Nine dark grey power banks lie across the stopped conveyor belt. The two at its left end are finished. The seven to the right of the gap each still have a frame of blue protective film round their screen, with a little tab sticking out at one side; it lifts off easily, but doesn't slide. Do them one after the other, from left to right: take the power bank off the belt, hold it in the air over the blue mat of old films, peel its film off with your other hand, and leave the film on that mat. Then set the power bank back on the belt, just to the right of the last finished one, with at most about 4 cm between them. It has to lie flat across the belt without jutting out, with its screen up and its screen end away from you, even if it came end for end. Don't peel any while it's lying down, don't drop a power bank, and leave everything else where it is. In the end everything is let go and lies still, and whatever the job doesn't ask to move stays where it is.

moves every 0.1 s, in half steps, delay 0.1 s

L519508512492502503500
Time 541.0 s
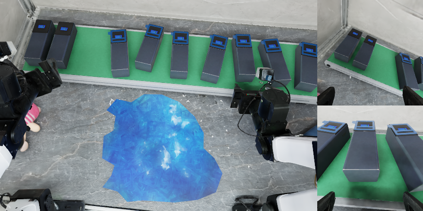C565 R573689356504542591600499496094 L421654350496544590594470518094

L540514525486504505500
L577526549473508510493
L598524568467508515493
L609524579461506517490
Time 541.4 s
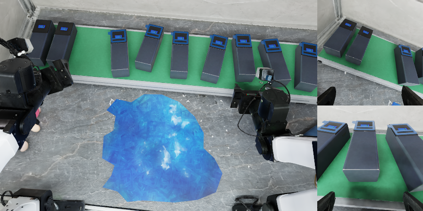C565 R573689356504542591600499496094 L430660354500554584595475516089

L609532579458504520494
L607540575454504522492
L607546571452504522495
L602554567452504524493
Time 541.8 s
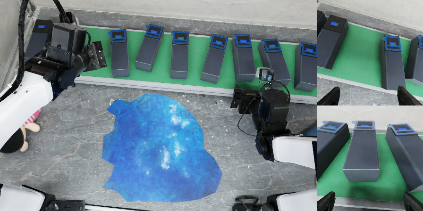C565 R573689356504542591600499496094 L452665370501571571598487512078

L598562564450504524500
L556564547462502519500
L517566533473498514500
L486548503481496512500
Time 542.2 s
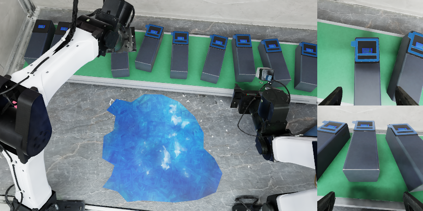C565 R573689356504542591600499496094 L469673383498583556600497508073

L486520501491496507500
L488502505
L488496505
L490498505
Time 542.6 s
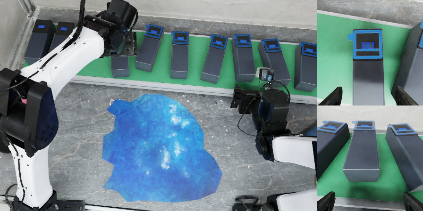C565 R573689356504542591600499496094 L469678383496586551600500508073

L490498505
L490498505
L492504503
L494506501
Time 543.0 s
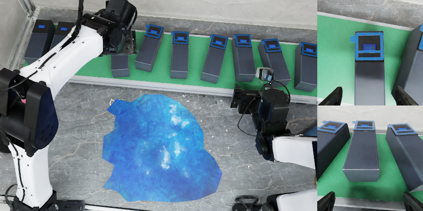C565 R573689356504542591600499496094 L468677384495586551600501509073

L498506500
hold
hold
hold
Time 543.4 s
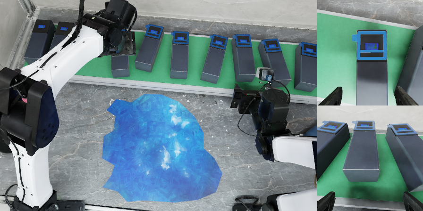C565 R573689356504542591600499496094 L467678383494586550600502510073

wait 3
L502514504
L501530506
L501550510
L501568510
L499576510
L501570510
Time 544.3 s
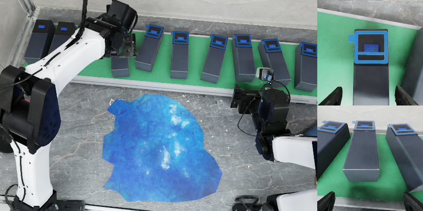C565 R573689356504542591600499496094 L467683385493586551599502510073

L501544508
L503524506
L502512504
L500510500
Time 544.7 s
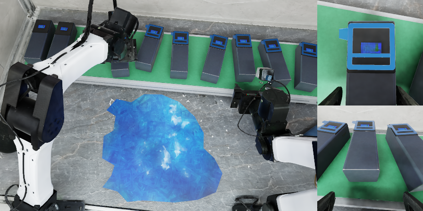C565 R573689356504542591600499496094 L467689386493586551599502510073

L498512498
L498512496
L498512496
L500508498
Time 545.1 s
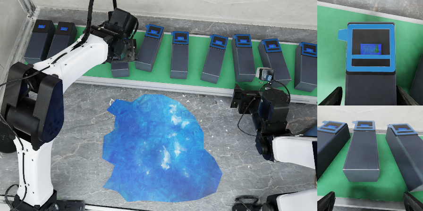C565 R573689356504542591600499496094 L467690386493586551599501511073

hold
hold
hold
L500500498500502500467
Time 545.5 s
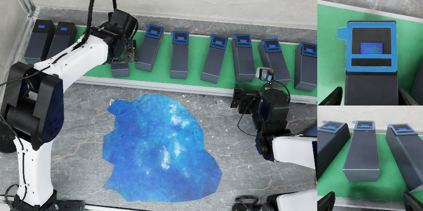C565 R573689356504542591600499496094 L467690386493586551599501510073

L500500498500502500467
L500500498500502500482
L498500496500500500486
L498500496498500500485
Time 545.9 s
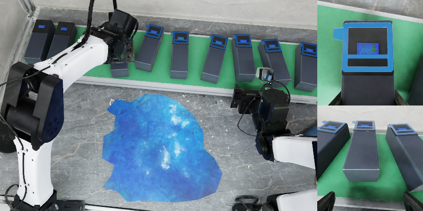C565 R573689356504542591600499496094 L467690386494586551600501510055

L498500496498500500485
L498476502504500500490
L499452508508500499490
L497414488512498497490
L497378466516498497490
L499358418518504496490
L508344387520512494490
L529364377526542494490
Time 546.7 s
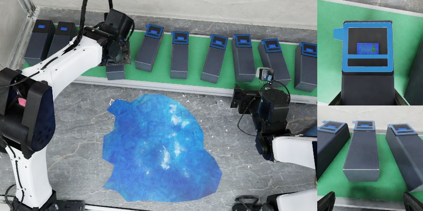C565 R573689356504542591600499496094 L465683378494586551600502509055

L550394385529570491490
R483488493491492509495 L560430406533594491490
R467476485482486520495 L574444429535608487490
R438452475467474535488 L587440444541618482490
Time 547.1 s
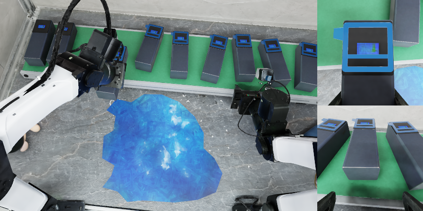C565 R573689355502545589600500497091 L467675355512584553597501477055

R413436470456466548490 L596432449544622478490
R400446457443458555485 L592428446548624476490
R392466437431454558490 L589428440548626476490
R389480423423452561485 L586434432546628474490
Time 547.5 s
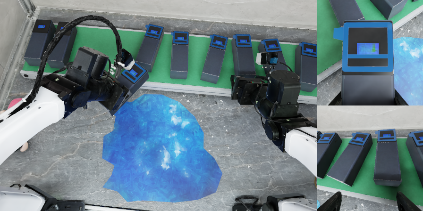C565 R562675355480553582597521511073 L475676344543579543571499429055

R386472418421450561490 L584440422544630474490
R386458418423450563485 L577452415542630472490
R386454418425450563490 L568468404538630475490
R386448416425450565486 L557476413528612477490
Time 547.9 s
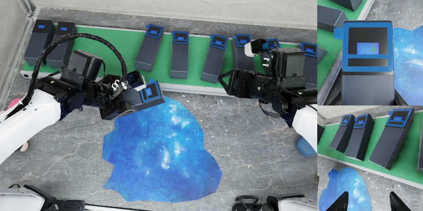C565 R547667348447564556584551520055 L483675333567571520520508402055

R386440414425450565491 L548472428522594478490
R384430416428450567487 L538458454518562478490
R386422418430450566492 L532452475514540481490
R383438420435442558488 L527458484509522483490
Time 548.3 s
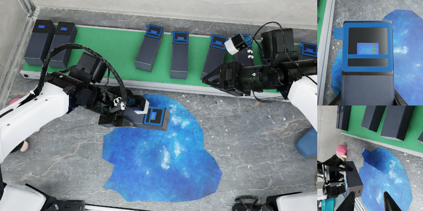C565 R531660341421557521561578515038 L486679324571570496481514403055

R381452424442436551492 L525462490503514486490
R398478437457440536495 L526464494501510486490
R419496447472446523500 L524466494499510486490
R456490460485466515500 L524466494499508486490
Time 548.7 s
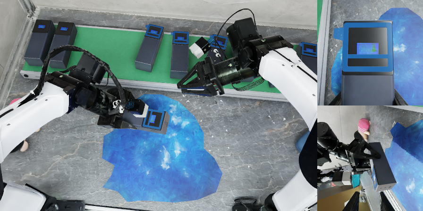C565 R512657334411542483541591509028 L486679324571570495477517404055

R481482470491480513500 L526464494499508486490
R498476474493490511500 L526462494499508486490
R498476482495494510500 L526460494499508486490
R497478488495496508500 L526460494499508486490
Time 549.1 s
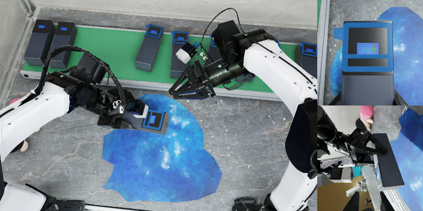C565 R509658331412539473538592510028 L486679323571570494476516404055

R497480490493498509500 L524464496499506486490
R497484492495498507500 L518472494499506488490
R498490496496500504500 L510484495497504492490
R498496498 L506490497
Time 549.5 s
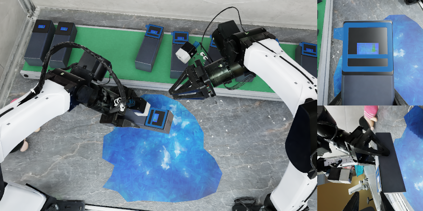C565 R509656330411536471535593509028 L488675323574567493475517405055

L502496500
hold
hold
hold
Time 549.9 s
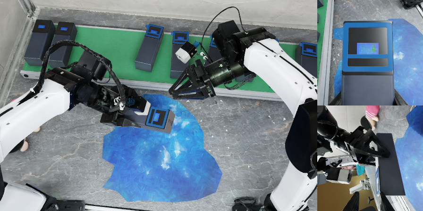C565 R508655329411535471534594509028 L489674323575565492474517405055

hold
hold
hold
R492516497
R483530491498500500500
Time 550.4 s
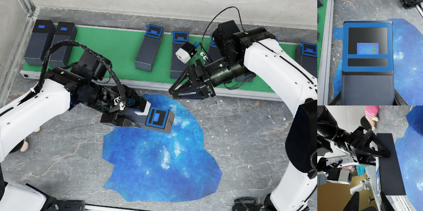C565 R508655330411535471534594508028 L489674323575565491474517405055

R476542482
R469540473
R475522472502500502492
R482500474508502503492
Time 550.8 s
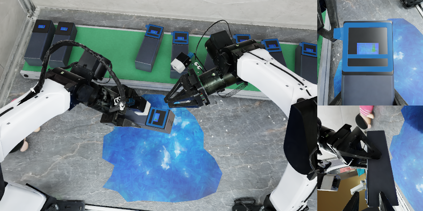C565 R505664326412535469536593503027 L489674323575565491474517405055

R489484487510502505495
R493484493508502503500
R495488494506500501500
R497492492
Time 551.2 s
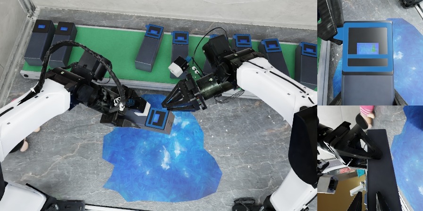C565 R504664325411534470535594504020 L489674322575566491473517405055

R499492492
R499492490
R499492492
R499494494
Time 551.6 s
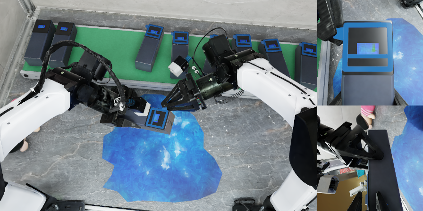C565 R504663325411534471534594506020 L489674322575566491473517405055

R499498494
R499502494
R500502496
R500502496
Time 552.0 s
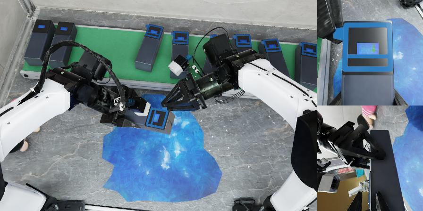C565 R504662325410534472534594507020 L489674323575565491473517405055

R500502496
R500502496
R500502496
R500502496
R500502496
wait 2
R500500498498500500480
R500500498498500500480
R500498498498498502493
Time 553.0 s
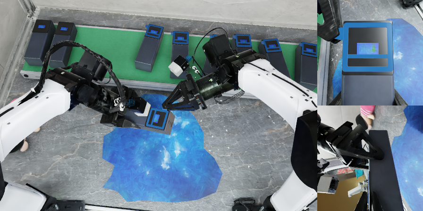C565 R504663324411536472535593507004 L489675322575566491473517405055

L502496502
L502496502
L500496504
R496488502 L500496504
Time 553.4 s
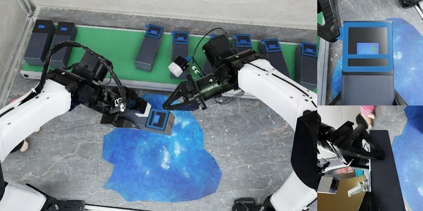C565 R504663324411535471535593507001 L489675322574566490473516405055

R494478505 L500496504
R490468505 L500496504
R488462503
R489464507
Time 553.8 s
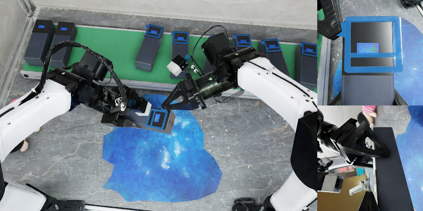C565 R503660323411535469535594506001 L490675323575566492474518405055

R493464517504506502500 L497500492
R498470522506506503500 L497500492
R500476522508506503500 L497500492
R500480524510506503500 L497500492
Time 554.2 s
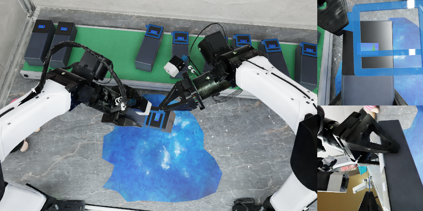C565 R501658321412534467535593503001 L490675323575566493474518405055

R500482524512504503500 L499500492
R500482524512504505500 L499498494
R500482524514504505500 L502498496
R502488522512504503500 L502496498
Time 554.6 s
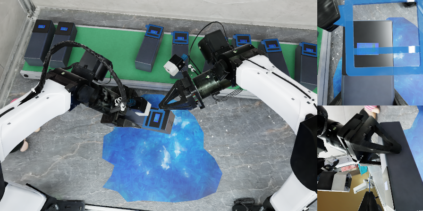C565 R501657322412534468535594502001 L489675323574566492474517405055

R501490516510504503500 L502496498
R501494512506502501500 L502496500
R501498510 L502496500
R503502508 L502496500
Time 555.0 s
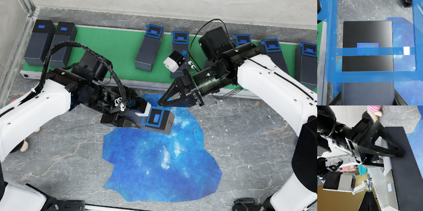C565 R501655323411534469533594506001 L489675322574566491474517405055

R502506504 L502496500
R502508502 L502496500
R500508500 L502496500
R500508500
R500508500
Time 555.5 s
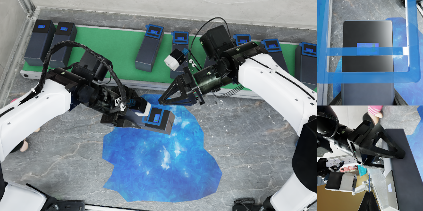C565 R501654324411534470533594507001 L489675322574566491474517405055

R500508500
R500508500
R500508500
R500508500
R518502494500504496500
R537498489499508494500
R572490476501516490500 L479506508
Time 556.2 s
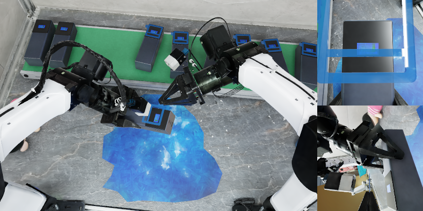C565 R502655324411534471534594507001 L489675322575566491474517405055

R599480461503520488500 L457514514
R603512439505524486500 L423516535498492502490
R594554425505524484500 L404518545496486502490
R579606413500524480500 L402496571488464505490
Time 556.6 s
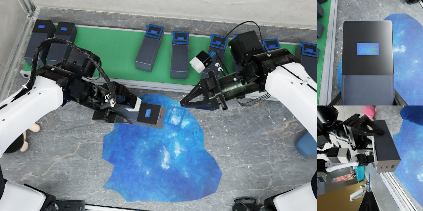C565 R516655319410539483539592504001 L481675327575565496478519404055

R566624426504524480500 L409472586481444508490
R561628436508526481500 L420460599477424510490
R560626447513528483500 L421466607471410513490
R549614462513524487500 L419488608467398515490
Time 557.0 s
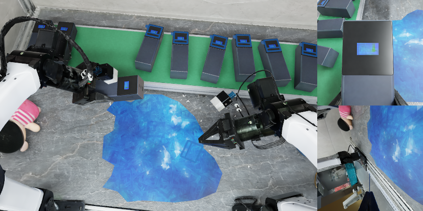C565 R528675303413549492549587495001 L467668342574566514506515401055

R536602477513520489500 L415496612467392517490
R520578498511512493500 L414504616471386517490
R509562509512506497500 L410508622474384518490
R501534516510504499500 L405514625476380520490
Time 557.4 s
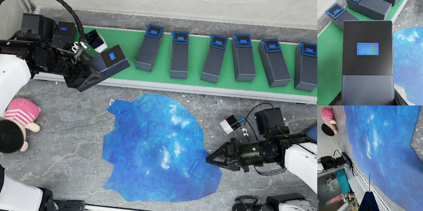C565 R534691297416554500554584492001 L457664356558574535550502413055

R499518512508502499500 L401514625478378520490
R499504508506502501528 L401516625482378522490
R500504502504502500528 L400516621482378522490
R500504498500502500519 L414542612484396522490
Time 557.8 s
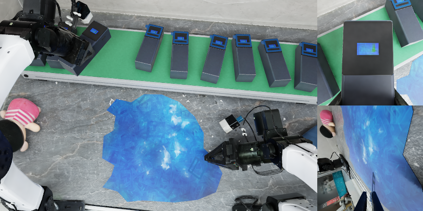C565 R534694299416554503554584495018 L445664374529582549587498451055

R500504496 L429566601486412519490
R516494495 L448582573489440517490
R532482495 L465584555493462517490
R551458512 L481556532499478512490
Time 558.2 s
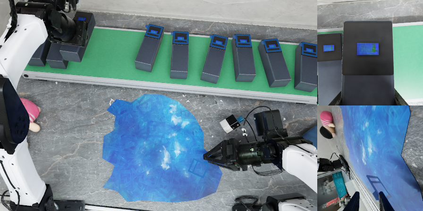C565 R535694299416554504554584494028 L438674388508588547599499484055

R560434525 L490526527505488510490
R552422548500492504500 L498508524508492505490
R539420555498488504500 L502508520506494503490
R520434540495488507500 L502510518507494505490
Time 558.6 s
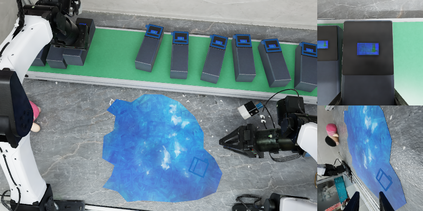C565 R546686309417555509555583494028 L438679389507590544599498488055

R510448527494490505500 L498510518507494507490
R504470504492494505500 L496510518507494509490
R499482492490496505500 L494510519507494509490
R497488488492496505500 L493512517505494510490
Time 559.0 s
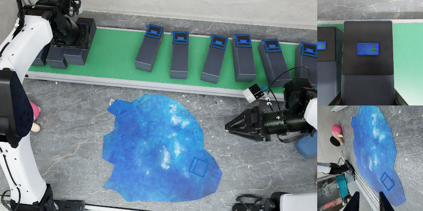C565 R548679315417555506555584497028 L438679389508589544599497488055

R497490492494498505500 L493512517505494510490
R500490496496498504500 L491512515505494510490
R500490498 L491510511503494508490
R498492498 L488506505503496506490
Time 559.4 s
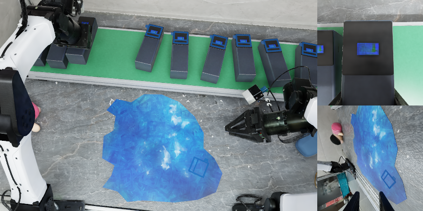C565 R548679314416555504554584496028 L439679391507588546599498488055

R498494498 L490504501
R498494498 L494504499
R498496500 L497506494
R498496502 L497506494
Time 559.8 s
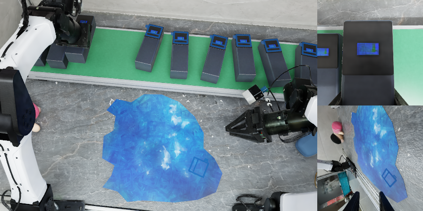C565 R548678314416554503554584495028 L438679392504588548599501490055

L499504494
hold
hold
hold
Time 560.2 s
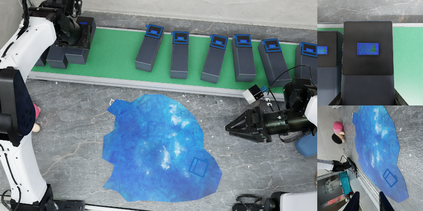C565 R548678314415553503553585495028 L438680392504588547599501490055

hold
L502512502
L506526503504500500490
L507542507
L507548509508498499490
L509538515508500499490
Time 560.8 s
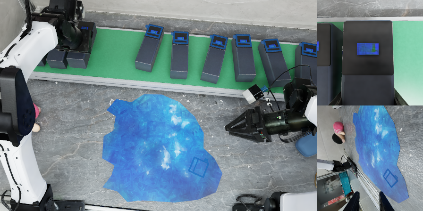C565 R548678314415553503553585495028 L438686390504589546599501490055

L508532517510500499490
L508522517508500499490
L507522513
L507522509
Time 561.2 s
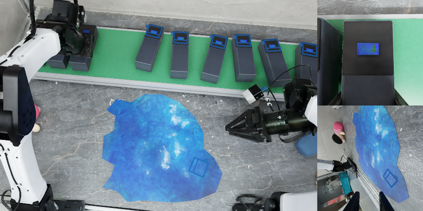C565 R548678314415553503553585495028 L438690391504587549599501490055

L505522506
L506522503
L506522501
L504518500496500500515
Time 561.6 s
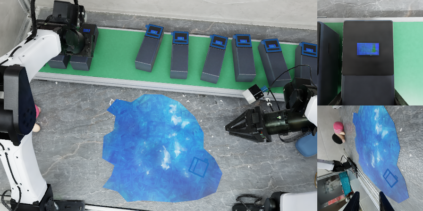C565 R548678314415553503553585495028 L438690392505586551599501490055

L504514498496500500515
L503488492496500500512
L503464484
L526424474
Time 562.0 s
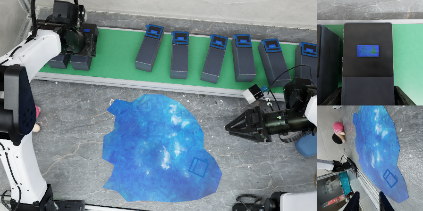C565 R548678314415553503553585496028 L438690393505586551599501490069

L547382466496504500500
L602392469498510500509
L640424470498514500509
L666470469494516501511
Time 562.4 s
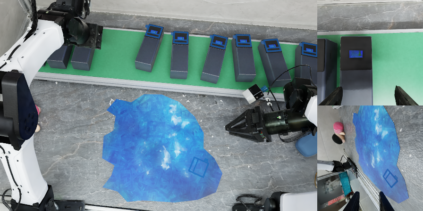C565 R548678314415553503553585496028 L448676393507584553599501486075

L666506467488514501506
L655526478486510503509
L645536483486506505506
L607544489487504507506
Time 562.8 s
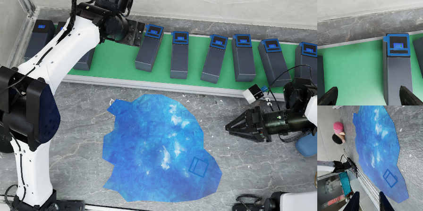C565 R548678314415553503553585496028 L479670391516583554596499474087

L574548492487500507500
L526544494487496507500
L496536496489494507500
L485528491491494509500
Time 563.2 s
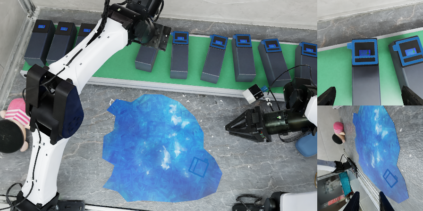C565 R548678314415553503553585496028 L494674391518583552595498470091

L487522491491496507500
L487522493491496507500
L487522491491496507500
L490520495493496507500
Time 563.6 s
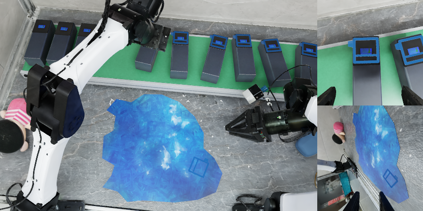C565 R548678314415553503553585496028 L493675390516584551596499471091

L492518495494498505500
L496510498
hold
hold
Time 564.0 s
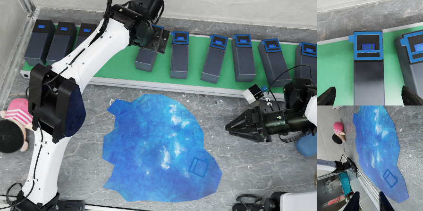C565 R548678314415553503553585496028 L492677389514586549596501472091

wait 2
L501516506
L501532508
L503554512
L503572512500498500500
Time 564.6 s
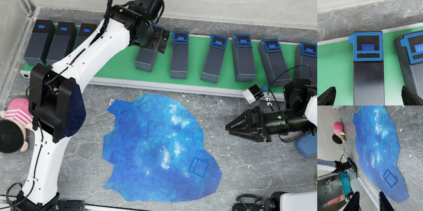C565 R548678314415553503553585496028 L492678390514586549596500472091

L503576514
L503568516
L503542514
L501524510
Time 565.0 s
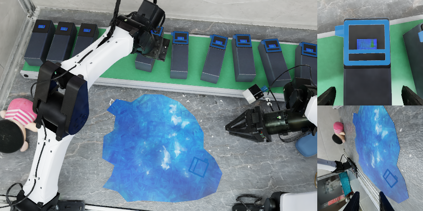C565 R548678314415553503553585496028 L493689390513587547596501472091

L499510508504498498484
L498508504504498498484
L498506502502498500491
L496506502
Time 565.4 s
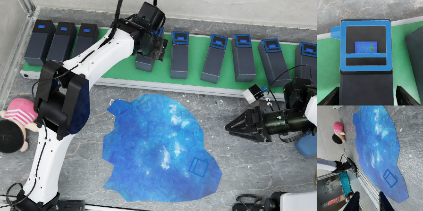C565 R548678314415553503553585496028 L493690391513586549596501473076

L496506500
L498506500
L498506500502500500464
L498504500500500500464
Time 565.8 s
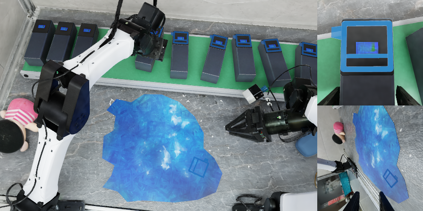C565 R548678314415553503553585496028 L493691392513586549596501473068

L498502500500500500481
L500500500500500498486
L500500500500500498486
L498500500500500500486
L498476504504500498490
L499452508508500495490
L494412503513500493490
L490372497517498492490
L476346456517506492490
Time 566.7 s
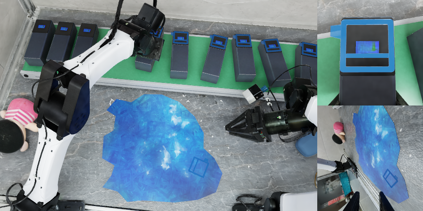C565 R548678314415553503553585496028 L492691391513586549596501473055

L467322421519512490490
L478334386525544488490
L501358373533572483490
L523400377536596481490
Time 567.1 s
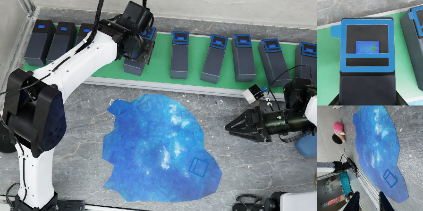C565 R548678314415553503553585496028 L485677377517586549594501466055

L542426388540610478490
L551436397544618476490
L555434395546624474490
L554430387548626470490
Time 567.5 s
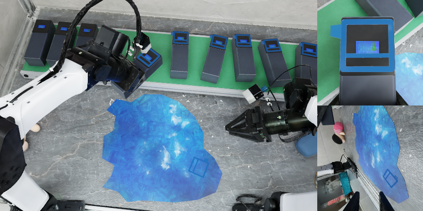C565 R548678314415553503553585496028 L484676355542582539569499428055

L552430381549628468490
R483482510498498502500 L543444372547630468490
R464466519499496506500 L536458364543630468490
R431432540499492514500 L529464377536612471490
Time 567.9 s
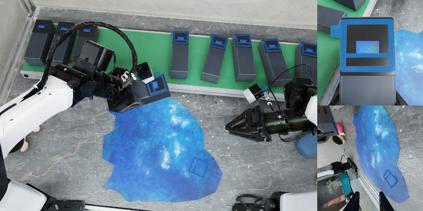C565 R547677315416553503553585495028 L487676338566574517520505402055

R402406553498488522500 L522466390528594473490
R385388564496488528500 L517462422520564476490
R381380567495490531500 L516462448512542479490
R375402557492480529500 L513464465507526483490
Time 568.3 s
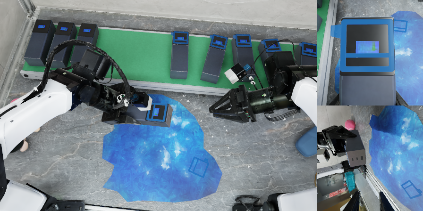C565 R533664324412547497547588502028 L488678326571570497482515403055

R370422546490470527500 L512466475503516486490
R387470522490462519500 L512468477501512486490
R409506498491458513500 L512470479499510488490
R450514484493470507500 L512468481499510488490
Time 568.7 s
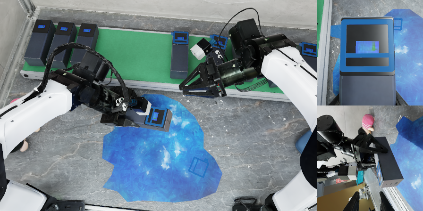C565 R513654332410538481538592507028 L488679325571570495477516404055

R478504482497482506500 L513464483501510486490
R494490480501492506500 L513464483501510486490
R497484486503496508500 L515464483501508486490
R495486490503496506500 L515464483499508486490
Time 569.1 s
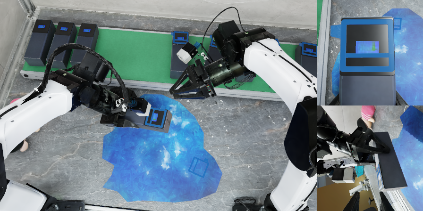C565 R509657331412537472537593507028 L487679324571570494476516404055

R495486492503498506500 L513464485499508486490
R497488494503498506500 L513468487499508488490
R497490494 L511474493501506490490
R498490496 L510482499501502494490
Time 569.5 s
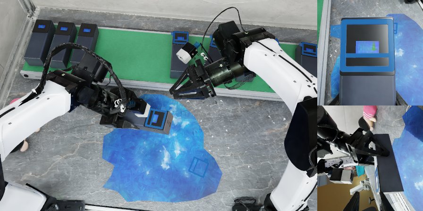C565 R509657330411536471535593507028 L488677322573567492475516405055

R498494496 L506486503
R500494496 L505490506
R500496496 L503496506
hold
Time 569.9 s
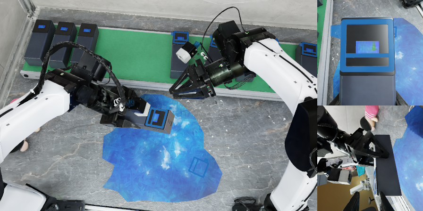C565 R509656330411535471534594508028 L489675322575566492474517405055

hold
R500504500
R500504500
R500504500
R500504500
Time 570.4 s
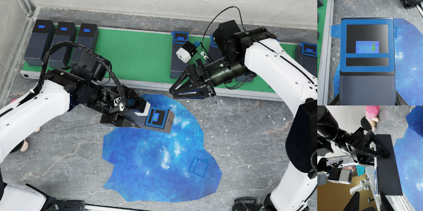C565 R509655330411535471534594509028 L489674323575566492475517405055

R500504500
R500504500
R500504500
hold
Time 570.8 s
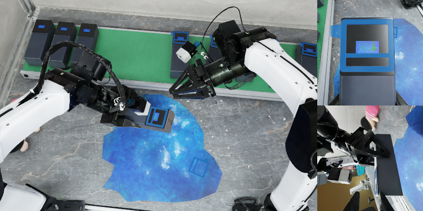C565 R509655330411535471534594508028 L489674323575565492475518405055

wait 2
R490514497
R479526492498500498500
R472532480
R468526479500500498500
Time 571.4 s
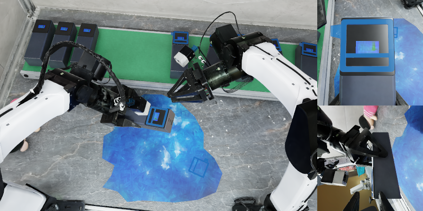C565 R507659328411535470535594506028 L489674323575565492475518405055

R476512482504500500492
R485502487506502499492
R491500493506502499495
R493498495
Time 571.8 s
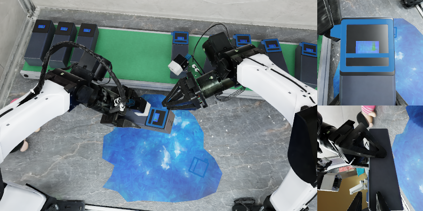C565 R504662324411535470535594506020 L489674322575566492474517405055

R494498497 L498500504
R493500495 L498500504
R495500494 L498500504
R495500494
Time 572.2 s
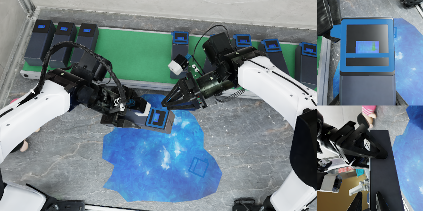C565 R504661324411535471534594507020 L489674322575566492474517405055

R497500494
R497500494
R497500494
R497500494
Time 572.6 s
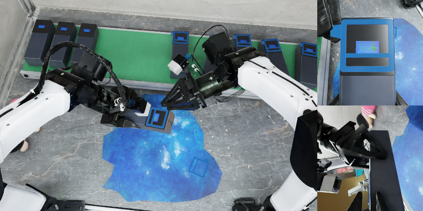C565 R503661324411536471535593508020 L489674322575566491474517405055

R500500496
R500500496
R500500496
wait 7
R500500496498500500480
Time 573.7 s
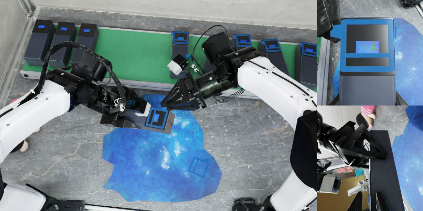C565 R503662324411536471535593508020 L489675322575566491474517405055

R500500498498500500480
R498496498498500502493
hold
hold
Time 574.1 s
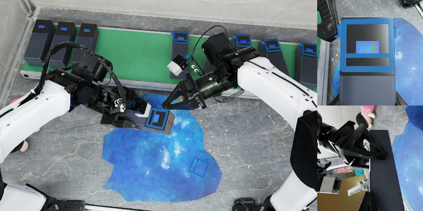C565 R503662324412536471536593508001 L489675322575566491473517405055

hold
R498488502
R494478505
R490468503
R488456503
R486456503
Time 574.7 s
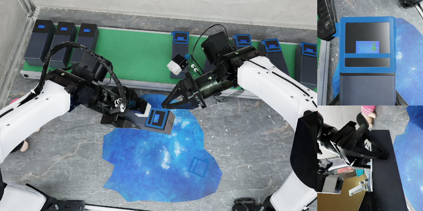C565 R502660323412536469536593506001 L489674323575566492474518405055

R493458515506502501500 L497502492
R503468530510506501500 L495506484494504505490
R507476534510508501500 L493508485494504505490
R507482532510508501500 L493508485494504505490
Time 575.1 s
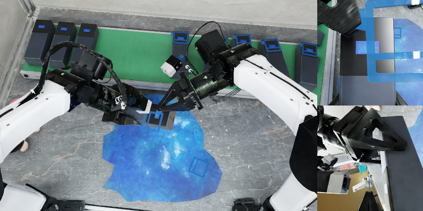C565 R500656320413535466536593504001 L490674324576565494476520405055

R507486532512508503500 L495506488496504502490
R507486534514506503500 L497504492
R507486534514506503500 L500502496
R505488530514506503500
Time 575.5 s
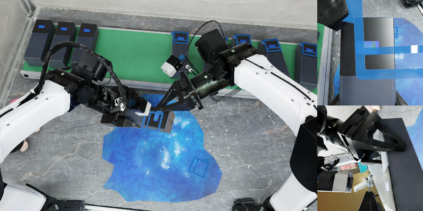C565 R500655320413535466536593503001 L489675323575566492475518405055

R504496524512504501500
R505502516508504499500
R503502510
R503502506
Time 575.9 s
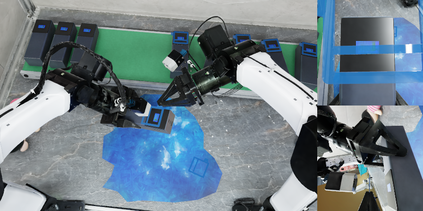C565 R500654323412535468535594505001 L489675322575566492474518405055

R500502504
hold
hold
hold
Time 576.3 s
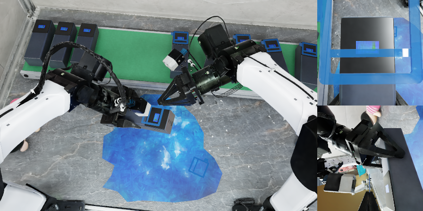C565 R500654323412536469536593507001 L489675322575566492474518405055

hold
R516494495500502498500
R533490491500506496500
R565484480499512494500 L480506506
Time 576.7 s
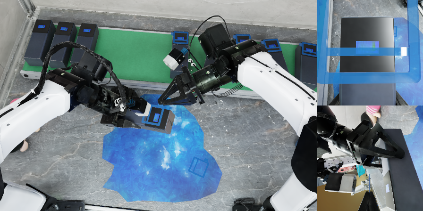C565 R501654324412536471536593508001 L489675322575566492474517405055

R588484468499518490500 L459512514
R591536460495522484500 L429514532498492500490
R583584459492526481500 L410516544494486503490
R561638464490526479500 L422488569486460505490
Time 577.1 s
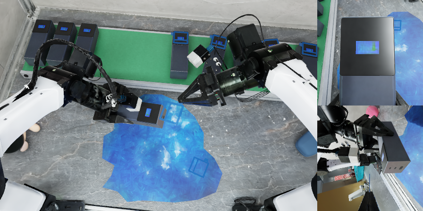C565 R514650321410540483539592508001 L481676328575566496479518404055

R544658480494528478500 L440458590482440506490
R534660495502530480500 L460448598479420508490
R530654503506532481500 L463456604475406510490
R525632512509528487500 L457474604473396512490
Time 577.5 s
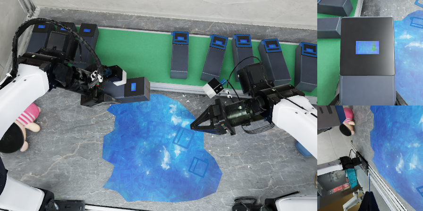C565 R522674313414550492550587496001 L472671342572568512506511401055

R518612519509522491500 L452478611475390514490
R508582523510514495500 L450480617481386516490
R502570518506508497500 L450484619483384516490
R501548510 L450494617483382518490
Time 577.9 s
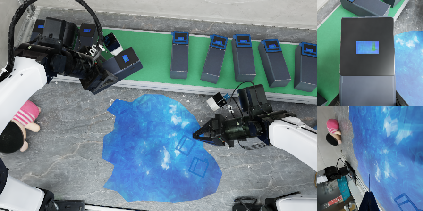C565 R525689314416554502554584495001 L466668356556576534552501415055

R500534502 L450498615483382518490
R502524498498502498528 L444498613486382519490
R503524492494500499528 L439500608486382519490
R503526488492500499519 L443526599490396519490
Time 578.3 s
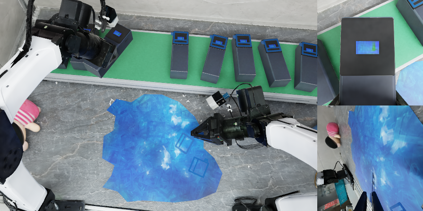C565 R525691316416553505553585498018 L463668374528583547587498451055

R503526486490500499500 L448550591492412519490
R523510486492500499500 L460564566495440516490
R539488491 L470564549499462514490
R559448491 L482536526503480510490
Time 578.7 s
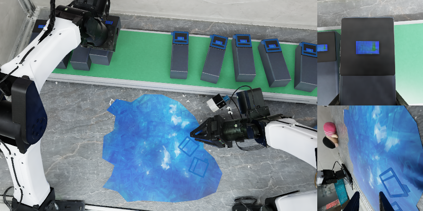C565 R527694315416555505554584494027 L459677387507588546599500485055

R565408488 L492508521507488505490
R551394485503492506500 L497494516508492503490
R534404473499488506500 L503494514506496499490
R511444461491488507500 L501494514508496501490
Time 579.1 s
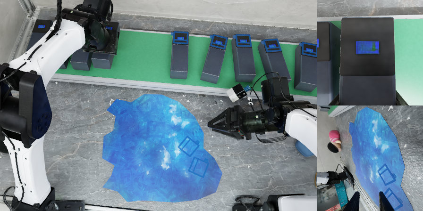C565 R538684320418556511556583496027 L458682387506590543599500488055

R498468460489490507500 L497494516508496503490
R493478470493492507500 L495492516508494505490
R494478482497494506500 L493492517509494507490
R495478488499496508500 L493492517509494507490
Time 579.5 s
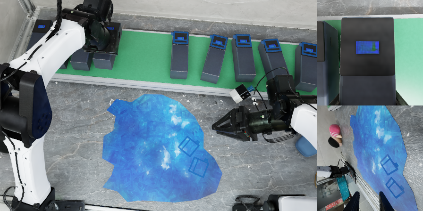C565 R539681316418557505556582494027 L460682387508590543599497487055

R493478493501498508500 L491492517509494507490
R494480497503498506500 L491492515509494507490
R496484498 L493492513509494507490
R498490500 L495494508507496505490
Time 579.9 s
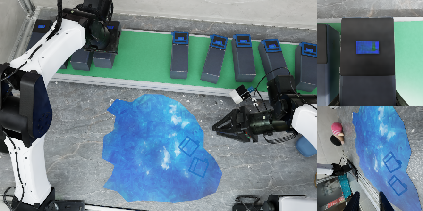C565 R539679315416555504554584495027 L459682388506589544599499488055

L498496504
hold
hold
hold
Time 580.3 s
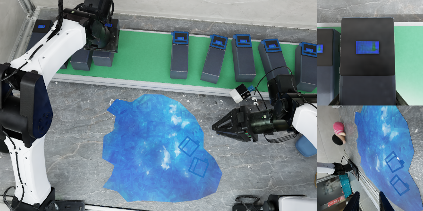C565 R539678314416554504554584495027 L458681389504588547599501490055

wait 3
L498516500
L498530504502500500490
L499548506
L496562502502500500490
L496560502
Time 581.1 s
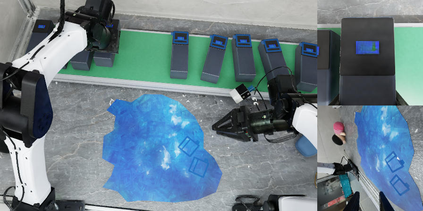C565 R539678314416554504554584495028 L459684390504587548599501490055

L496558502
L496544504
L496534504
L494528501
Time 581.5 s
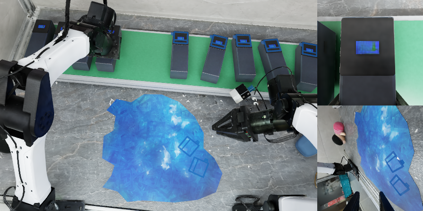C565 R539678314416554504554584495028 L459690390505587549599500490055

L494526499
L494528497
L493526495
L493522495494500503514
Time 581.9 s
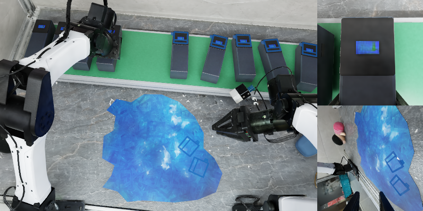C565 R539678314416554504554584495028 L459691391505586550599500490055

L491516493494500503514
L491494487494500503512
L490474479492500503500
L503432468494500503500
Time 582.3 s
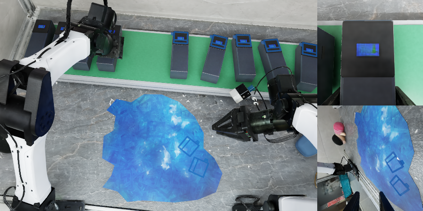C565 R539678315416554504554584495028 L459690392505586551599500490068

L516394456494500503500
L568404450498500502507
L610430450502498502507
L636478446500496502509
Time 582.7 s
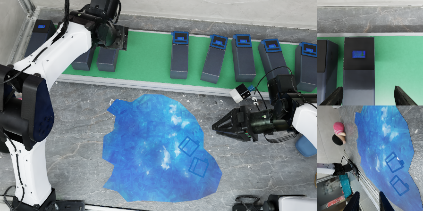C565 R539678315416554504554584495028 L467676391506583555599500489073

L638512448496494504506
L627528463496490504508
L620540473497486506505
L616544474497486508507
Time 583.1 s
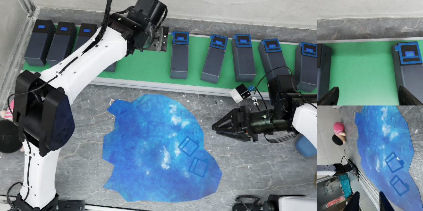C565 R539678315416554504554584495028 L495669386511578562599497486083

L616540472497486510505
L580548479495488510505
L541560488493488513500
L493566491487490517500
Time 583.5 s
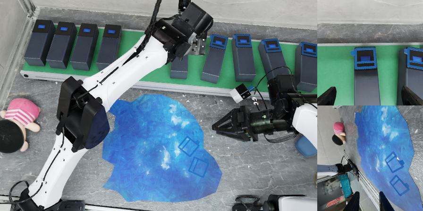C565 R539678315416554504554584495028 L520669383513574566599495487090

L472556498487490517500
L467546495487492515500
L471538494489494513500
L471540494489496513500
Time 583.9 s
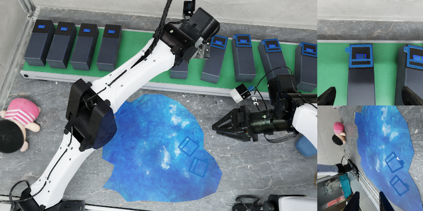C565 R539678315416554504554584495028 L521672383510574566599496490091

L473540494489496513500
L476538496491496513500
L480534498491498511500
L486524499495498507500
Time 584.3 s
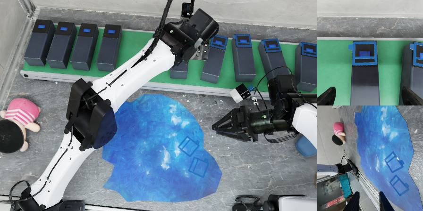C565 R539678315416554504554584495028 L519675383506576564600499491091

L494510499
hold
hold
hold
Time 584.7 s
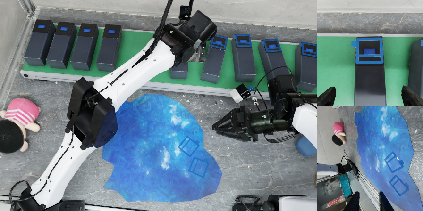C565 R539678315416554504554584495028 L517677383504578563600502492091

hold
L502494500
L504492500
L504492500
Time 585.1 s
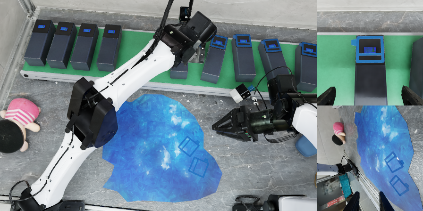C565 R539678315416554504554584495028 L517678382503578562600502492091

L504490500
L504490502
L504488502
L502488502
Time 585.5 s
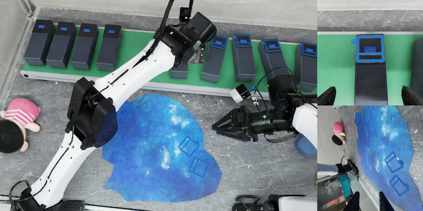C565 R539678315416554504554584495028 L517679382503578562600503492091

L502504504
L503522506
L503542508
L505546512
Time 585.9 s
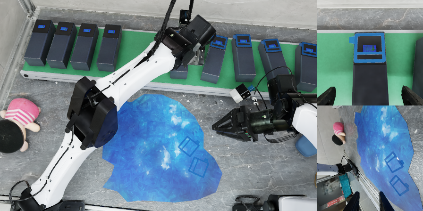C565 R539678315416554504554584495028 L517682383503579562600503492091

L507542515504498496500
L508540517504498496500
L505530516
L499532510
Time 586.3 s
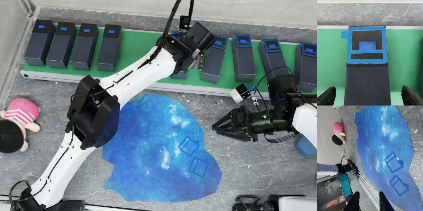C565 R539678315416554504554584495028 L518687384504578563600501492091

L497532506498498502484
L494530505498498502484
L494528505498498504490
L494528503
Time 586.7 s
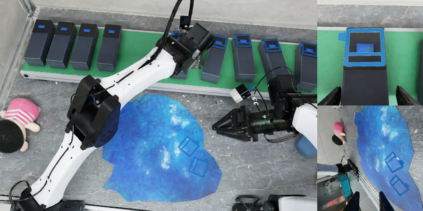C565 R539678315416554504554584495028 L519688384505577564600500493076

L494526503
L494524503
L496524500496500502465
L496516500496500502465
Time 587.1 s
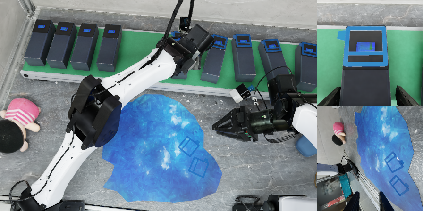C565 R539678315416554504554584495028 L518690384504577564600501493067

L496508500498500500481
L500506500498500500485
L498508500498500500485
L500506500498500500485
L498484502502500498490
L497462506506500495490
L495422507509498493490
L490384505515496491490
L481352468515500491490
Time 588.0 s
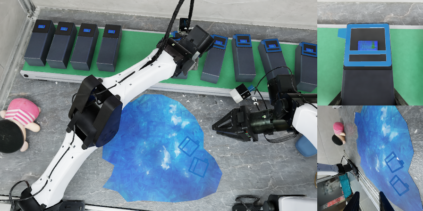C565 R539678315416554504554584495028 L518690384503577564600502493055

L474322432517504490490
L467316399523534488490
L470318386532560481490
L486350389538588477490
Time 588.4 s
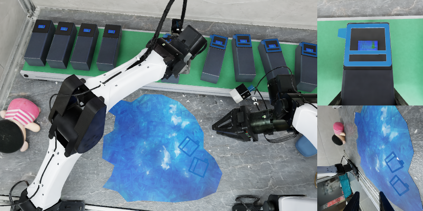C565 R539678315416554504554584495028 L508682373503579561599505488055

L508374411544604472490
L524394426548614470490
L518404430550618470490
L513404425549622468490
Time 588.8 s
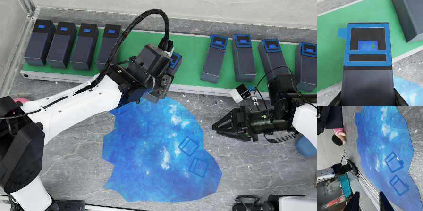C565 R539678315416554504554584495028 L500678354534576555585501447055

L515396414551626465490
L514400404553630463490
L507412393551632463490
R487484509498498504500 L498430384549632466490
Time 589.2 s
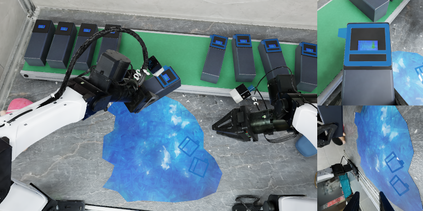C565 R539678315416554504554584495028 L494678343564568534547500412055

R476466518499496508500 L489446374545632468490
R452430542499492516500 L487454379540616470490
R431400558500486522500 L490458388532600471490
R415380566496484528500 L501458422522570476490
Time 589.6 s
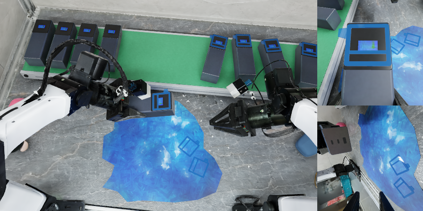C565 R535673318415553502553585498028 L489678330579561503497510401055

R409374564495484533500 L510458451516544478490
R400400549489474531500 L513456471512526481490
R393428534486462527500 L514456481509516483490
R405474510486456519500 L513458485505512484490
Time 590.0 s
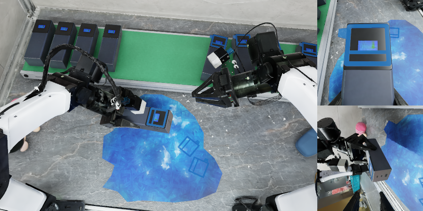C565 R521656330410542493542591505028 L488679324579560491478514404055

R423504491489456513500 L513460485503510486490
R458508480493470509500 L513460487503510486490
R480498482497482508500 L513458487503510484490
R495488486499492508500 L515458489505510484490
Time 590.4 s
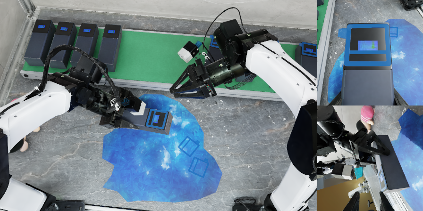C565 R509657331412539474538592507028 L488680324579560490477514404055

R495484494501496508500 L515456491505508484490
R494484499501496508500 L515456491505508484490
R494484501501498508500 L515456491503508484490
R494488501501498508500 L513460491505506486490
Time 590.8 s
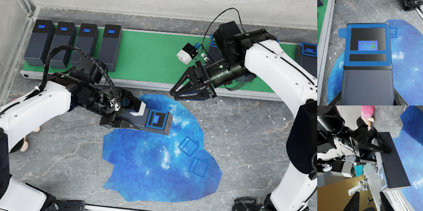C565 R509657330412538472537593508028 L488679323580559489476514404055

R496496500 L511466493503506488490
L507476493503504492490
L504488496
R500504502
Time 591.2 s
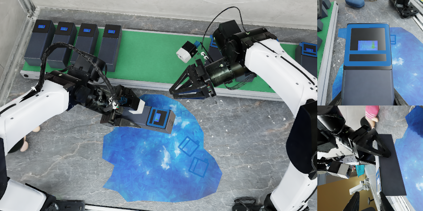C565 R509655330411535471534594509028 L489674323583555488474517405055

hold
L498504500
L498504500
L498504500
L500504500
L498504500
L498504500
L498504500
L500504500
R493514495498500500500
R485528489
R478540478496500502500
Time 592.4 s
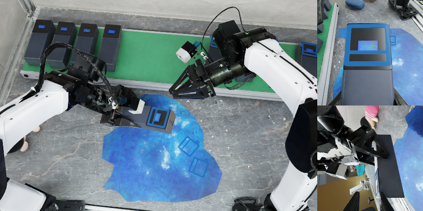C565 R508656330411535471534594509028 L489674323583554488474518405055

R475542470494502503500
R479522470500502504492
R484496475507504507492
R491482487509504507495
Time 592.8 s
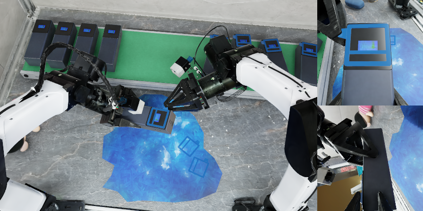C565 R505664325411534469535594503023 L489674322583555487474518405055

R495486490506502503500
R495488492
R497490492
R497490492
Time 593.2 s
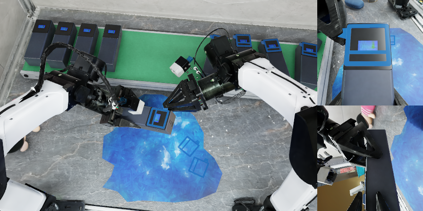C565 R505664325410533471533594505020 L489674322583554487474518405055

R497490492
R499490492
R499494492
R499496492
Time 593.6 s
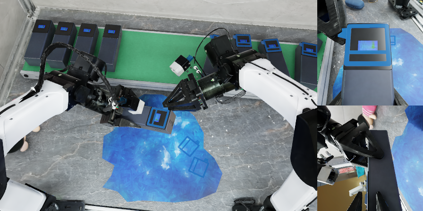C565 R504663325410533472533594507020 L489674323583554487474518405055

R499500492
R499500492
R499500494
R499500494
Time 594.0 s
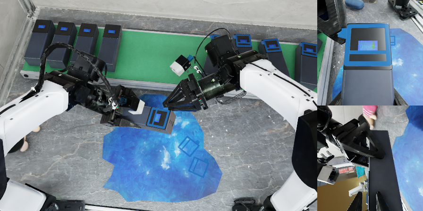C565 R504662324410533472533594507020 L489674322583554487474518405055

R499500494
R499500494
R500500496
R500500496
R500500496
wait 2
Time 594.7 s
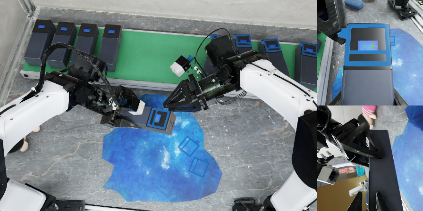C565 R505663324410533472533594506020 L490674322583554487474518405055

R498500498500500500480
R498498498500500500480
R498498498500500502493
L498498504
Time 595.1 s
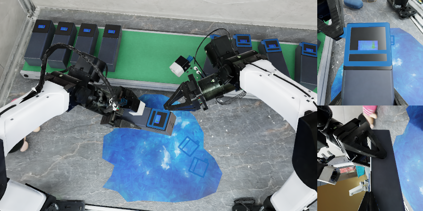C565 R504662324410533471533594507001 L490674322583555487473517405055

L498498504
L498498504
R498492502 L500498504
R496482504 L500498504
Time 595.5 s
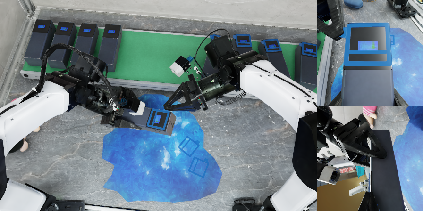C565 R504662324410533472533594507001 L490674322583555487473517405055

R492470505 L500498504
R490458505 L500498504
R488454503
R493458515 L499498494
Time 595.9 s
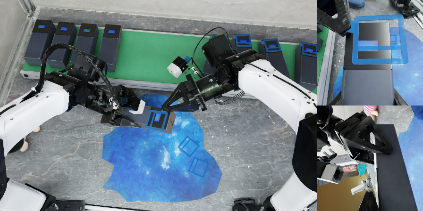C565 R502660321411533469533594504001 L489674323583555489475519405055

R502470526506506501500 L501500488
R505480530508506501500 L501500486
R505486530510506501500 L501500486
R505488530510506501500 L501500488
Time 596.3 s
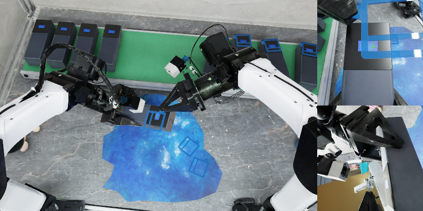C565 R502657320411532467533594502001 L489674324583555490476519405055

R505488532512506503500 L501498490
R505488532512506503500 L501498492
R504490528512504501500 L501496494
R504496522508504501500 L502496498
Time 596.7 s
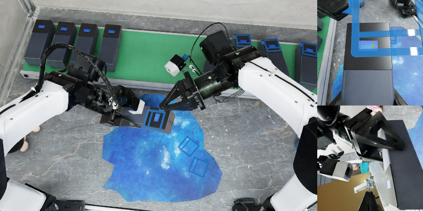C565 R501655321411532468533594503001 L489675323582556488475517405055

R503502516506504499500 L502496498
R503508510 L502496500
R500510504 L502496500
R502510502
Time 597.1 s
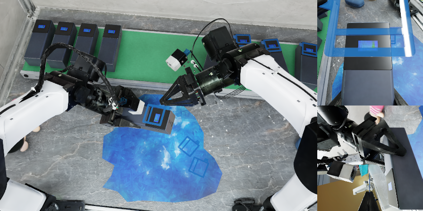C565 R502654323410532470532595506001 L489675323583555488474517405055

R502510502
R502510500
R502508500
R500508498
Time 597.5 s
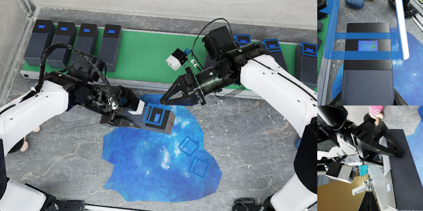C565 R502654324410533471532594507001 L489674322583555488474517405055

R500506498
R500504498
hold
hold
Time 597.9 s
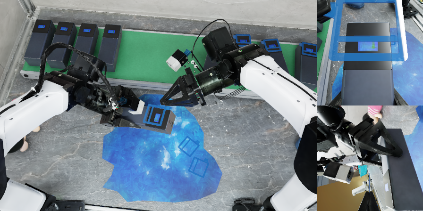C565 R502655324410533471533594506001 L489674323583555488474518405055

hold
R516496495500502498500
R533492489500506496500
R566484478501512492500 L481506508
R591474466505516490500 L459512514
R577510443507522485500 L431514538498488502490
R554556425506524481500 L413514556494478505490
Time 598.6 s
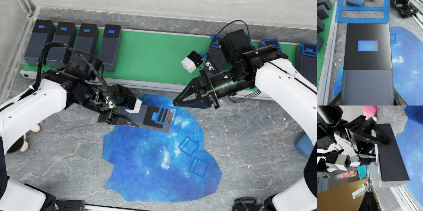C565 R512654322409537479537593503001 L486674325583554489475519405055

R521606418504526478500 L437490578488454505490
R499620438508528479500 L470466593482432506490
R484620457515530483500 L493458603481414508490
R479614472517534484500 L498452617483400510490
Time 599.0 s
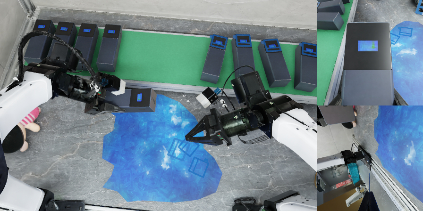C565 R518672303413548486549587495001 L477674336583556505498512401055

R479592494519530490500 L497456623487392511490
R481574514520528496500 L491466629487384511490
R483548534520522502500 L484470634491378511490
R483534538518514504500 L478466638495374510490
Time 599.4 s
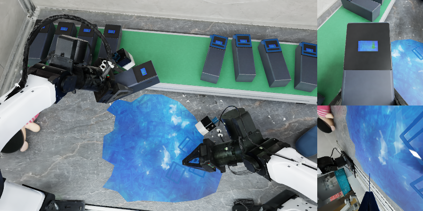C565 R518692295418556496556582491001 L479670349570564531540502408055

R485510533517508507500 L470470641497372512490
R486494527515504507500 L466480640497372512490
R488486519512502505528 L458488634497370514490
R491490515510502503528 L451494625497370514490
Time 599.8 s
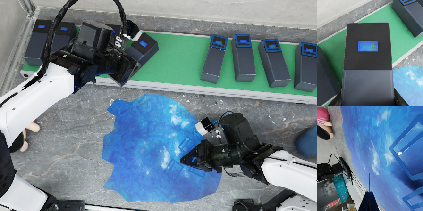C565 R517696298417556502556583491005 L481667366542571556579501439055

R493492511508500501519 L450518617499386514490
R493492509506500501500 L449540609501404514490
R510484505 L447556583503430514490
R530474503 L451558565507452513490
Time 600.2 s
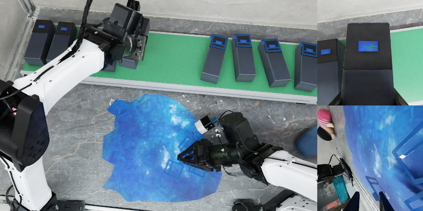C565 R516695298417555503555583493027 L481672383512576563598502479055

R558452519 L463534537507472509490
R577432529 L476510526508482505490
R578424547500492502500 L486496521510488501490
R574426548496486502500 L490496519508492499490
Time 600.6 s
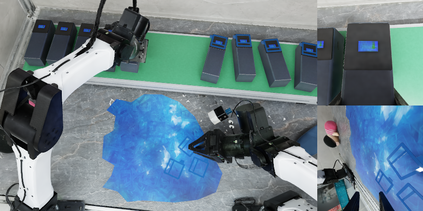C565 R526688307418556511555583493027 L480681385506580560599503486055

R557446527490482503500 L488496519508492501490
R541460508488480505500 L484494522510490503490
R518476480489482507500 L478494524511488507490
R504482472491486509500 L476494524513486507490
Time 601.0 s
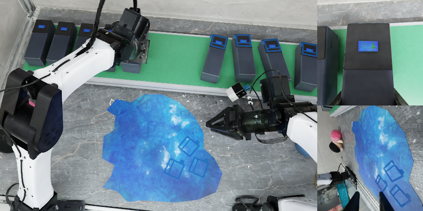C565 R536680318418557510557582495027 L482682384510581558599500484055

R496486472493490509500 L476494524513486507490
R496484482495494508500 L474492524513486507490
R495484488495496508500 L476492524513486509490
R495484490497496508500 L476494520511488509490
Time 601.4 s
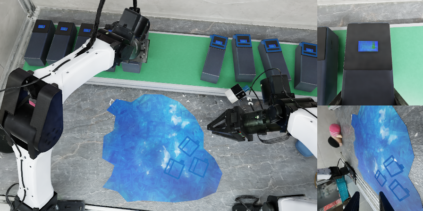C565 R536680315418557505557582496027 L481682385509580559599500485055

R497486494497498508500 L481496514509490507490
R498490498 L487496509505494506490
R500494500 L492498505
L496500500
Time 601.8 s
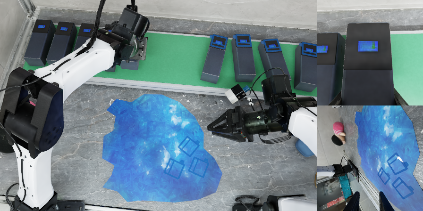C565 R536678314416554504554584495027 L479681387504578563599503490055

hold
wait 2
L502514500
L502526504494502501490
L502540504494502501490
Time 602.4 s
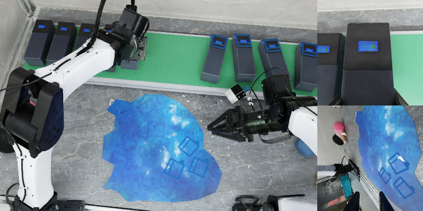C565 R536678314416553503553584495027 L479682387503578563599504490055

L505548506494502499490
L506540503
L506534501
L508530497
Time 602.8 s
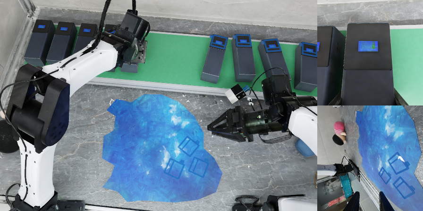C565 R536678314416553503553584495027 L478688389501579561599505491055

L505532493
L505530493
L505528492
L503524492
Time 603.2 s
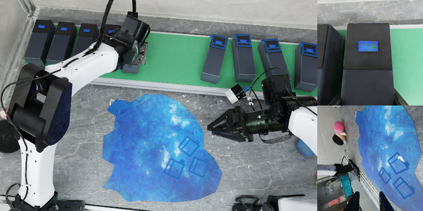C565 R536678314416553503553584495027 L479690389502578562599505491055

L503526490494504499490
R502494520505506490510 L503520490494504499514
R506488540508510479510 L503516488494504499514
R513474579517520460527 L503494484494504499512
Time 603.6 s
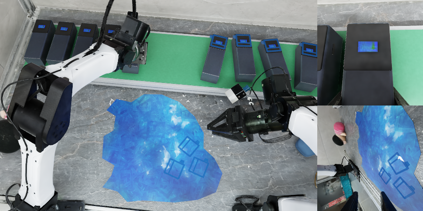C565 R536677315416555504554584494034 L479690390503578563600504491062

R518462609523528446522 L500476476492504501500
R523464628526536433524 L494434454492508501500
R530474638526542427512 L490392437492512501500
R539496641525548423518 L475390394494530499500
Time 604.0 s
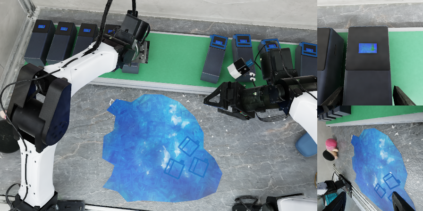C565 R536669332432570520572570499067 L478687389502578563600504491068

R545506643527550421512 L466408360494548499500
R551518644529552419517 L453454329490564501500
R553522648533552419511 L451488330488572503500
R555528648537552420506 L457502333490578501500
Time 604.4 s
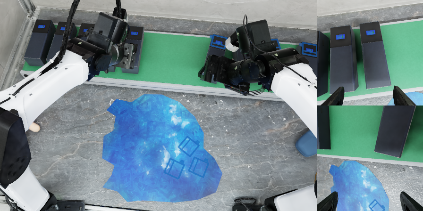C565 R539670352466586538591540491088 L471669371514576563597503474068

R555526646539550420500 L463500333492582499500
R549516624536544433500 L469494330492582499500
R545502604533538445500 L473494328492582499500
R536486565527528463500 L482506347488574499500
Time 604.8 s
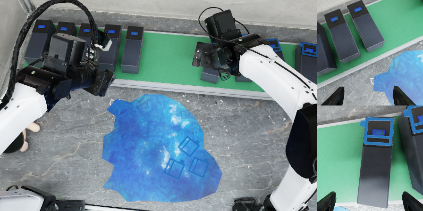C565 R543678372504586551597508479091 L461664350533575557584504446068

R527478538522520476500 L490520364484564499500
R518478519517512486500 L505530399482548500500
R511482513513510491500 L513536423480534498500
R507486509511508493500 L517532442482524496500
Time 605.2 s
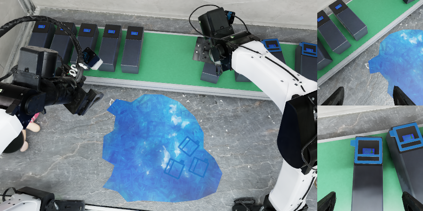C565 R547678377516581556596500473091 L457662337544575549570506429068

R505488508509506493500 L514530453484518495500
R503490506508506495500 L510528457486514495500
R502494504506504497500 L508526459486512495500
R504496502 L507520465488508497500
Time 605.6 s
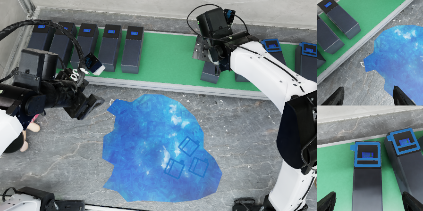C565 R547676378520579559596498471091 L458664334547577544565503424068

L506508477492506497500
L505502490
R502502496 L504502496
R502502496
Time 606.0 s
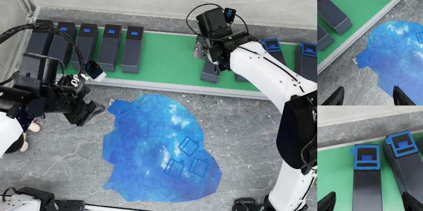C565 R547676379521578560595498469091 L458665331550578539563499422068

R502502496
R502502496
hold
hold
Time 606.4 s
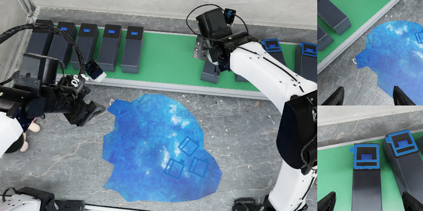C565 R547676379521578559595498469091 L459665331550578539563499422068

hold
hold
R498516502
R499534506
R497554510
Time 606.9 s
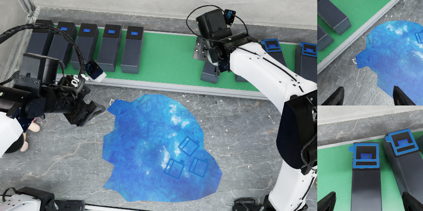C565 R547677378521578559595498469091 L459665331550578539563499422068

R496566518500498500500
R492572521
R492580521
R493564517
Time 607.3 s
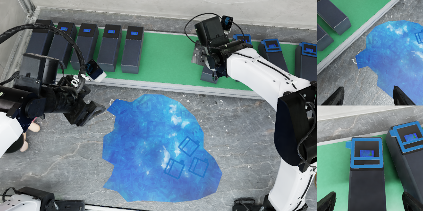C565 R547684379521578560595498469091 L459665331550578539563499422068

R495542512
R495526510500496502483
R497520508498496500483
R498522504496496500491
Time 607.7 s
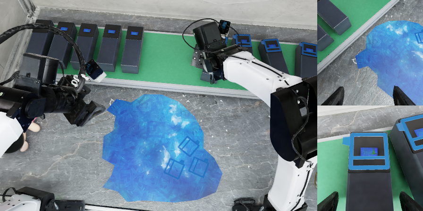C565 R547689380520577560595499469080 L459665331550578539563499422068

R498520504
R498520504
R498520504
R498518502496498498465
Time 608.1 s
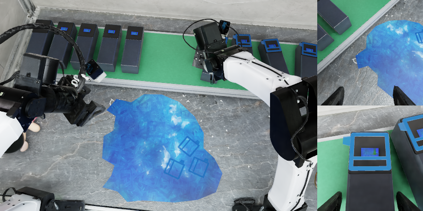C565 R547690381520577560595499470075 L458665331549578539563499422068

R498508502498498500465
R498498502500500500480
R496496502500500500486
R498496502500500500486
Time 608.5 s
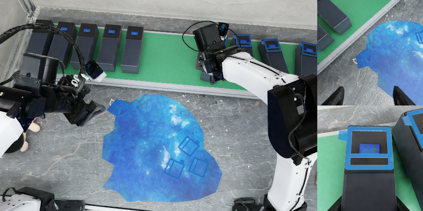C565 R547692380520578559596498471055 L458665331549578539563499422068

R498496502500500500486
R497472508506500501490
R495448512510502501490
R488408499516504501490 L508494497491494491500
R479368486520504502490 L518490494482488481500
R465352443520500504490 L533480489467478465490
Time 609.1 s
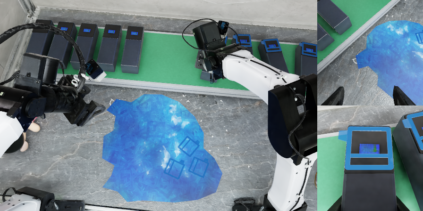C565 R546690380520579558596497471055 L459666331550578538564497423068

R451338404521496508490 L549468484454472452490
R443366373520484516490 L559456481447468442488
R445414350516474521490 L562450478442466437493
R448464344508466523490 L566450474438466433490
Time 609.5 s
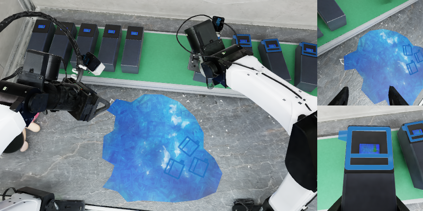C565 R536671366509576564598504481055 L463664330559574532572471437054

R436480349509460529490 L568448476438466433493
R421478360511456535490 L568446478438466431490
R412472365514454541490 L568450478438466431493
R410476369514456541490 L566454478436466431492
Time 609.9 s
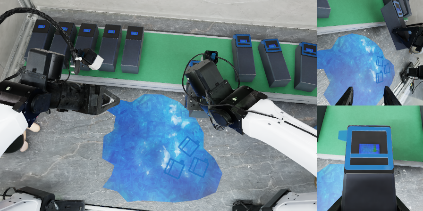C565 R527674339488578561599512504055 L472660327574563525567435464042

R412486371512458541490 L569448480438466431495
R427488398509468535490 L583452491444474437490
R441484425509476531490 L598462499451484442492
R463478465508490525490 L593478512468498459500
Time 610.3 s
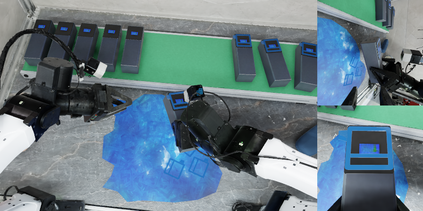C565 R516677317464576554593524528055 L483658324586547521549413498030

R479478488508498521490 L578494521481506472500
R488474503508504517490 L548490520494506482500
R490472505510504517490 L527480510501504488500
R490470505509504515490 L514470503505504490500
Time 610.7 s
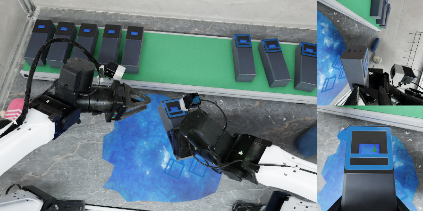C565 R514678314460576552591527530055 L493661326590540516539408510028

R490470505509502515490 L510472499505504492500
R490470505509502515490 L508474497505504493500
R490470505509502515490 L508476497503504494500
R490472505509502513490 L506480497503504494500
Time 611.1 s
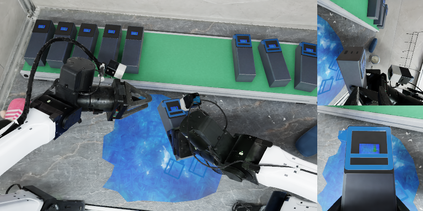C565 R514678314459574553591529530055 L494660327591538516537408510028

R492480505507502509490 L504480498504504496500
R496490504504502504490 L504484500
L502488500
R504502502 L500494500
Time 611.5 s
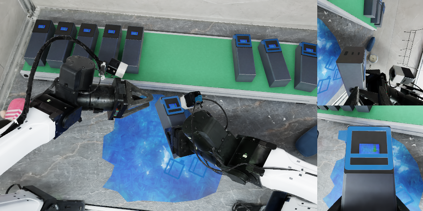C565 R512675314455570555589533531055 L495658327592536515535407508028

R504502502
R504502502
hold
hold
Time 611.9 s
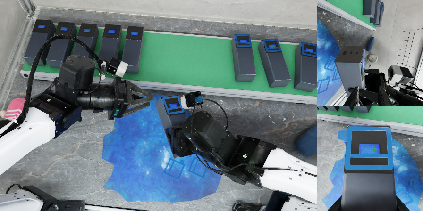C565 R512675314456570556590532531055 L495657327592536515535407508028

hold
hold
L510514503502500502500
L523526506502500504500
L535534509504502504500
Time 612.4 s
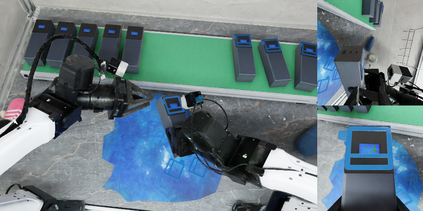C565 R512675314456570556590532530055 L495657326592535514535406507028

L542544518505500506500
L536540525502496504492
L533530527502494502492
L520514524504492500495
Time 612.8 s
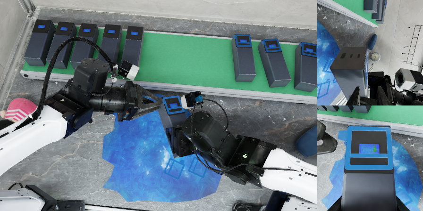C565 R512675314456570556590532530055 L501662326592537511537407505023

L512508521502492500500
L506506518502494500500
L503508516
L503510514
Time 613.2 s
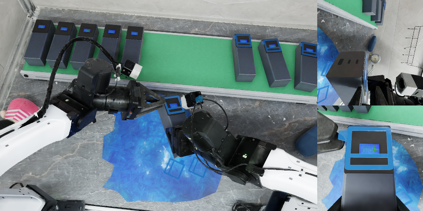C565 R512675314456570556590532530055 L503662327592536513536407504020

L503512514
L501512512
L501508508
L500502504
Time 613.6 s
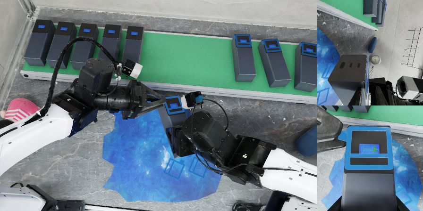C565 R513675314456570556590532530055 L503663329592537514536407504020

hold
hold
L500502500500500500480
L500502500500500500480
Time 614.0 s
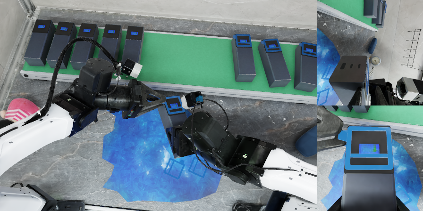C565 R513675314457570556590532530055 L503663329592537515536407504013

L500502498500500500494
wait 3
L500490498
L500480498
L504468498
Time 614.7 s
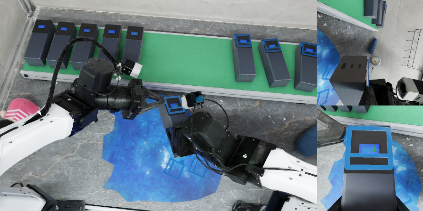C565 R513675314457570556590532530055 L503663329592537515537407505001

L508458497
L510452497
L510450497
L501468494
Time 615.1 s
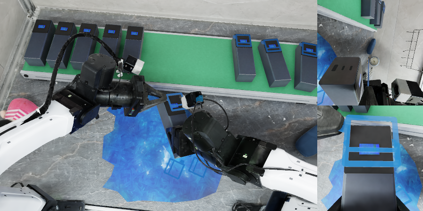C565 R513675314456570556590532530055 L505659330592537515536407504001

L497484490
L495490490
L495490490
L495488490
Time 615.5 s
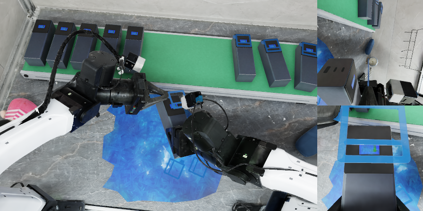C565 R512675314456571555590532530055 L506658330592537515536407504001

L495488490
L497488492
L498492496
L500496498
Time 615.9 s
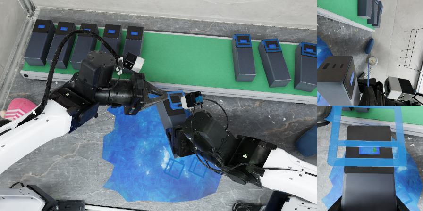C565 R512675314456571555590532530055 L505656329592537515536407504001

hold
hold
L482494496498500502499
L463486493498500504499
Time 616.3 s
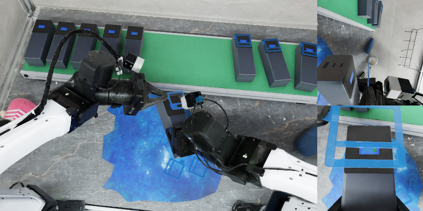C565 R512675314456571555590532531055 L505656329592537515537407505001

L429478486499500508499
L402474483499502510499
R494492525500504498490 L391524467497502514499
R490486549499508494490 L395578451491506517499
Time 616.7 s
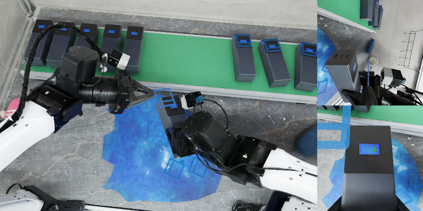C565 R512675314456571555590532531055 L494651328590540518539408505001

R481474598499516486490 L406634436488508519499
R478468632496522480490 L414664431484510520499
R479476652496528472490 L420664433487510517499
R486486656495530468490 L422650439493510513499
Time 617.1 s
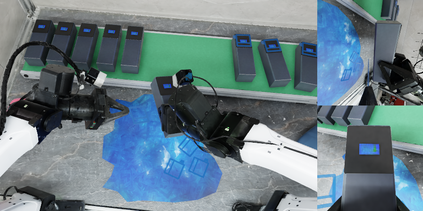C565 R506669330463572559593528523055 L479667321585549517548413510001

R493504651493534461490 L437630449499508508499
R499514649490536457490 L454618456501510506499
R507520648488540455490 L477596470500510502499
R515526643488542453490 L490576483502508498499
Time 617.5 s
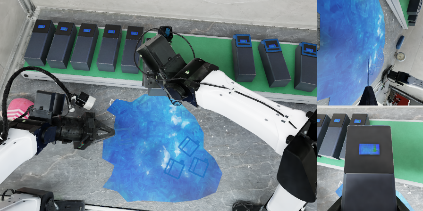C565 R498665358482575564598516508055 L468687314582556514554417513001

R529552620486536459490 L497544492506506495499
R543580597485530463490 L499522494505504493499
R555600555481520470490 L499510494503504494527
R553602535484514475490 L499512488499502494527
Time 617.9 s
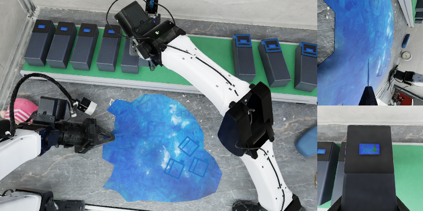C565 R495669382501576565600504494055 L468693314582556514555417510005

R543576510486508483490 L499514486495502494519
R526548502491504489490 L499514484493502495500
R518538498491502491490 L480500482494502497500
R514538499491502493490 L462482483
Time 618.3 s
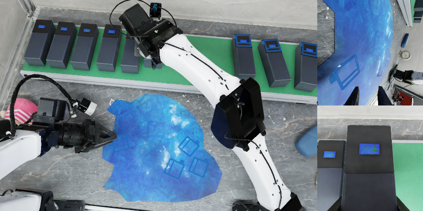C565 R498677385507578562600499490055 L467694314583554514554416509027

R514538497491502493490 L441446495
R514536497491502493490 L434410506
R514532497491502493490 L447402509500508498500
R514530497491502493490 L465418495494510499500
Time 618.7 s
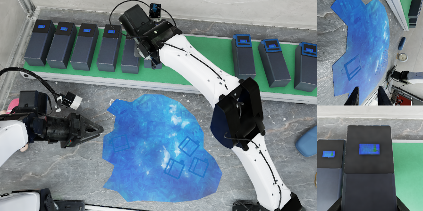C565 R498678385507578562600499490055 L457686318582554518554416509027

R514530497493502493490 L492458473486510497500
R514528495493502493490 L501482468484508495500
R514522495493502495490 L504494474486506495500
R514520495493502495490 L503494484490502497500
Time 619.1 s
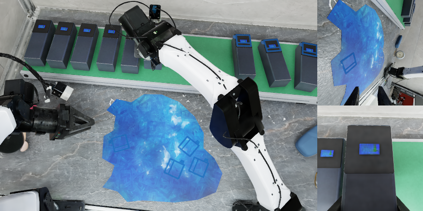C565 R498679385507579561600498490055 L454679318583554515554416506027

R514518495493502495490 L501492490492502497500
R512514497496502496490 L501490494
R508508497 L502492496
R504502498 L502494498
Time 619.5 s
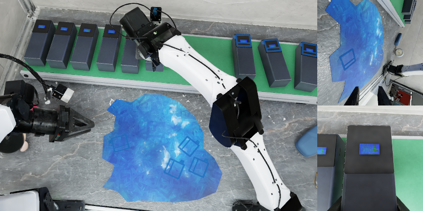C565 R500682385509580559599496490055 L454678317583554513553416508027

hold
R498494500
R498490502
R498490502
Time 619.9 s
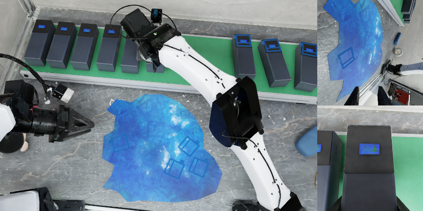C565 R500683384510581558599495490055 L454678316584553512553415509027

R498490502
R498490502
R498490502
R498490502
R496506504
R495520508504500500490
R495538508
R495548508506500497490
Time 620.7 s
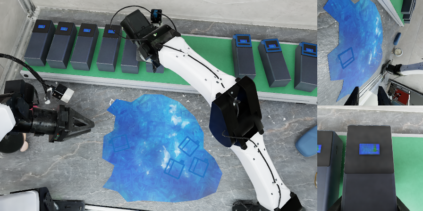C565 R500685385510580559599496490055 L454678316584553512553415510027

R495548508
R495542508
R495526510
R495522508
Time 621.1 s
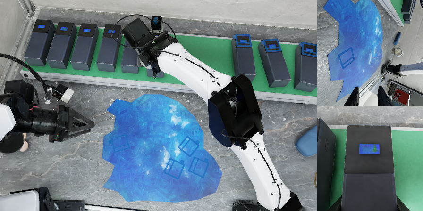C565 R500691385511579560599495489055 L454678316584553512553415510027

R498522502
R498524500
R500524498
R500526496
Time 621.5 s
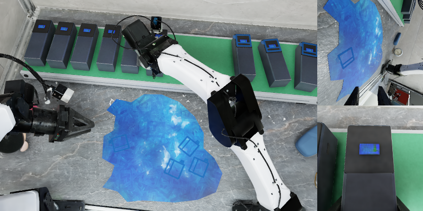C565 R500692386510578562599496489055 L454678316584553512553415510027

R500522496496498498515
R500518496496498498515
R499496490496498498512
R498478482494498497500
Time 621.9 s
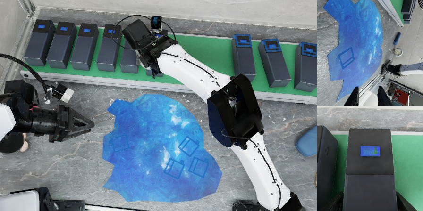C565 R500691387510577563599496488068 L454678316584553512552415510027

R511436471492496497500
R525394464492496499500
R575406463490496499506
R617430466488494501506
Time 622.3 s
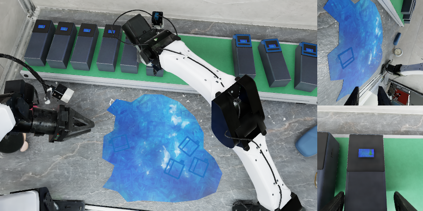C565 R501683385511577563599496488069 L454678316584553512552415510027

R654474470484492499508
R663508482482492502505
R647520487482488504507
R629518485483482508500
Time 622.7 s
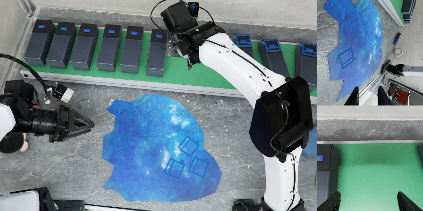C565 R529675382514580559599494485079 L454678316584553512552415510027

R621508483487480509507
R621504483487478509505
R621504483487478509506
R617508486487478509500
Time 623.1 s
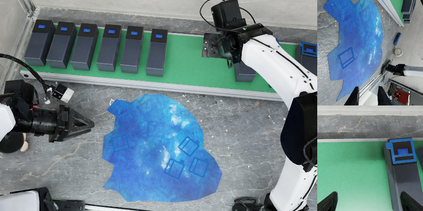C565 R554675380512583555599495485087 L454678316584553512552415510027

R581522489487478509500
R545534492489478509500
R505532493491480509500
R477528490491480509500
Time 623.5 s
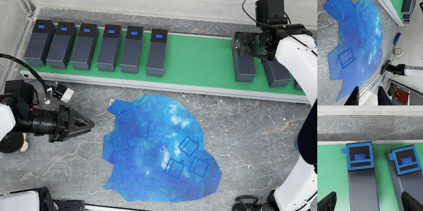C565 R574675380511584553599495487090 L454678316584553512552415510027

R473522490493484509500
R477522490493488509500
R479522490493490509500
R479522488491490509500
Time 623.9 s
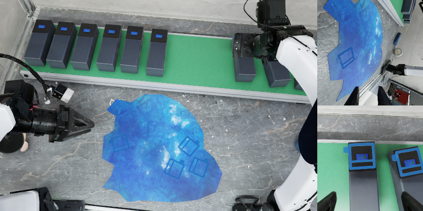C565 R573676381508584553599496490090 L454678316584553512552415510027

R483518489493492507500
R487516491492494505500
R493514493494496503500
R497512494
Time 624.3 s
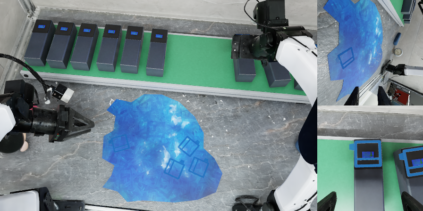C565 R571677380504585552600499494090 L454678316584553512552415510027

R500510496
R500508496
R502508498
R502506500
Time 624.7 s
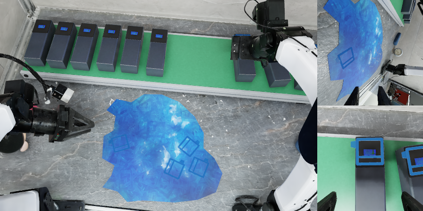C565 R570677379503586551600500495090 L454678316584553512552415510027

R502506500
R502504500
hold
hold
hold
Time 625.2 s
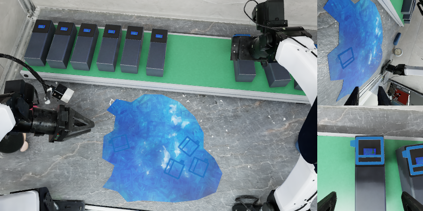C565 R570678379503586551600500495090 L454678316584553512552415510027

hold
R500516504
R501532508
R501550512
R502554520502498500500
R502546524506498499500
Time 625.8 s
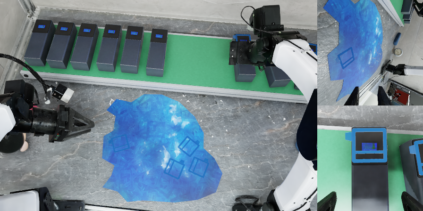C565 R570685378503588547600499495090 L454678316584553512552415510027

R502536528510496501500
R502518524510498501500
R502504522510498501500
R500492520510500501485
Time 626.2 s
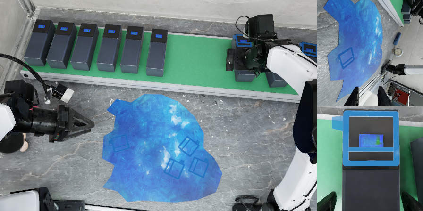C565 R570693379503588547600498496090 L454678316584553512552415510027

R499490516508500501485
R501492512506500501491
R501492510
R501492510
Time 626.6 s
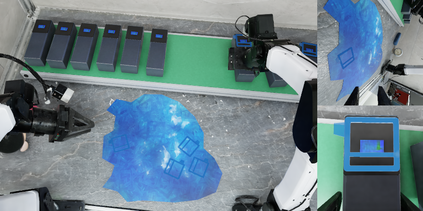C565 R570692380503587548600499497075 L454678316584553512552415510027

R501494508
R501494506504500502465
R500496504502500502465
R502498502502500500481
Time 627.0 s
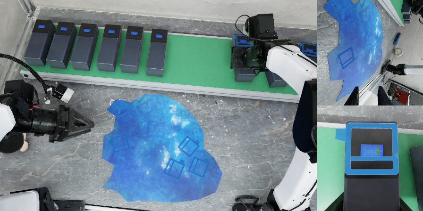C565 R570692381503587550600499497057 L454678316584553512552415510027

R500498502500500500486
R500498502500500500486
R500498502500500500486
R499474508506500501490
R497450514510500501490
R490408497514500501490
R484368479518500500490
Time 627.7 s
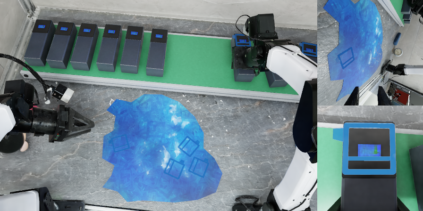C565 R570692381503587550600499497055 L454678316584553512552415510027

R466346437518498504490
R450336406519496506490
R417378381513490515490
R398432370506484520490
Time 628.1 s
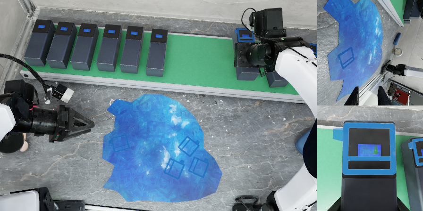C565 R566674372499584555600501499055 L454678316584553512552415510027

R388476369500482522490
R382486372498482526490
R379478380502482528490 L518484504502498498500
R380466386509484531490 L537466509503496494500
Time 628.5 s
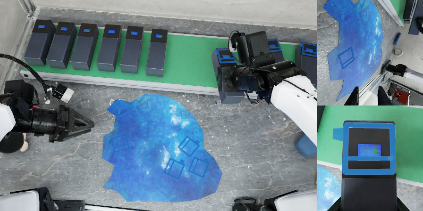C565 R548673350486585550599509512055 L455678316584553512552415510027

R382470388509486531490 L574432516505490486500
R382478390507486532490 L598404523506486479500
R382482396507488532490 L617388530504482474500
R385486402507490532490 L620384538499476470500
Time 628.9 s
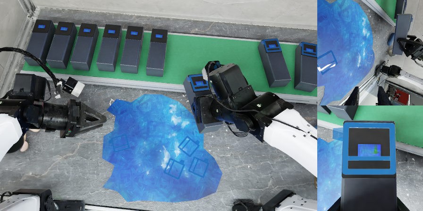C565 R528675328470584545595520526055 L466668317586549514549413506027

R405480426507496530490 L621414550496480472500
R426474452508502525490 L620436562498484476500
R459470488510510521490 L600470565501490484500
R483472508511512515490 L582492563505496490500
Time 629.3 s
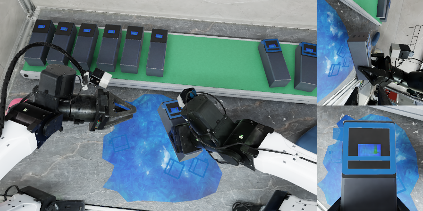C565 R514678312459583537589529534055 L487658319591540512539409510027

R495474516513512511490 L547488550511496491500
R495470516513510509490 L525480536515494493500
R493466517513508509490 L510472525515494493500
R491466515513506509490 L508474519516494495500
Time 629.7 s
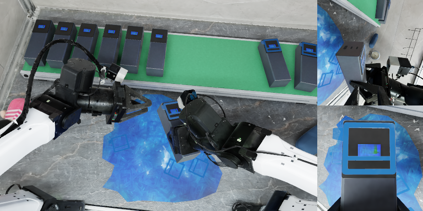C565 R514679312459583539590530531055 L494660324592538511537408513027

R491466515513506509490 L506478518514496497500
R491466515513506509490 L505480516512496497500
R491466513513504509490 L503482514510496497500
R491470511511504509490 L503488508508498497500
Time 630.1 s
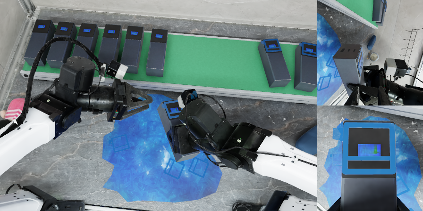C565 R513678313459582541590530530055 L494658326592537514536407510027

R493480509507502505490 L500494504
R494490505
R496494502
R498496502
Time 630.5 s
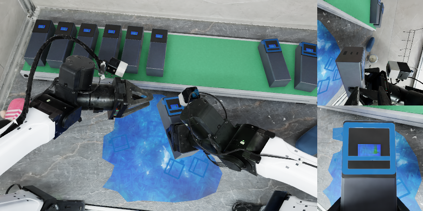C565 R513676314458579544590532530055 L495657327592536515535407507027

R496496502
hold
hold
hold
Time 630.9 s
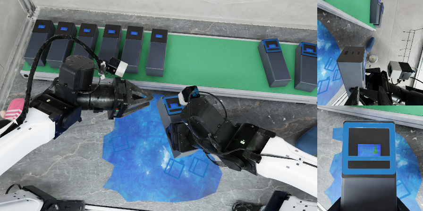C565 R512675314457578545590532530055 L495657327592536515535407507027

R502504498
R502504498
R500504498
R500504498
R502504498
R502504498 L512512501500502502500
L524522504502504504500
L537530509504504504500
R502504498 L542538516505502506500
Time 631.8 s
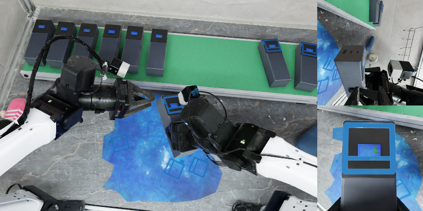C565 R512674314457578545590532530055 L497658326592536514535407506027

L538530521504500504493
L534520523504498502493
L522508522506496499495
L514500521
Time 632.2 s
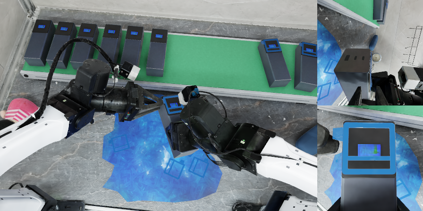C565 R512674314457578545590532530055 L502663326592538512537407505021

L508498517
L507502513
L507504511
L505504510
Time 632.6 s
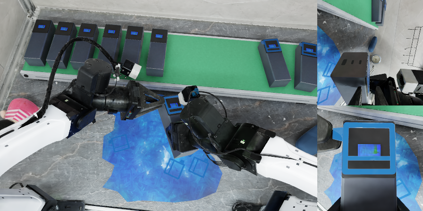C565 R512675314457578545590532530055 L502662328592537514537407503020

L505504508
L503502506
L502500504
hold
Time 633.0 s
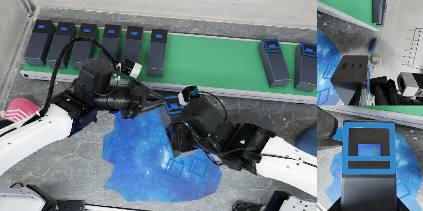C565 R512675314457579545590532530055 L503663329592537515537407504020

L500500500500502500480
L500500500500502500480
L500500500500502500494
hold
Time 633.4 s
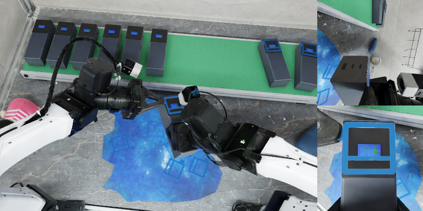C565 R513675314457579545590532530055 L503663329592537514537407504001

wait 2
L500490498
L502480498
L504470496
L508460495
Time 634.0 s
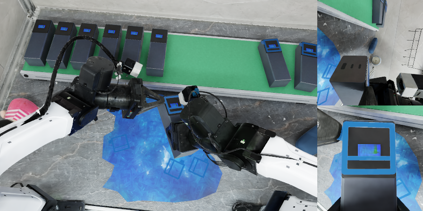C565 R512675314457578545590532530055 L503662329591538514538407505001

L510456495
L509458493
L503476490
L497490488
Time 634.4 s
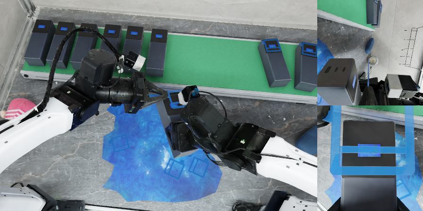C565 R512675314457578545590532530055 L505657330592536514536407502001

L495494490
L495492490
L495492492
L495490492
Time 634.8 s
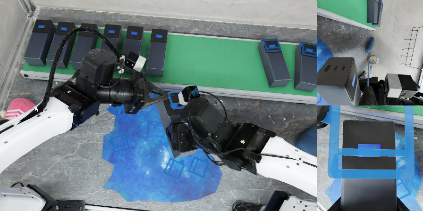C565 R512675314457579544590532530055 L505657330592537513537407503001

L497492494
L498496496
hold
L500504498
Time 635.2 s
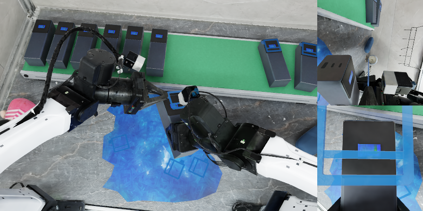C565 R512675314457579544590532530055 L505655329592537514537407503001

hold
hold
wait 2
L482496496498500502499
L463490493
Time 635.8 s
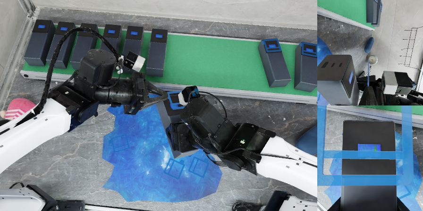C565 R512675314457579544590532530055 L505655329592537514537407504001

L431482488497500508499
L404478484497500510499
R502494524500504498490 L406508484495502512499
R504488548499508494490 L424534481495506512499
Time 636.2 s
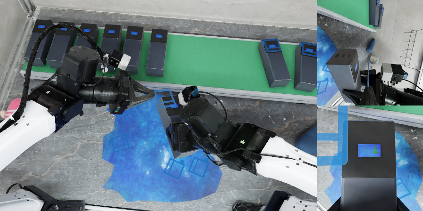C565 R512675314457579544590532530055 L495652328590540517540408505001

R506472596499514488490 L448568480493510511499
R506450636501520486490 L460588481491510511499
R506442660504526482490 L467604485491508511499
R514454661502528476490 L471610491493506511499
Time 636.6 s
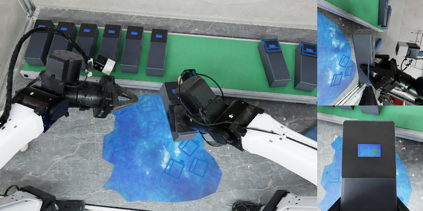C565 R513674329467583545594526521055 L486658327588545516545411506001

R526474656499532468490 L476634496493506511499
R536486657497536462490 L478648500495504512499
R544492653496538460490 L486640503499504510499
R547496650496538458490 L491622509503502508499
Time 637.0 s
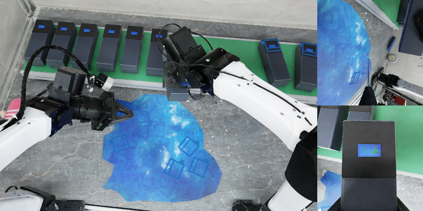C565 R513670356486586549599513506055 L482679324584553511552415512001

R549520624497532466490 L493590515508502503499
R551544602496526472490 L495568516510500499499
R550560562494518478490 L495542512510500499499
R540560547497512484490 L495524510508500497499
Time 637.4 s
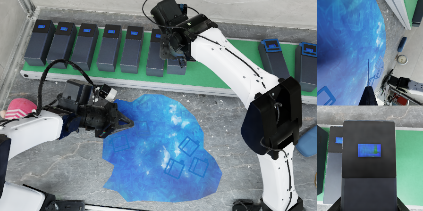C565 R516675378504587549600500493055 L481693324583555510554417512001

R525534528499506492490 L495514508506500499527
R514508521 L494516503502500500527
R508496517 L492518499498500500519
R505496514504502500490 L492520497
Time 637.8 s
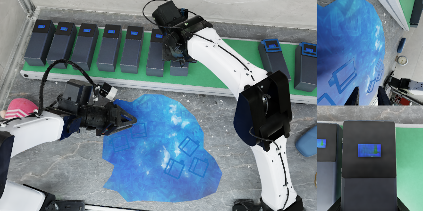C565 R518682381508588546599496490055 L482693326583554512553416508027

R507498511 L473504492
R507498511 L457484490
R509498511 L432446486
R509498509 L420410481
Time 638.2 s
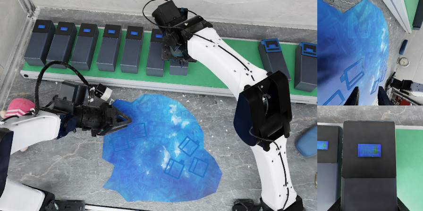C565 R518682381508588547599496491055 L476694326582555514554417511028

R509498509 L432398482500508496500
R509498509 L450408476498510496500
R509498509 L479448462490512497500
R507496509 L494474460488510495500
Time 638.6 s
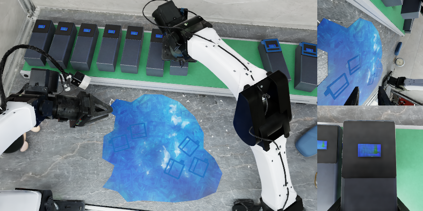C565 R518683381508588547599496491055 L465681329582555518555417508028

R505494508 L503484468490508495500
R503492506 L504480482495506494500
R502494502 L505480488497504494500
L505478492499502494500
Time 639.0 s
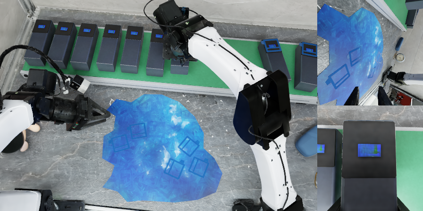C565 R519682382508588547599496490055 L464681325582556512555417510028

L504480496
L502482500
L502490502
hold
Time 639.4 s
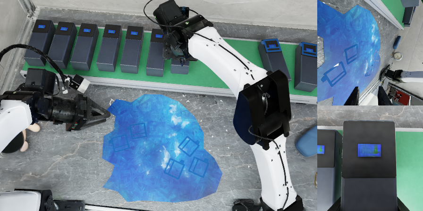C565 R519682382509588547599496490055 L464679324583554512553416509028

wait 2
R502514502
R504528504
R505544506
R508558503
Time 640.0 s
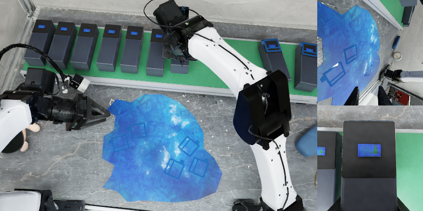C565 R519683383509587548599496490055 L464678324583554512553416509028

R506558501
R502554502
R500546502
R500540500
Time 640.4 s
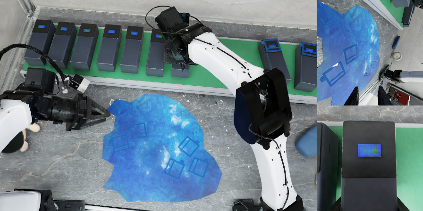C565 R520689383509587548599496489055 L464678324583554512553416510028

R500536498
R502534496
R502530496
R501530494
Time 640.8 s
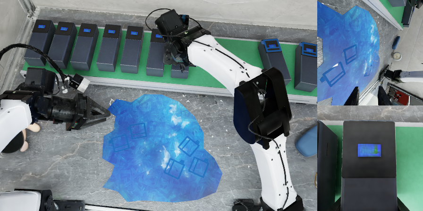C565 R519691384508587549599496489055 L464678325583554512553416510028

R503524494496500498515
R503520494496500498515
R503496486496500498512
R502476478492500497500
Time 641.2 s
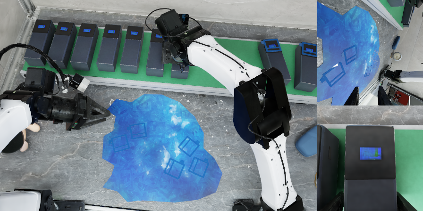C565 R519691385508586551599497489068 L464678325583554512553416509028

R519434464492498499500
R536396457492496499500
R590414450492492499500
R634440454494490501500
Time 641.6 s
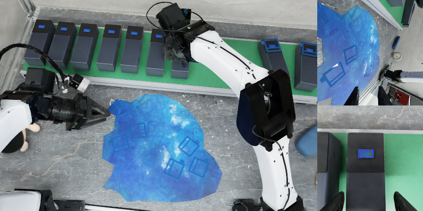C565 R522682383509585551599496489068 L464678325583554512553416509028

R667482457492486501500
R666510465490482503500
R646518473493476507505
R630514474495472508505
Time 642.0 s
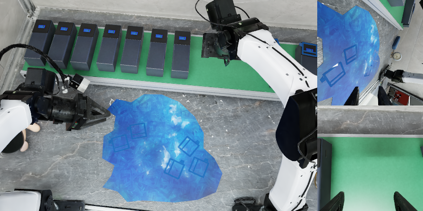C565 R552675379511586550599494488069 L464678324583554512553416510028

R626506475499470510505
R624502477499468510500
R622502475499468510500
R618506476499466510500
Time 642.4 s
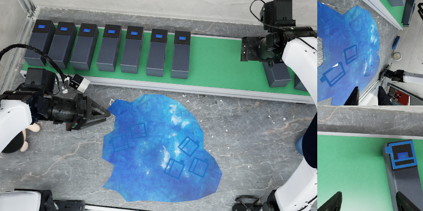C565 R580675377509586550600494492075 L464678324583554512553416510028

R578520479499468512500
R541530486497470512500
R495530490497474512500
R467530493495476512500
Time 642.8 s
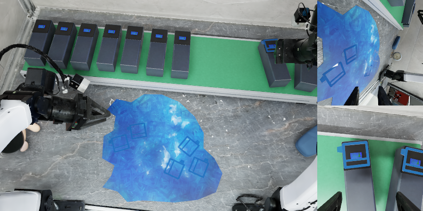C565 R600674375506585552600494498075 L464678324583554512553416510028

R463532491493482515500
R467534489493488515500
R469534489493490515500
R471534489491490513500
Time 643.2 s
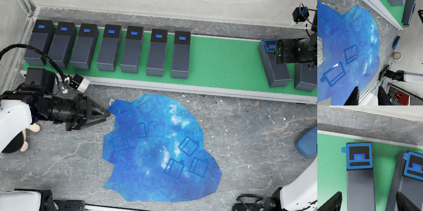C565 R599674376503585553600495503075 L464678324583554512553416510028

R475530488491492511500
R481522492493494509500
R485514491495496507500
R491508493
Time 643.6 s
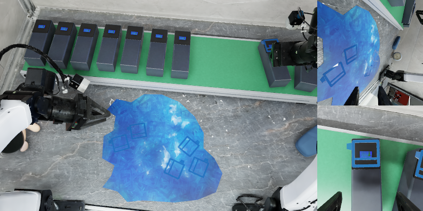C565 R596677375497586551600499506075 L464678324583554512553416510028

R495504494
R500504496
hold
hold
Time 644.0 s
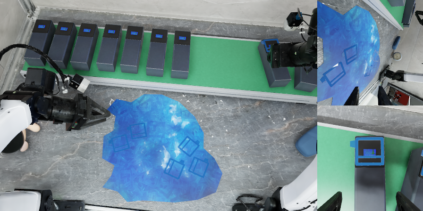C565 R595678375495586550600501507075 L464678324583554512553416510028

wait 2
R500516504
R501532506
R501550512
R502556518
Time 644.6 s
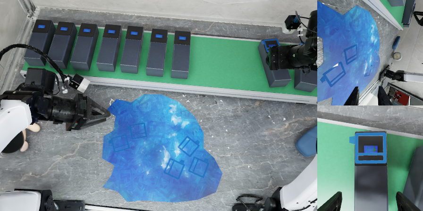C565 R595682374495587548600502508075 L464678324583554512553416510028

R502548524508500497500
R502538528510500497500
R504516528512500497500
R506500524510500497500
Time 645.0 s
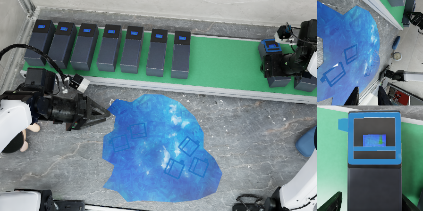C565 R594692374494588546600502508075 L464678324583554512553416510028

R506490520510500497500
R505488516508500497500
R505490514508500497500
R505490512506500497500
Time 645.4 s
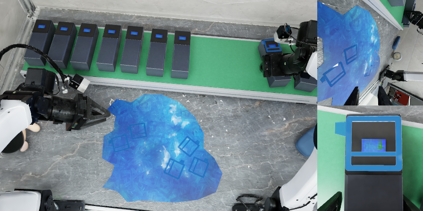C565 R595693375495588548600501508075 L464678324583554512553416510028

R505492510
R505494506
R504494504
R502496504
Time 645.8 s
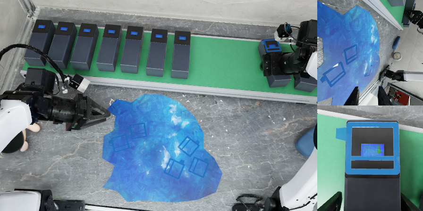C565 R595692376495587550600501509075 L464678324583554512553416510028

R502496502
R502496502
R502496502
R502496502
R502496502
R502496502
R502496502
R502496502
R502496502
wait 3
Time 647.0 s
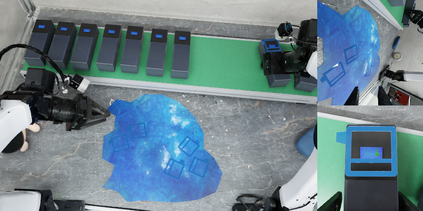C565 R595691377495586550600500509075 L464678324583554512553416510028

hold
R500502498500500500465
R500502498500500500465
R500502498500500500480
R498502498500500502486
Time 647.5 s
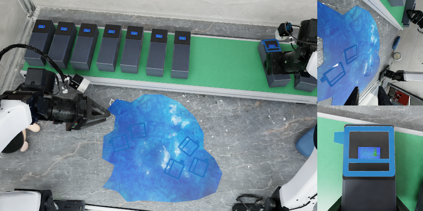C565 R595691377496586550600500508055 L464678324583554512553416510028

R498502498500500502486
R498502498500500502486
R496480504504500502490
R495460510508500501490
R494420499512498501490
R491382487516498501490
R478358450516498503490
R465344425518496502490
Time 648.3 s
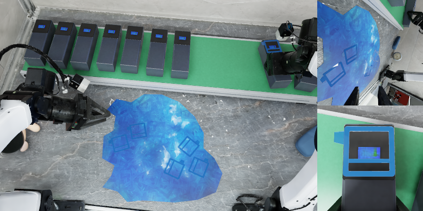C565 R595687374496587549600500508055 L464678324583554512553416510028

R428378410515494509490
R391430399507490515490
R363480402500486522490
R357496408498486524490
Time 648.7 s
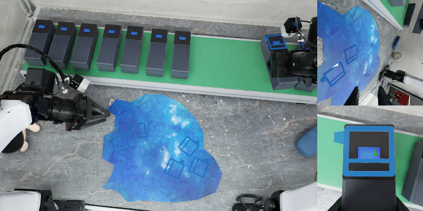C565 R584670361493583555599501512055 L464678324583554512553416510028

R362486418502490526490
R367474423506494526490
R367470425508496527490
R369476425506496528490
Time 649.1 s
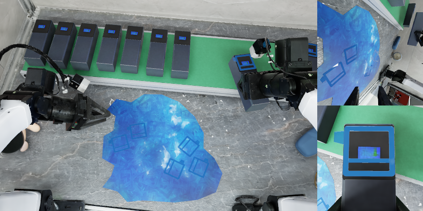C565 R561672345479584550597511522055 L464678324583554512553416510028

R373484427504498526490 L512484499500498496500
R377488430504502524490 L524466498501496492500
R378490434506504522490 L548432498503492486500
R378488438508506523490 L570404498504488480500
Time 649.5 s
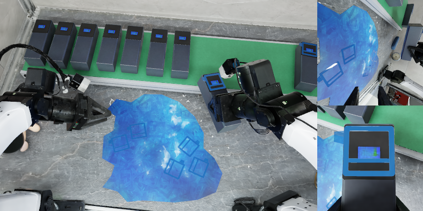C565 R539673329467584544593521530055 L466676324584553513552415509028

R381488444508508523490 L584384501502484474500
R383488450508508525490 L589378506499478470500
R405484468508512523490 L594412520496484474500
R422484483508514521490 L601444533496492478500
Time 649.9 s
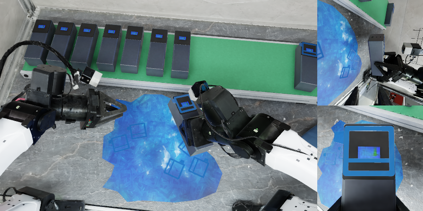C565 R519675315460583539590527535055 L480660321589542517542409506028

R456488504507516515490 L586482543495498484500
R481490514509514511490 L572498548499502490500
R494488521509512509490 L544486544505500492500
R494486521511510507490 L527472536511498491500
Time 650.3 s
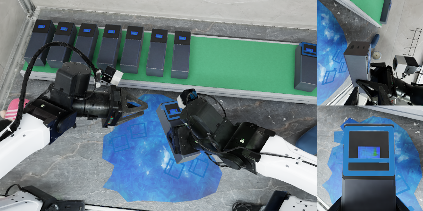C565 R513677311458582539590531532055 L492661323591540512538409512028

R492482519511508507490 L514466525511498493500
R492482519511506507490 L512470521511498493500
R490482519511506507490 L512474519510498495500
R489482517511504507490 L510476517508498495500
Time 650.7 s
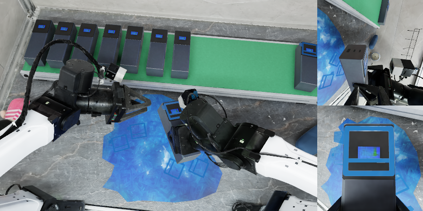C565 R514677312459582540590530530055 L493660324592538513537408510028

R491484515509504507490 L509480515506498495500
R493488511507502505490 L505490510
R497492506 L502500504
R498494502
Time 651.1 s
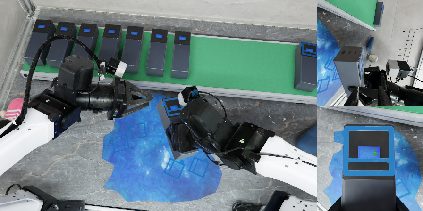C565 R513675314457579544590532530055 L494657326592536515535407508028

hold
hold
hold
L512514501502502502500
L524528502504504502500
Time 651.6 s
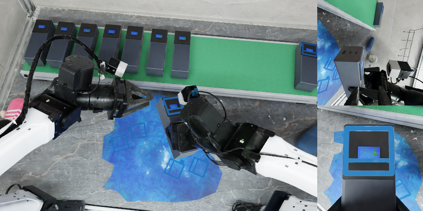C565 R512675314457579545590532530055 L495657327592535515535406508028

L535536505504504502500
L537538507506502499500
L531530509506500499492
L527522510504498500492
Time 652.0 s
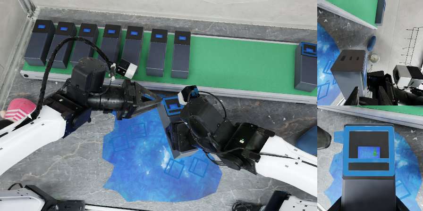C565 R512675314457579545590532530055 L501661327592536513536407505026

L515514507502498500495
L505508506
L498504504
L498504502
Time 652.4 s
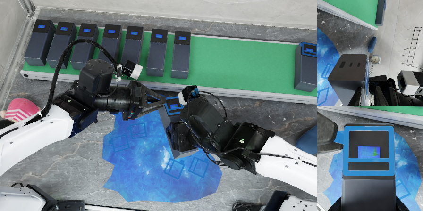C565 R513675314458579545590532530055 L503663328592536513535407504020

L498506502
L498506502
L498506500
L498506500
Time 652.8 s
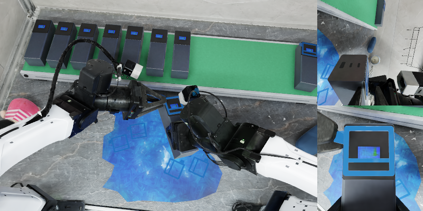C565 R513675314458579545590532529055 L503663328593535514535406504020

L498506500
L498506500
L498506500
L498506498
L498504498
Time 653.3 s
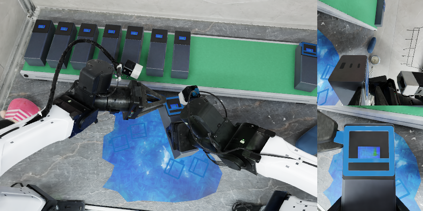C565 R513675314458579545590532529055 L503663328593535514535406503020

L498504498
L498502498498500500480
L498502498498500500480
L500500498500500500494
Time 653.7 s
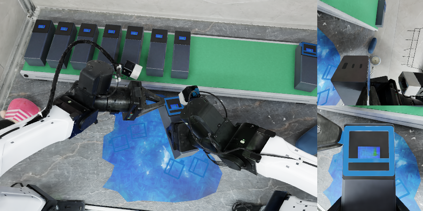C565 R513675314458579545590532529055 L503664328592536515535407504004

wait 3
L500488498
L502478498
L504468498
L508456497
L510450499
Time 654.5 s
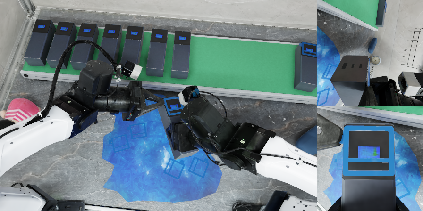C565 R513675314458579544590532530055 L503664328592536514536407505001

L512444499
L512446499506502495499
L512448499507504493499
L510454499507504493499
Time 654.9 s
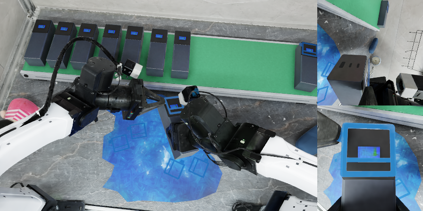C565 R512675314457579544590532530055 L504662328591539514538408507001

L506462497506502495499
L506466497506502495499
R502502502 L506466497506502495499
L506468497506502495499
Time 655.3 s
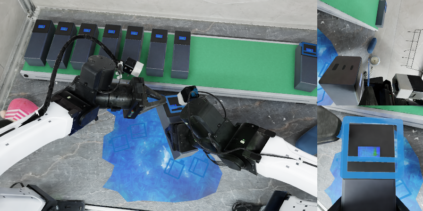C565 R512675314456579544589532531055 L504660329591538514537407506001

L504480498
L502494498
hold
hold
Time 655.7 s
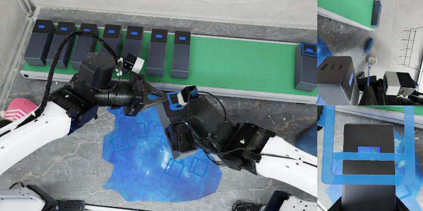C565 R512675314456579544589532531055 L505656329592536515536407504001

hold
hold
L482496496498500502499
L461490493498500504499
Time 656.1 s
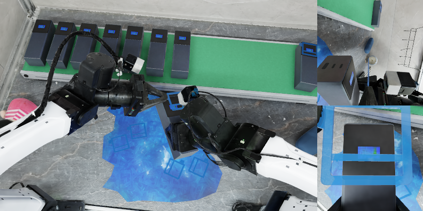C565 R512675314457579544590532530055 L505657328592536515536407504001

L424482483497500508499
L396474477499500510499
R510494523500504496490 L401522448497502514499
R520488544499508494490 L418574417494506519499
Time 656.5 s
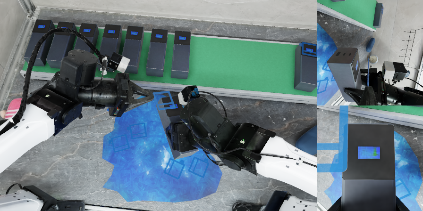C565 R512675314457579544590532530055 L494652327591538517538408505001

R540474589497514486490 L438630393488508521499
R557464621496518480490 L444658388486504523499
R566468639494522474490 L450654394490502521499
R570480636491520471490 L451642404496500518499
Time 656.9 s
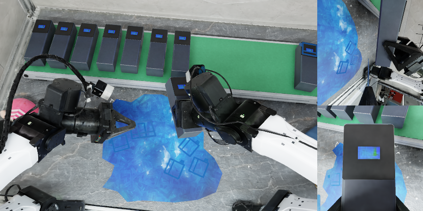C565 R518670330467580550594528519055 L484668311587547513546412509001

R574498630487522465490 L463628427499500516499
R582508631485526461490 L471616448503498512499
R586514631486528459490 L484594477505498508499
R590516631486530459490 L490574497508498505499
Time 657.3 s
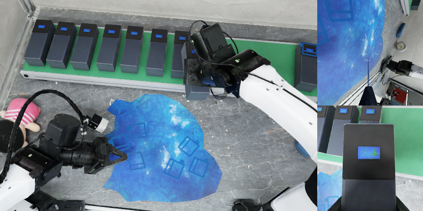C565 R527667356485584551599515503055 L478688297584554509552416513001

R580540609487524465490 L497540510510498501499
R568562590487518471490 L499522510510498501499
R551578556486510477490 L497514506508498501527
R533580537487504485490 L496510504508498501527
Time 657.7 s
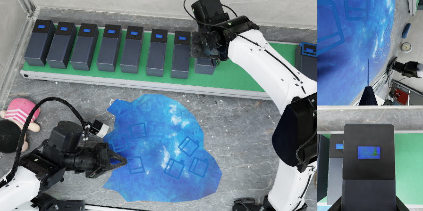C565 R537672377504586550599502489055 L477693297583554511553416512005

R520552518491500491490 L496514500504498502519
R511524513 L494516497
R507506509 L477504494
R507506505498498498490 L461486493
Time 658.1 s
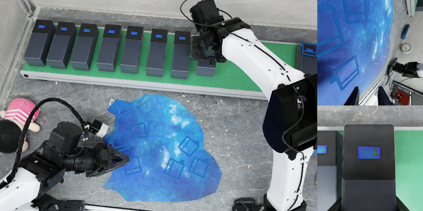C565 R538680380507588547599498488055 L477694297583554512553416510027

R508506503 L445460517
R508508501 L439442534494504503500
R508508501 L451430563492510501500
R510508501 L466434571490516499500
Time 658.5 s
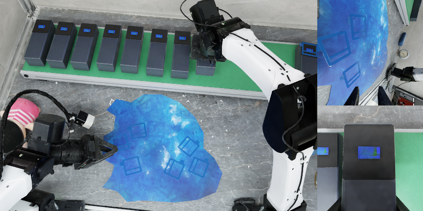C565 R538680380507588547599498489055 L468687305581555520554416509027

R510510501 L481450554492516495500
R508508499 L487458539493514495500
R508508495 L495468510495510492500
R503504494 L500480498493506493500
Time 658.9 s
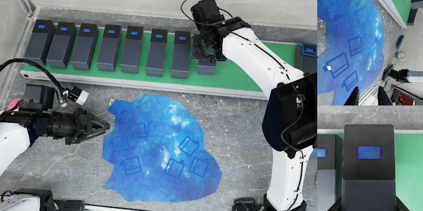C565 R539681381508588547599497489055 L464680317581556515556417508027

R501502494 L501490488491504493500
R500502496 L501490490491502493500
L501490492491502493500
L501490494493500493500
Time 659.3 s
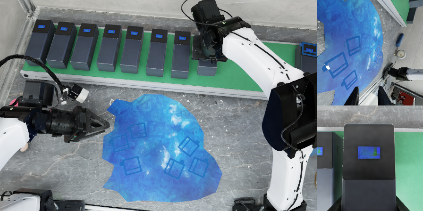C565 R540681381508589546599496489055 L464680317582556513555417507027

L500490498493500495500
L500492500
L500494500
hold
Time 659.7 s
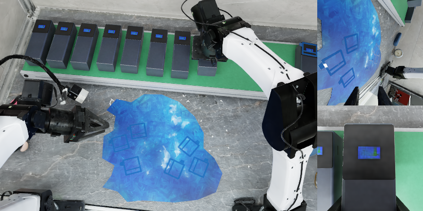C565 R540681380508589546599496489055 L464678316583554512553416510027

hold
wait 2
R498514502502500502490
R499530506
R499546508504500504490
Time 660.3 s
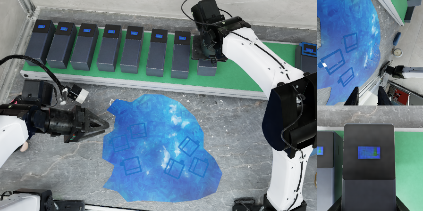C565 R539681381508588546599497489055 L464678316583554511553416510027

R501562506
R502562504
R500554504
R501538506
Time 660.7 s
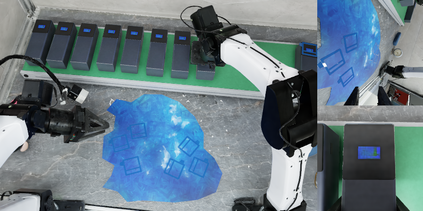C565 R539689381507589546599498489055 L464678316583554511553416510027

R500528504
R500524502
R502526500
R504524496
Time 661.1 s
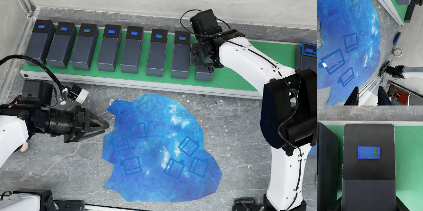C565 R539691382506588548599499489055 L464678316583554511553416510027

R503524494
R505520493498500500515
R505516492498500498515
R505494488498500498512
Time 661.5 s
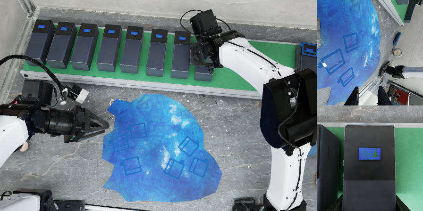C565 R539691383506587549599500489062 L464678316583554511553416510027

R504476478
R515436467
R526394458
R574396455498504498505
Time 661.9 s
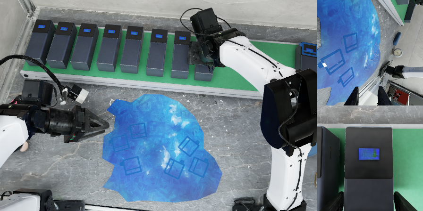C565 R539688382506587548599499489068 L464678316583554511553416510027

R619422457500506498505
R657472456494508497507
R665512453490506497500
R651524459490500497506
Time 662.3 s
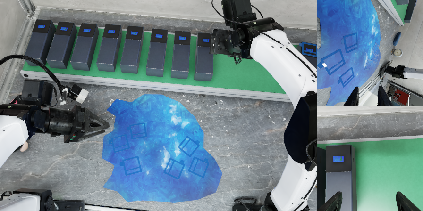C565 R558673379509585551598500482075 L464678316583554511553416510027

R637516464494496499500
R632502470500496500506
R632498472
R632500470502496502506
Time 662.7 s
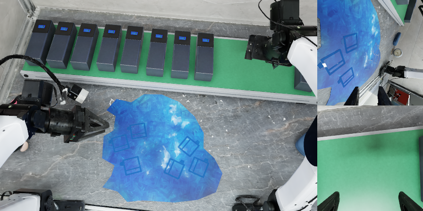C565 R585676375513587548597498476082 L464678316583554511553416510027

R630502470
R624506471500494502505
R618506474500494502500
R583516487500492502500
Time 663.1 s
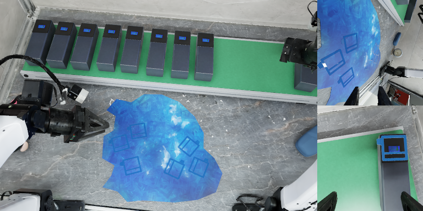C565 R610675372515586548596499472089 L464678316583554512553416510027

R552526501500490502500
R515532507498488504500
R491530507496488504500
R486518503498492504500
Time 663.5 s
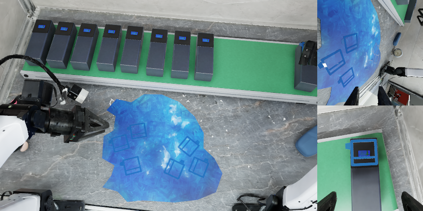C565 R622676371516586549596498472090 L464678316583554512553416510027

R486512501498494504500
R488512499498494504500
R488512499498494504500
R490514499498496504500
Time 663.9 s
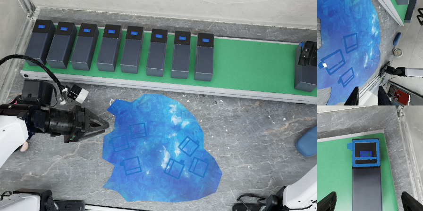C565 R621676371515586549596498474090 L464678316583554512553416510027

R492514497
R494514497
R493514495
R495512494
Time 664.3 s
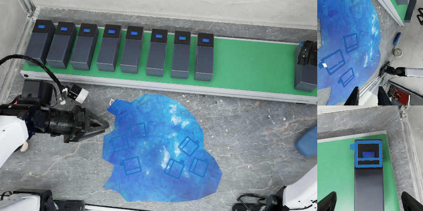C565 R621677372513585550597500475090 L464678316583554512553416510027

R495510494
R498506496
R498504498
hold
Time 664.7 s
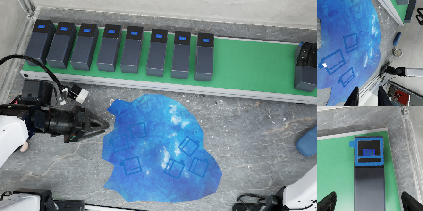C565 R620678371513586549597500475090 L464678316583554512553416510027

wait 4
R502514502
R503530506
R503548508
R505558512500498500500
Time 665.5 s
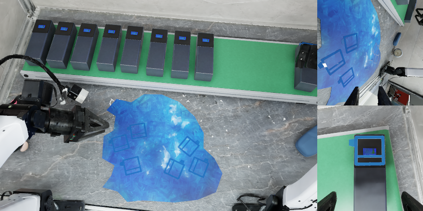C565 R620681371513587548597500475090 L464678316583554512553416510027

R507552515
R508544519
R507524515506498497500
R505510512506498497500
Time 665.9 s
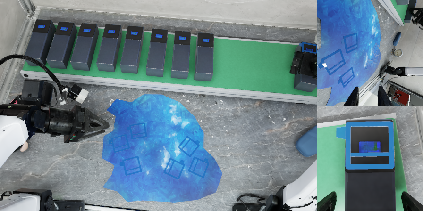C565 R620691372512588547597500475090 L464678316583554512553416510027

R505498510506498497485
R505496508504498498485
R502498504502500500492
hold
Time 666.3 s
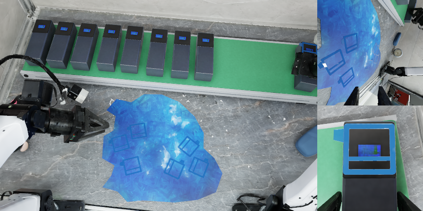C565 R621691373512587548597500476075 L464678316583554512553416510027

hold
hold
R502498502502500500465
R502498502502500500465
R502498502500500500480
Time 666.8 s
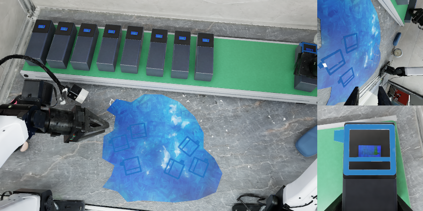C565 R621691373512587549597500476057 L464678316583554512553416510027

R502500500500500500486
R502500500500500500486
R502498500500500500486
R501476506506498499490
R499454514510498497490
R490414501514498497490
R483374485518498494490
R459352449516496497490
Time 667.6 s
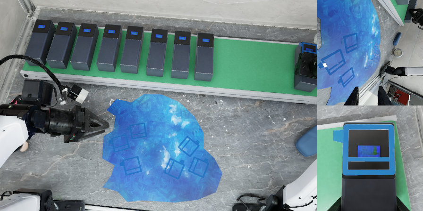C565 R620691372512587548597500476055 L464678316583554512553416510027

R437338423518494496490
R398376413514488503490
R370426411507482511490
R352468421503478516490
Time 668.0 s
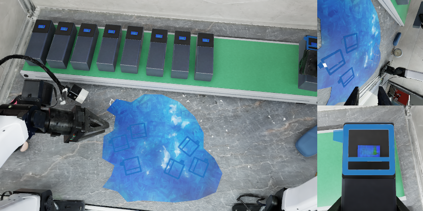C565 R610672362510583554598501480055 L464678316583554512553416510028

R349482425502478518490
R351476429506480518490
R354466433512482519490
R356464434514482519490
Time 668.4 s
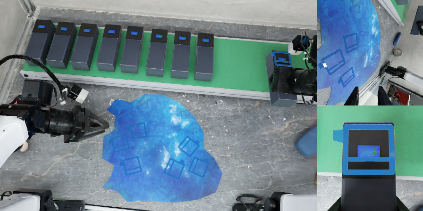C565 R585673349495586551600508495055 L464678316583554512553416510028

R358468434512484521490
R360474436510486521490
R362478436508486521490
R364482436508488519490 L512484505502498496500
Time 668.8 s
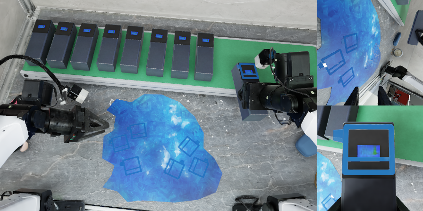C565 R560672337480584550598517510055 L464678316583554512553416510028

R368482439508492517490 L525468508501496494500
R371484445510494517490 L552432518505492486500
R371482451512496519490 L572404524506490479500
R374482457514498521490 L587382534506486475500
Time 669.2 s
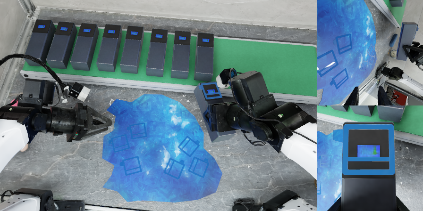C565 R536675323467584542594524525055 L468673316585551514550414511028

R374480461514500523490 L592370546506480471500
R396480479514504521490 L601392557506486473500
R417480491512508519490 L608418561506494477500
R457478510511512513490 L593460558507502483500
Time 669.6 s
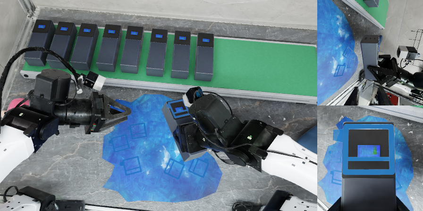C565 R516677312458583538589530534055 L483660319589542516540409511028

R482478520511514509490 L577486553507506489500
R494474525513514509490 L548488538509502491500
R494470525515510509490 L531476527511502493500
R494470523515508509490 L520466518513500493500
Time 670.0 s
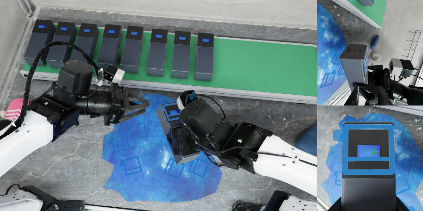C565 R513678311458583538590531531055 L492661324591539513538408513028

R496470520515508507490 L516470517514500495500
R496472520513508507490 L513474515512500495500
R496472518513508507490 L513476513512502497500
R495472516513506507490 L511480511510502497500
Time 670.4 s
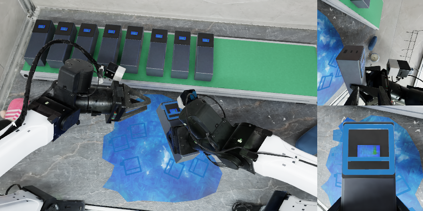C565 R513678312458582540590531531055 L493659325592537515536407511028

R495476512511504507490 L509488507
R497480508507502505490 L504500504
R498484504 L502504500
R498492500
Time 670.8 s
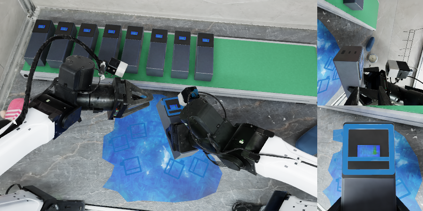C565 R513676314457579544590532530055 L495657327592536515535407508028

R498496500
R498496500
R498496500
R498496500
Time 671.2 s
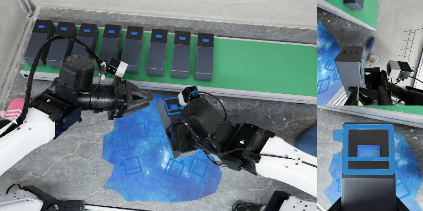C565 R513675314457579544590532530055 L495657327592536515535407507028

R498496500
hold
hold
hold
hold
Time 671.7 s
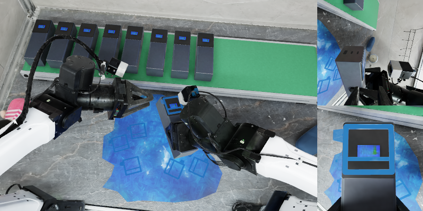C565 R512675314457578545590532530055 L495657327592536515535407507028

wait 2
L510512501
L522522504504502502500
L535532507
L537538513504502504500
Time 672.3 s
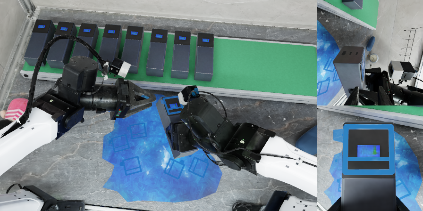C565 R512675314457579545590532530055 L497658326592536514536407505028

L531530515504500502492
L527520516502498500492
L517506513504496498495
L509498509
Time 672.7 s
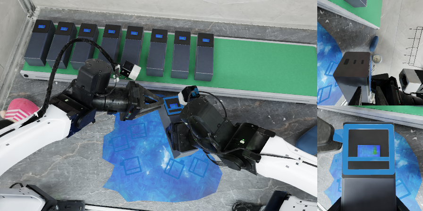C565 R512675314457579545590532530055 L502664327592538513538407504020

L503496510
L501498506
L501500506
L498500504
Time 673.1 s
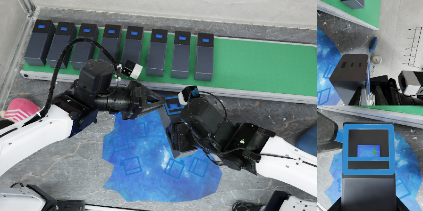C565 R512675314457579544590532530055 L503663328592537514537407503020

hold
hold
hold
L498504500
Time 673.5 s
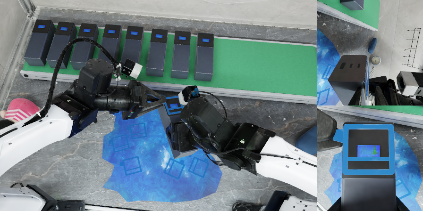C565 R512675314457579545590532529055 L503663329592536515536407503020

L498504500
L498504500
L500504500
L500504498
L500504498498500502480
L498504500498500502480
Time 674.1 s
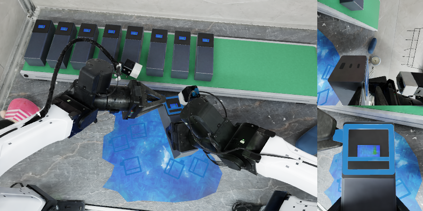C565 R513675314457579545590532529055 L503663329592536515536407503013

L500504498498500502494
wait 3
L500492498
L500482498
L504470498
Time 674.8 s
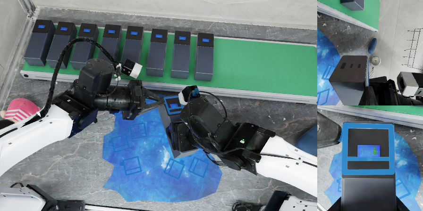C565 R513675314457579545590532529055 L503663329592537515536407504001

L508460497
L510454497
L512448497
L510452497506502495499
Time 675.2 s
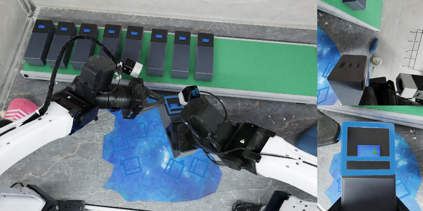C565 R513675314457579545590532530055 L504662329591539514539408506001

L506460497506502495499
L502468496504502496499
L502470496504502496499
L502468496506502495499
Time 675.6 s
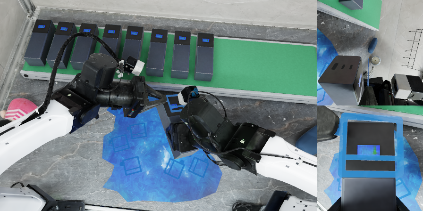C565 R512675314457579544590532531055 L504660329591540514539408506001

L502466498505500493499
L502470498505500493499
L502478498
L504490500
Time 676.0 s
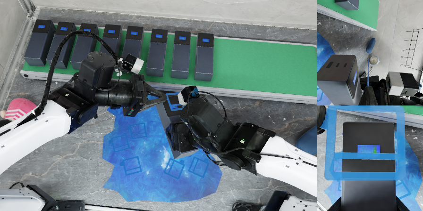C565 R512675314457579544590532531055 L504657329591538515538407505001

L504496500
hold
hold
hold
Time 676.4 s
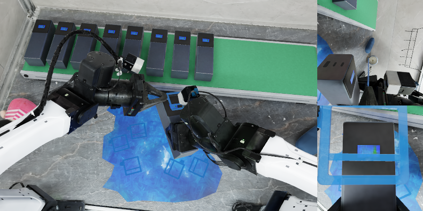C565 R512675314457579544590532530055 L505656328592537515537407505001

hold
hold
L480496496500502502499
L461490491499500506499
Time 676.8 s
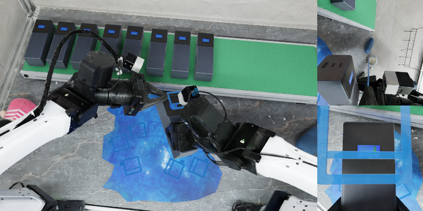C565 R512675314457579544590532530055 L505656329592537515536407504001

L426482482497500510499
L398480479495500512499
R516496519500504498490 L403510470493502515499
R529490536499506494490 L422546457489504517499
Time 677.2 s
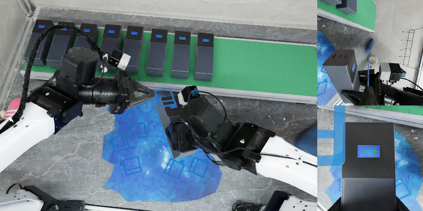C565 R512675314457579544590532530055 L495651328591538518538408503001

R556478569499512488490 L447584448485508517499
R581472595496514482490 L455606448483506516499
R598478606492516477490 L465618449485504515499
R603488603490514473490 L475618448489502515499
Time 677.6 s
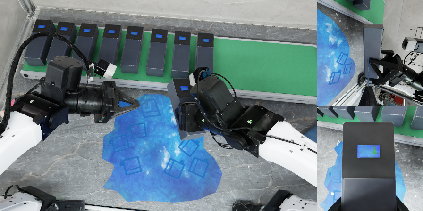C565 R521669328464579550593529520055 L487659322588544515544410505001

R603504597485514469490 L501626444493500515499
R605512593483514469490 L521636446497498516499
R605516595483516467490 L532632457499498514499
R607516595483520467490 L528622479501492512499
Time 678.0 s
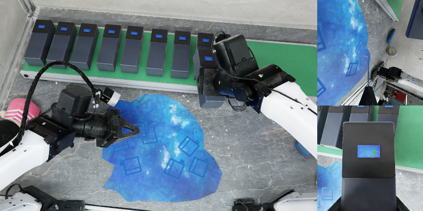C565 R537667349481583552598518506055 L487678311585551509551414508001

R609518597485522467490 L514596505503488508499
R611520597485522467490 L505574512504488504499
R594546582485518471490 L499540516506490499499
R572568570486512477490 L497522510504494500499
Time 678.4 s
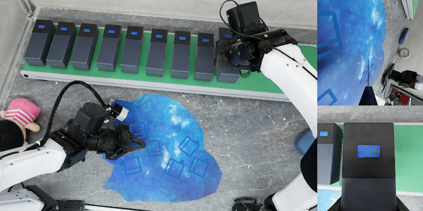C565 R552667368499586551600506492055 L490693309583555510554416510001

R544582544486504483490 L494516505502496502527
R527578534489500491490 L492520499498496504527
R514546521495498494490 L490524495497496506519
R509520511 L487526493495498507500
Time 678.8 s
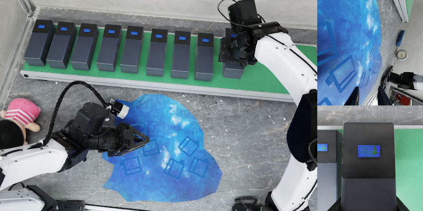C565 R558679377507589545599498488055 L491692311584552513551415507027

R508508505 L471514489493498507500
R508508499 L459496488494498505500
R508510495 L427468494
R510512495 L406446500
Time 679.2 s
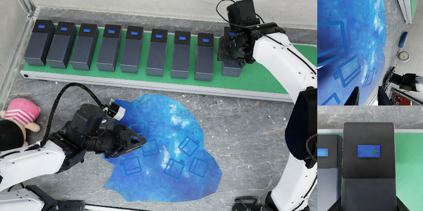C565 R558680379507588547599498489055 L488693311583554515553416510027

R509512493 L392440509496506502500
R509512493 L395434511492514503500
R509510493 L416446499490518501500
R507510493 L438460481488520497500
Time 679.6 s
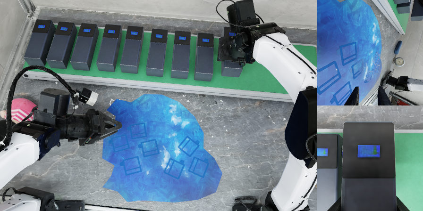C565 R558680379507588547599498489055 L470682320581555522554416510027

R505508493 L472482460488520495500
R501506494 L492490459488516495500
R501504494 L501488470492512495500
R502504496 L502484482495508494500
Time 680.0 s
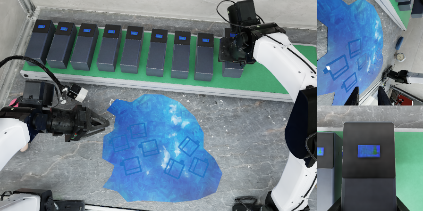C565 R559681378508588546599497489055 L464680318581556515555417510027

L503482490497506492500
L503484492497504492500
L502486496497502494500
L502492498
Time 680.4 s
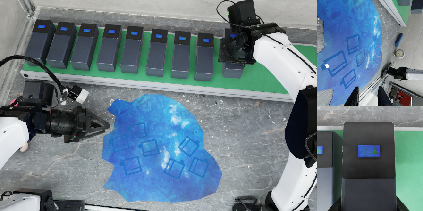C565 R559681378508589545599497489055 L464679316582555512554417509027

L500496498
hold
hold
hold
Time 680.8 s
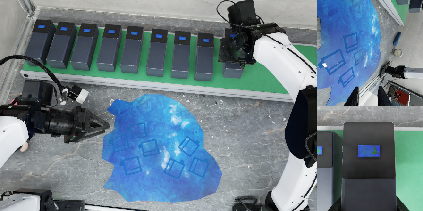C565 R559681378508589545599497489055 L464678316583554512553416510027

hold
R498516502500500502490
R496530504502500504490
R497544508
R493550513507500505490
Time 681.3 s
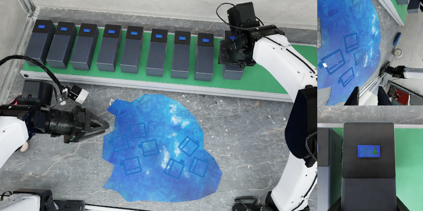C565 R559684377508589544599496489055 L464678316583554512553416510027

R491544517507500505490
R491534517508498505490
R490520519509498507490
R491520513507498505490
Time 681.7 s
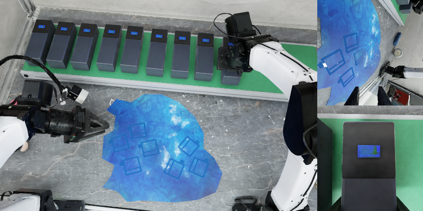C565 R560691378508589545599497489055 L464678316583554512553416510027

R491520509
R492522505
R492520503
R494520499
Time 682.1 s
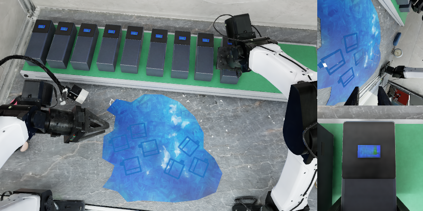C565 R559691379508587548599498488055 L464678316583554512553416510027

R494516499496498504515
R494512497496498504515
R491492493496498504512
R491474487
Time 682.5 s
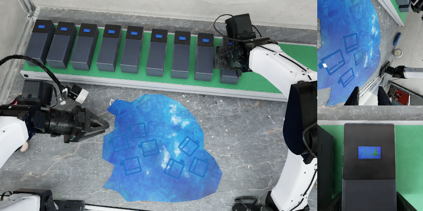C565 R560691380508587549599498488068 L464678316583554512553416510027

R490432473
R487390461
R481372425
R481376393
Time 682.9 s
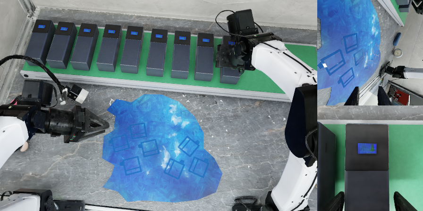C565 R560684377508588547599497488068 L464678316583554512553416510027

R476408364
R479444347490500501500
R487476371488502499500
R493486396488504499500
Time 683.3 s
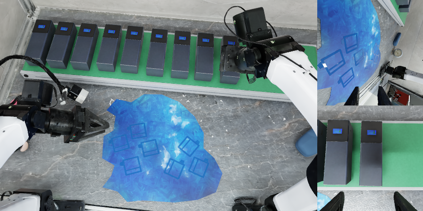C565 R556667361506586551600499490068 L464678316583554512553416510027

R498496436490504501500
R500502460492504501500
R500506472492502501500
R498506476494502501500
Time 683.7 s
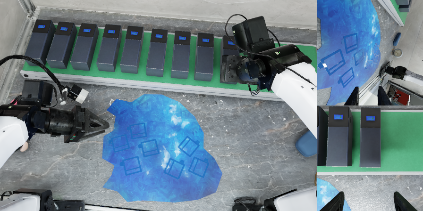C565 R556665353506587549599499489068 L464678316583554512553416510027

R498504480
R496502480
R497500484
R499498488
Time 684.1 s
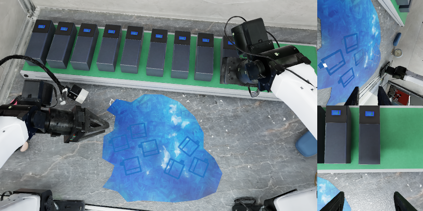C565 R556665351507588548599498489068 L464678316583554512553416510027

R499500494
hold
hold
hold
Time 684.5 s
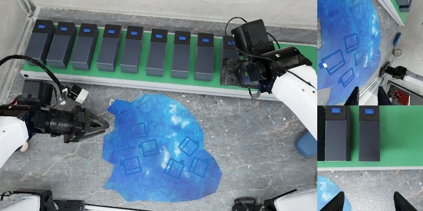C565 R556665350507588547599499488068 L464678316583554512553416510027

hold
hold
hold
hold
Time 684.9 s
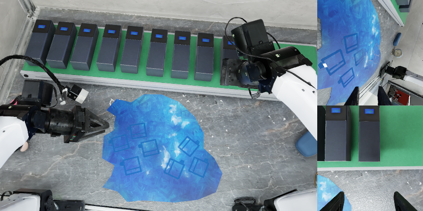C565 R556665350507588547599499488068 L464678316583554512553416510027

hold
hold
hold
hold
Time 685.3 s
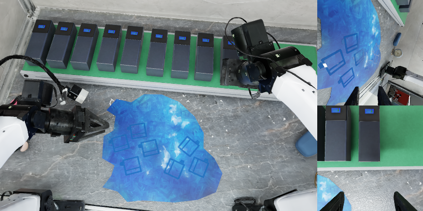C565 R556665350507588547599499488068 L464678316583554512553416510027

hold
hold
hold
hold
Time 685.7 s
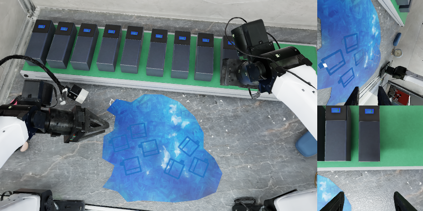C565 R556665350507588547599499488068 L464678316583554512553416510027

done
